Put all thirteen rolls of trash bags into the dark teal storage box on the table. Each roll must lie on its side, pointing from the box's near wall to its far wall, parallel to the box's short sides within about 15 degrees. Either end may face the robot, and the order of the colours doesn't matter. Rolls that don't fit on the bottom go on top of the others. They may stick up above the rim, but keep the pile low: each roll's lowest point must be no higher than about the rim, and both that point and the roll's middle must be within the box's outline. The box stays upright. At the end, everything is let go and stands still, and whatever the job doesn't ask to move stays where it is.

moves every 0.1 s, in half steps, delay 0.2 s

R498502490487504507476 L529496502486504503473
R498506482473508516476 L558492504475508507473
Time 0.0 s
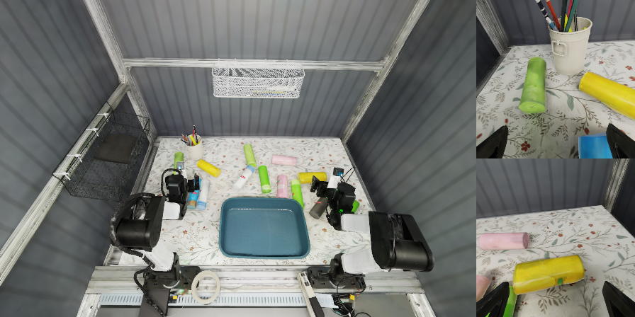C551 R598690377508530595599506490097 L435697386490538592599508508096

R497504476464512522486 L581486508465512509485
R495504475460516525500 L585486507462510512500
R495520476463512518500 L548506496465502509500
R496534468457514519500 L546522486459502510500
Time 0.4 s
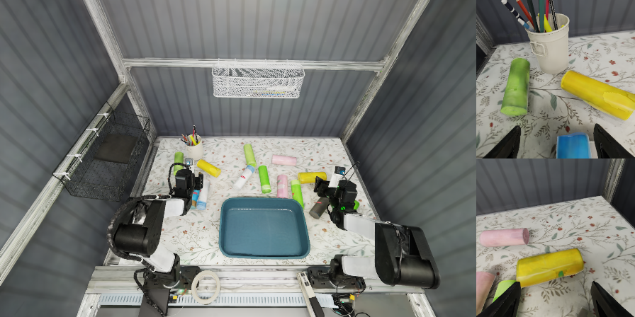C551 R598689375509539592598511486073 L445695388495546589599511500070

R497532466455516519500 L550526486455504511500
R497516474466514515500 L540514494465504509500
R496506472469518517500 L554514493465508509500
R497512468465520517500 L556524486457510511500
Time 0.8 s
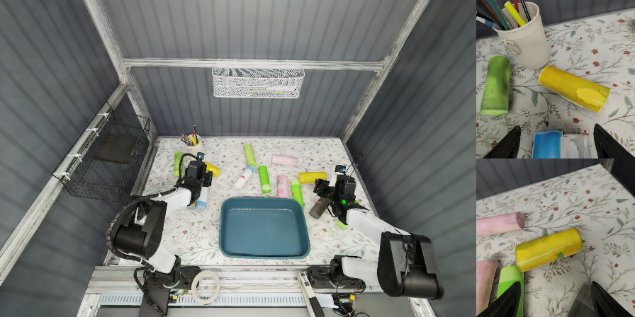C551 R597692372510557582596516478073 L456694389498559580599514492070

R497506474470516514500 L545522491465506509500
R499504474470520512500 L557516490465510509500
R497510468464522514500 L560518486461512508500
R496508472469518510500 L549514490467510507500
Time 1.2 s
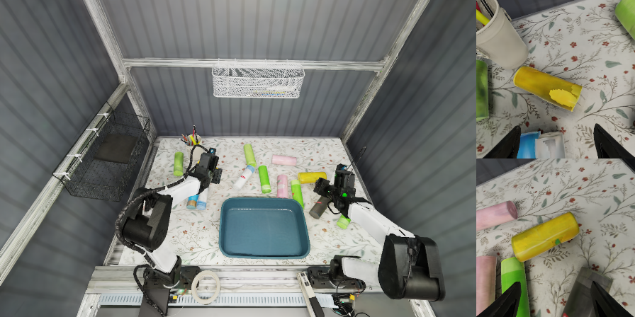C551 R597693369511569572593519468073 L466695390501571571597516483070

R500512469466520511500 L559512488464512505500
R499518464461524510500 L561516481458514506500
R498514472467520509500 L552516485464512505500
R497512468467522507500 L561516481462516504500
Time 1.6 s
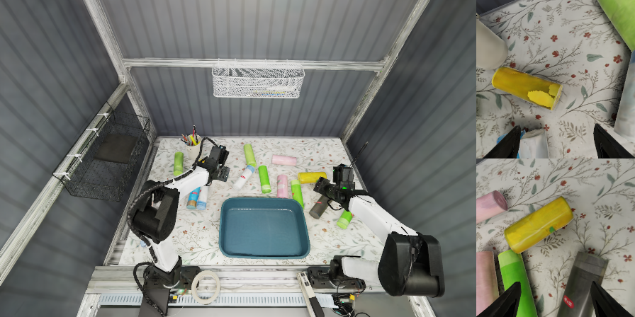C551 R596694365512579560589519458073 L475695391503580560595516475070

R500512461463526508500 L562518475458518505500
R500508469469520506500 L551514481466514503500
R500508469468522504500 L554514477465516501500
R499508465468522503500 L549516471464516503500
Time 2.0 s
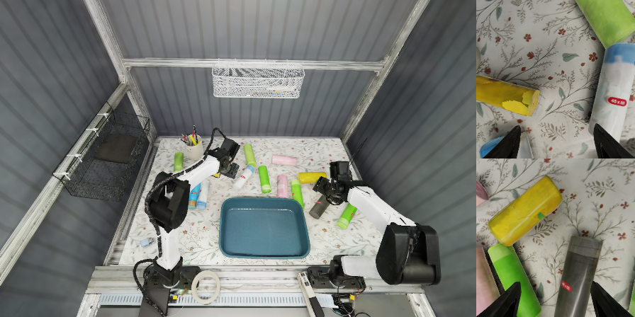C551 R595695362513588545583515447073 L486695392507588548593512465070

R499506467468522503500 L553512481466518503500
R501504473476516501500 L536514478472514504500
R503504473480514500500 L527514472472512504500
R501504475481514498500 L521512473474512503500
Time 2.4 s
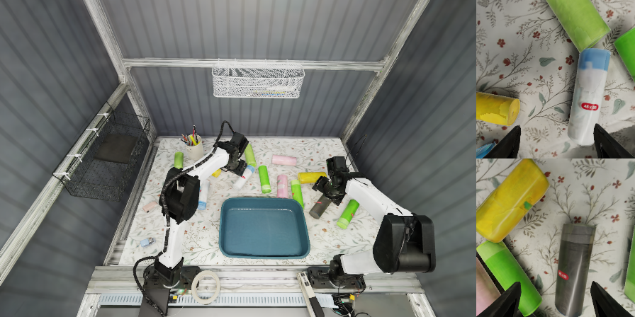C551 R595696360514594532578510438073 L495695393510592537590507457070

R502502479481512498500 L525510481478512502500
R501500484483512497500 L524512479480512502500
R503500485485510497500 L522512477480510502500
R501498485487508497500 L520510479482510502500
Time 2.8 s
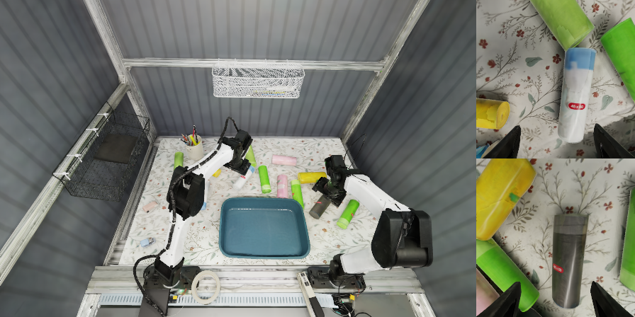C551 R595697357514596523573505432073 L499695392512595528588503452070

R501498485487508497500 L519510482482508502500
R501498485487508497500 L517510482484508503500
R502498487487506498500 L513510483486508503500
R502500489489504498500 L506510480486506503500
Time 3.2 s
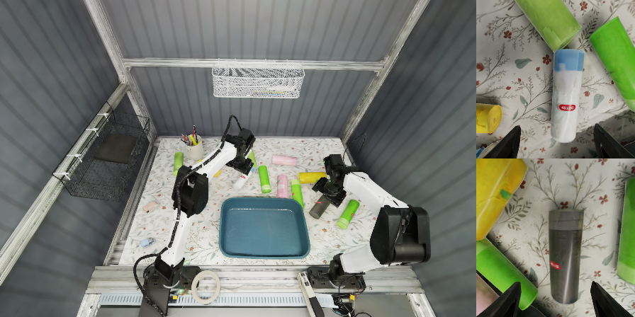C551 R595697356515597519571503430073 L502695392513596524587501450070

R502498491493504497500 L502510481488504502500
R502498491493502497500 L501510485490504502500
R503498493495502497500 L501510485493504504500
R503498493 L502510487493504504500
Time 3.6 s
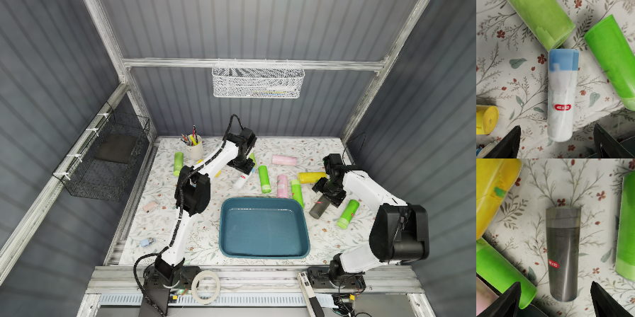C551 R595697355515598516570501429073 L503695391513597521586500449070

R501500496 L502508489494502501500
L503506493
L501502496
hold
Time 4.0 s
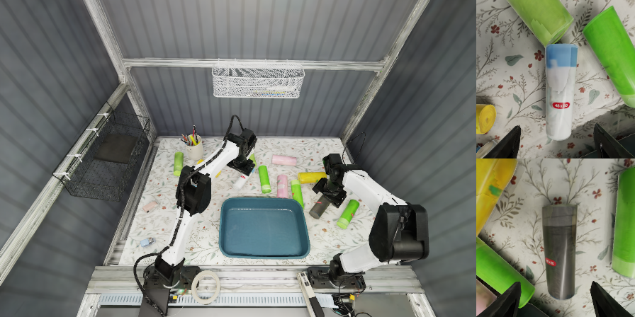C551 R595697355516598514570499428073 L503696390512597518585499448070

hold
hold
R507528503
R513558503500502500500
R515566503
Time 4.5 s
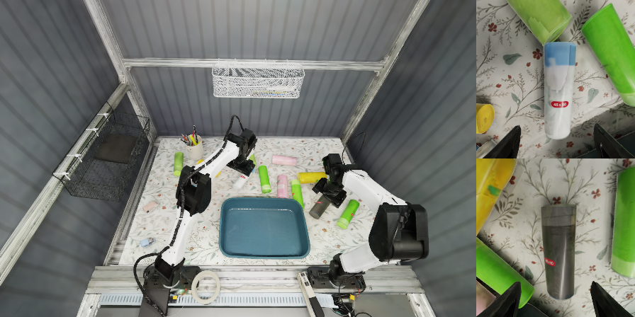C551 R595697355516598514570499428073 L503696390513598518585499448070

R517576503
R519576512
R516570517506500501500
R513564516506498501500
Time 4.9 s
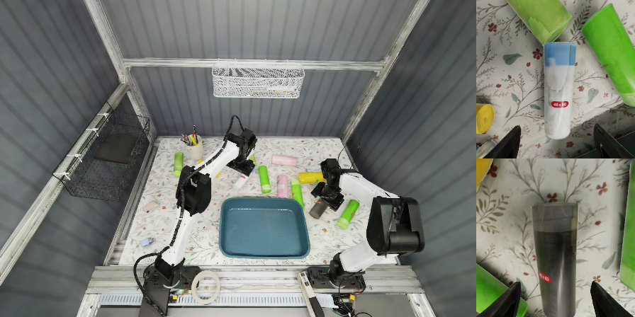C551 R596708354517598512568497427073 L503696390513598518585499448070

R509538514508498500500
R506520511506498501500
R505510505
R504508501
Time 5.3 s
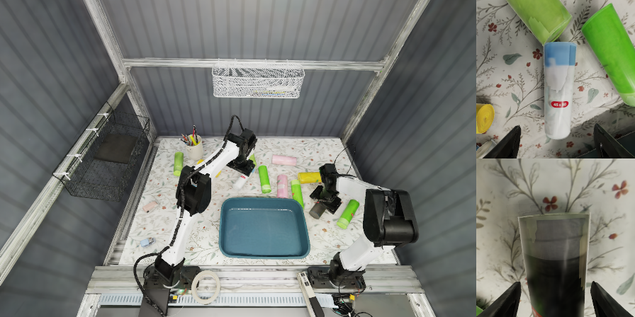C551 R598715356517598513568498427073 L503696390513598518585499448070

R504508497
R504508497
R503508495500498502460
R501508494500498502460
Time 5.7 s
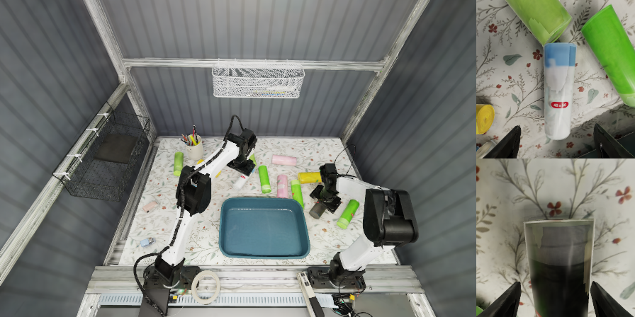C551 R598715357517598514568499427073 L503696390513598518585499448070

R499506494498498502460
R497504495498500500460
R497504495498500500460
R499504494498500500460
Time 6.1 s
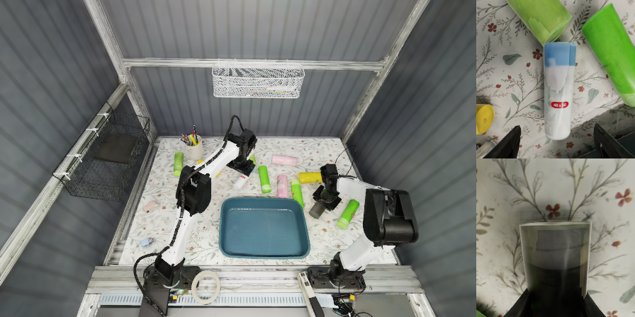C551 R598715357517597515569499427041 L503696390513598518585499448070

R499504494
R499498494
R499492494
R496460493
R494428491
R475390487500490502490
R458362486504480501490
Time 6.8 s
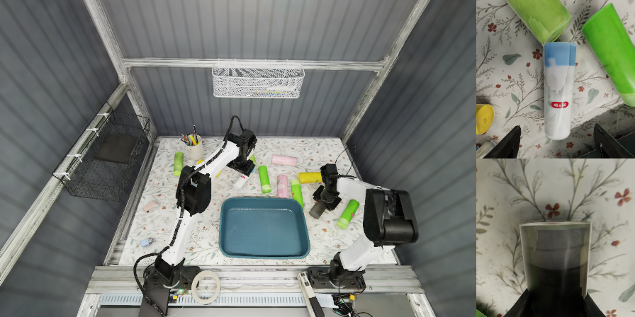C551 R598715356517598513569498428041 L503696390513598518585499448070

R437378472502472502490
R426410458496470503490
R426438446492470502490
R424452446492472502490
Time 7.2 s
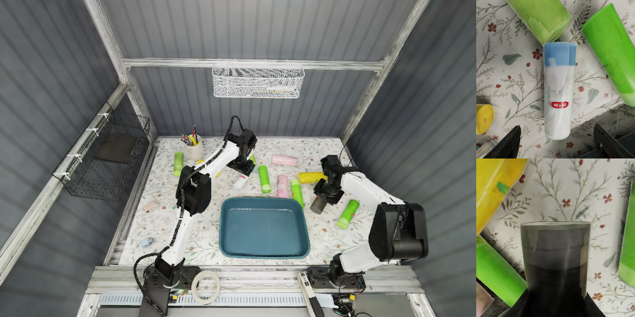C551 R591697355515597518577500436041 L503696390513598518585499448070

R421452453498474502490
R418454458503474504490
R445460472503486504490
R445468472505488503490
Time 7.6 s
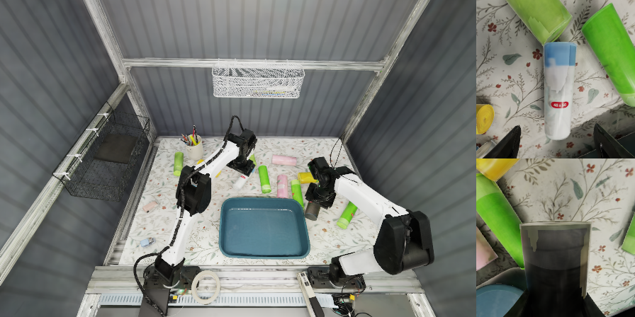C551 R580693347513598515586496450041 L503696390513598518585499448070

R439472472505486503490
R421472465505480505490
R446474474505488503490
R448478474505490503490
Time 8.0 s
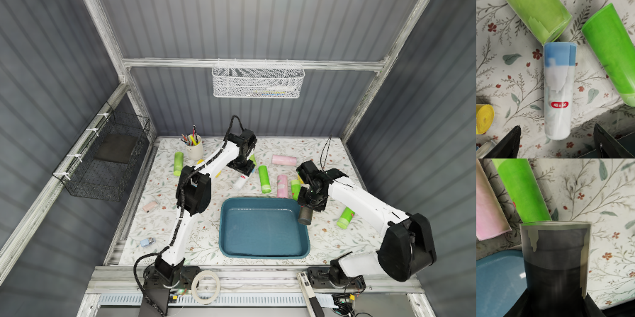C551 R568692342510598516593497463041 L503696390513598518585499448070

R441478471507488503490
R423480463507480505490
R444480475507488503490
R448482478507490503490
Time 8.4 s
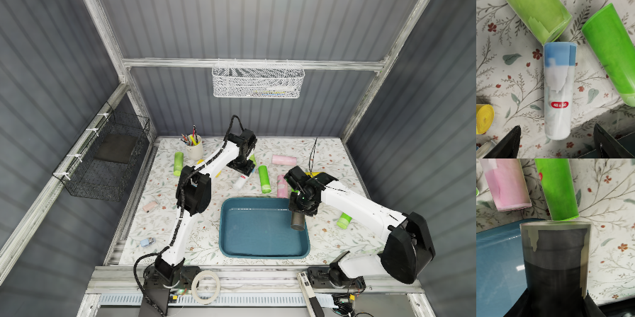C551 R558692336507598517597497474041 L503696390513598518585499448070

R440482478507488503490
R427484474507482503490
R441484481507488503490
R451484488507492503490
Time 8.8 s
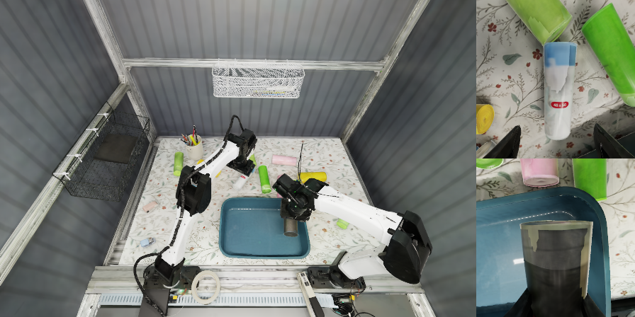C551 R550692332506598518599498483041 L503696390513598518585499448070

R458482492507494503490
R456482493507492505490
R460482494507494505490
R467482497507496503490
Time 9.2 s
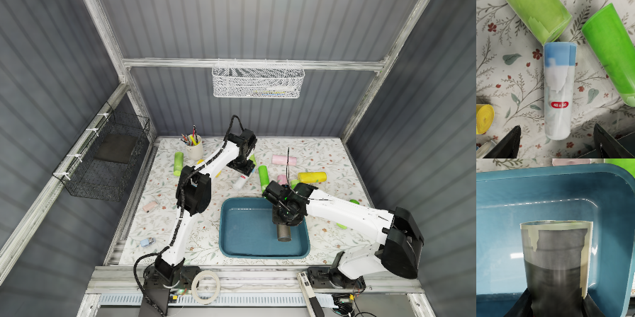C551 R543692328504598518600497492041 L503696390513598518585499448070

R469482500507498503490
R472482502507498503490
R476484501507498505490
R475482499507498505490
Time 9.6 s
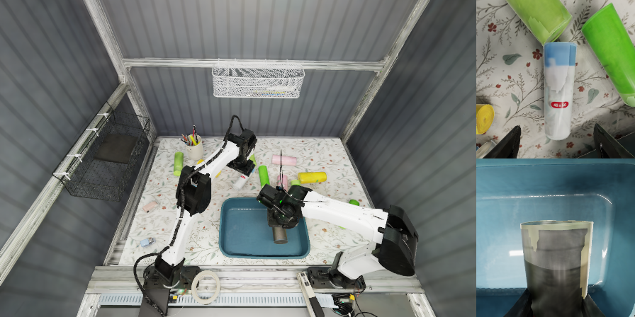C551 R538692326503598518600497496041 L503696390513598518585499448070

R473482499507498505490
R478482502507500503490
R483482506507502503490
R487482507507502503490
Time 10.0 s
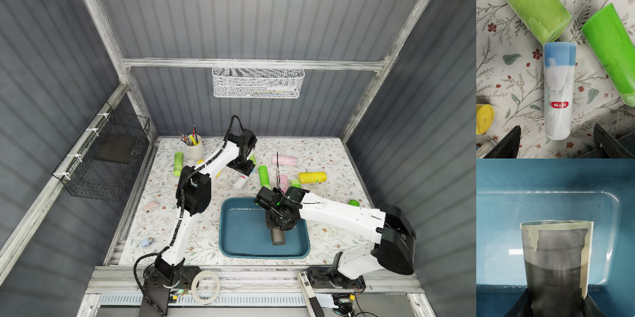C551 R536693325503598518600497499041 L503696390513598518585499448070

R489482506507502505490
R489482506507502505490
R489482506507502505490
R491482506507502503490
R495486505
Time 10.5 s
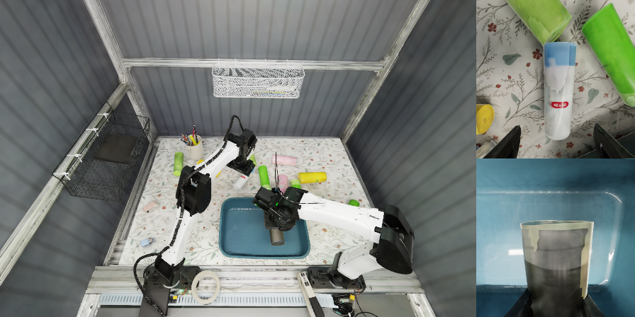C551 R535692325502598519600498499041 L503696390513598518585499448070

R500492502
R504498499
R504498497
R504498497
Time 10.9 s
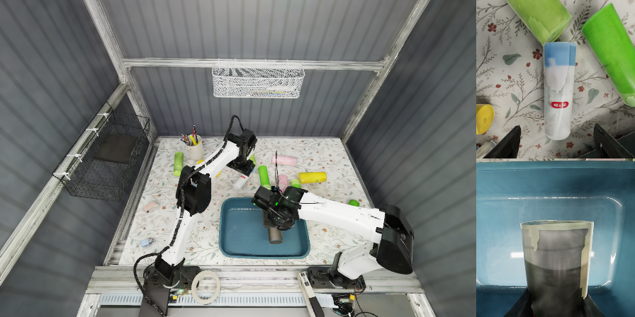C551 R534691326501598522600499498041 L503696390513598518585499448070

R504498497
hold
hold
hold
hold
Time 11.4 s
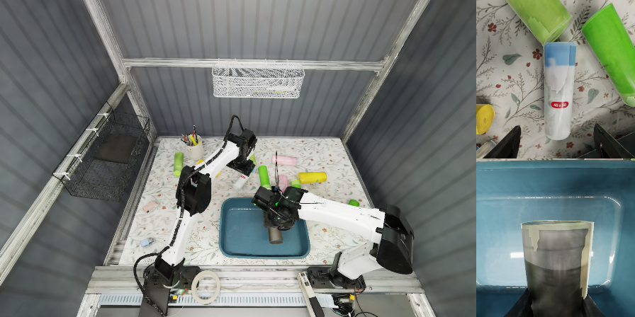C551 R534691326502598522600498498041 L503696390513598518585499448070

hold
hold
hold
hold
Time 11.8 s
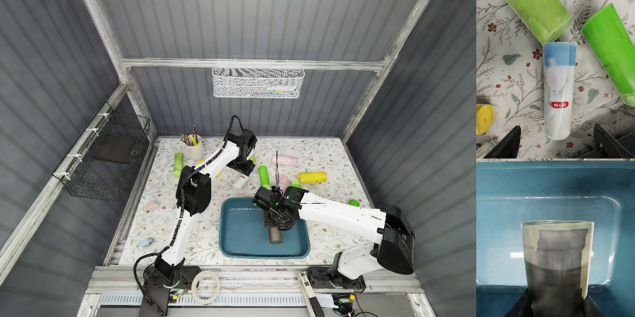C551 R534690326502598522600499498041 L503696390513598518585499448070

R500528500 L505528505500502502500
R500556500 L510558510
R502564498 L512564510500504502500
R498576500498500502490 L515578515
R491584506 L516588519
R491574506 L512576518
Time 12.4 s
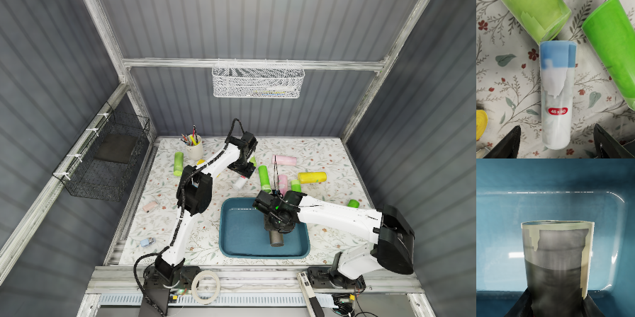C551 R536696325503598521600498498041 L504701390513598518585499447070

R487574505 L510568516
R479570506 L510558516
R477566507 L507544515
R478560502 L504538509
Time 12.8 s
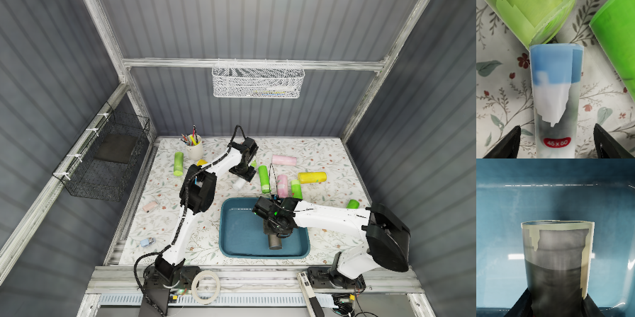C551 R535706325502598522600498498041 L506710391513598517585499447070

R482540502 L501530504
R487528498 L500526502
R495522497 L498526500
R501522494 L498526500
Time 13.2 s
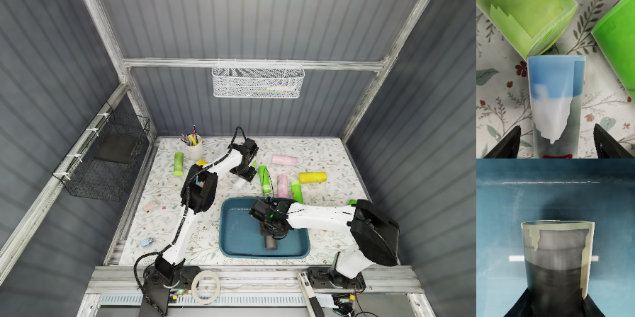C551 R532712326501597522600500498041 L507712393514597519585499447070

R503522493 L498524498496502503460
R505522493 L498516498498502502460
R505518493 L498506500500500500460
R503512493 L498504500500500500462
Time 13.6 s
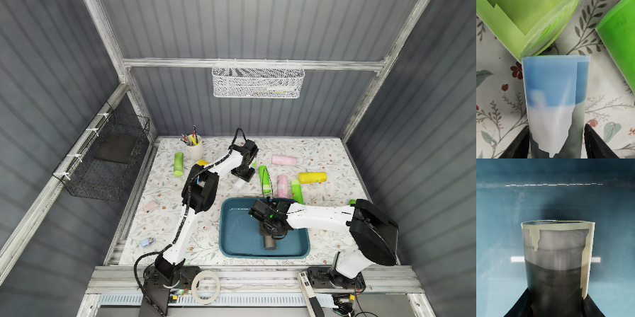C551 R532712326500597523600500498041 L507715393513598518584499446045

R499504496 L498502500500500500465
L500502500500500500465
L498502500500500500465
R500500500500498498514 L498498500
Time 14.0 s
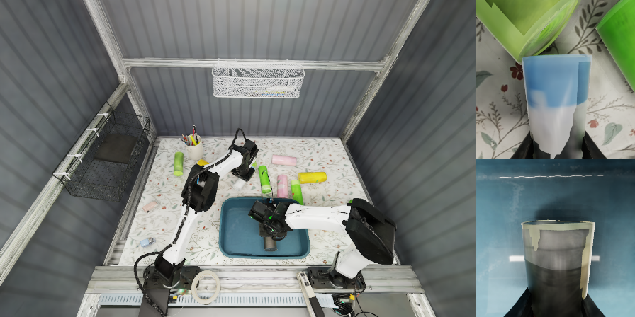C551 R532714326501598521600500498041 L507715393513598518584499446036

R500500500500498498512 L498492500
R502464502500498498511 L499462496
R502428502 L499430494
R509384513 L501394475500492500490
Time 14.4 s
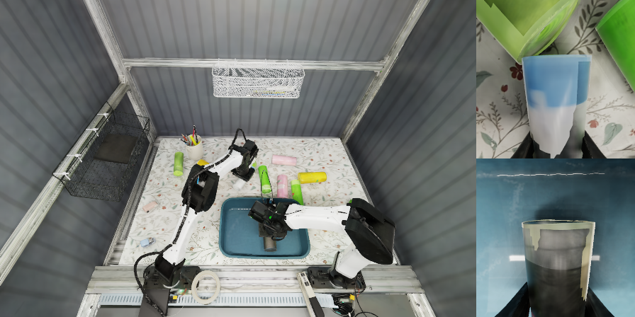C551 R532714325501598521600499498051 L507715393513598518584499446036

R518352519 L507364464502484498490
R541368528500500500500 L508370441502480498490
R562398532 L508372431505476495490
R574426532494500491500 L506384429507474494490
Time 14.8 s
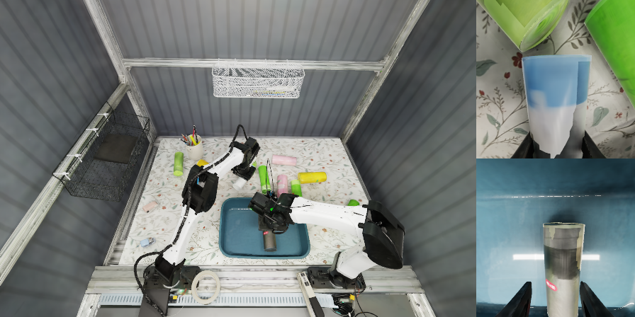C551 R531699328498597523600502498051 L507708389510598514585499447036

R555450519494496491500 L498414449505478497490
R551458528497494496500 L496434450506476499490
R557466539500494498500 L496448442506474499490
R566468554 L497446427506472499490
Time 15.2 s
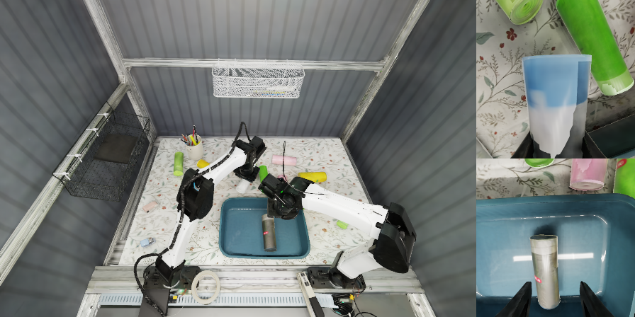C551 R539689334502598521600499494051 L510697379510598515589498454036

R550468545502494502500 L506438448509478494490
R544476546505492503514 L509436453513478491490
R545486550505490503514 L504446448511474494490
R553492561505492503508 L501456434509472496490
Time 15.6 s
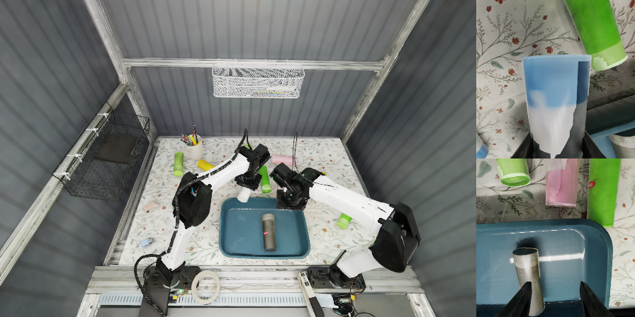C551 R549688342504598519600497493054 L511695367507599514592499461036

R541492553505494503500 L504456450511476494490
R537504552505492503500 L506456448511476494490
R538514557505492503500 L506458448511474494490
R547520568505492503500 L504462438511472494490
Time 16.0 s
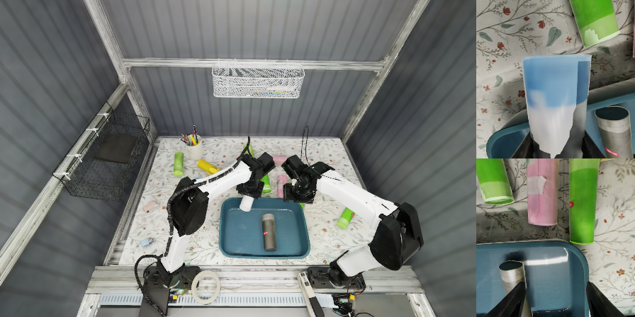C551 R557688349504598519600498492064 L512694356505599514595500468036

R538516555505494503500 L504462452511476494490
R533522552504492501500 L504462450511476492490
R536526556505492503500 L504464448511474494490
R543532561505494503500 L500466441511472494490
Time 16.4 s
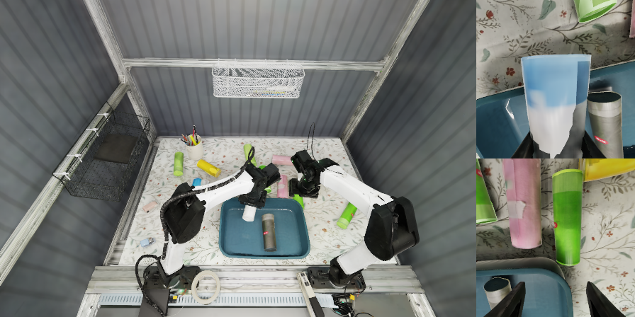C551 R565692357504598519600498492064 L513694346503599515597500476036

R540526553505496503500 L502466451509476494490
R519510535507494503500 L500466459509476494490
R502498522507492503500 L497466468509478494490
R497494513504494501500 L494468469509478496490
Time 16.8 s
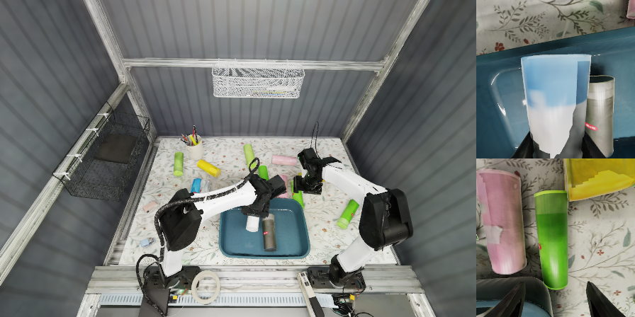C551 R572697364504598519600498491064 L516694335503599516599500483036

R500496510 L494466473509482496490
R500496508 L494466479509484496490
R500496508 L490468484509486496490
R500494508 L487468486507486496490
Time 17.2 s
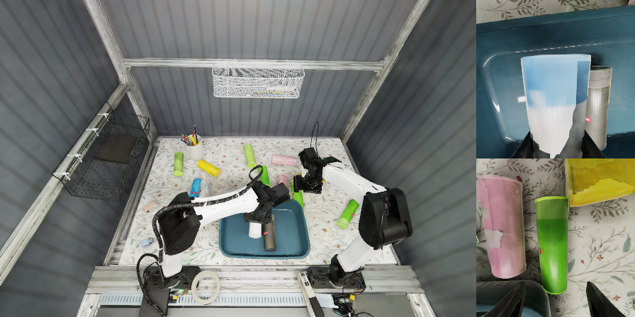C551 R572697365503598520600498493064 L517695330502598517600500490036

R500494508 L489468488507488496490
R499494506 L491466487507488496490
R499496506 L489468488507490496490
L488468492507492496490
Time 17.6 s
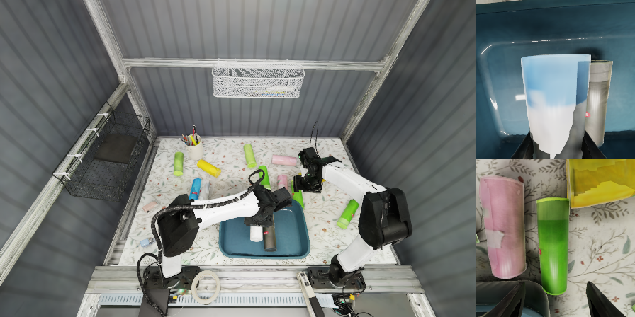C551 R572697366503598521600498494064 L517695327502598518600499494036

L485468499507492496490
L487466505507494496490
L489466504507494496490
L489466504508494498490
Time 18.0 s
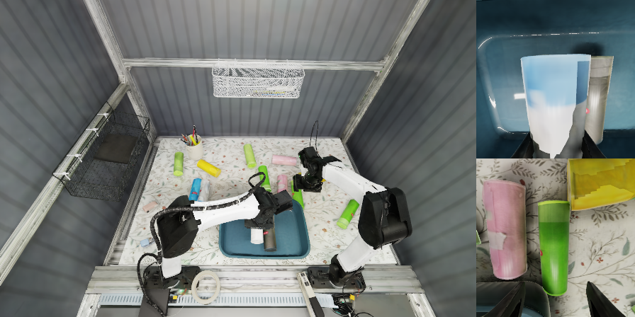C551 R572697366503598521600498495064 L517695325502598518600499496036

L489466504508494498490
L491470504506496499490
L495480503
L500488502
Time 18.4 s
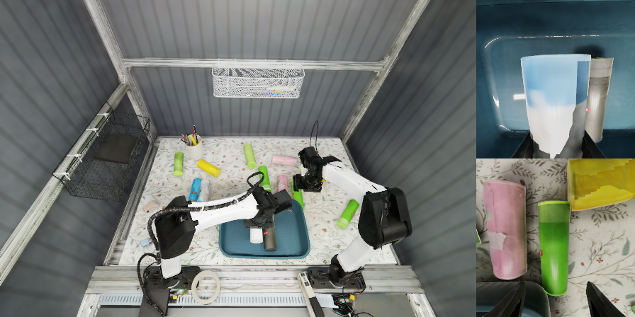C551 R572697366503598521600498495064 L516693325502598520600499498036

L505494503
L505496503
L504500501
hold
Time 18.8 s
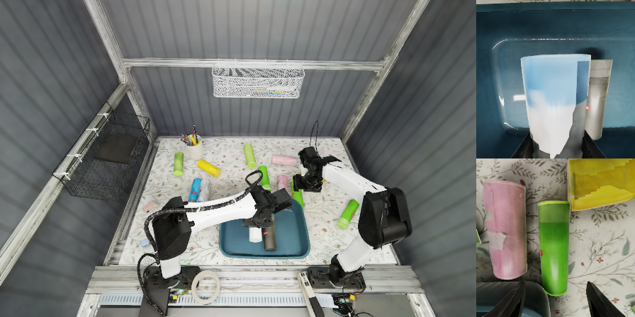C551 R572697366503598521600498495064 L515691326502598521600499498036

hold
R499528506500498500500 L504530499
R500558512502496500500 L506558501502502498490
R500566512 L504568499
R502576508 L504584499
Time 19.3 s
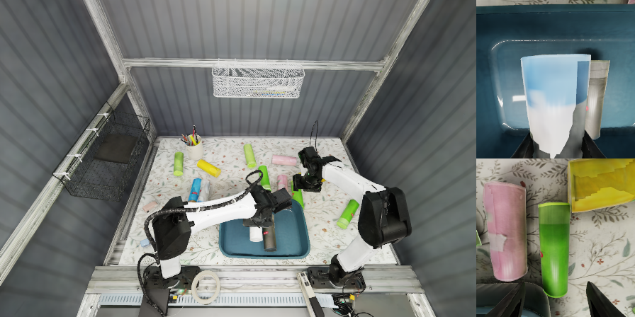C551 R571699368502597523600499495064 L516692326503598521600498498036

R500574512 L513588503
R500558510 L513580503
R500554508 L515582501
R500546508 L517580503
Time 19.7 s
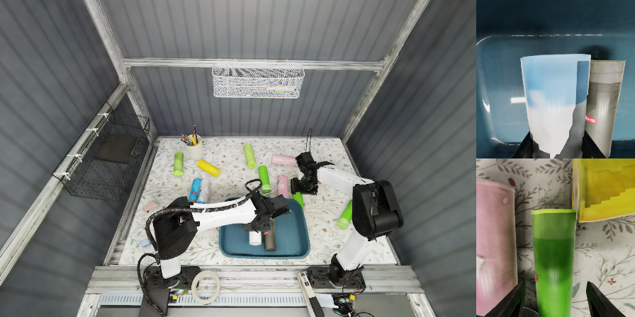C551 R572709369503598521600498495064 L516701325503598522600497498036

R500536502 L519572502
R501526494 L516566501
R502514491 L512546500
R502510489 L504534499
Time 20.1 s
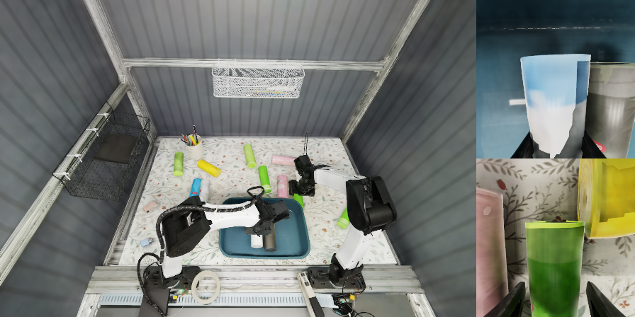C551 R571715372502597523600499495064 L519711326504598522600497497036

R502510487 L498526498
R503512485 L493524497
R502510487496498499460 L491524498
R502506491498498500460 L491526498
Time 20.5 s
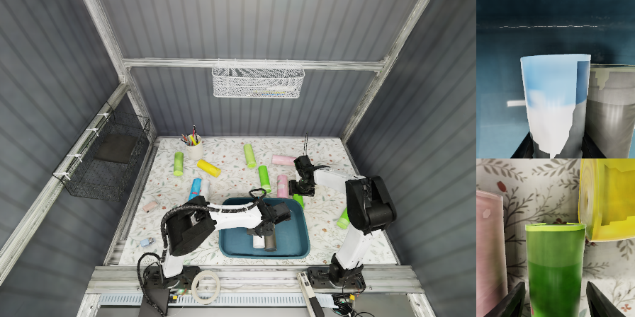C551 R571715372502597524600499496064 L520712326505597522600496497036

R501502496498498500460 L491524498
R501502496498498500461 L493518497
R501502496498500500461 L495508497
R501502496498500500461 L493508497
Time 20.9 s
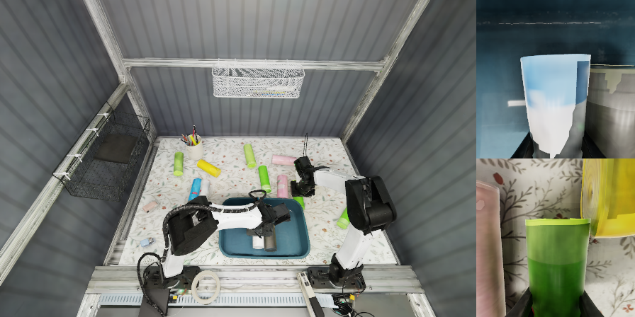C551 R571716371502597523600499497039 L520714326504597522600496497036

R501496496 L493508497498500502514
R501492496 L493508497498500502511
R509458502 L492474500498500502510
R516426509 L490436502
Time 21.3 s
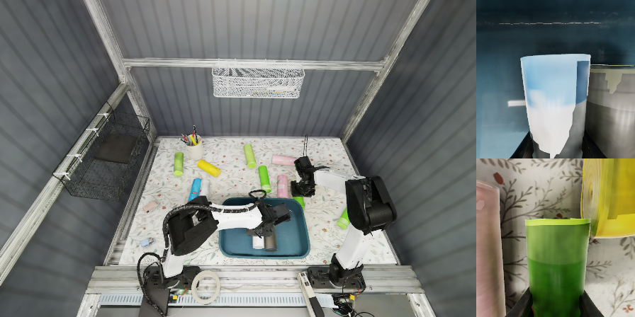C551 R571716371502597523600499497039 L520714326504597522600496497046

R521382514 L477398525498494502500
R522348520 L467366550502488500500
R504358491506498501490 L452378565504480501500
R487388458 L439406570504474507500
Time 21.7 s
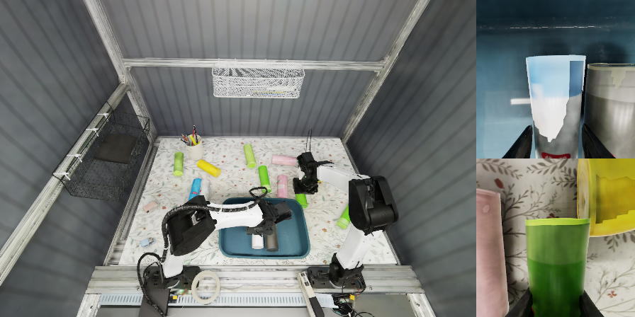C551 R574708372501598519600499496039 L519709327502598522600498499046

R475420428 L433436563502472512500
R474446442 L449456541500480512500
R469466439 L450466545502478510500
R467478431 L450476553504476509500
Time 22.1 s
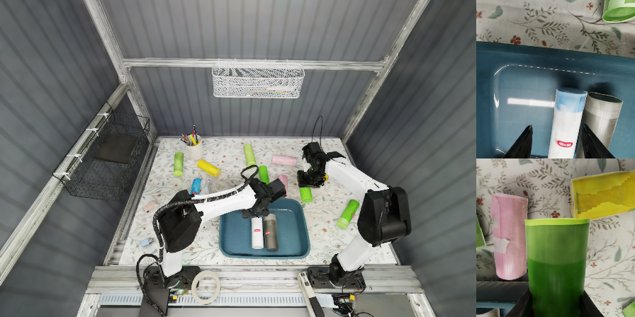C551 R572692368500598522600500499039 L513695339499597525599498512046

R459482421 L441478571504470511500
R468476445506504499490 L454482556504476509500
R471476449508508498490 L457482558506476509530
R468482445506508499490 L453486559506476509530
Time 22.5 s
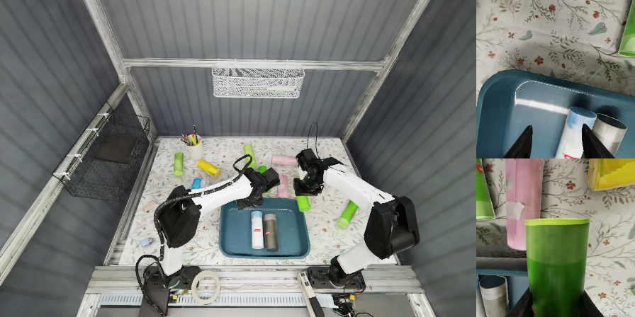C551 R566692357500598519600500501039 L506692348492596526597502525046

R459488431506508499490 L447486572508472509517
R469484449506508501490 L453486559507476507500
R473484450506510501490 L452486557507476507500
R471486447506510501490 L453486561510474508500
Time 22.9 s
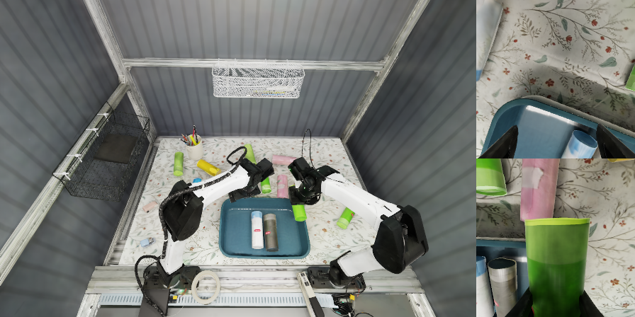C551 R560692347500598519600499503039 L500692358485595527593504537076

R462490432506508499490 L448488574512470508500
R471488449506508501490 L453490559509476506500
R475486450506512501490 L450492557510476508500
R473488446506512501490 L453492561512476508500
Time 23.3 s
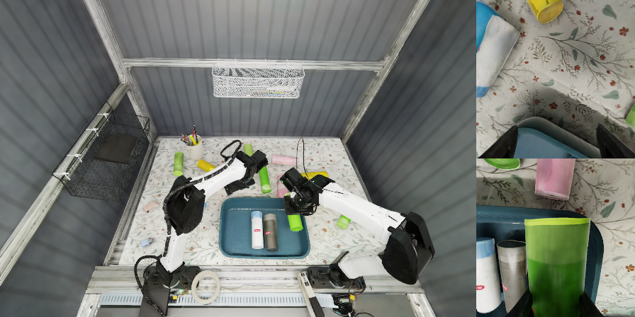C551 R554692337500598518600499504039 L494692367479593529587504549076

R464490432506510499490 L450494574514472507500
R473488448506510501490 L455496558509476506500
R493488477506512501490 L453496559511476506500
R508486498508514500490 L453498561513476505500
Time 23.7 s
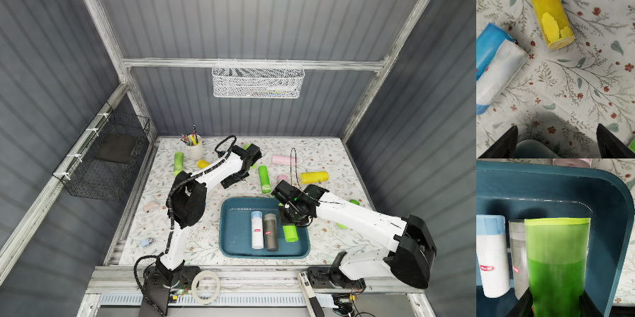C551 R547693327500598518600499504039 L488693377472591531580504560076

R509484506508510500490 L451500569516474507500
R507484505508508500490 L455500560513476505500
R507484505508506500490 L462500553513480505500
R507484505508506500490 L468498543511484504500
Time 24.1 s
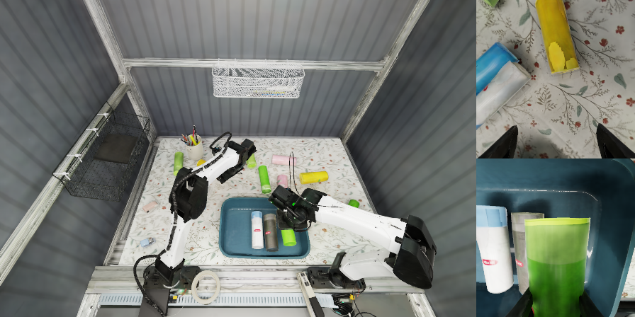C551 R546693325501598518600499501039 L481695386466589532572503570076

R505486505506504499490 L472496543513484503500
R503492504 L472498541511486504500
R500496502 L475496536509488504500
R496496503 L477496529509490502500
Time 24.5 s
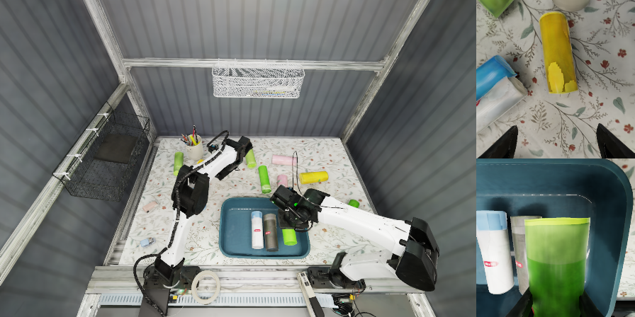C551 R548691325501598521600499499039 L478697392462586533566500575076

R495496503 L481494526509490502500
R494496501 L480494522507490503500
R494496501 L481494524507490503500
R494498501 L478496523507492503500
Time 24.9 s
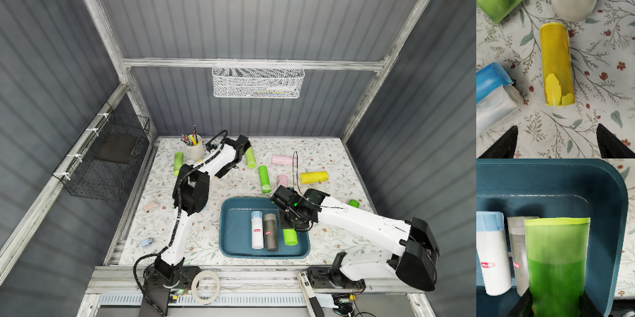C551 R548691325502598521600498498039 L476698396459585534562498578076

R496498501 L481492518505494503500
L484490513504496501500
L488492511
L489492508
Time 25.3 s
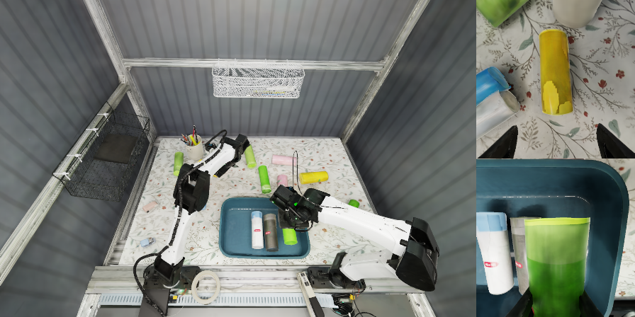C551 R547691325501598522600499498039 L474698398458584534560497580076

L489492506
L489492506
L489492506
L493492506
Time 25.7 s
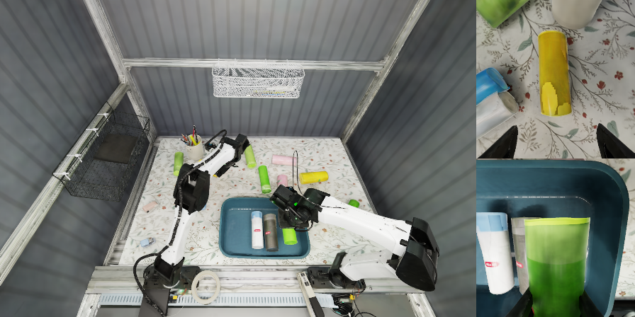C551 R547691325501598522600499498039 L474698398458584535560497580076

L496494501
L500498498
hold
hold
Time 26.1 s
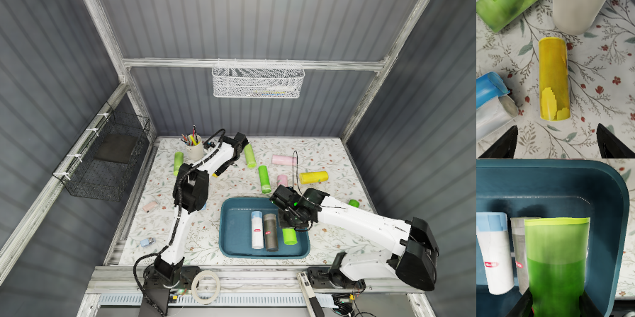C551 R547691325502598522600499498039 L473697399458583535559496581076

hold
hold
hold
R502530500 L489522508498498500500
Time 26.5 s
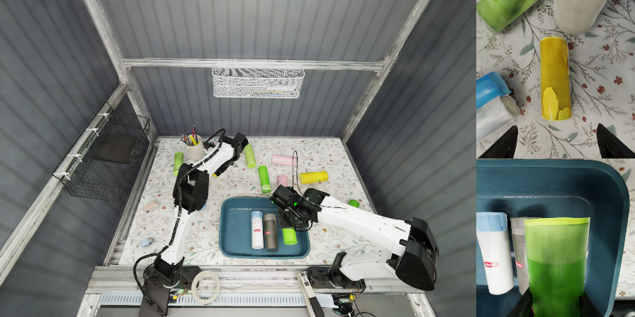C551 R547691325502598522600499498039 L473697399457583535559496581076

R502560502 L475544517
R502564500 L475546517
R502574502 L468558521498498500500
R496576509 L470566523498498500500
R498564509503502505490 L479558519
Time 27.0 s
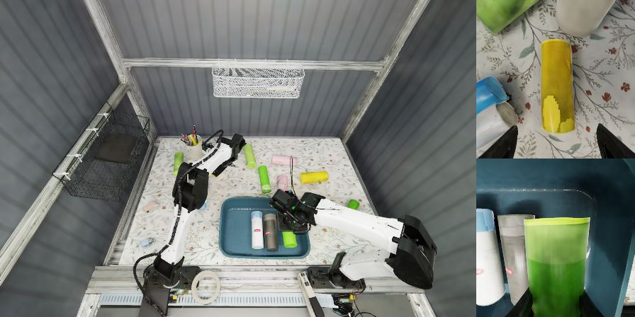C551 R548699324504598520600497498039 L469702401456584533557497582076

R491562508 L477558519
R484558511504500507490 L477554519
R484556510503500505490 L479550519
R483550506 L481550516
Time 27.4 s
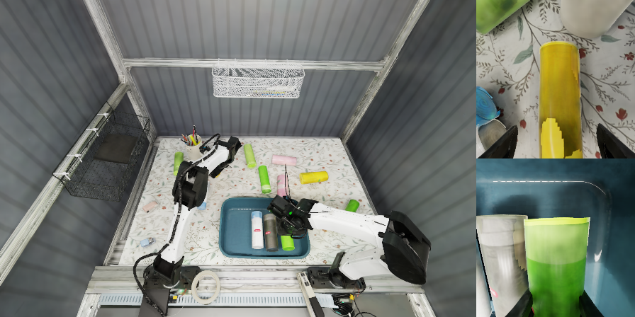C551 R548708325503598520600497499039 L465709403455584532556498583076

R485530505503502505490 L490536510
R491516504503502505490 L499524506
R498510500 L502516502
R502510498 L502514500
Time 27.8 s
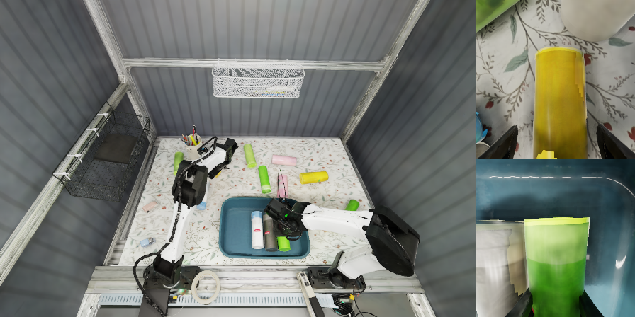C551 R546714326503598521600497499039 L462714406455583533556498583076

R504510497 L502514498
R505510495 L501516496
R505508497500502500514 L501514496496502499460
R502504498500500500511 L501510496496502499460
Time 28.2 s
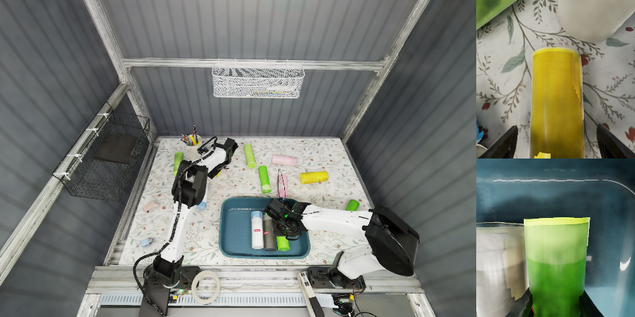C551 R545714326502598521600499499039 L462714406456583533557497582076

R500500500500500500510 L502506500498502498460
L502504500500500498460
L502504498500500498461
L502504498500500498461
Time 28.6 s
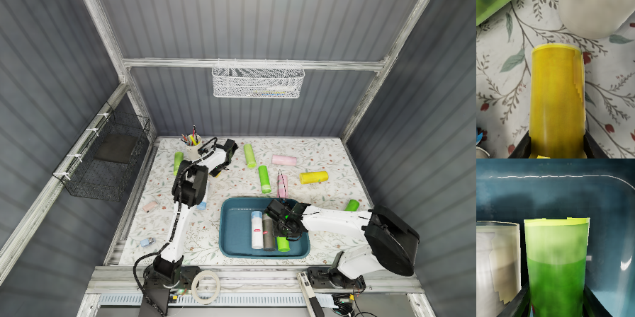C551 R546715326502598521600499498049 L462715406455583533557498582039

L502504500500500498461
R498474513 L502500498
R495446526 L502494498
R494442530 L502494498
R491420547 L509464484
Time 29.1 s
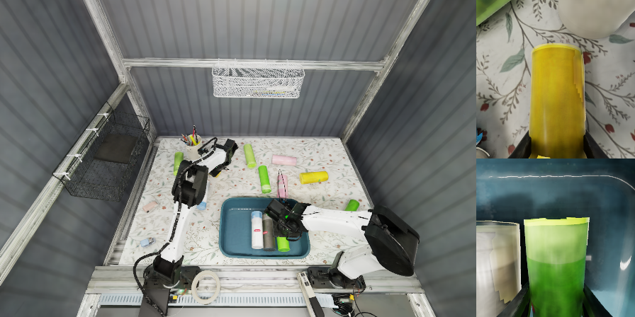C551 R545713326502598521600498498049 L462715406455583533557498582039

R495406556 L516432468
R492398579498494498500 L531400441497512495490
R492408589495490495500 L539368421496524491490
R503454553490488492500 L537376441502522491490
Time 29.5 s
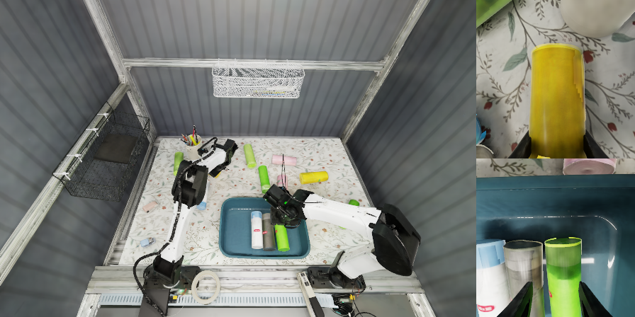C551 R542700336499597524600502496049 L462715404456584531558500582039

R505480542490488490500 L539390451508524490490
R503492542490488492500 L536420448504524491490
R493486565493490495500 L536436429500528492490
R493486557496492499500 L535436452504522491490
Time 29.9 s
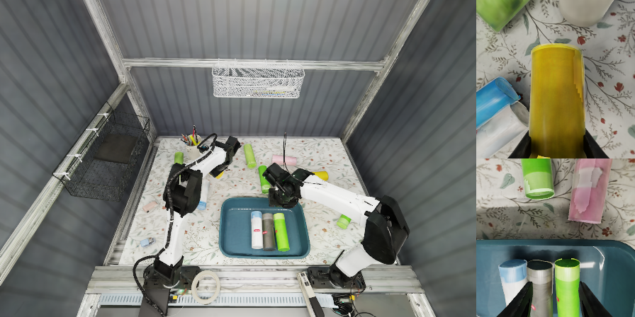C551 R540692348500597523600500499049 L468701392464587533567500574039

R493492555496492499518 L541432453510524490490
R492500559496490499518 L543436450512526489490
R485504575496490499511 L545442432510530490490
R492504559496492499500 L541444453510524490490
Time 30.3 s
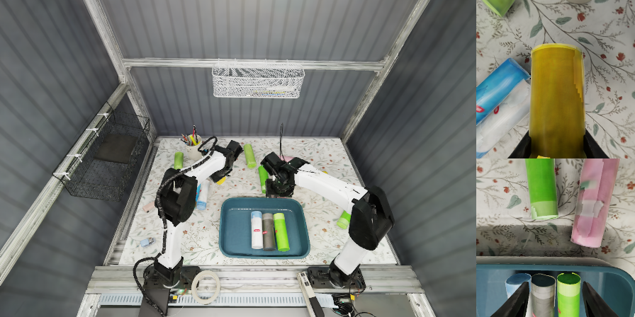C551 R539690358500597523600500500061 L472698383470589534574499567039

R491508557498492498500 L544446456512522487490
R490510559498492498500 L545454452514524487490
R485514577498492498500 L547458433512528487490
R492514559496492499500 L542456448512522489490
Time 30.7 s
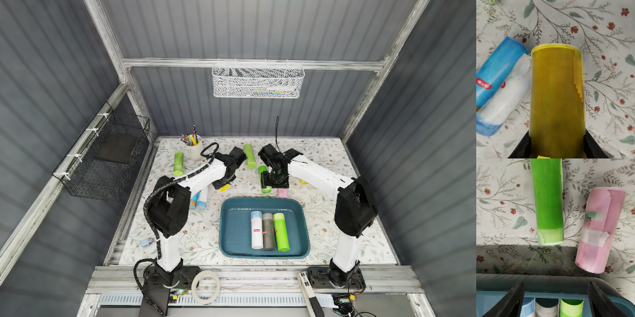C551 R536692369500597523600499502067 L477695373478590537582497557039

R496516558496492499500 L544456454514522487490
R494516558496492499500 L545464450516522487490
R487520574498492500500 L546470433514526487490
R495520554496494501500 L541466451514522487490
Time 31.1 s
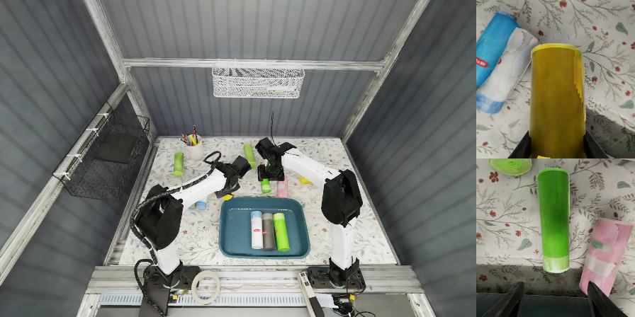C551 R534694380500597523600499504067 L483694362486590540589494546039

R503516524494494499500 L544464456516522487490
R505504503494494499500 L545468452518522486490
R502498502496496501500 L548472437518526486490
L541468453516520487490
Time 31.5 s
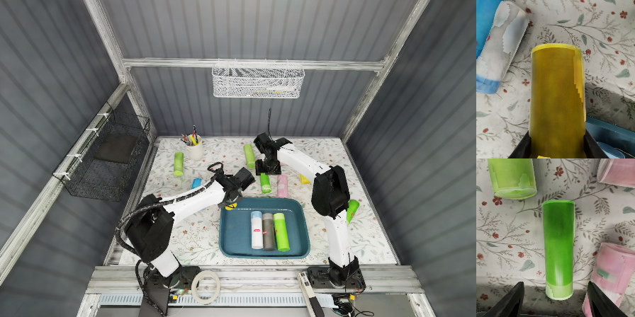C551 R532697388500597523600499505067 L488694352493590543594491534039

L542466457518518486490
L545468452520518486490
L545472440520520486490
R502504502 L537468454520514486490
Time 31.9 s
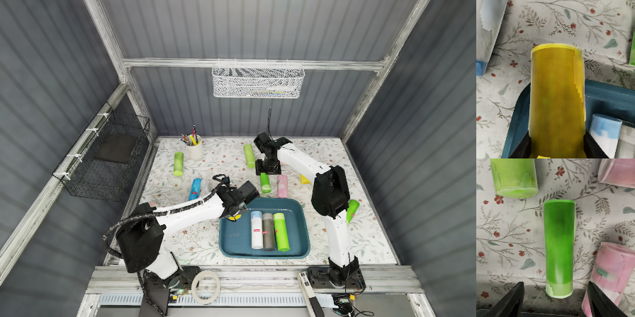C551 R532697388499597523600500506067 L494694341502589545597488520039

L532470465518510486490
L528468476518508488490
L526466478518506488490
L525466481518506488490
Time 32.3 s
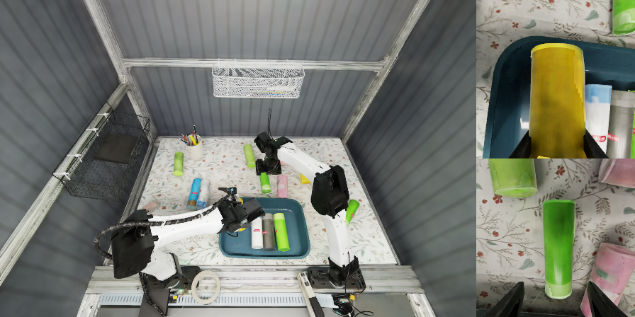C551 R533697388499598521600500507067 L499695331510588547599485507039

L520466488518502488490
L515466493516500489490
L514466497516500487490
L514464497516500487490
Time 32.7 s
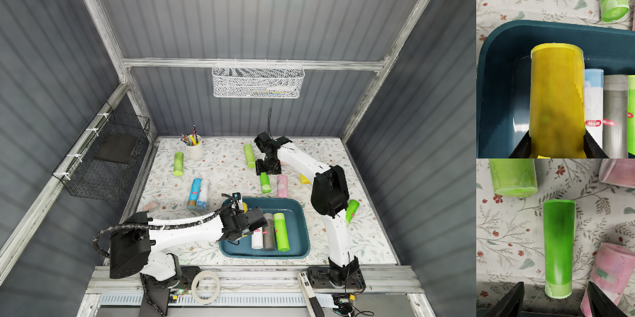C551 R532697388499598521600500507067 L502695326513587548599484501039

L515466495516500489490
L517464494516500489490
L514466499514498489490
L509468506512496489490
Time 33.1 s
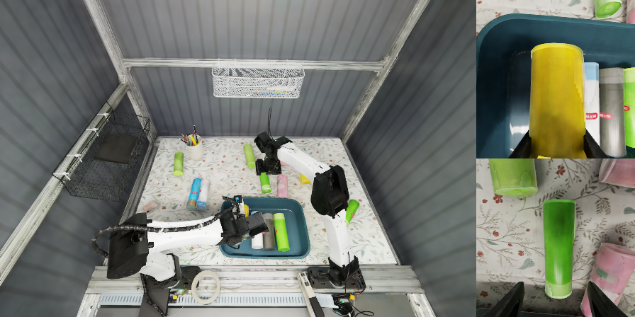C551 R532697388499598521600500507067 L503695323515586549599483498039

L506468511512496489490
L506468511512496489490
L504468511512496489490
L504468511512496489490
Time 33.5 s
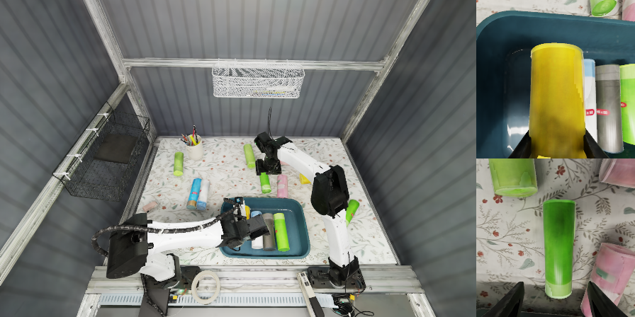C551 R532697388499598521600500507067 L504695322516585550598483497039

L506472509511496492490
L505482505507498494490
L503492504
L502494502
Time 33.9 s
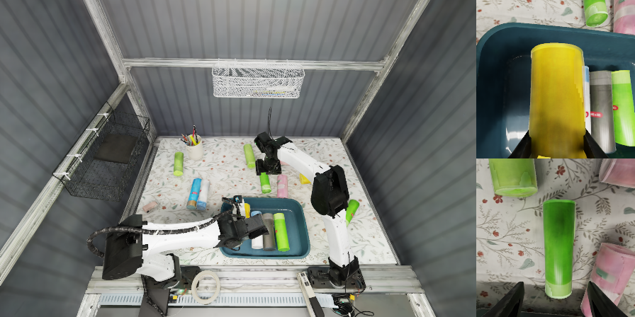C551 R532697388499598521600500507067 L504692323518583553598480498039

L502496502
L502496500
hold
hold
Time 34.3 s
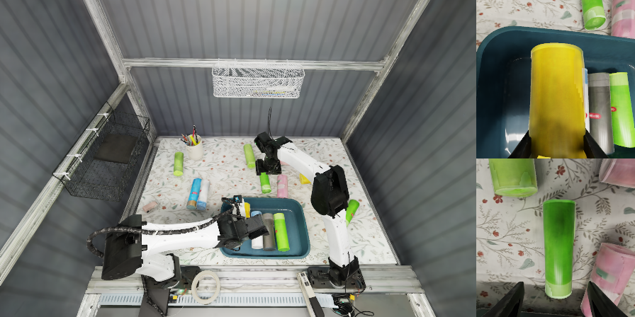C551 R532697388499598521600500507067 L504692324519582554598479498039

R503528504500498498500 L500526500500500510490
R506558509 L498554500500500520490
R506568509 L498560500499500523490
R508584509 L494578499498500529490
R505584513499500496500 L492584500500500529490
R501562514 L492570500501500524490
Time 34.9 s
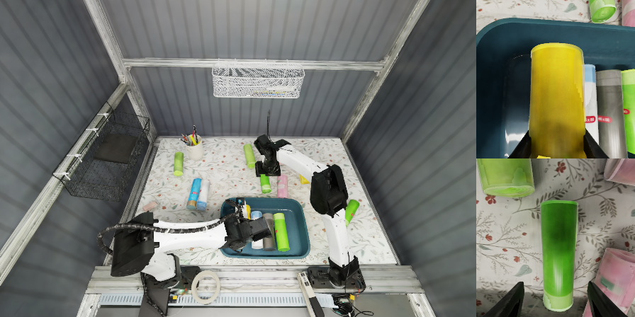C551 R533703389499598521600499507067 L505697324513583554599486498039

R500554512 L494566499499500516490
R504548511 L498562500500498508490
R506536507 L502560502501498506490
R509528502 L504558499499500506490
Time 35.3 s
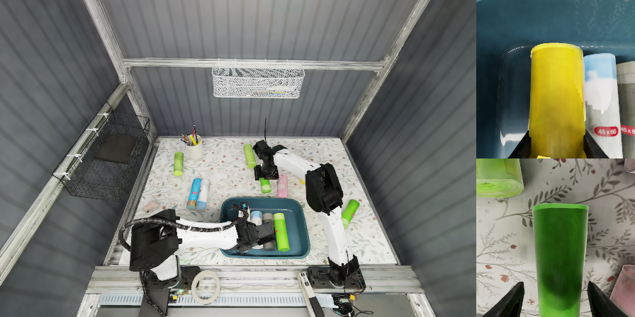C551 R532712391499598521600499507067 L505706324505584554600495497039

R510520498 L502538498
R509514496 L498524498
R509514494 L491520498499500506490
R509514494 L489520496500500508490
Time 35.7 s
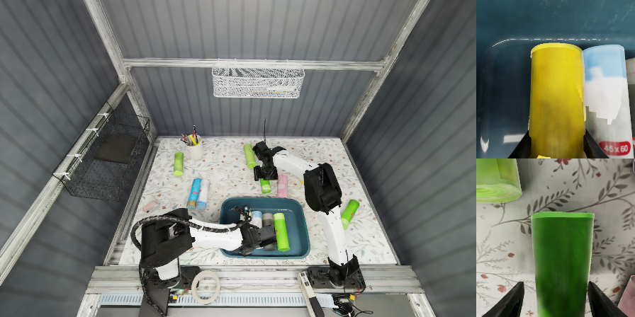C551 R532714392499598522600500507067 L507712324505584554600495497039

R509512494499498496460 L487520497500500508490
R506506499500498498460 L487520497500500508490
R504502499500500500460 L489516496497500507490
R502500500500500500464 L491510496
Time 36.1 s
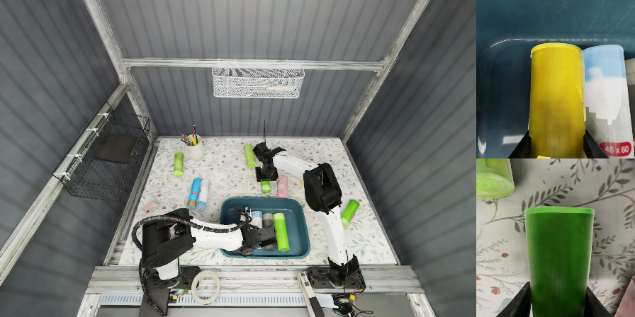C551 R533716391500598521600498507043 L507713324505584555600496497039

R502502500500500500464 L495504497
R502502500500500500464 L495504497
R502496500 L498502498498500502514
R502490500 L498502498498500502512
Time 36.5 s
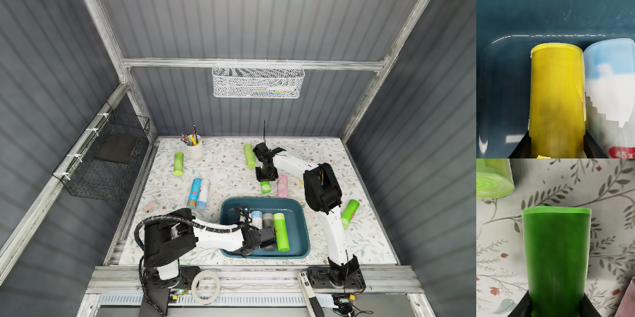C551 R533716391500598521600498508036 L506714324503584554600498497039

R507462484 L496468501500500500510
R512434471 L495434503
R519396453 L479398519
R519360445502502500490 L468370535
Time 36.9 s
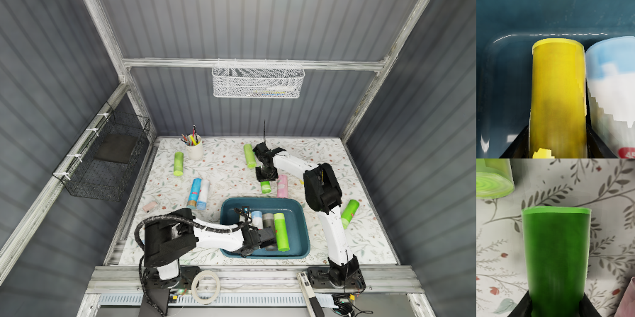C551 R533716391500598521600498508036 L505714324502584554600499498050

R517352445506502501490 L448390547500498498500
R519364443506504501490 L433422551498498502500
R519390435502506498490 L430448547495502505500
R510430447 L454470526495506503500
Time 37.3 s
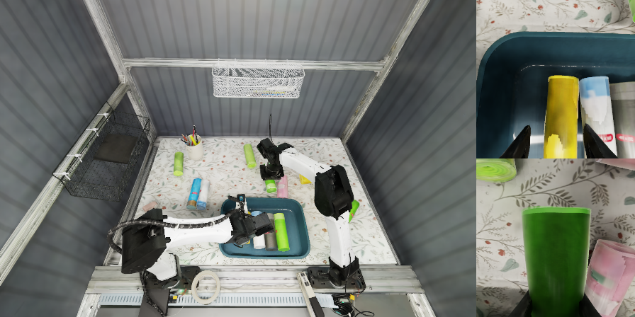C551 R537701384502598521600497508036 L501697330504582557600494501050

R513450436 L455478528494508501500
R519462423500504498490 L450484533494506499500
R527456411502506498490 L438482547495504497500
R510448441507506503490 L462482534497506495500
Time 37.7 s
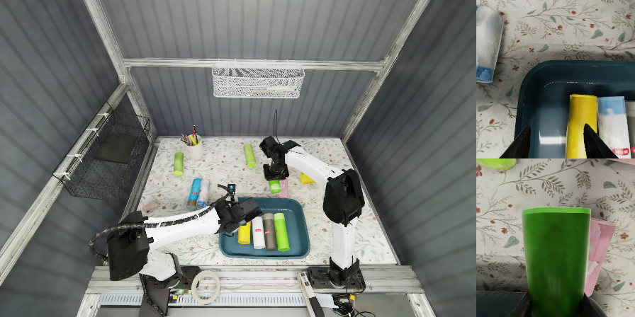C551 R540694376504598519600494506036 L492692336501583556600497503050

R509454445509506502490 L468486535498510492521
R516468438508506500490 L463490540498510492521
R524478419506506499490 L448490554500506492512
R511472445509506502490 L469488539502508491500
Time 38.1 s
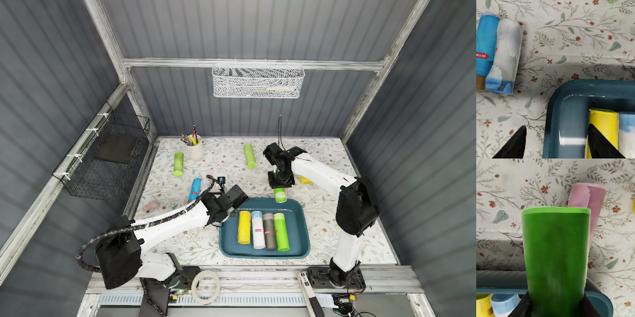C551 R545692363508598517599491505036 L481691344499584554600497506070

R508468451511506504490 L476488540502510489500
R511474447511506504490 L470488545502510489500
R520480427509506502490 L453488559504508489500
R511476447509506502490 L472486543504510489500
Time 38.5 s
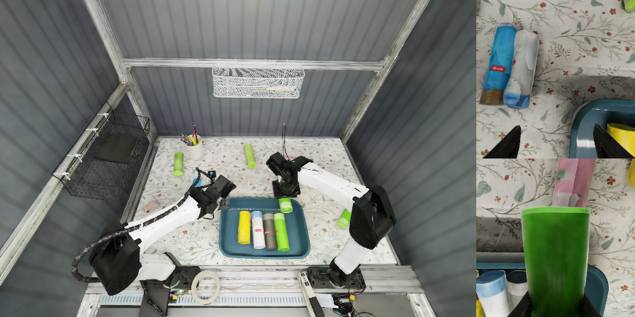C551 R548692354509598518599490504036 L473691350499584554600497507070

R512474451509508504490 L476484544506512489500
R517480443509508502490 L472484551506512489500
R525484423506508499490 L456484562506508489500
R515480444506506501490 L474484550506508491500
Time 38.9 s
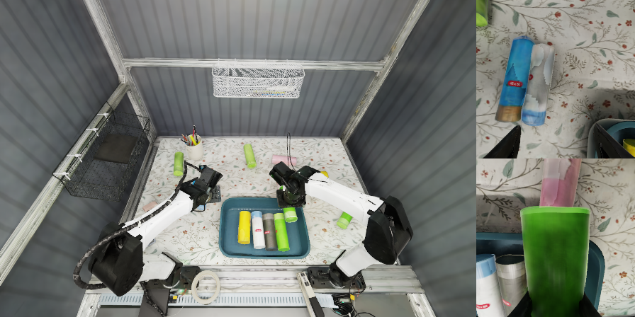C551 R552693343511598518599489502036 L464691358500585553599495509070

R517480443506508501490 L480482553508512490500
R524486436504508499490 L474472564510512488500
R530488418504508497490 L457470580512508487500
R522484440504508499490 L473470565512508489500
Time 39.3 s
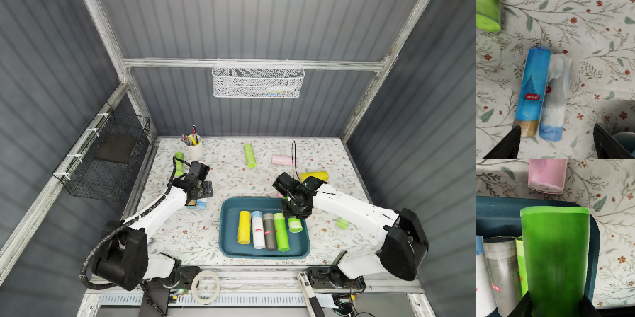C551 R555692334511597520599488502036 L456693362500586551599494511070

R516482468504508499490 L478472564512510489500
R510486490504508499490 L473472567512510489500
R507486494504506499490 L455472579512508489500
R505488493 L468472564514508491500
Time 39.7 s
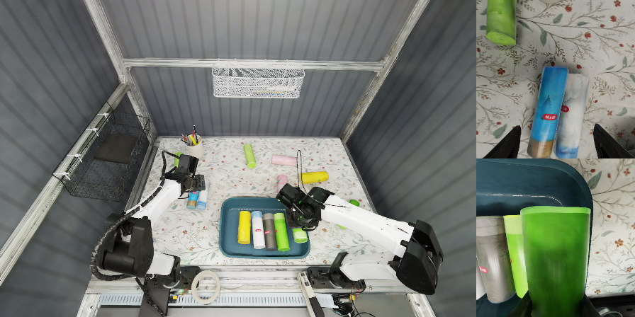C551 R557692326512597520599488500036 L448693370500586551599492512070

R505486493 L470474563514510491500
R503488495 L467476568514510491500
R502490498 L453478581514508491500
R500492500 L465476566515506493500
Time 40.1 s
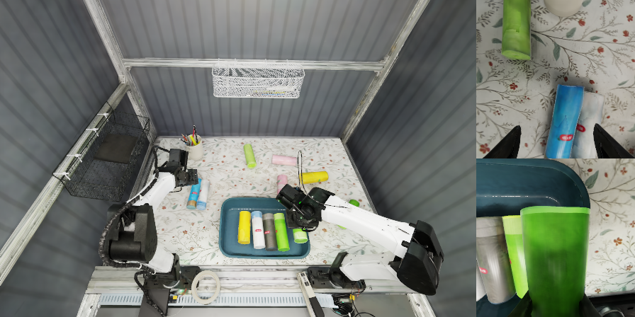C551 R558692326513597521599487498036 L440693377502586551599490514070

R498496500 L468480564514508491500
R496496503 L463482569514508491500
R496496503 L453486577514506491500
R496496503 L462484563515506493500
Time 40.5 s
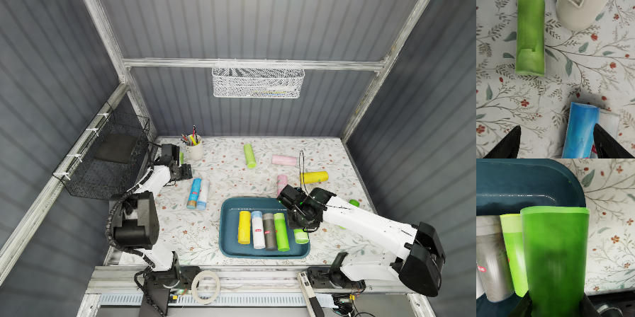C551 R559691325514597521599487497036 L431695386503586551598488515070

R496496503 L473482557515508493500
R496496503 L480480551515510493500
R496496503 L476480554515508495500
L477482548513506495500
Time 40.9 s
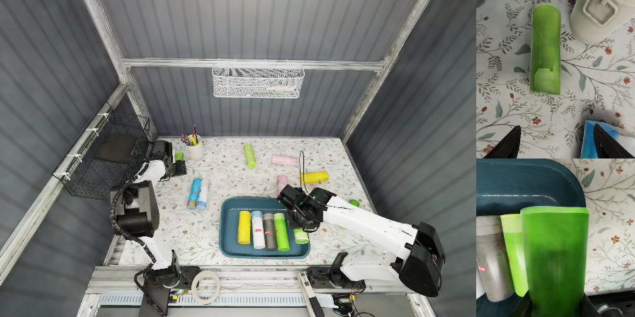C551 R558691325513597521599487497036 L425697391503586551598487517070

L483480544513506495500
L486478542513506495500
L487480537513506495500
L489480535513506495500
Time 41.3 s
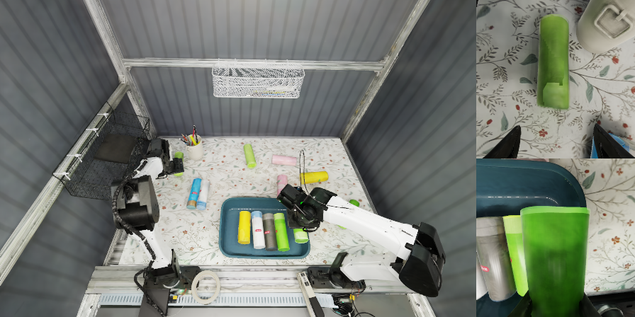C551 R558690325513597521599488497036 L421698395503586551598486517070

L489480535513506495500
L487478537513506495500
L491476535513506495500
L496476529513508495500
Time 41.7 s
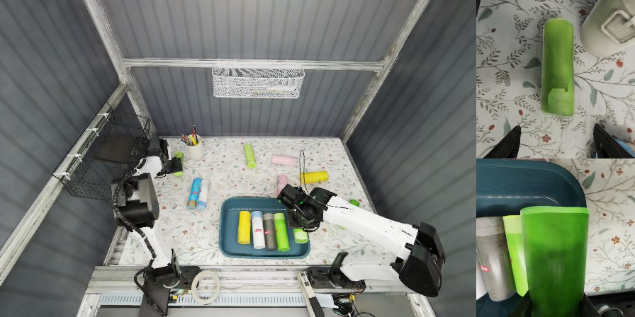C551 R558690325513597521599488497036 L419699397504586551597486517070

L499476525513508495500
L501476524513506495500
L499476525511506496500
L499476523511506496500
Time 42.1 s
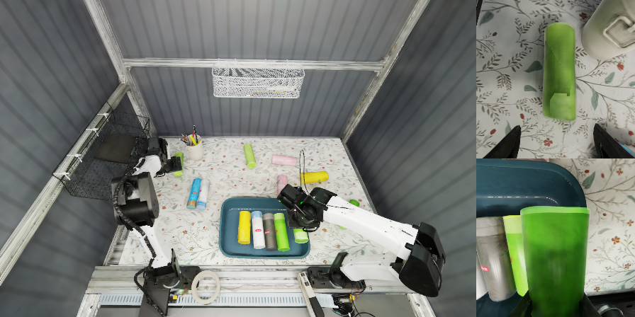C551 R558690325513597521599488497036 L418699398504586552598485517070

L498480521512506498500
L500486512508504498500
L502494508
L503496504
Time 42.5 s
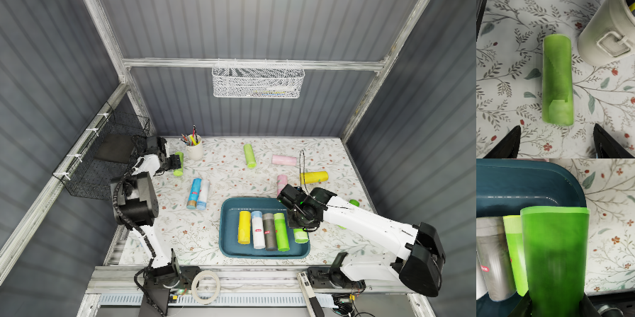C551 R558690325513597521599488497036 L418697400506583555598483514070

hold
hold
hold
R500532500 L500520520
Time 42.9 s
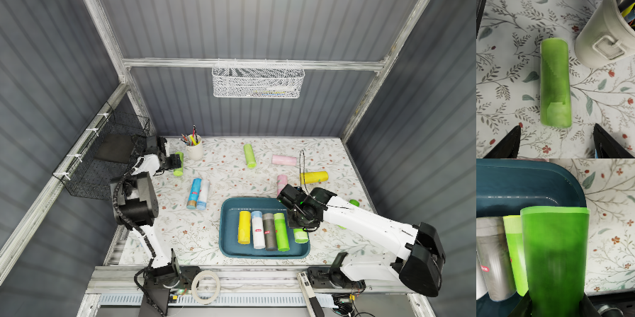C551 R558690325513597521599488497036 L418696401507583556598483513070

R500562500 L500542539
R502562498 L501542536
R500574500498500500490 L504554538
R493580506 L505552542502496502500
R497572505 L504538540
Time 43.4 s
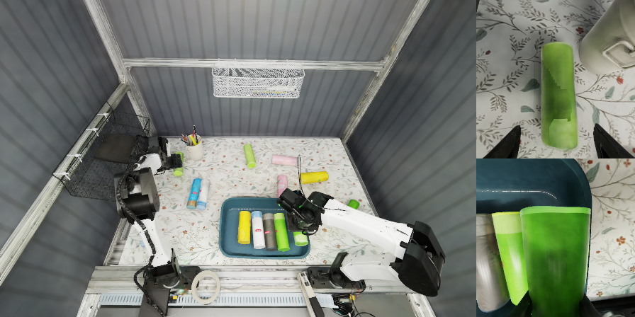C551 R559696325514597521599487498036 L417702405507583555598483513070

R495568505 L507540535
R491562508 L505540534
R493562504 L501536536
R496558501 L502538530
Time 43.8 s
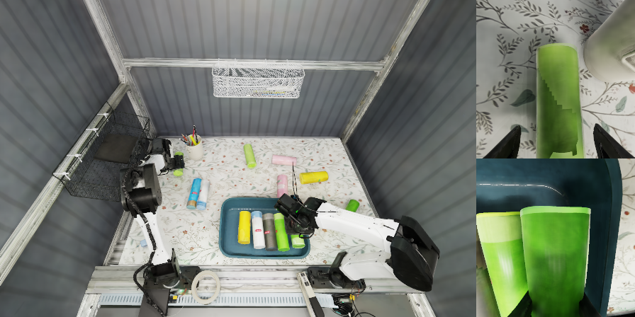C551 R558706325513597521599487498036 L418710411508583556598482512070

R496538503 L504524518
R498526500 L502512510
R502518498 L503502504
R505518495 L503502504
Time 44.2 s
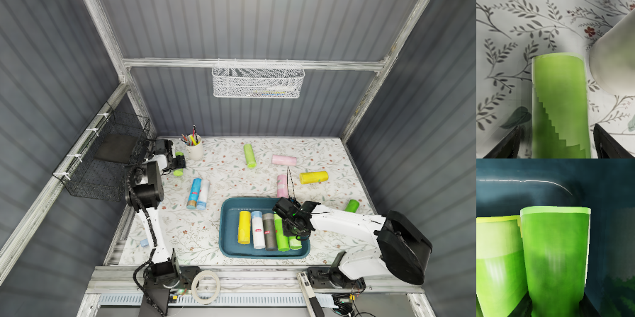C551 R557712326513597522599488498036 L418715415508582557598482512070

R509518492 L502504502
R508518490495500497490 L502504502
R509516492495500497514 L502504500498498502460
R503510495496500499512 L500504498498498500460
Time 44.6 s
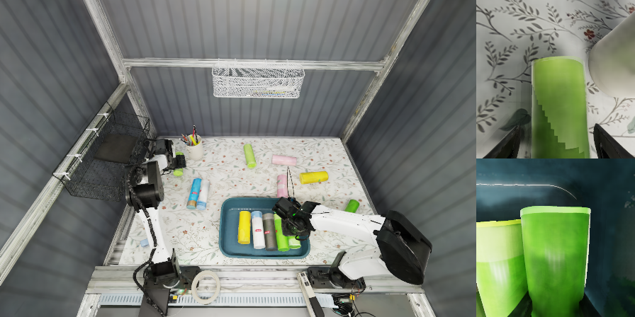C551 R557713326512597522599488498036 L418714415508582557598482513070

R502504498498500500510 L500504498498498500460
L500504498498498500460
L500504498498500500460
L500504498498500500460
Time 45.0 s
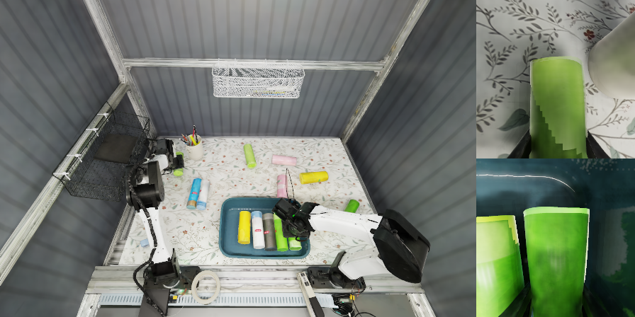C551 R558714325513597521599487498047 L419715415507582557598483514040

L500504498498500500460
R498474513 L499500496
R497446527 L499494496
R497444527 L499494496
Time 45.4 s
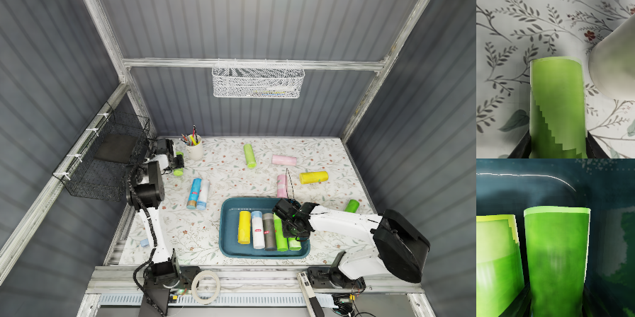C551 R557714325513597521599487498047 L419715416506582557598483514040

R496420542 L499466476
R501406547498500500500 L497438456
R502390569498502502500 L505406425498502502490
R500394580498504502500 L515378405502504508490
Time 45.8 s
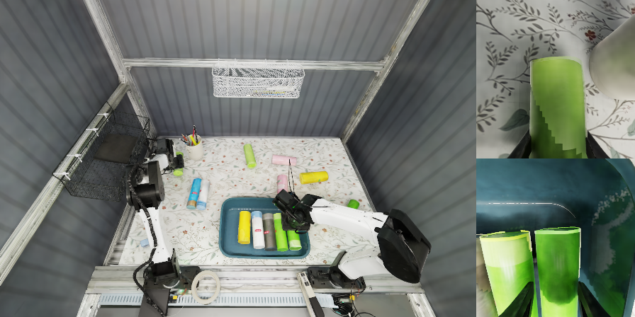C551 R556706331511597521599489497047 L419714415506583556598483514040

R505438573494502499500 L526380409506506511490
R505472564491500498500 L532404416506506511490
R505494562492500500500 L540438418502508510490
R499494545 L534468438498506509490
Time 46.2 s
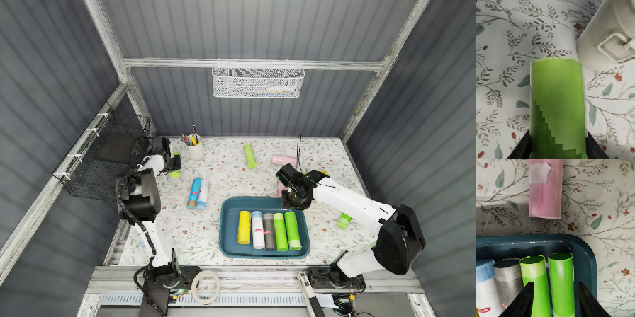C551 R555691346508597523600493492047 L421699402504583556598486514040

R495496554499500504526 L536474437500506508490
R492502563501502506526 L540470437502504510490
R489510578501502506515 L550464424504504509490
R491508565503502505500 L538462445506502507490
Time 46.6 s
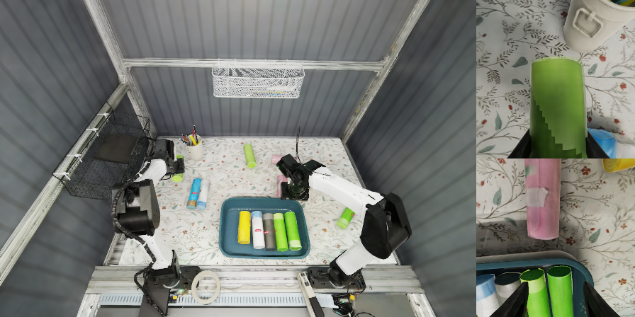C551 R556692354508598519599493491064 L427696393502584554599490511040

R487506566505502505500 L536466448506500507490
R486506572506502507500 L539478443504500507490
R485512587506504509500 L548486427502500508490
R492510569506504507500 L539484443503500505490
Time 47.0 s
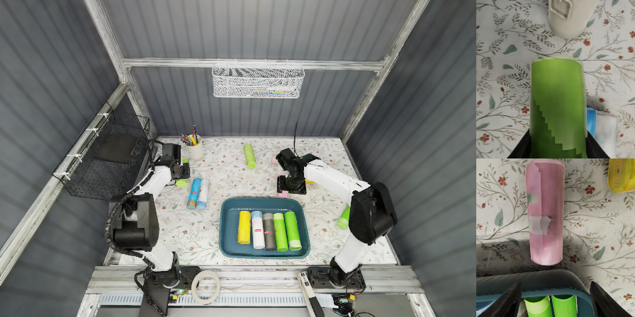C551 R555695365507598518599495489072 L436692383500584554600495508040

R492502542505502505500 L536484446506498507490
R492492520 L537486443504496507490
R491486516505498503500 L547490431504496509490
R493488514 L536488448503498505490
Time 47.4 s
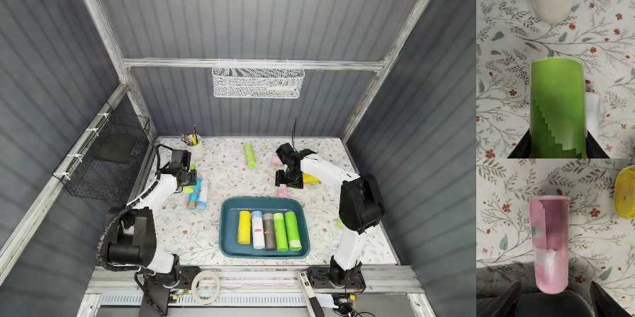C551 R555699372505598518599497487072 L444692375499584554600497505040

R493488514 L532490446504496507490
R494490511 L531494443504494507490
R496492511 L543496430502494510490
R497498505 L531494443501494506490
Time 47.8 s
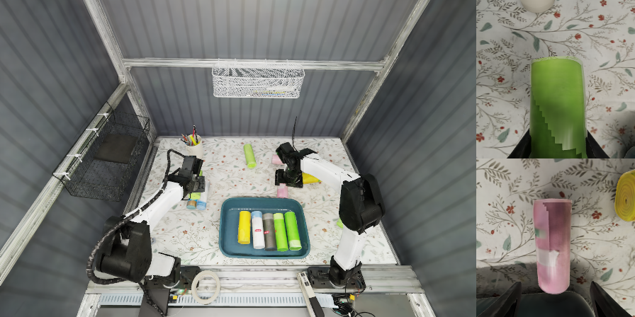C551 R554698373504598519599498487072 L453691368498584554600501502040

L524494446502492508490
L524496440502492510490
L535498430502494510490
L523496442502494508490
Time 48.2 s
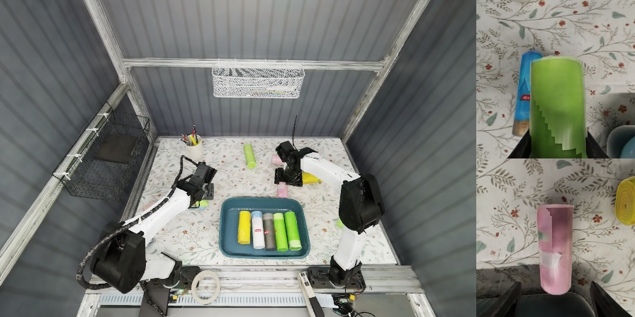C551 R554697374504598520599499487072 L462691359496584554600504500040

L517496443502490508490
L520496441502490510490
L533496432502492512490
L521494451504492509490
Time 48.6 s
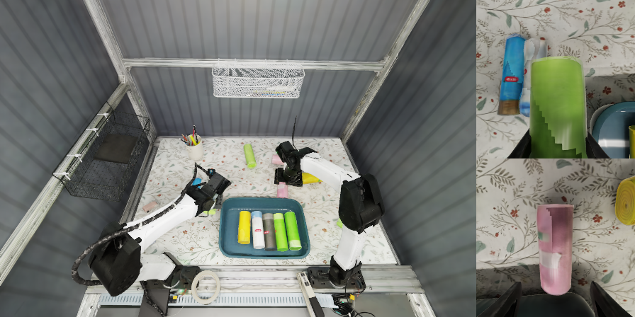C551 R554697374504598520599499487072 L471691350495584554600508498040

L517490456504488509490
L521488455506488509490
L532486446506492511490
L522488457504492509490
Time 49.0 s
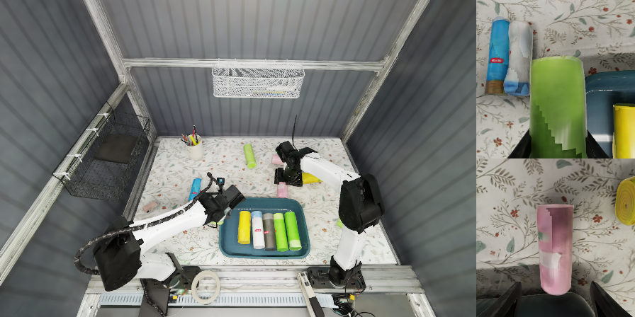C551 R554697374504598520599499487072 L479692341492584553599511496040

L509488465504490509490
L502488471504490509490
L501488473506492509490
L501490475506494509490
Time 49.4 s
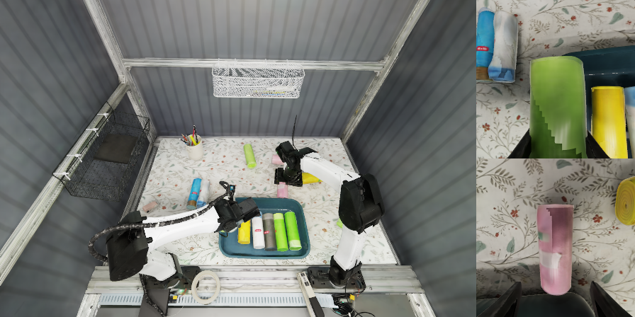C551 R554697374504598520599499487072 L488692333491584553599514496040

L496488480506494509490
L493488485506494509490
L490486490506494509490
L488486492506496509490
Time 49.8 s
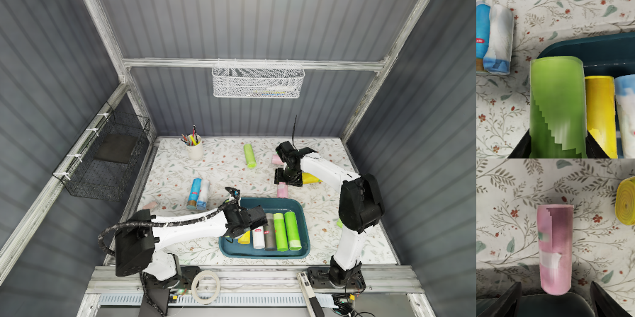C551 R554697374504598520599499487072 L491692329490584553599515496040

L490488492504496509490
L490488490504498509490
L486488493504498509490
L481488498506498507490
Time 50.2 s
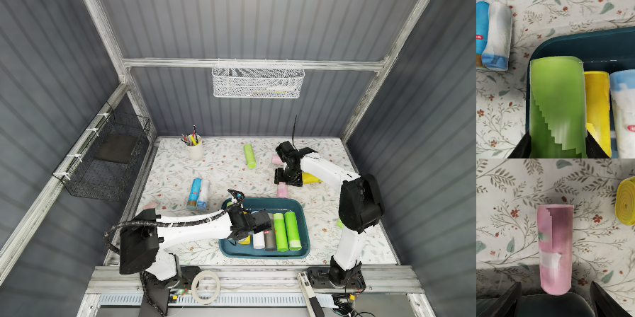C551 R554697374504598520599499487072 L493692327488584553599516497040

L478488502506498507490
L478488502506498507490
L478488502506498507490
L478488502506498507490
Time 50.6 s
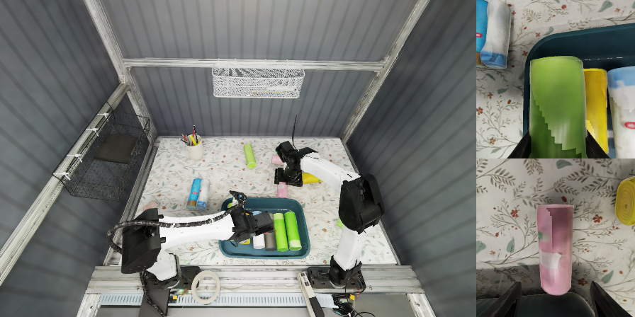C551 R554697374504598520599499487072 L494692326488584553599516497040

L482488502504500507490
L486490501
L492492502
L498494500
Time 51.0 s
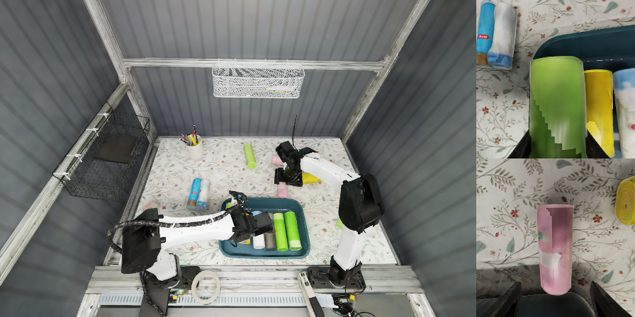C551 R554697374504598520599499487072 L492691326485583554598520498040

L500496500
hold
hold
hold
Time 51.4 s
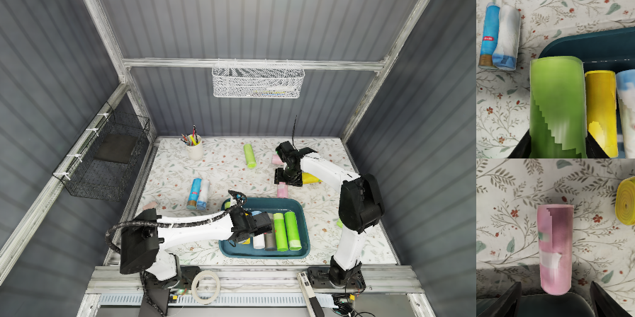C551 R554697374504598520599499487072 L491690326484582555598520498040

R499528506 L502526500
R499558515 L500552500500500498490
R499564515 L500558500
R503576514502500498500 L500574498
R504576518 L506582501
R504568522 L506590501
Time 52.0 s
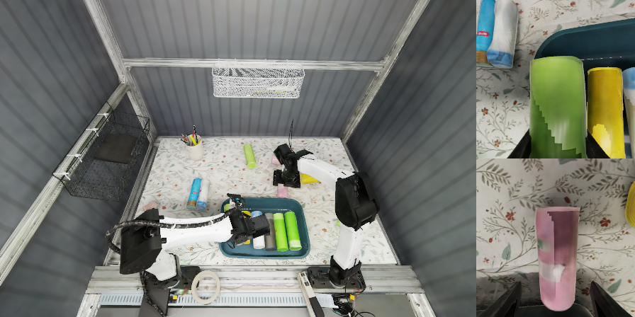C551 R553704375504598519599498487072 L490695326485582555598519498040

R506562519 L509584502
R507538515 L515566503
R508520511 L515554503
R510510508 L510538500
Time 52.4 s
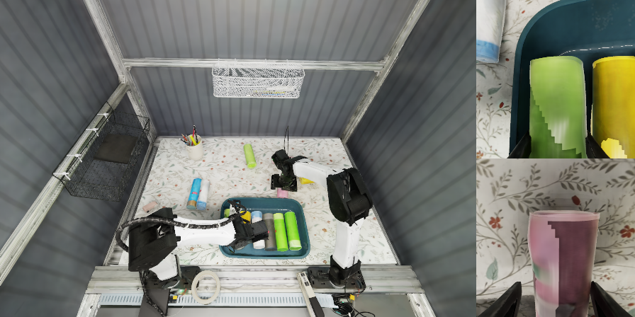C551 R552713377505598519599498488072 L490706326484582554598520498040

R511510504 L504528499
R512510500 L500522498
R512508498 L495522497
R508506500500500498460 L493520495
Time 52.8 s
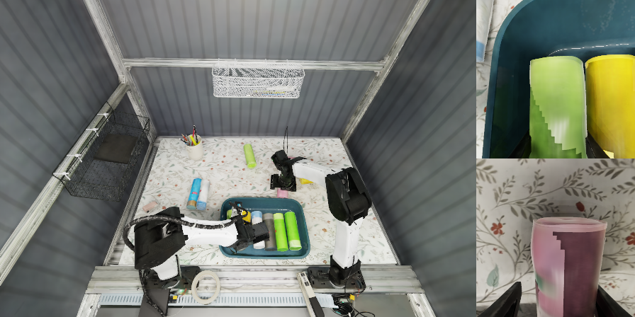C551 R552715378504598521599499488072 L493709327487582555599517498040

R504502501500500500460 L491522496
R502500502500500500460 L491518496
R500500498500500500460 L495510497
R500500498500500500460
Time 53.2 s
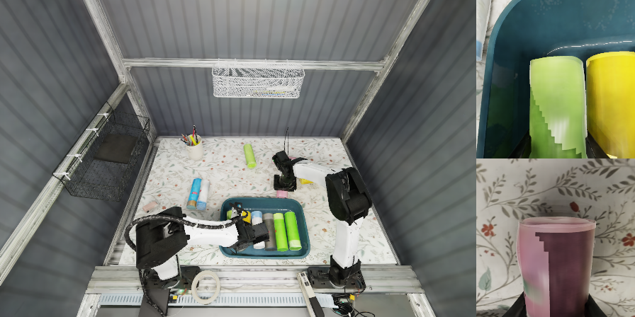C551 R553715378505598521599498488042 L492711326486582555598518498040

R500500498500500500460
hold
R500496498 L500500500500498500514
R500490498 L500500500500498500511
R490456500 L498468500500498500510
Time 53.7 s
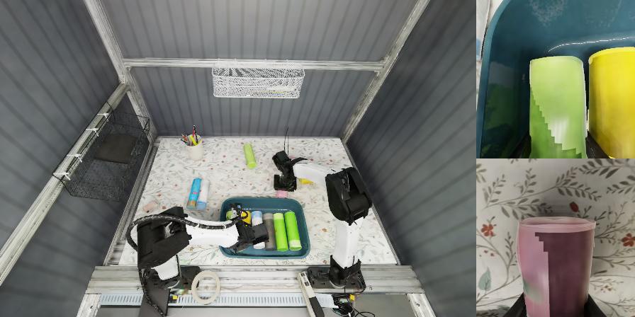C551 R554715378505598521599498488042 L492712326485582555598519498040

R480422500 L496436503
R468378504 L487398515496500499500
R456344507503498504490 L475372528491498496500
R452356477 L453392540485498497500
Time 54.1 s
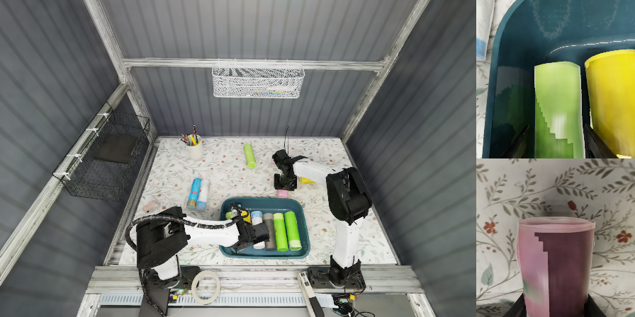C551 R553712378505598519599497488042 L492708326485582555598519498050

R460384445498498500490 L438428545476500503500
R467410421 L433462540471504506500
R470436412498498498490 L441482541470508504500
R470448414 L452490543473510497500
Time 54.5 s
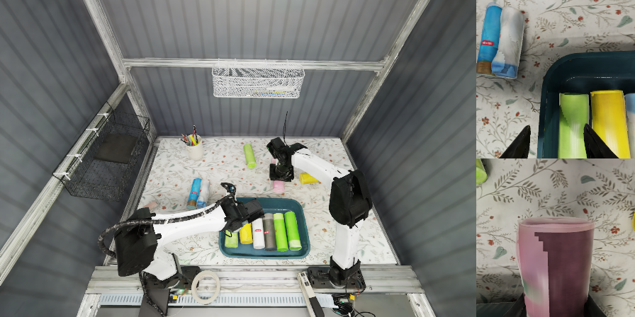C551 R545695377504598521600498491042 L486692335485584551599516503050

R473460410505500503490 L456494546476512493500
R482468432 L477492535482512490500
R480474435505504503490 L482494540483512487500
R478478433505504503490 L483500548485512487500
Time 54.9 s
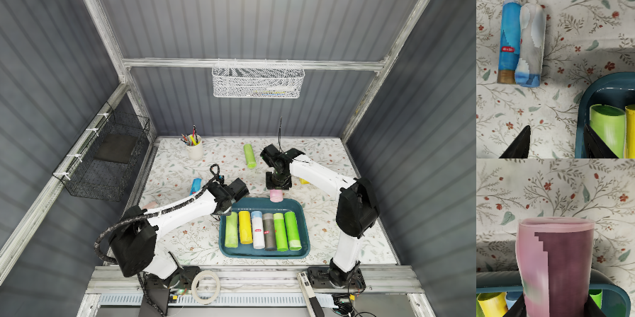C551 R540691363504598519600497495042 L474692343480590539598520503050

R473480418505502503490 L471506559483508487500
R473476438507502505490 L483508546485508489500
R475474440507504507490 L485510548485510489500
R475478438507504507490 L484512552485510487500
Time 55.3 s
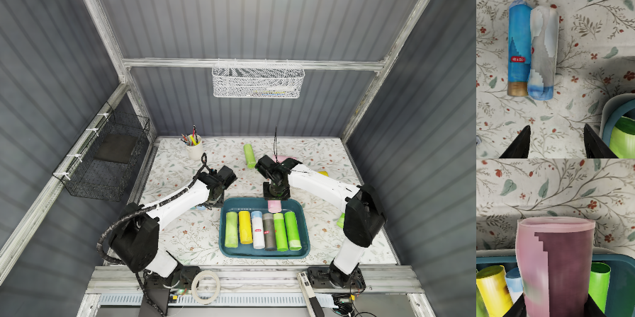C551 R536692351505598517600495497042 L466694350481593531598519502050

R474480426507502505490 L474516561485506487500
R475478440507502505490 L480512551489506488500
R480478451507504507490 L500502531495508487500
R485480458507506505490 L514494518500510488500
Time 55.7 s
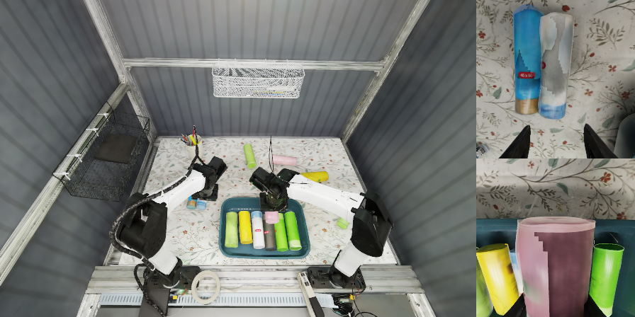C551 R532692340505598518600495500042 L460697357482596522598519501050

R488480460507506505490 L517490513502508487500
R488478464507506505490 L515490513502504489500
R492478471505506505490 L513490514502502489500
R495478476505506505490 L513490514502502489500
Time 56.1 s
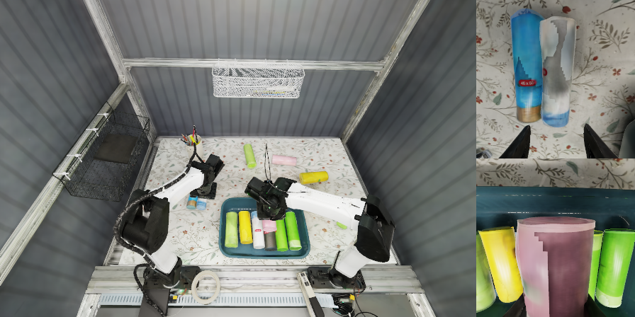C551 R529692332504598519600496500042 L460698358483596521598517498050

R496480480505504503490 L508492511502502491500
R498480480505502503490 L505498505
R498480480505502503490 L502498502
R500480480505502503490 L502498502
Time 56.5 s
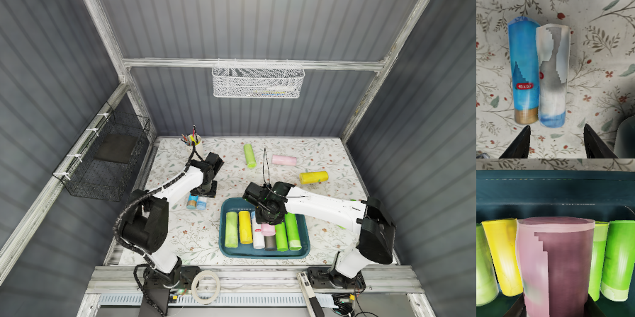C551 R528692329504598519600496500042 L461697359487597521599514497050

R499478484505502503490
R502478489505504503490
R503478493505504503490
R505478495505504503490
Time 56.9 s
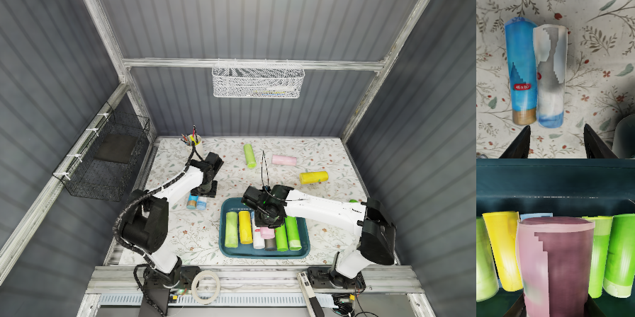C551 R527693327504598519600496500042 L461697360488597521599513496050

R505478495
R505478495
R504482497
R504490497
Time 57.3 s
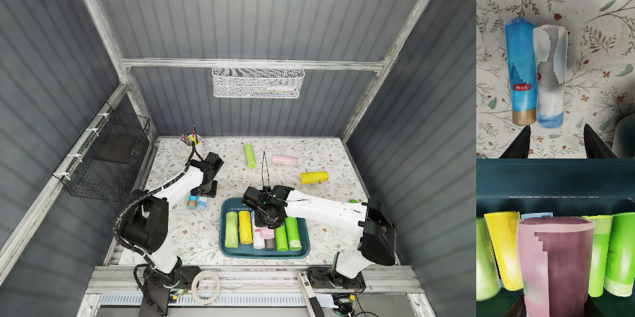C551 R527692327503598520600497499042 L461697360488597521599513496050

R502496500
hold
hold
hold
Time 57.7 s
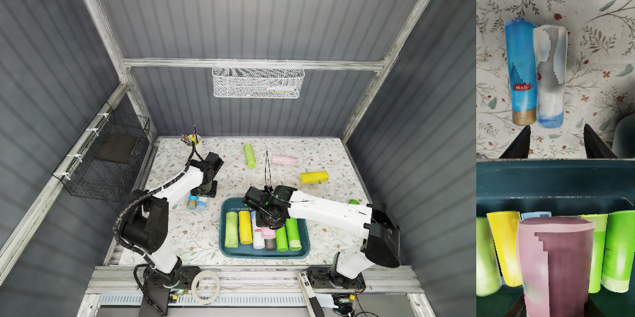C551 R528690326503598521600497498042 L461697360488597521599513496050

R496498503
R496498503
R496498501
R496498501
R496498503
R496498503
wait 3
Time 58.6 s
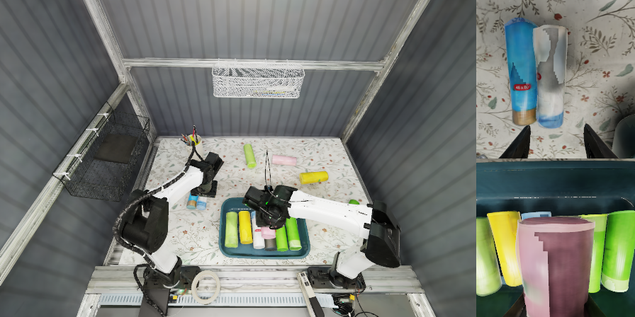C551 R528690326503598521600498498042 L461697360488597521599513496050

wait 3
R500530500 L496524509500500512500
R500560500 L493548518501500522500
R502580500 L490568522499502527500
R504586499 L488582519495500526500
R496572503 L486578513498500519500
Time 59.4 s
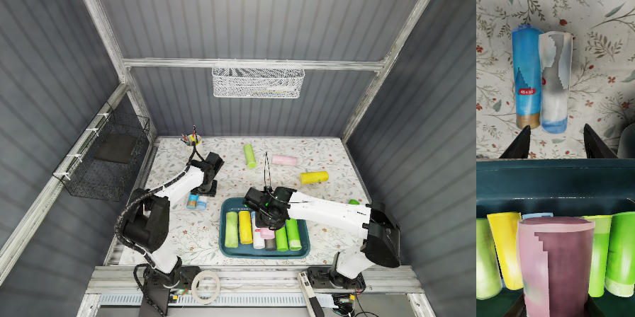C551 R527693326502598521600498498042 L460699362483596523598518497050

R495560505 L486572511498500513500
R497542505 L487562507498502509500
R500528502 L489556506497502507500
R504522499 L490548502497502505500
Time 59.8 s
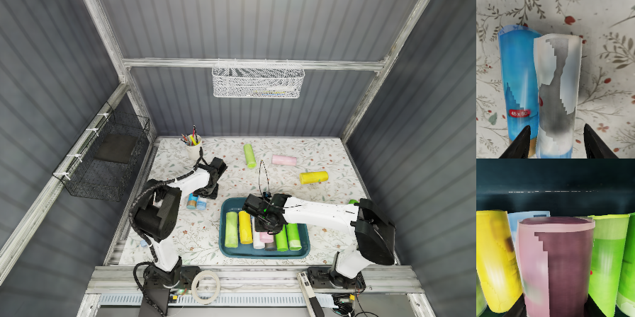C551 R527703326502598521600499498042 L458709365475594523597526497050

R508520498 L489542498495500505500
R512520498495500495490 L491534496495500503500
R511520496495500495490 L493528493493502504500
R511518494495500495514 L492526489493502504500
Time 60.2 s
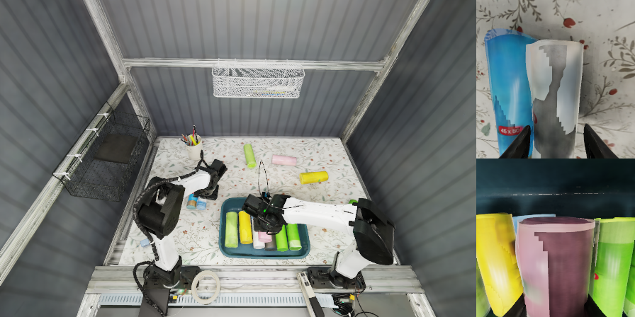C551 R526703327500597522600500498042 L458712366475594525596526497050

R507512494497500496511 L493526487491502504500
R504506497498500498510 L493526485491500504500
L493526485491500504500
L493524487493500504500
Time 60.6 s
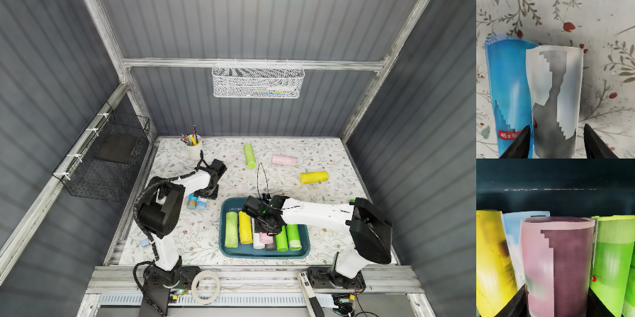C551 R527705326503598521600498498052 L458713367475594525596526497050

L494516489495500503500
R500470498 L497506495
R500440500498502500500
R498432500
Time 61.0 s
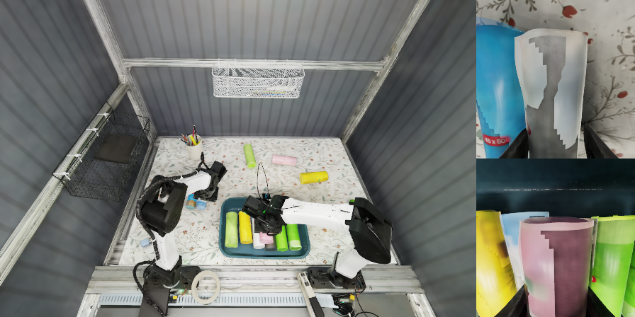C551 R527705326503598521600497498052 L457716365474594522596527496050

R511424516499516504500 L500500500500500500460
R534422526499528504500 L500500500500500500460
R539426529499532504500 L500500500500500500464
R548440537499534504500 L502492500500500500466
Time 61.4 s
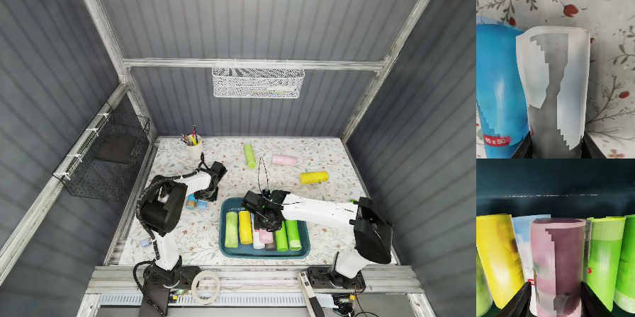C551 R527699328504598520600497495052 L457716365474594522596528496035

R557458541496536503500 L502486500500500500466
R557470541496534503500 L504482499500500500466
R559472547496536503500 L511456492
R553474550499534504500 L520432486
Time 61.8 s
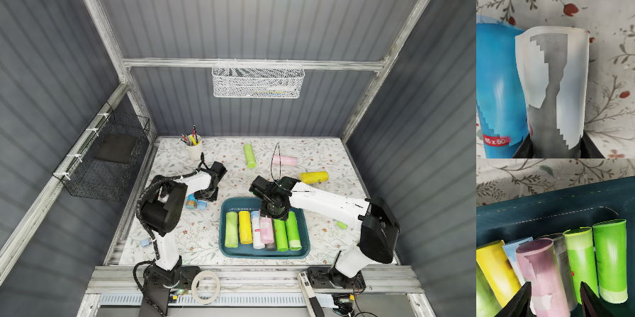C551 R535693336507598517597497477052 L457716365474594522596528496034

R547476548499532504500 L524418487
R548482547501532504525 L538404484507500493490
R546486544498530502525 L544402477506498491490
R546490546498532500513 L548402468505496487490
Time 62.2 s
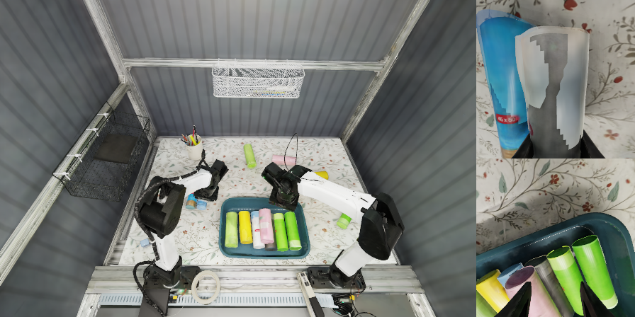C551 R545691344508598515591498460057 L458710363473594520596529495034

R532490534498524500500 L539422472503496487490
R532490534498524500500 L545432462501496485490
R538488537498526500500 L554436454501496485490
R544488546498530500500 L569432447501496484490
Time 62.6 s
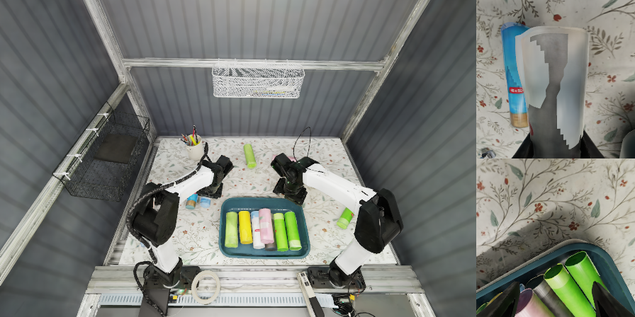C551 R552691352510599513584498446076 L464699360475594522596526495034

R538490535500526500500 L557440460503496483490
R535490534500524500500 L557444458502494481490
R538490535500526500500 L561452451502494481490
R545490548500530500500 L572450442502494481490
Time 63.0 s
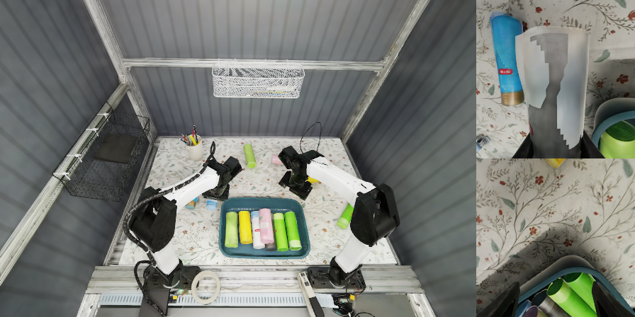C551 R559691359512599511576498435076 L472693354479595521597523494034

R538490537500526498500 L564454452502496481490
R538492535500526498500 L562458453502492481490
R540492535500528498500 L563462448502492481490
R548492545500532498500 L574464442502492479490
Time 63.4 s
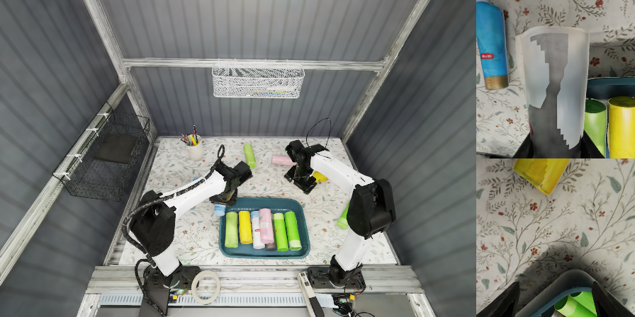C551 R566691366513599510567498426076 L481690347484596521598518493034

R542494536500528498500 L563466450502494481490
R540496535499526496500 L562470453502492481490
R542496534499528496500 L565474450500492482490
R548498543499532496500 L574476442500492480490
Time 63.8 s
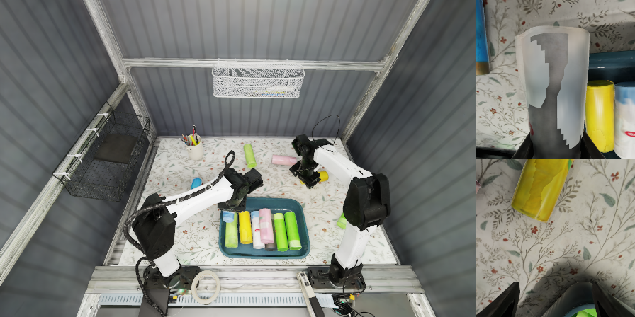C551 R572691373514599508556499417076 L491688339488597521599513494034

R543498532499526494500 L564478452500494482490
R545500532499528494500 L562486453498492482490
R543502532499528494500 L568490451498492482490
R545504540501530494500 L573492448498492482490
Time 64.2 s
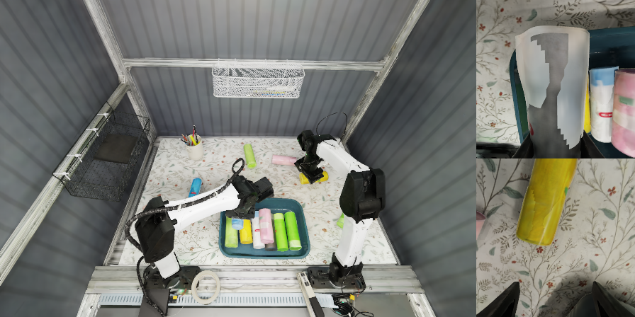C551 R579693380515599506544498410076 L499687331494597522600508495034

R543504532501528494500 L570492453498494482490
R542506524498526492500 L547488472497494486490
R535502519498522492500 L530486486498494488490
R531502520499520494500 L521486494498496490490
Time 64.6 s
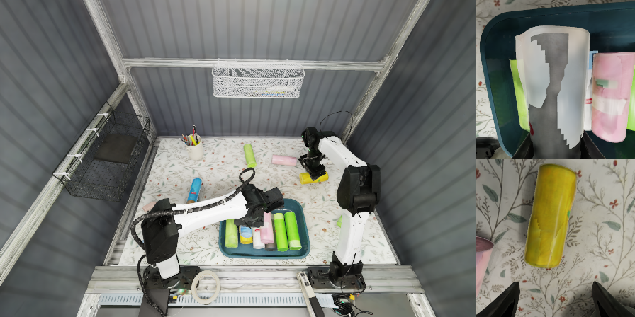C551 R584695386516599504533499406076 L508687324498598522600503496034

R528502515499518494500 L517486492498498492490
R524500509499516494500 L515486493498498492490
R520500508499514494500 L515486495498498492490
R518498509499512494500 L511490496499498494490
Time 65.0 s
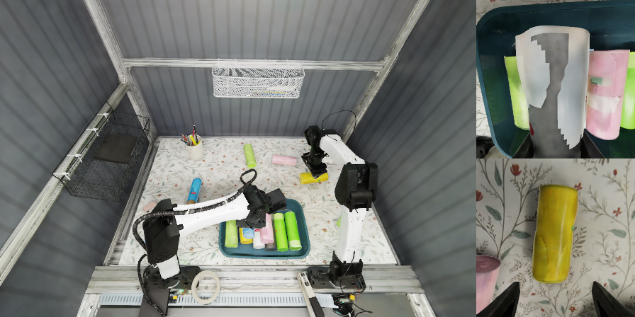C551 R589697390518598503524499403076 L509687324499598522600502498034

R518500509499512494500 L507494496
R520500506499512494500 L503496495
R519498504499510494500 L502498498
R515496501499508494500
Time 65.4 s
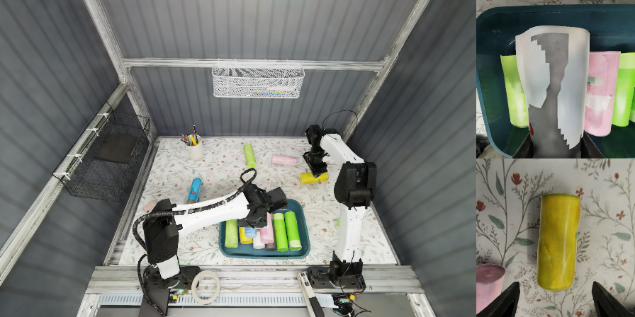C551 R590698392518598503520499402076 L510686324501598521600499499034

R510494498499506494500
R507492496497506495500
R507494496497504495500
R507494496497504495500
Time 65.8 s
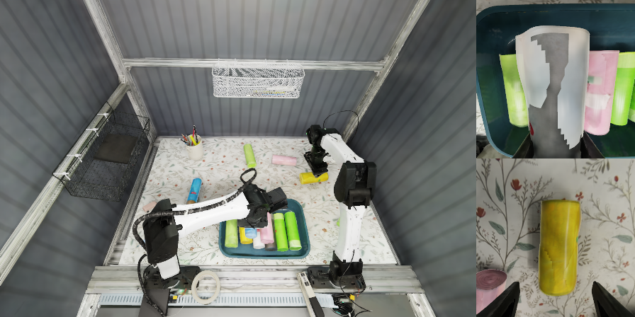C551 R591698393519598503518499402076 L511686324501598521600499499034

R505496495
R503498495
hold
hold
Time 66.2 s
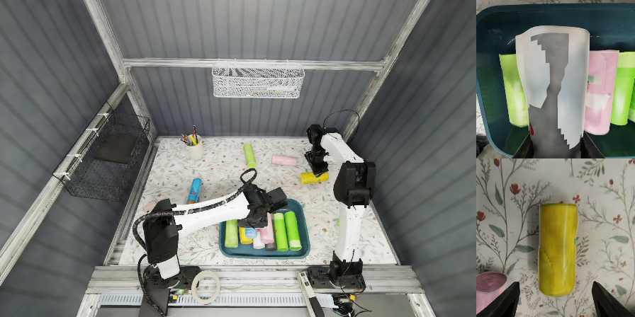C551 R592697392520598502516498401076 L511686324501598521600499499034

hold
hold
hold
R505528503 L502528500
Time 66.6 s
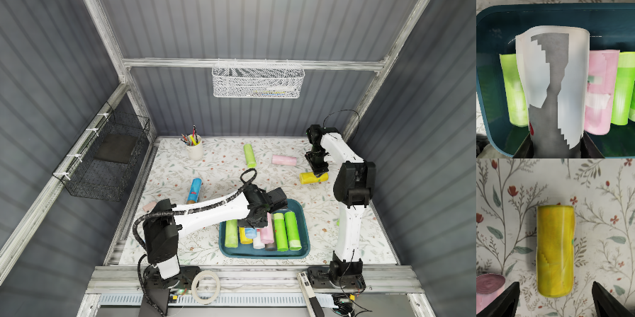C551 R592697392521598501516497401076 L511686324501598521600499499034

R511556504502500502500 L504558499
R511564504 L504568499500502500490
R513574505 L506578501
R513572516506498501500 L517580503
R513570514506498501500 L521576504
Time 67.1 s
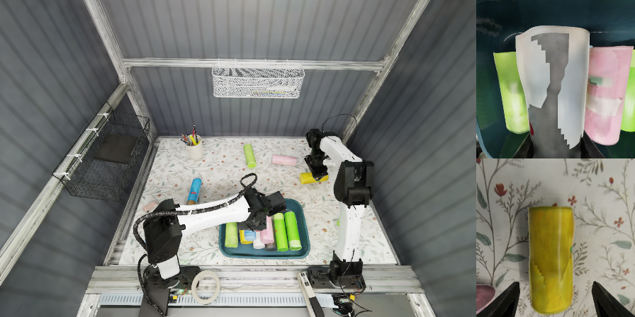C551 R593704391521598499515496401076 L510692323501598521600500498034

R511564512 L523568501
R506540511504496501500 L517542503
R504520509504496501500 L511526502
R501510506 L502518502
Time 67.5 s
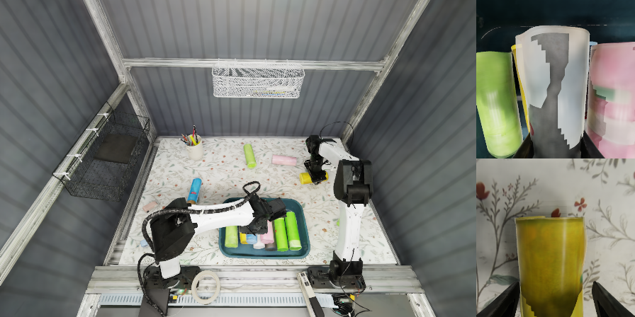C551 R595714392521598500514497401076 L513702323501598521600499497034

R500508502 L496518501
R500508500 L494518499
R502508498 L493518497
R501508496500498502460 L493514497498498502514
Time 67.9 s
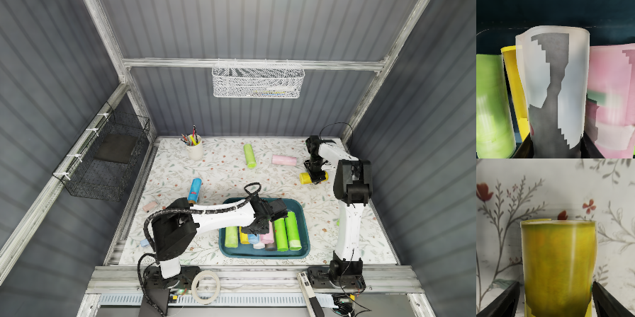C551 R596715393521598502514499401076 L514702324503598521600497497034

R500504498500498502460 L496510499500498502511
R498500500500500502460 L498504500500500500510
R498498498500500502460
R498498498500500502460
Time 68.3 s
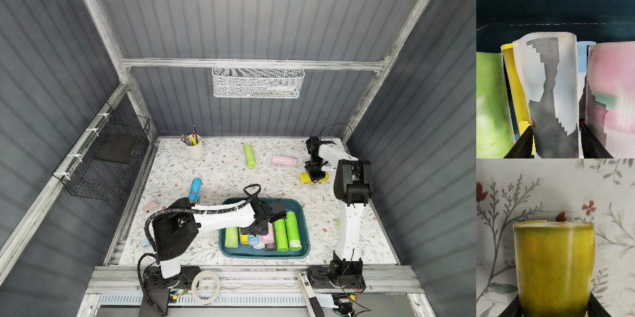C551 R596716393521598501515498401047 L514704323502598521600498498045

R498498498500500502460
R498498498500500502460
R498494498 L499474516502500500500
R498490498 L499450533504498501500
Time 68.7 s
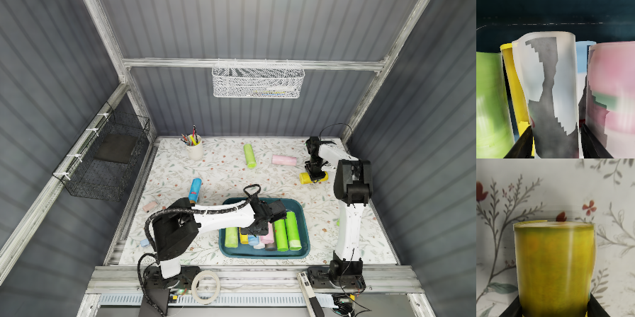C551 R596716393521598501515498401046 L514704323502598521600498498045

R498488498 L501442535
R487456486 L502430569515498501500
R478426474 L495430595522496506500
R470410463500490502490 L494444608526494509500
R465396460503482504490 L494460608526496509500
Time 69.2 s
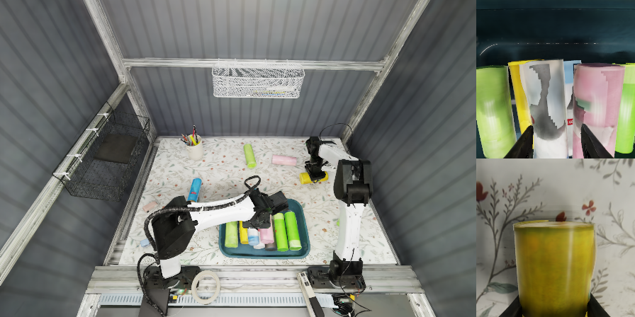C551 R596716392521598501515497401046 L516696329504597524600496499045

R459396459503474505490 L492474600522498510500
R467424468503478504490 L492482571516500509500
R466438464501474504490 L497482576520498506500
R463444459499470504490 L501482584521498504500
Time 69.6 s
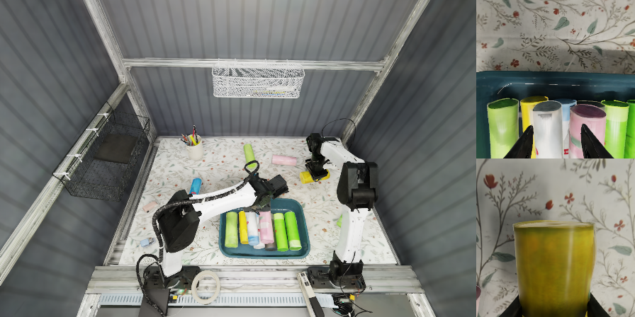C551 R592703387521598503524498403046 L515691346500593536600499503045

R457438452499466506490 L504482601525498503500
R462438465503474505490 L505484583521498502500
R462440463506472507490 L505484583523498501529
R461446459503470505490 L508482588523498501529
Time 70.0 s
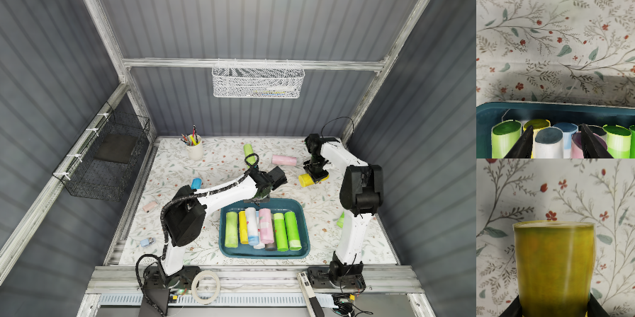C551 R589700381520598502535495406046 L515691355497591541600501504045

R453448448501466506490 L509482604526496499516
R460452465505472505490 L506482587522498499500
R459454461506472507490 L505484585522498499500
R460458455505470505490 L508484590525498501500
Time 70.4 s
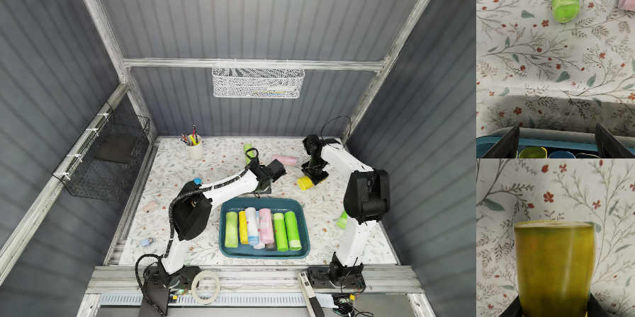C551 R584696375518598504548495412046 L516692367496587548600501506073

R453458448503466505490 L512488606528496498500
R458460464506474507490 L506488587522496499500
R458462464506474507490 L506490587524496499500
R460468455506472507490 L509488592526498499500
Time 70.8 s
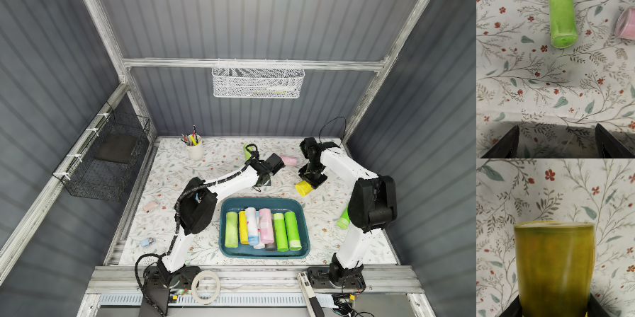C551 R579693369516598506560495420046 L516693378495583555600501508073

R452468445505466505490 L510490606528496498500
R459468461507474507490 L506490587524496499500
R460468465507474507490 L504492589524496499500
R459474459506472507490 L506492591526498499500
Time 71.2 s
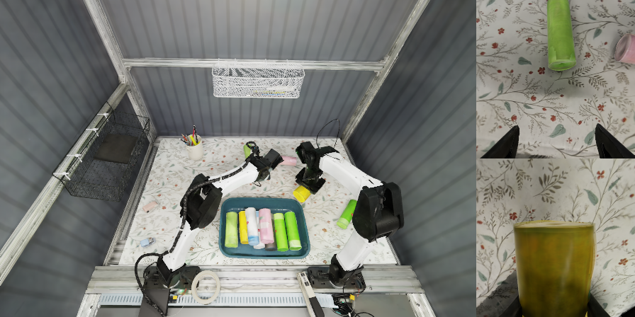C551 R574691362515599507571494430046 L517695389493578562600501509073

R452476447505466505490 L512496606530496498500
R459474461507474507490 L505494585524496499500
R457474458509470506490 L501486557518498498500
R451478449507466507490 L503474532514498497500
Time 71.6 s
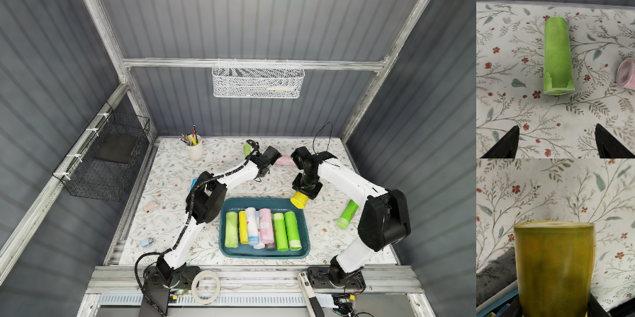C551 R569690355513599509580494441046 L518699401492573568599501511073

R451482449507466507490 L505468525514500497500
R446478446507464507490 L504470522512498498500
R448480443509464506490 L502472520512498498500
R451482451507468507490 L501478516507498496500
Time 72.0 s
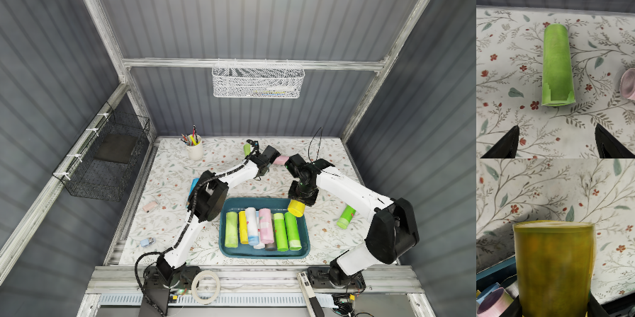C551 R563689347511599511589495455046 L518699404492571570599501511073

R453482450509466506490 L500486510
R456480454509468506490 L497492507
R455482450509468506490 L497496505
R467482468507478507490
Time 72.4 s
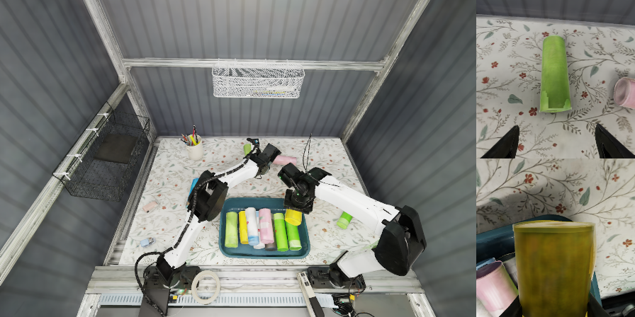C551 R556689338508599514596496472046 L518696406493568573599499511073

R475482477507484505490
R478484480507486505490
R476484474507484505490
R479484476507486505490
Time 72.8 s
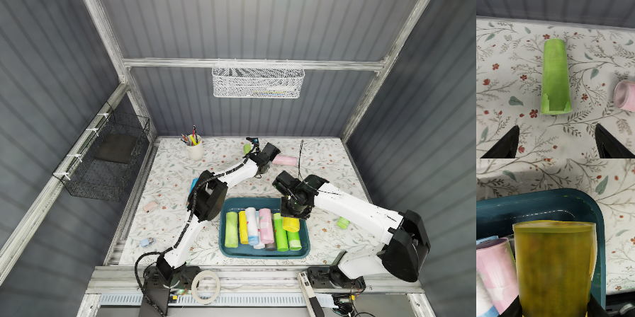C551 R551689332506599516599496485046 L518696407492568573599499512073

R482482483509488504490
R485482485509490504490 L500504498
R487484486507492505490 L500504498
R487484486507492507490 L500504498
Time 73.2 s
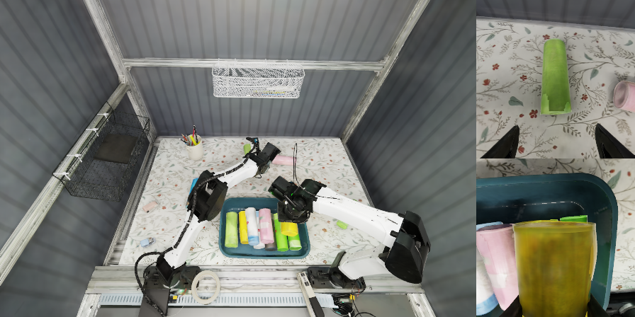C551 R548689329505598517600496492046 L518696407492568573599498512073

R487484488507492507490 L500504498
R490484492507494507490 L502504498
R491482498507496507490
R494484499507498507490
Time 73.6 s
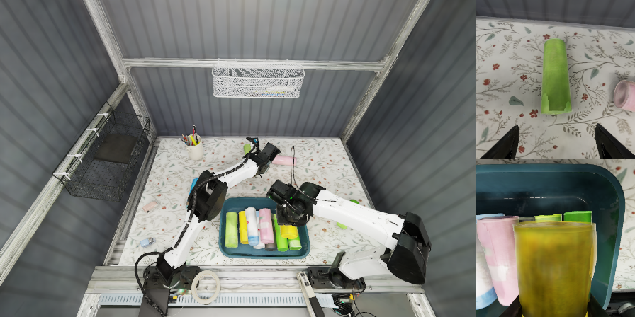C551 R547689326505598517600496497046 L518696407492568573599499512073

R494484499507498507490
R492484500507498507490
R492482502507498507490
R494484501505500505490
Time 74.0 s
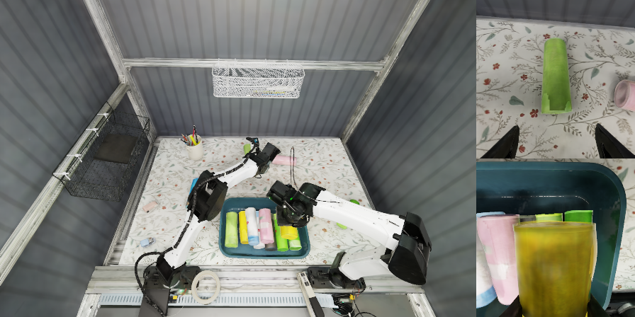C551 R546689326505598518600496497046 L518696406492568573599499512073

R496490503
R496494503
R496496503
R496496501
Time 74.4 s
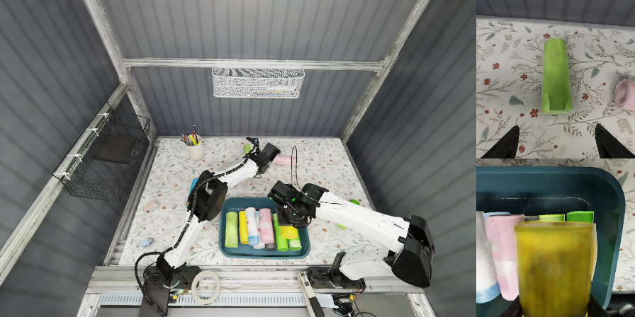C551 R546687326503598520600498498046 L518696406492568573599499512073

R496496501
R496496503
R498496502
hold
hold
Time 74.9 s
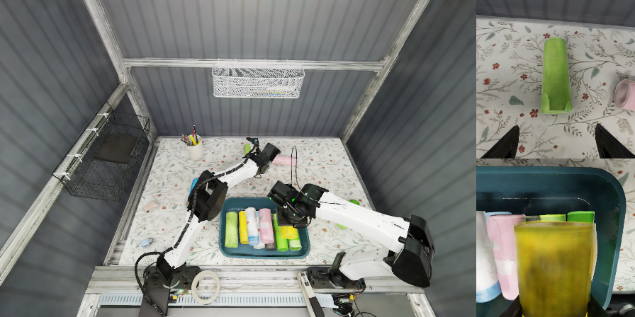C551 R546687326502598520600498498046 L518696406492568573599499512073

hold
R500528500 L498520521
R498558498 L495540544
R498564498 L493544546
R495570497 L487552556
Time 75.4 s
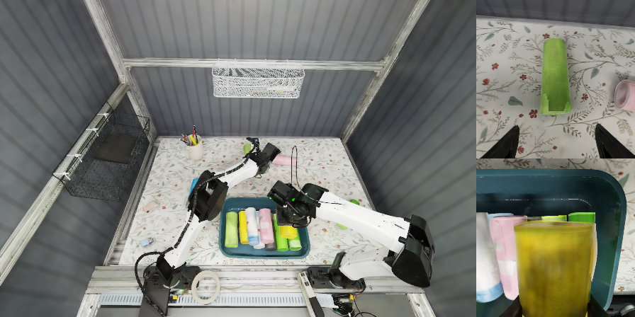C551 R545688326501598521600499498046 L519697408492568573599499512073

R488566502 L488548560504500499500
R488562500 L498534558505502497500
R487556498 L495536556
R484548499 L496536558
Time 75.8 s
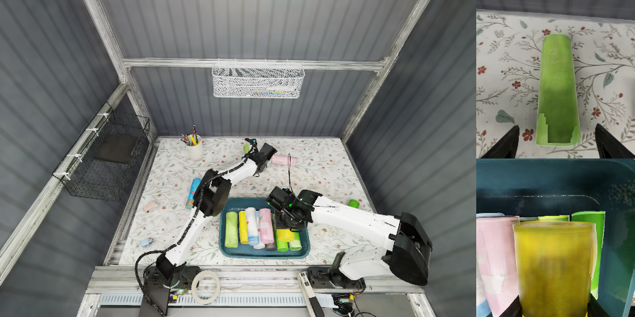C551 R545696326502598520600499498046 L517707415491569572599500513073

R490538500 L497532554
R498530498 L493530546
R503522495 L495518527
R507520494 L499504515
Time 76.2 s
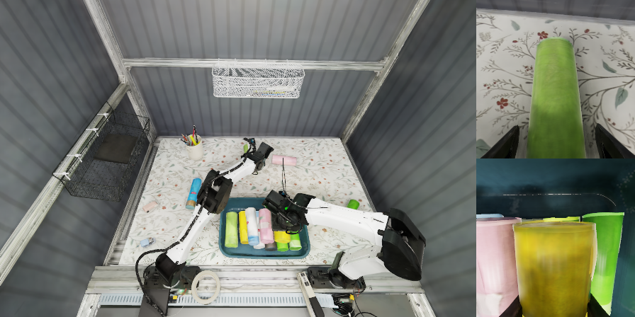C551 R542701327501598521600500498046 L516715424491568572599499513073

R509520492497500495490 L501496506
R507516493497500495490 L501494506
R503510495499500496514 L501494506
R502504498500500498512 L501494506
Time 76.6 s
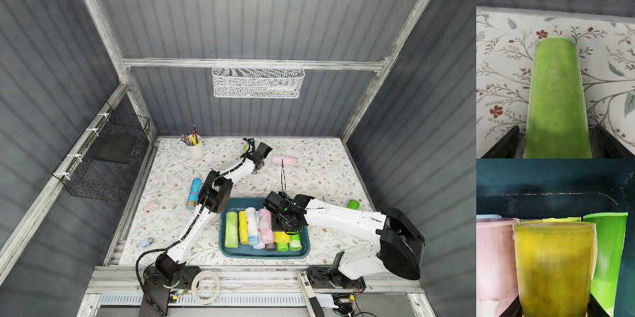C551 R543703326501598521600499497046 L515716426491568572599499513073

R502502500500500498510 L499496504
L498498502
L496498503
L496498503
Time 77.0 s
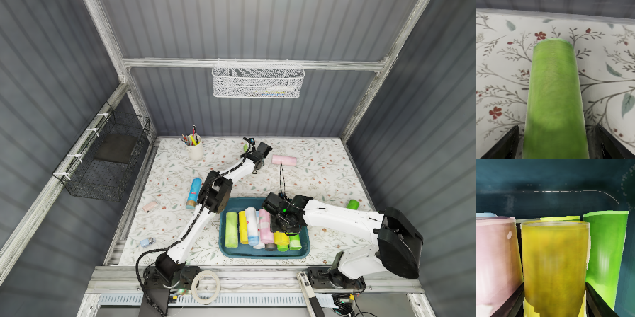C551 R543704326503598521600498498057 L516715426492568573599499512073

R500470500500504500500 L496500501500498500460
R498440502 L498500498500498500460
R497432505500506500500 L500500498500500500460
R524434507500512502500 L500498498500500500460
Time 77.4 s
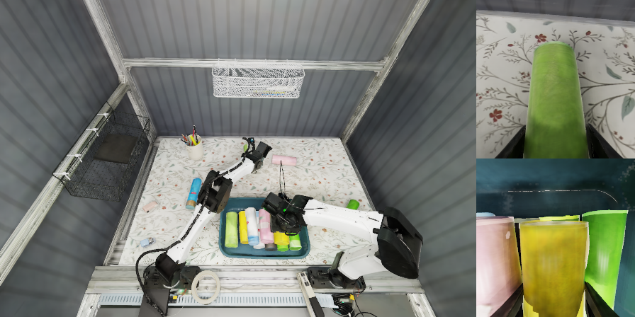C551 R543703326503598520600497497057 L516715426492568573599498512049

R560446506498518498500 L500494498500500500460
R585446507498522498500 L500490498500500500460
R564456505498516500500 L500490498
R564470503498512500500 L502476481
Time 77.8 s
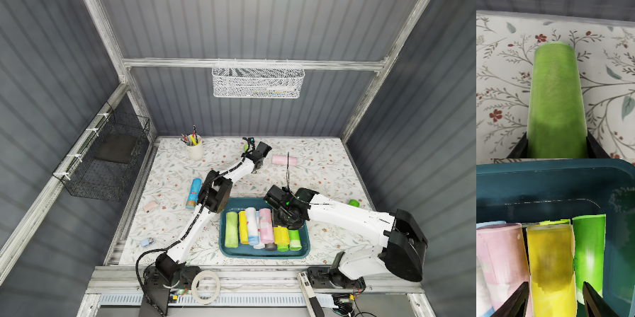C551 R546694328504598521599498490057 L516715427492568573599498512042

R570482504496512499500 L503462467
R588486509496516501500 L506448452
R569492500496510501500 L506448460
R567496497496508501500 L515430452
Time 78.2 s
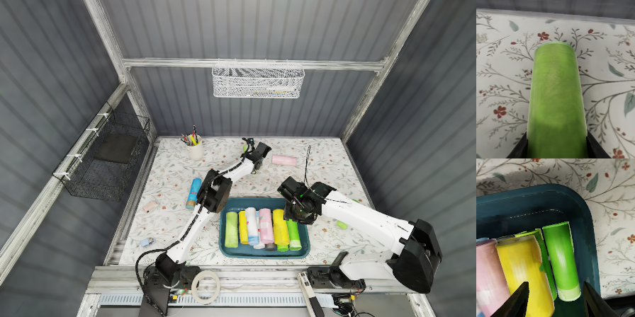C551 R557690331506598521598498478057 L514715425492569572599499512042

R567498498494508501500 L517412445505500497490
R582498503494512501500 L516394438507500494490
R563496499496508503500 L513398456511498494490
R559498498496504503511 L509400453513498491490
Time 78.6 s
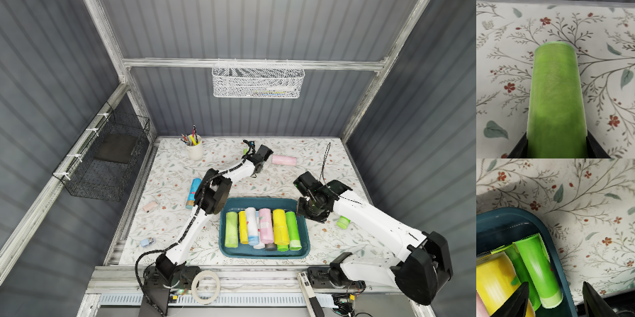C551 R572690333510598518594497465057 L515711415492572569600502510041

R563498499497506505511 L501412445511498494490
R578500502497512505506 L496418429509498496490
R557498500499506504500 L504420450511498494490
R552500504501502504500 L504418450513498491490
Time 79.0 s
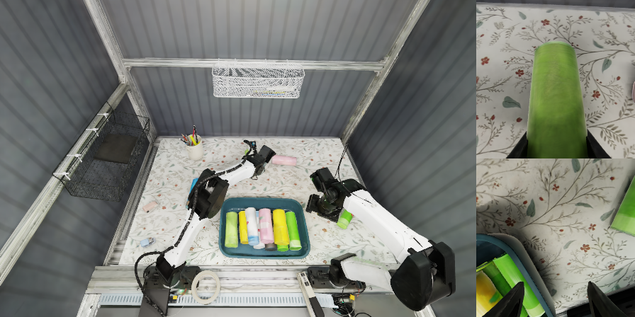C551 R582690335512598517590497458066 L515705407494572569600500508041

R557502509503504504500 L497422444513498491490
R574506513503510504500 L489428427511498494490
R553504511503506504500 L497430445513498493490
R552510514503504504500 L499432447514498491490
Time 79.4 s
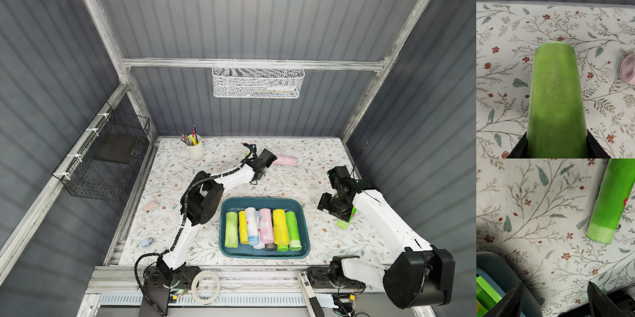C551 R594690335513598515586496449066 L515699396496572569600499506041

R557514519503506504500 L492438440514498491490
R574516522505512505500 L483444426511498494490
R555512519505506503500 L489444445513496493490
R552512524507506503500 L491444447513496491490
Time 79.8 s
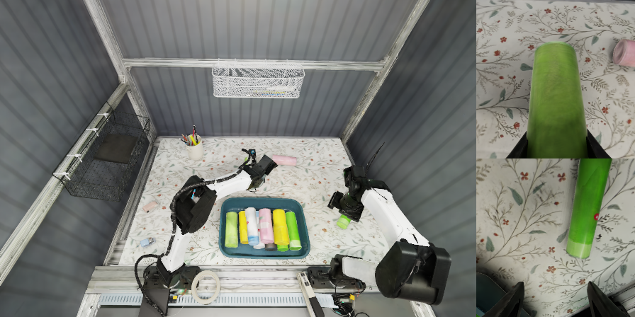C551 R605692336515598513581495441066 L514695385499572569600498504041

R557514527509506502500 L484452440513496491490
R574520530509512502500 L476458423511498494490
R559510527509508502500 L484458444511498494490
R530498528511500502500 L485456446513496491490
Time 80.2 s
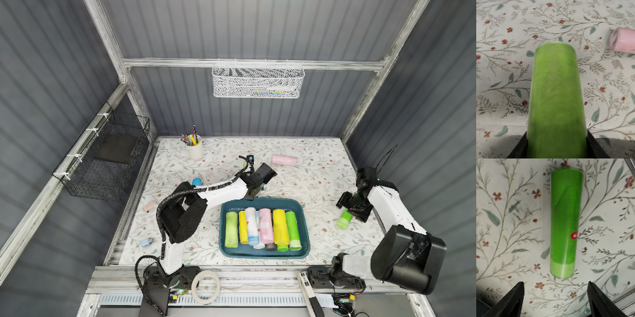C551 R615696337515598510575495434066 L511693374501572569600497503041

R512486526512496500500 L480462441511496494490
R503484524512494500500 L470470422509496494490
R502486520511496502500 L480468443509496494490
R502486518509496502500 L476470444509496494490
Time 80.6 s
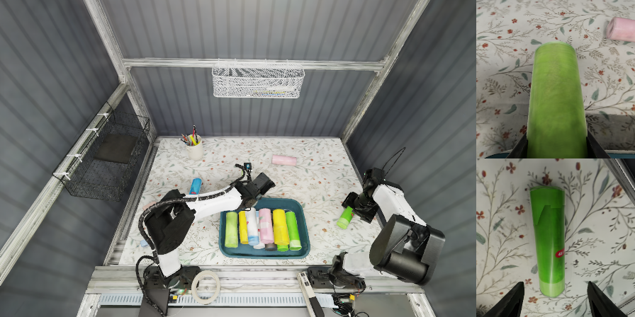C551 R621699338516598510573495431066 L509691363503571570600495501041

R501486516509496502500 L471474439509496496490
R501488514506496501500 L463480422510496498490
R500492508 L474476442509496496490
R501494504 L472476444509494496490
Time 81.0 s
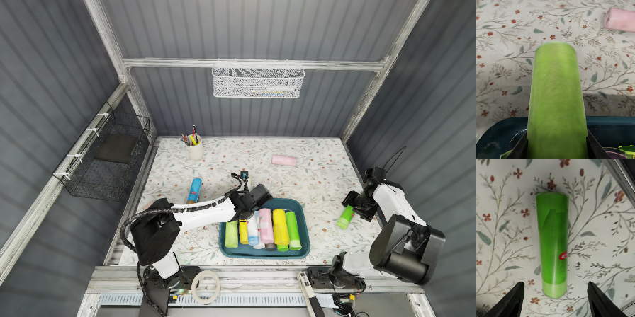C551 R621698340515598512574497432066 L506690352506571570600492499041

R500496502 L467480439507494496490
L459482429508494498490
L468482441508496498490
L466482454508494500490
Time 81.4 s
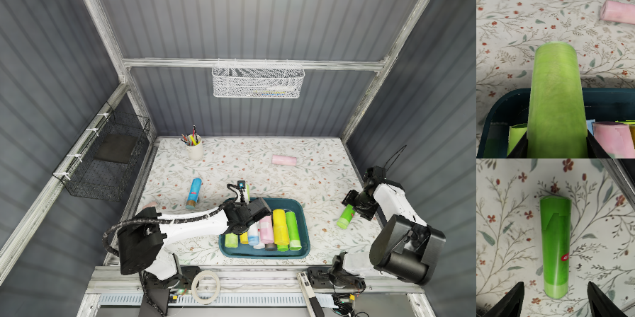C551 R621697341515598513574498433066 L504689341509570571599490497041

L468486464508494500490
L466486464509494502490
L471486467508494500490
L472484475508494500490
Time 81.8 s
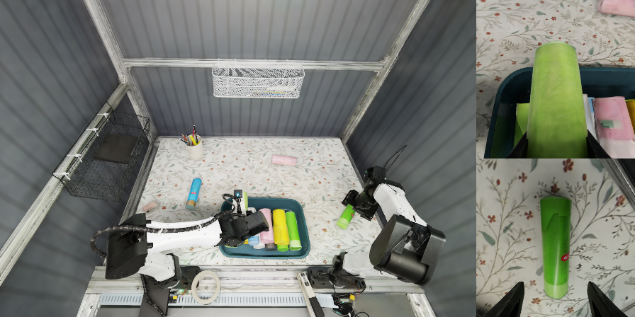C551 R621697341515598513574498433066 L502689333511570570599489495041

L474486483509494502490
L474486485509494502490
L477486486509494502490
L475486487509496502490
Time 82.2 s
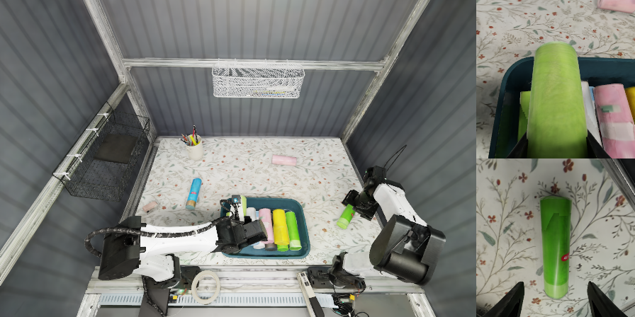C551 R621697341515598514574498433066 L500689328512570570599488495041

L475484487509496502490
L478484492509496502490
L481484498509496502490
L482486502509496502490
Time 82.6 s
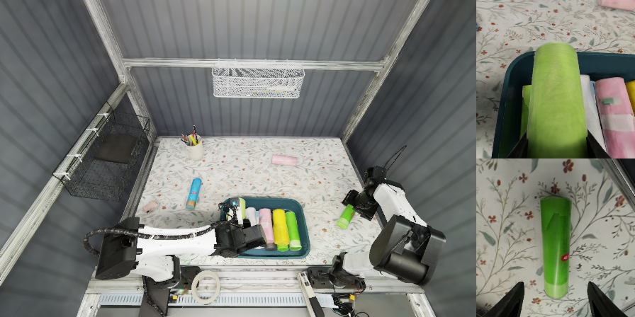C551 R621697341515598514574498433066 L499689325512570570599488495041

L482486504509496502490
L482486504509496504490
L484486503509496504490
L486488503509498502490
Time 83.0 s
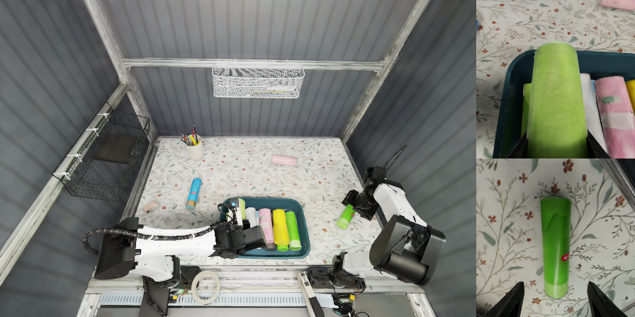C551 R621697341515598514574498433066 L499688325512570570599487496041

L491490504506498501490
L495494503
hold
hold
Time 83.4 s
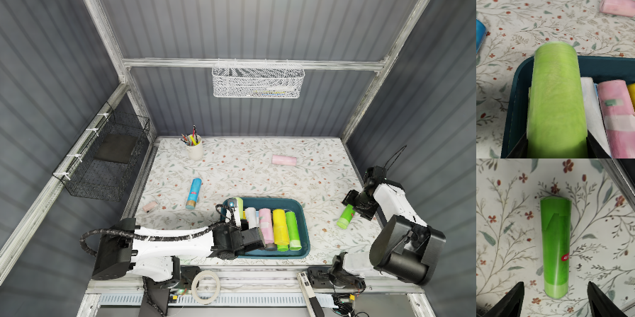C551 R621697341515598514574498433066 L497687325510568573599488497041

hold
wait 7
R503530504 L502530500
R507560505502496500500 L504560497498500500490
R507568505 L502564498
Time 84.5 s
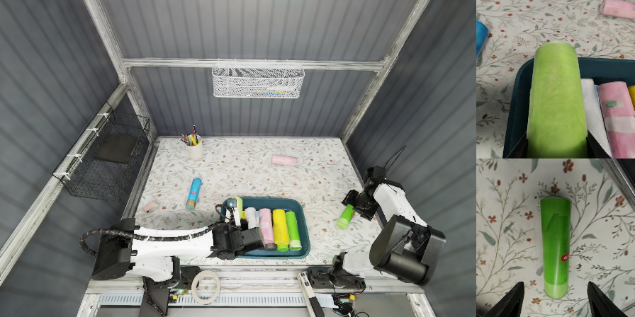C551 R621697341515598514574498433066 L497687325510567574599488497041

R507584507 L508564498
R510584516 L518558500498500492490
R510580516 L523554501498500492490
R509572514 L522546499499500494490
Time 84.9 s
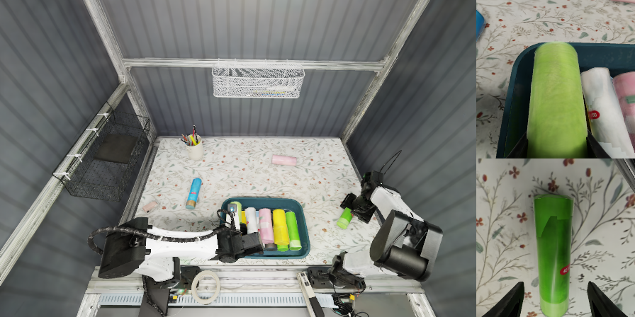C551 R622705341515598514575498434066 L496697325508568573600492497041

R506546511 L520524500498500492490
R506530507 L516510499498500492490
R502520502 L508504498499500494490
R499520496 L504506499
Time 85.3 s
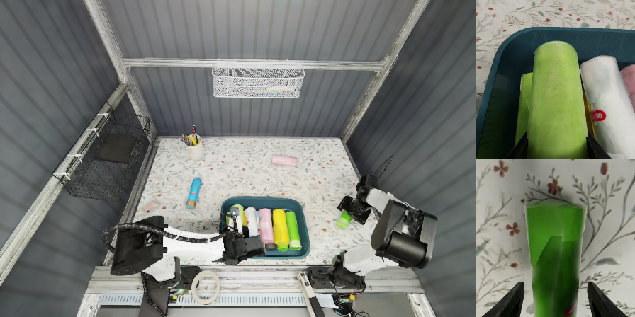C551 R623713343516598515575498434066 L498703325508568573600491497041

R494522493 L502506498
R494522491495498503500 L500506498
R494520491495498503460 L498508498498500500514
R496512493496498503460 L500506498498500500511
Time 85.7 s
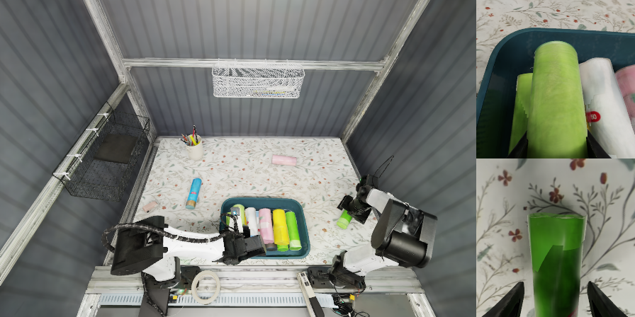C551 R624714344516597516575499434066 L499703325509567573599489497041

R499506496498498500460 L500504498498500500510
R500504498500500500465 L500504498
R500504498500500500467 L498504498
R498504498498500500467 L498504498
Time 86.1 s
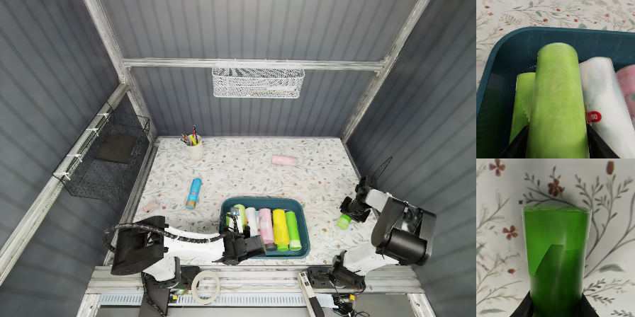C551 R624715344515598515575498434033 L499703325510567573599489497052

R500504498498500500467
R500498498 L488474500496500501500
R499494496 L476446505494500501500
R500494498 L479440506494502501500
R489474494 L468436523490502502500
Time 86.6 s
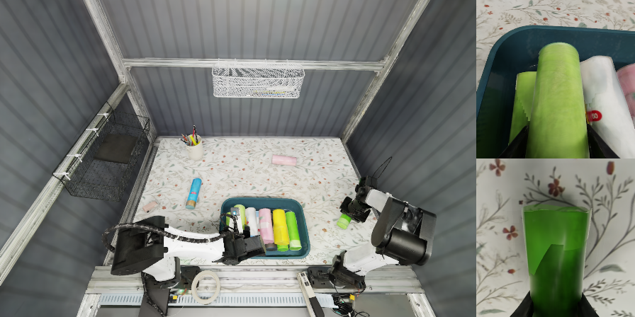C551 R624715344515598515575498434033 L498703325510568572599489497052

R478454492 L452446536483504508500
R469436488 L437450543477506509500
R477440497 L461462526483510508500
R469432498504496499490 L464474526483516506500
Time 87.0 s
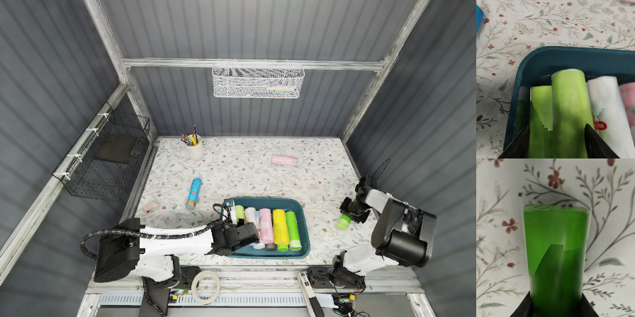C551 R621713342514598513576498435033 L490694331506573568599490502052

R458430492502490500490 L460484533479518508500
R442422487502484500490 L445482548477514507500
R457432490502488500490 L466480534484514503500
R452442485500488500490 L474482532484520501500
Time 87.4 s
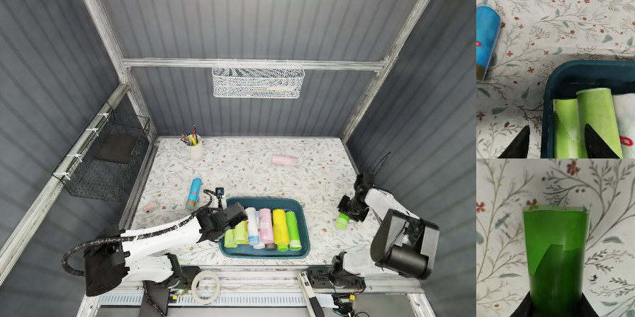C551 R616707341513598514580498439033 L482692336504579561600493502052

R441448480498484500490 L467484539484520499500
R426444478500480500490 L452482555482516500500
R448448484502486500490 L472482541487516498500
R447454482502488500490 L477488539485520499515
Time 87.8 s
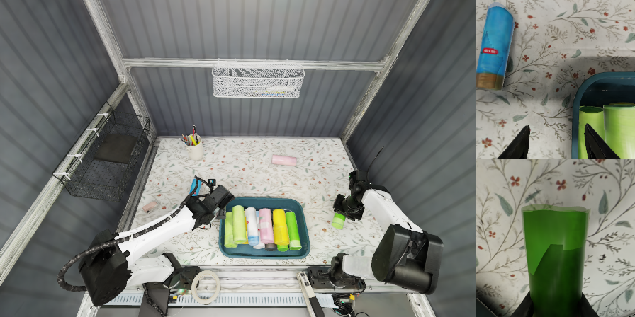C551 R607700339511598515586498449033 L473693342502586552600496501052

R441458480502486498490 L470494543484520499515
R422456477502480498490 L452494557482516500509
R447460482504488497490 L470490543487516498500
R451464481504492497490 L472494541487520498500
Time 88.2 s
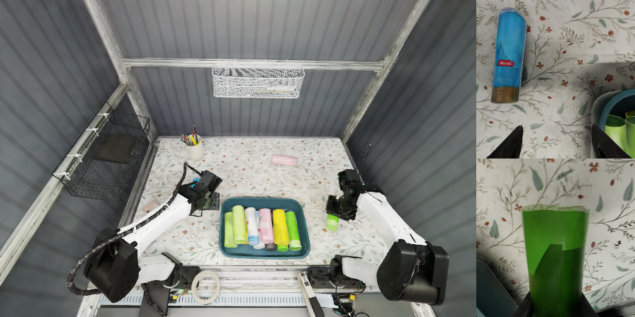C551 R596696336508598516592499461033 L465693349502591542600498500066

R445466481504490497490 L466498544485520499500
R426464478505484497490 L450502557484516499500
R448466486506490499490 L464496544489514498500
R452466487506494499490 L468500541489516498500
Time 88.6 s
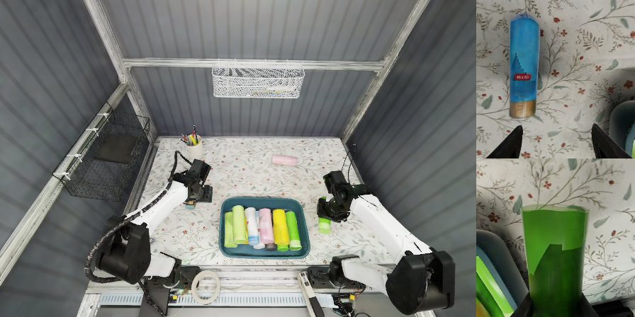C551 R585694333506599516596498473033 L457695356502594533600499497066

R446466487508492498490 L462504543487516498500
R431464484508486498490 L452508553484514499500
R449468488508492498490 L460506543487512498500
R462470492508496498490 L484496524495512497500
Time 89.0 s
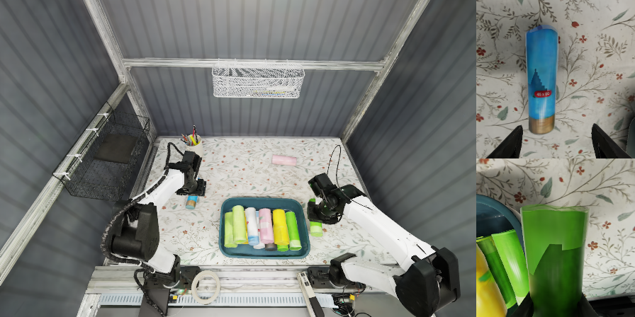C551 R574692330504599516599499484033 L449698363502597524600500494066

R468474494505498497490 L502488508499510496500
R466474495505496497490 L505484505503508495500
R471476498506498499490 L506484509504506497500
R479476498506500499490 L504484511505504497500
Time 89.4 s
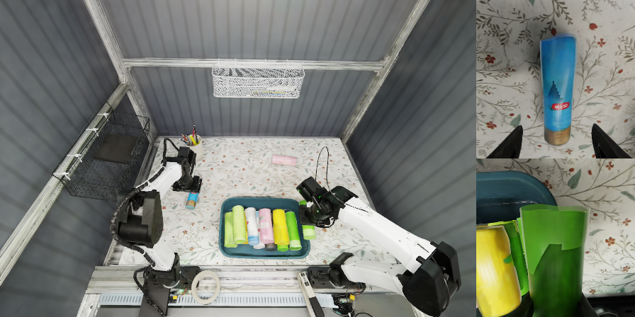C551 R566691327502598518600499492033 L445700366501598518600500491066

R484476499506500499490 L504484511505504497500
R484476501506500499490 L504486511505502497500
R486476501506500499490 L504488507
R486478501506500499490 L501492504
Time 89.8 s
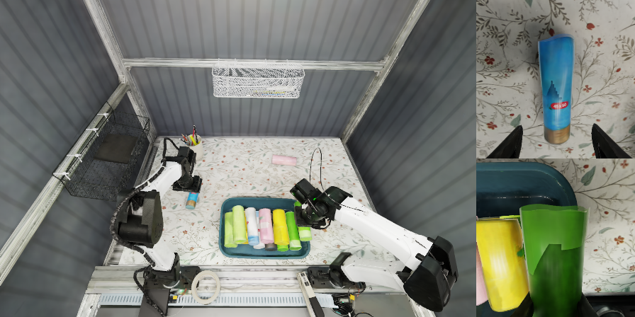C551 R562690326502598518600499496033 L445699366502598519599500490066

R486478501508500498490 L500494502
R491478504508500498490 L498494502
R495478507506502499490 L498496502
R500478508506504499490 L498496502
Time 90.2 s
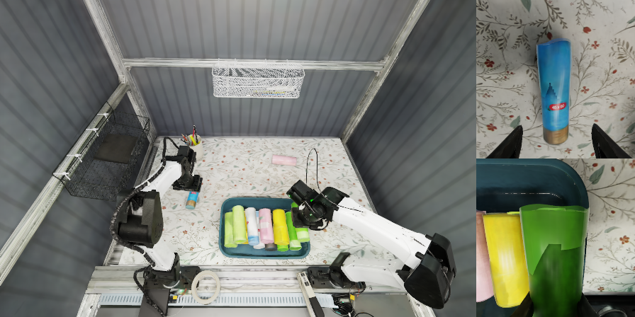C551 R559690325501598518600499499033 L445698367503598519599499489066

R502478508506504499490 L498496500
R502478508506504499490
R502478508506504499490
R501482506506504499490
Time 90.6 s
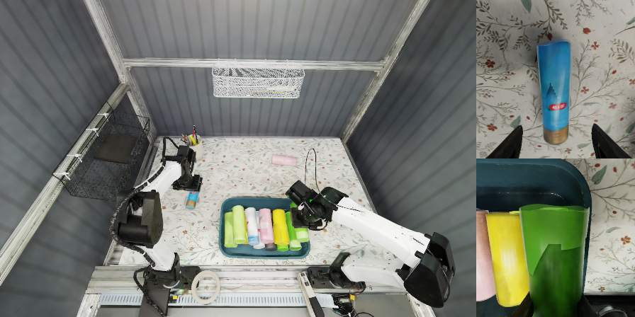C551 R559689325501598518600499499033 L445698367503598520599499489066

R504492501
R504496497
hold
hold
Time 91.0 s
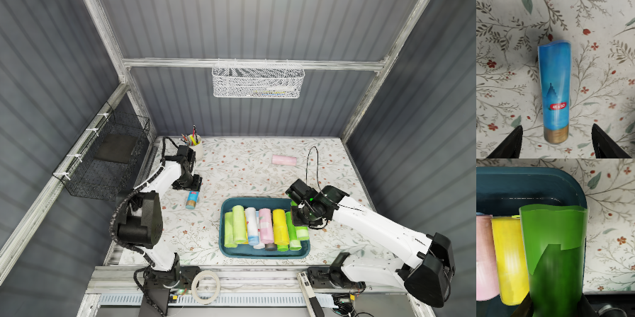C551 R559687326502598520600498498033 L445698367503598520599499489066

hold
hold
hold
hold
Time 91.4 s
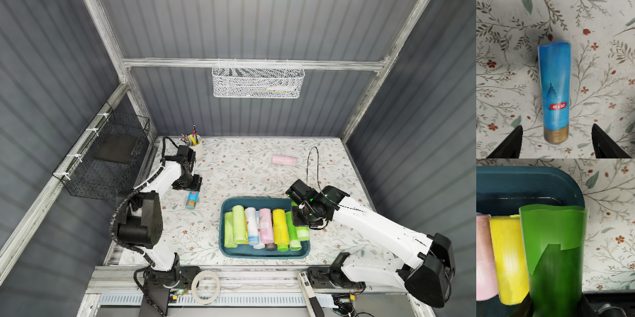C551 R559687325503598520600498497033 L445698367503598520599499489066

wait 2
R496528503 L501532506
R495558503 L502560512500496498500
R495564503 L502568510
R492574502 L502584510496496499500
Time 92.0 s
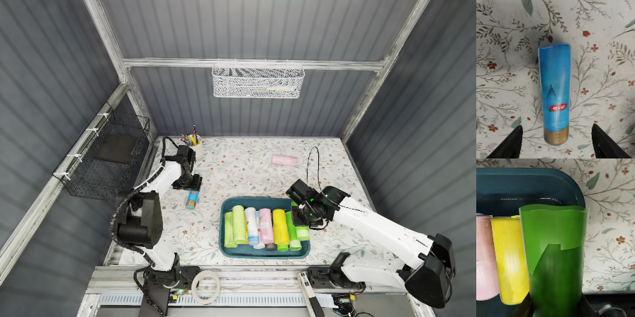C551 R559689326502598521600499497033 L445699368503597522599499489066

R483574508 L503588516
R481572506 L503584516
R481562506 L503576514
R485538507 L502550510
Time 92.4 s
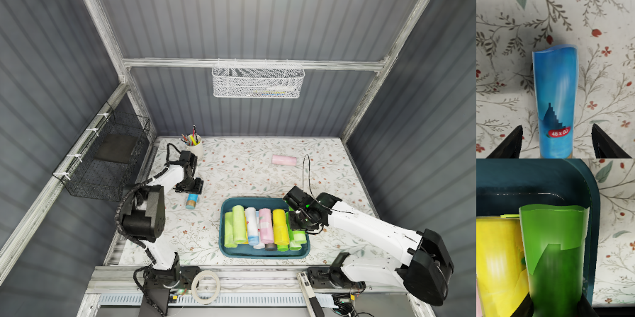C551 R558699325503598520600497498033 L445710369503598520600499490066

R491526506 L501530506
R498518502 L500522500
R504518499 L501522494494496499500
R505520497 L500522490494496499500
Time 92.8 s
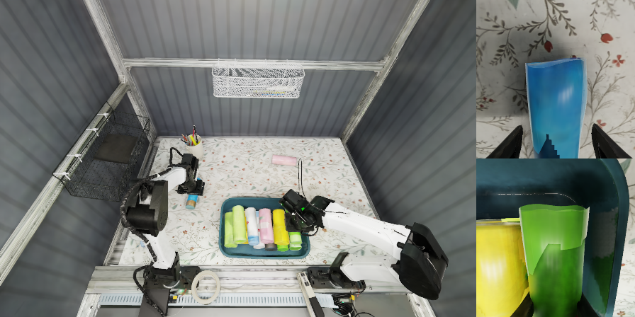C551 R555702326501598522600500498033 L446714372503597523600499490066

R507520494 L500522490492498500500
R507516494497500496514 L500520490494498501460
R504510497500500498512 L500514492496498501460
R500504500500500500510 L501506494498500500460
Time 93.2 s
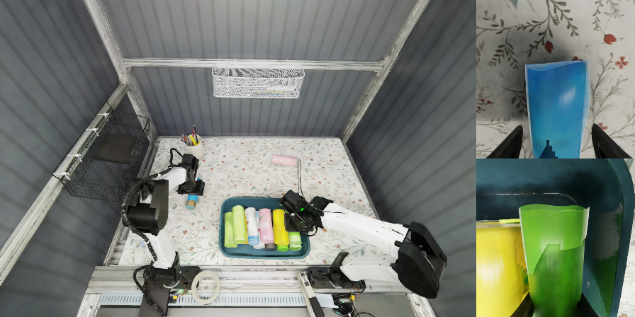C551 R556704326502598521600499498033 L446715371503598522600499491057

L501504494498500500466
L501504496498500500467
R504502497 L501504494498500500467
R504502497 L501504494498500500467
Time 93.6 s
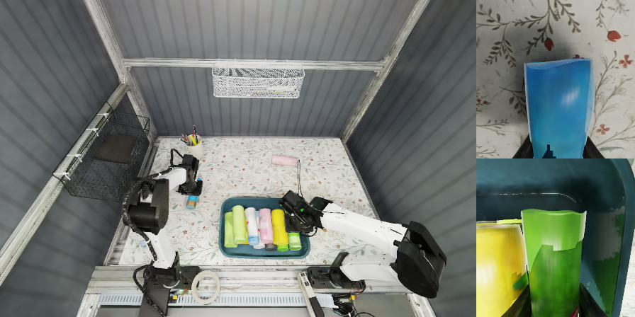C551 R556704326502598522600499498044 L446716371503598521600499492034

R496472501498496500500 L501500496
R487444507498494500500 L501496494
R486438509500494500500 L501494494
R486432531501478504500 L511468483
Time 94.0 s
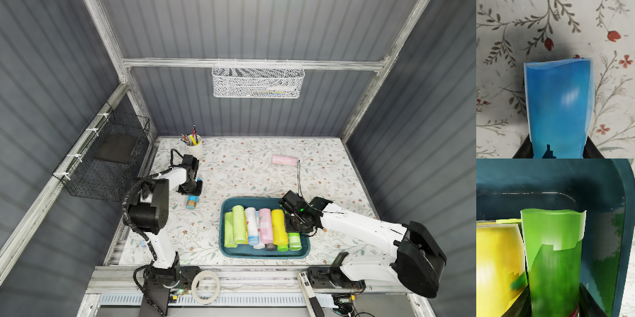C551 R555702326502598521600498498044 L446716371503598521600499492034

R499436545498464502500 L521440473
R507446562497456505500 L531420461499498504490
R506456568499452506500 L541404459503500505490
R503472556499450504500 L539404463506500509490
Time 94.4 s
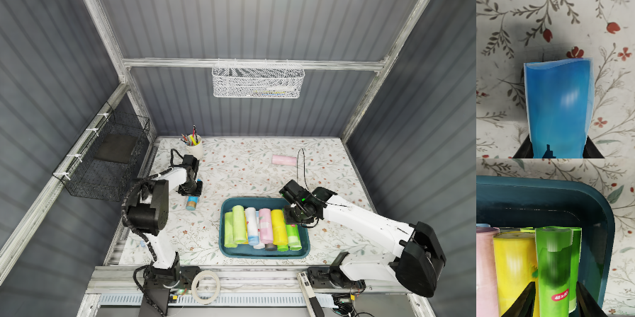C551 R554693333498597523600500505044 L447714368503598518600498493034

R501480557499450506500 L539414461506496511490
R501480563502450510500 L540422457505494515490
R502482567504452511500 L540426455506494517490
R498482572509450513527 L541430453508492517490
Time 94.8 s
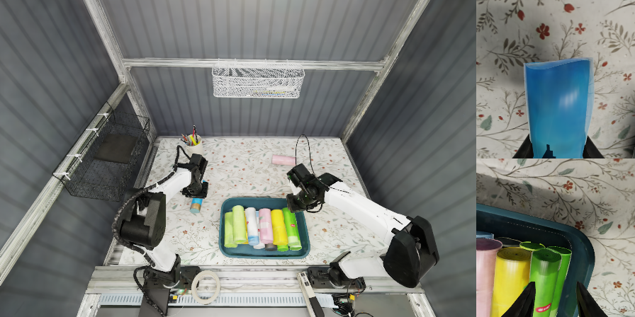C551 R557691343494598521597501522044 L455704361501598517600501491034

R495482577511450512527 L541434451510492516490
R495480577513452514514 L539438451510490516490
R498480578513452514500 L541442449510490516490
R498480580515452515500 L541444449510490516490
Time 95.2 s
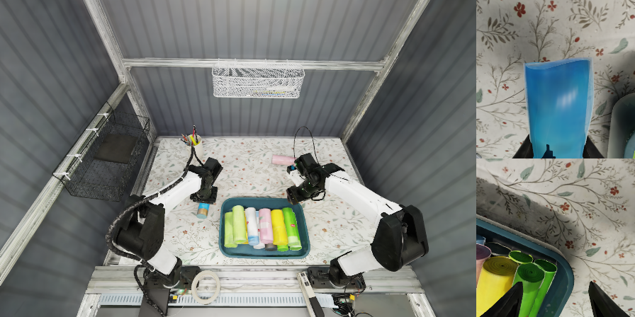C551 R561691354488597520592503540069 L464699351494598517599508491034

R498480578515454513500 L541448449511490516490
R498482578515454515500 L541450449511490516490
R498480578515452515500 L540452447511488516490
R500480578515454515500 L539454449510488516490
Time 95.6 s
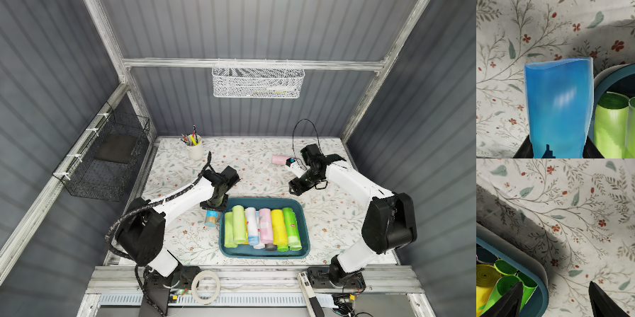C551 R563691365482596520583504556069 L474695341486598517598515491034

R499482576515454515500 L538460447508488519490
R498484572515454513500 L538464445508488521490
R499486566515456513500 L534466446508490521490
R502488571515454513500 L516468466508490517490
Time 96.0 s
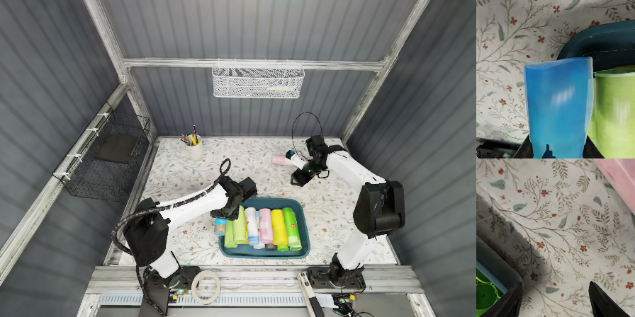C551 R566690378475594522571503570069 L483692332480596519597521493034

R506490576515452515500 L493470487506490511490
R501490563513458514500 L482472502508492509490
R500496561513458514500 L483474506507496507490
R500498561515454515500 L485474507507500507490
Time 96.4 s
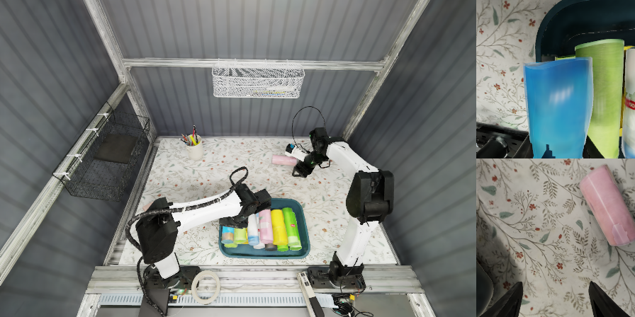C551 R568691391468592523557499582069 L489691325475595518596526496034

R497496556513460516500 L487474507506502507490
R501502555513460516500 L491478506505502505490
R502502549513462514500 L495484505
R499500553515462515500 L495492503
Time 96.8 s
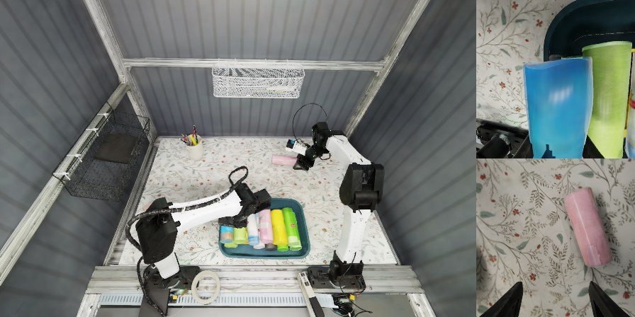C551 R570693402462589523542494591069 L488689326473594520596528498034

R494498530509470514500 L498494500
R492498520507474513500 L500496500
R493496516505478513500 L502496500
R494496522507480513500 L502496500
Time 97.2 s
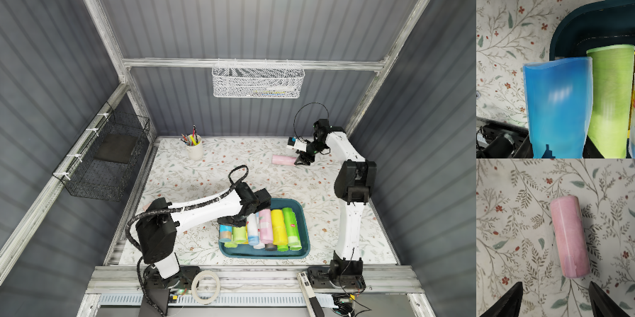C551 R572695411457587523529489595069 L487688326471593521595530498034

R495500517505482513500 L502498500
R496502511502484512500
R494500509502484512500
R493498507502486512500
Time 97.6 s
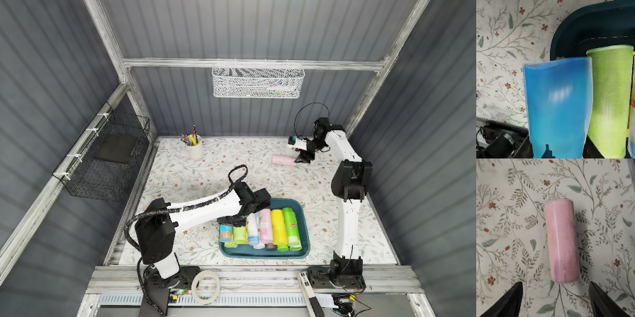C551 R573696416454586523520485597069 L487688326471593521595530498034

R493498507502486512500
R495498505500488512500
R494496501500490512500
R493496495498494513500
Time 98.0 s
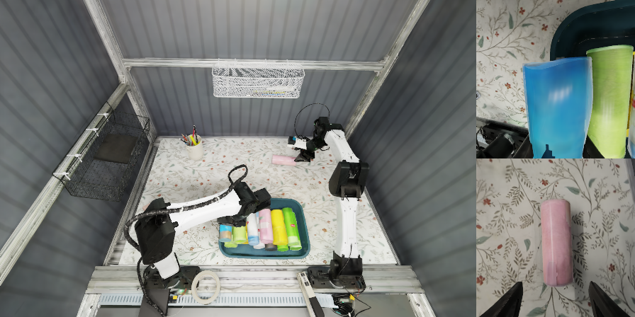C551 R573696418452585523516483597069 L487688326471593521595530498034

R492496491496496511500
R492494491498496511500
R493494493498496511500
R493494493498496511500
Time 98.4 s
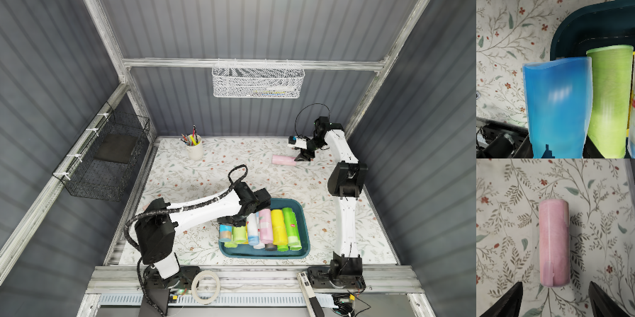C551 R573696419451584522514483597069 L487688326471593521595530498034

R495496495498498509500
R495496497499498506500
hold
hold
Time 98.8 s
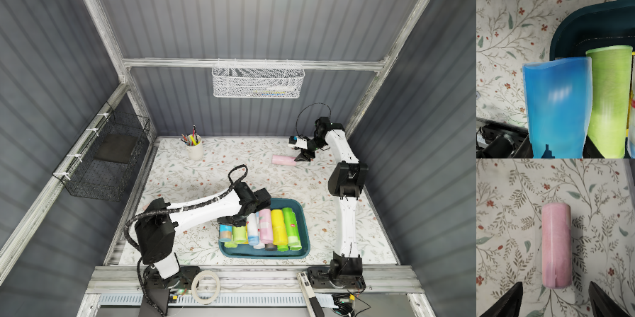C551 R572696418448583521514484598069 L487688326472594521596529498034

hold
hold
hold
R487526507 L502526500
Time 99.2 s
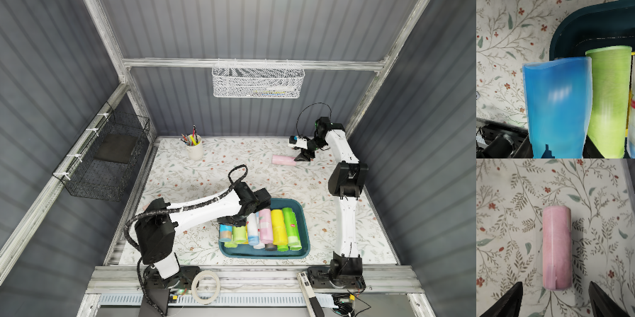C551 R572696418447582521513484598069 L487688326472594521596529498034

R472550512 L502550500
R460574514 L500566498
R449582519 L502570500
R448576523 L507558503
R456566523 L507552503
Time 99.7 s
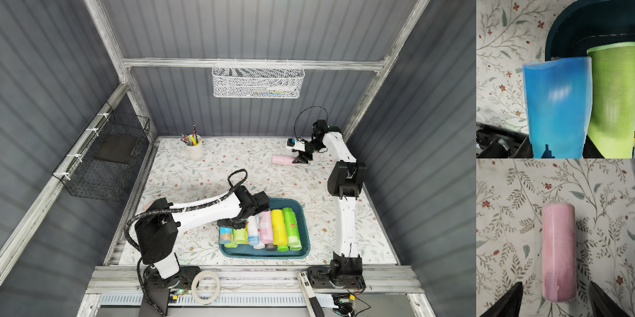C551 R569702419446582520513485598069 L486693326472594521596529498034

R470552521 L504540501
R477542519504506499500 L500530500
R487528515 L498522498
R491520508 L495520497
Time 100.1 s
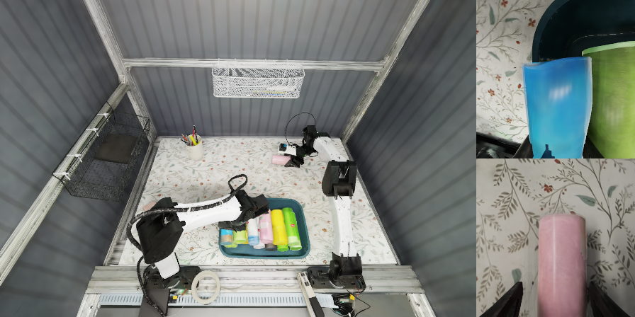C551 R562712421446582520512485598069 L487698326474594522596527498034

R495514505 L493520495497500507490
R494512501 L491518494497500507490
R494510499 L493516495497500505514
R494510499 L496508499498500502512
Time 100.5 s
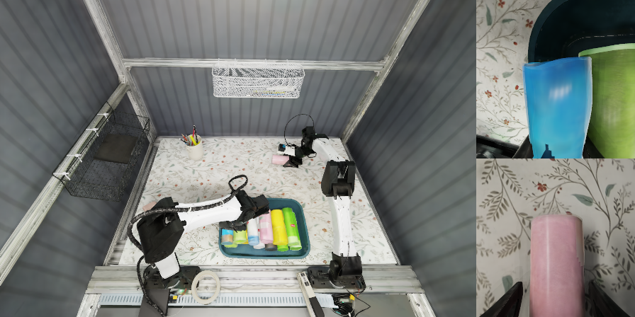C551 R562713422445581522514483598069 L488699327474594522596527498034

R496508499 L500504500500500502510
hold
hold
hold
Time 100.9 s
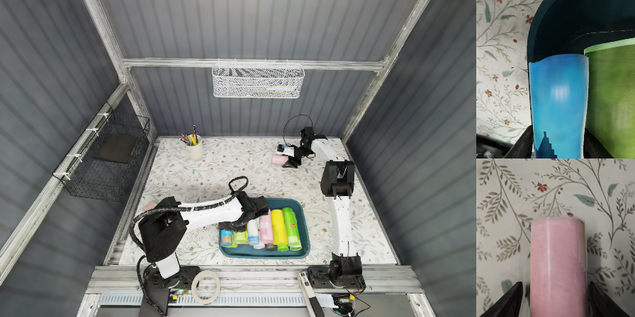C551 R561714422446581521514484598069 L487701326472594522596529498045

R502500500500500498460 L504470501503500495500
R502498500500500498460 L510440500504500491500
R500498500500500500460 L511438502506500489500
R500494498500498500460 L491422506509500482500
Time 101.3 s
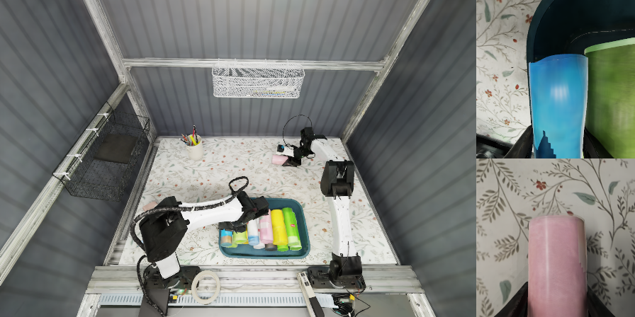C551 R561715422447582522514483598047 L487700326472594521596529498045

R500490498500498500460 L464418505510500480500
R500488498500500500460 L454418505510502480500
R500468488 L433438510510502480500
R499446476 L420462510509504482500
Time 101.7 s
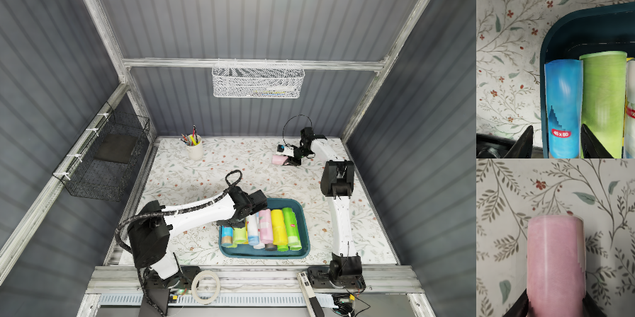C551 R561715422447582522514483598042 L487690328481595527598519499045

R499430467 L417476511509506482500
R500412459498508498490 L426480515510508478535
R498396460500516498490 L433484520511510473535
R498386460502524498490 L435490522513512473519
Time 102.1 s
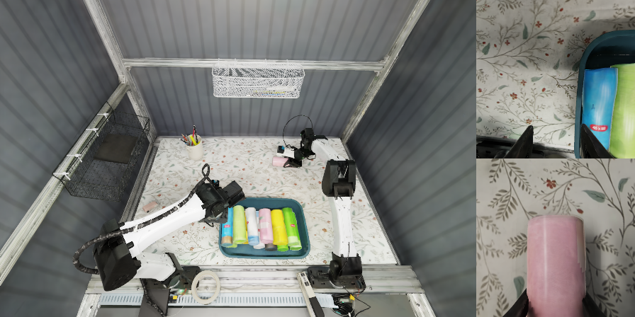C551 R562714417448583518515488598042 L470683329490594532599510502061

R497386456504532497490 L466490515510514480500
R498394449504538497490 L500490510507516484500
R498414462505534497490 L522492510506516489500
R500422461505536497490 L520494508504510491500
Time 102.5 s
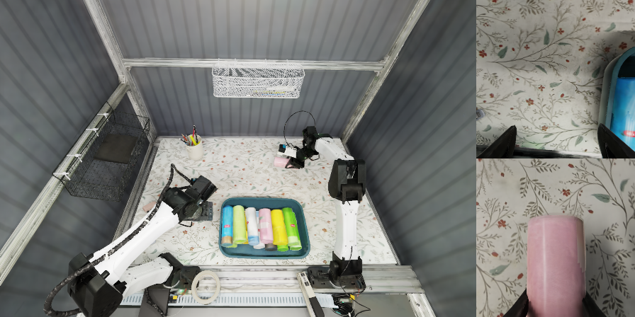C551 R561704408452586519526493596042 L459683331496594534600503504079

R501430457508540498490 L518494507504508491500
R502440459506536499490 L515494505505504493500
R501434457508538500490 L511494506503504493500
R499434457512542500490 L507494505
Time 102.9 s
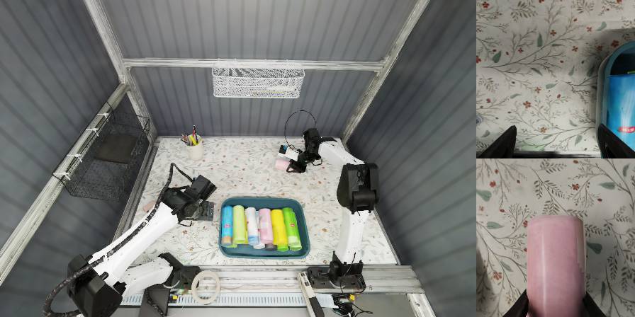C551 R561698397459588522541496591042 L461683331500594535600501499079

R502446459510536500490 L504496501
R501446455512538500490 L502496502
R501450455513542502490
R503456456513538502490
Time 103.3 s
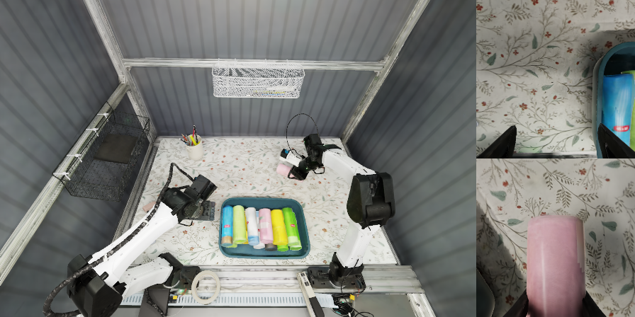C551 R561693385466590528558497581042 L462682332503593536600498497079

R501456455513540502490
R501458455515544503490
R502464461513538503490
R503464454515540503490
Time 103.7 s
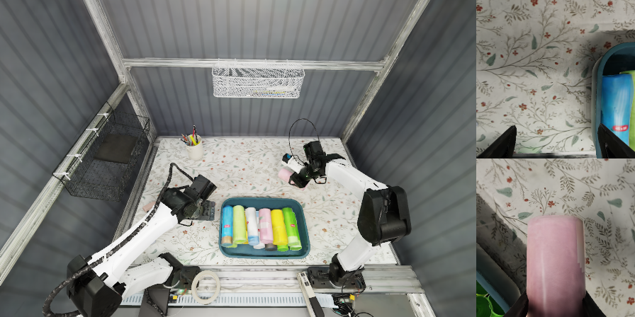C551 R561692375472591532570496571042 L462682332503593536600498497079

R505466454517544503490
R503470456515540503490
R503468454515542505490
R506468452518546507490
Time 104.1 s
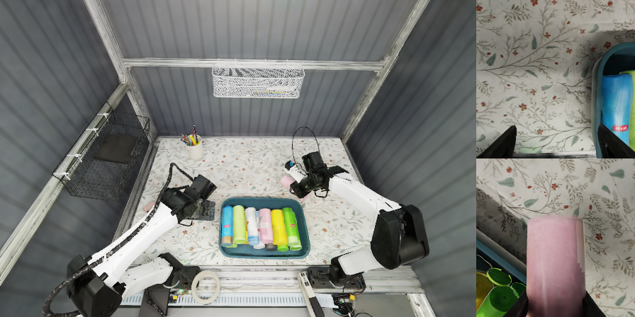C551 R561692362479591536581495558042 L462682332503593536600498497079

R507474456515540505490
R506472452516542507490
R508474447516548507490
R510480449513542505490
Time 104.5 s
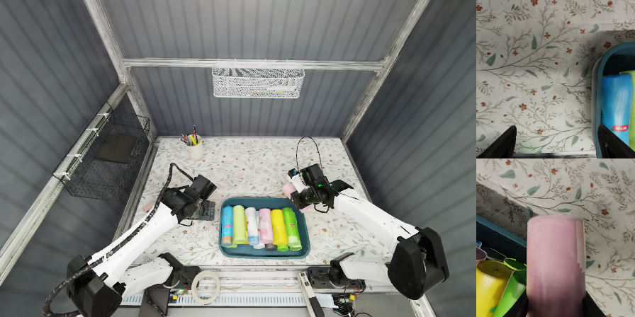C551 R560690351485589542591495542042 L462682332503593536600498497079

R511480445513544505490
R514480450515546505490
R514484448513544505490
R519482472513536505490
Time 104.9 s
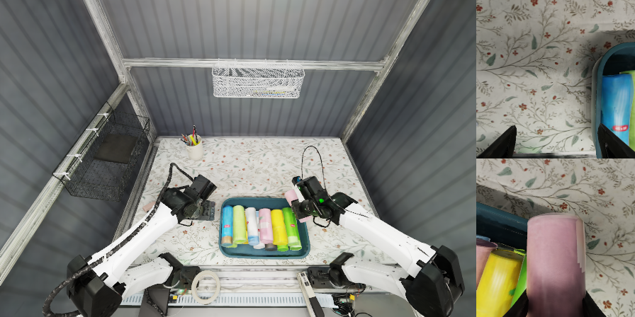C551 R559689339491588547596496527042 L462682332503593536600498497079

R521482481513534503490
R519484484513532503490
R512486479513526503490
R515484483513524503490
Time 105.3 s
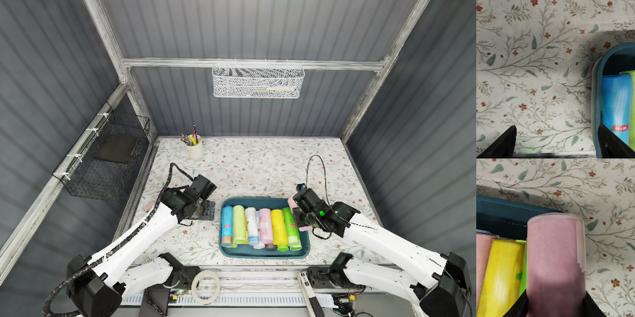C551 R560689333496587549599497515042 L462682332503593536600498497079

R516484489513522503490
R515484493513520503490
R513484493513518503490
R511484494513518502490
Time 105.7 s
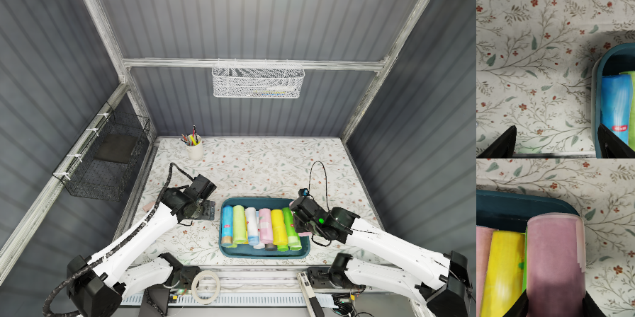C551 R560689328499587550600497507042 L462682332503593536600498497079

R511484494513516502490
R513484502513514502490
R514484507513512502490
R513484512513510502490
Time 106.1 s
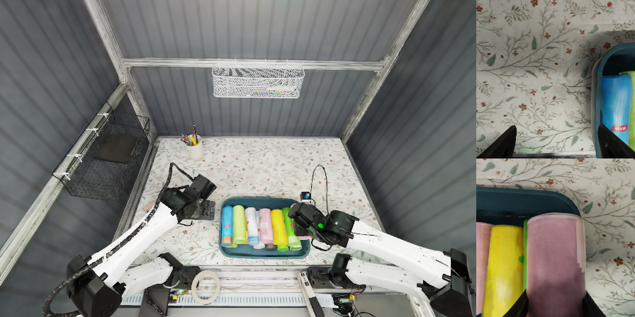C551 R560689325501586551600498502042 L462682332503593536600498497079

R510484510511506502490
R508484511510504500490
R506484511510504500490
R506486509508504500490
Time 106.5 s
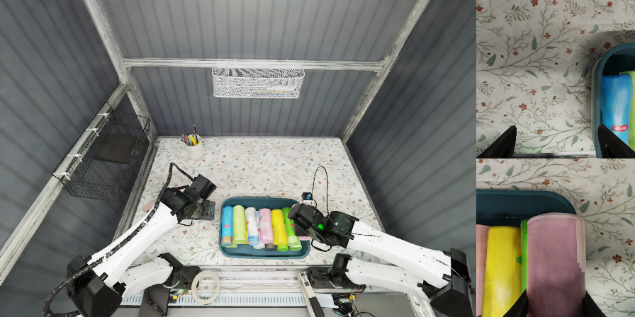C551 R561689325502586551600498499042 L462682332503593536600498497079

R504490507506502501490
R501494504
R498496502
hold
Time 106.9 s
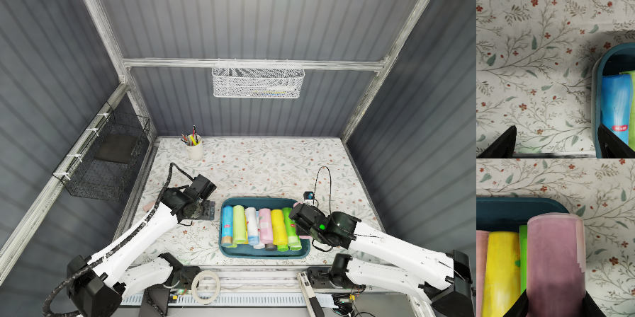C551 R562688326503584554600498497042 L462682332503593536600498497079

hold
hold
R496526501
R496550501
R496560501
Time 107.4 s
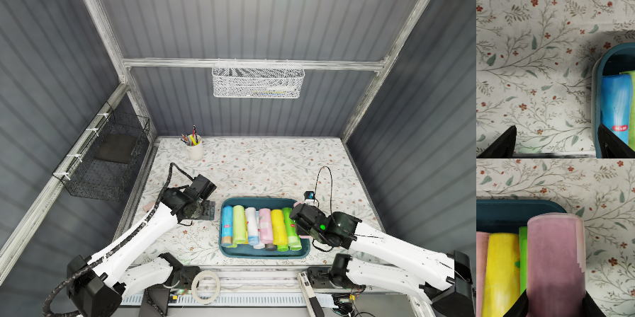C551 R562688326503583555600498497042 L462682332503593536600498497079

R493552504
R487526507
R487510507501498506490
R489502506
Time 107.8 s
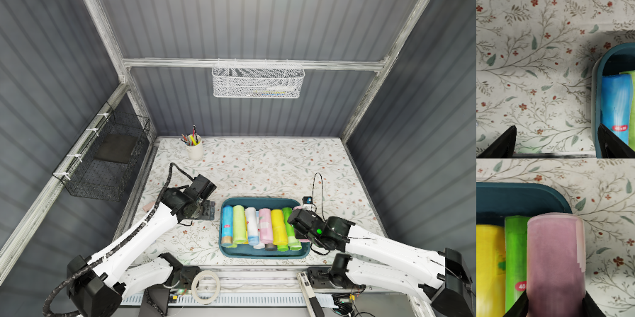C551 R563696325505584554600496497042 L462682332503593536600498497079

R493504504
R495504503
R494504501
R496506499498498500514
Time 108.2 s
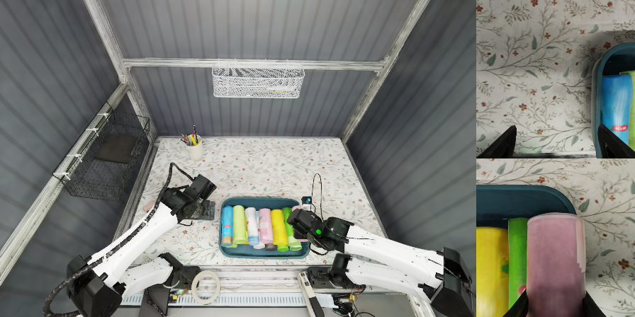C551 R562696326503583555600498497042 L462682332503593536600498497079

R498504498498500500512
R500504498498500500510
R500504498
R500504498
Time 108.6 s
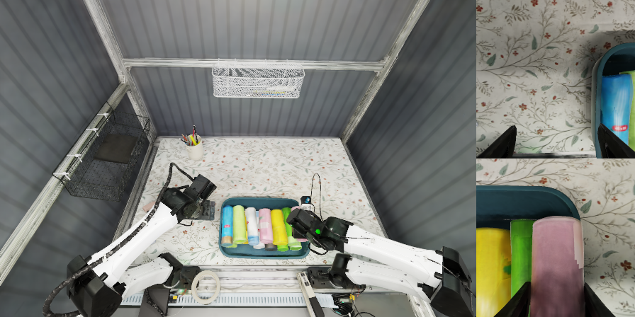C551 R561696326503583555600498498052 L462682332503593536600498497079

hold
R500480500
R498456502
R515432511
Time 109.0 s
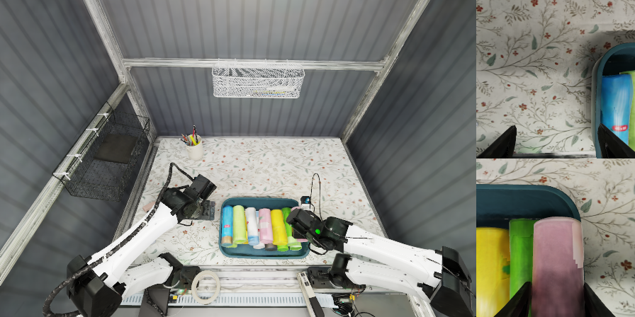C551 R561697326503584555600498498052 L462682332503593536600498497079

R532416518
R562424522500498498527
R577436519497494495527
R554462505494490493515
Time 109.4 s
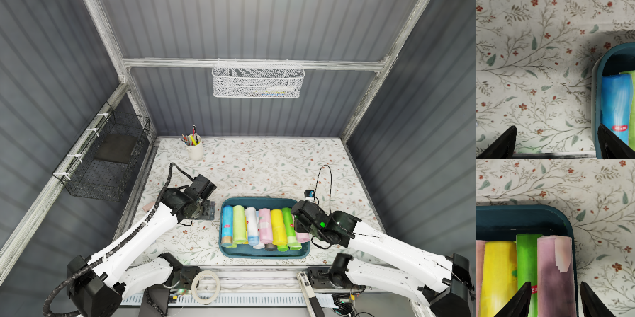C551 R564687329502583556600501495058 L462682332503593536600498497079

R521480494494486493500
R496492489495484495500
R496492493496490499500
R497490495498494500500
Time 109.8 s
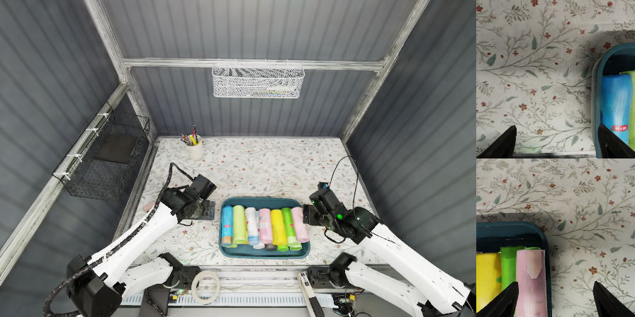C551 R573682332503583555600500494078 L462682332503593536600498497079

R497488496
R498488498
R500492500
hold
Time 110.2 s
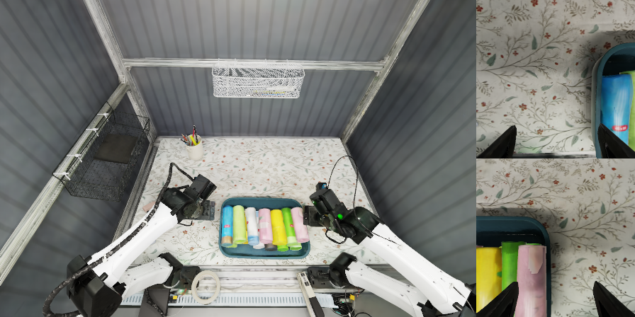C551 R572681331502584555600499497078 L462682332503593536600498497079

hold
hold
hold
hold
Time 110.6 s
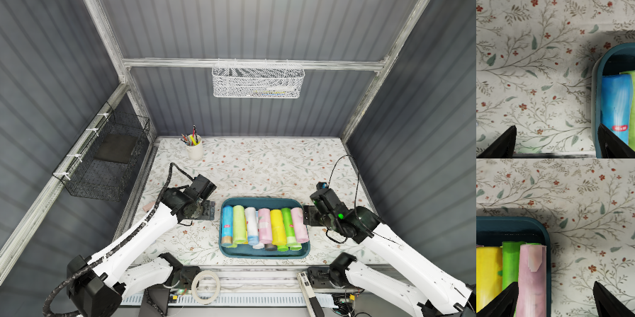C551 R572681331502584554600499497078 L462682332503593536600498497079

hold
hold
hold
hold
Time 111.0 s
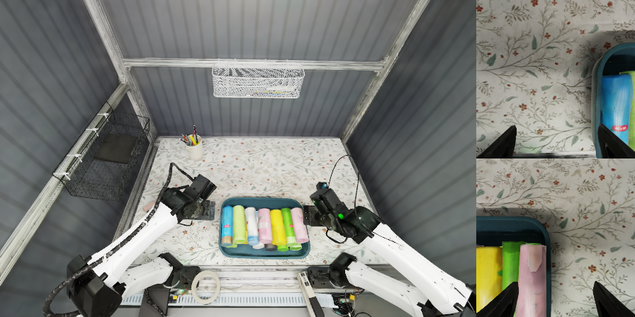C551 R572681331502584554600499497078 L462682332503593536600498497079

hold
hold
hold
hold
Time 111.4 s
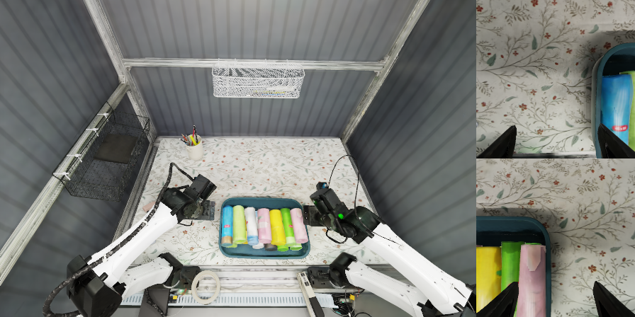C551 R572681331502584554600499497078 L462682332503593536600498497079

hold
hold
hold
hold
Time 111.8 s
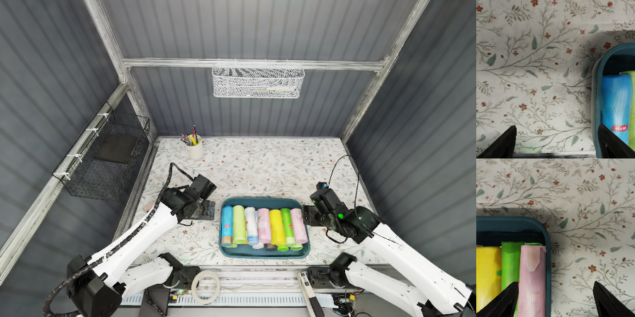C551 R572681331502584554600499497078 L462682332503593536600498497079

done
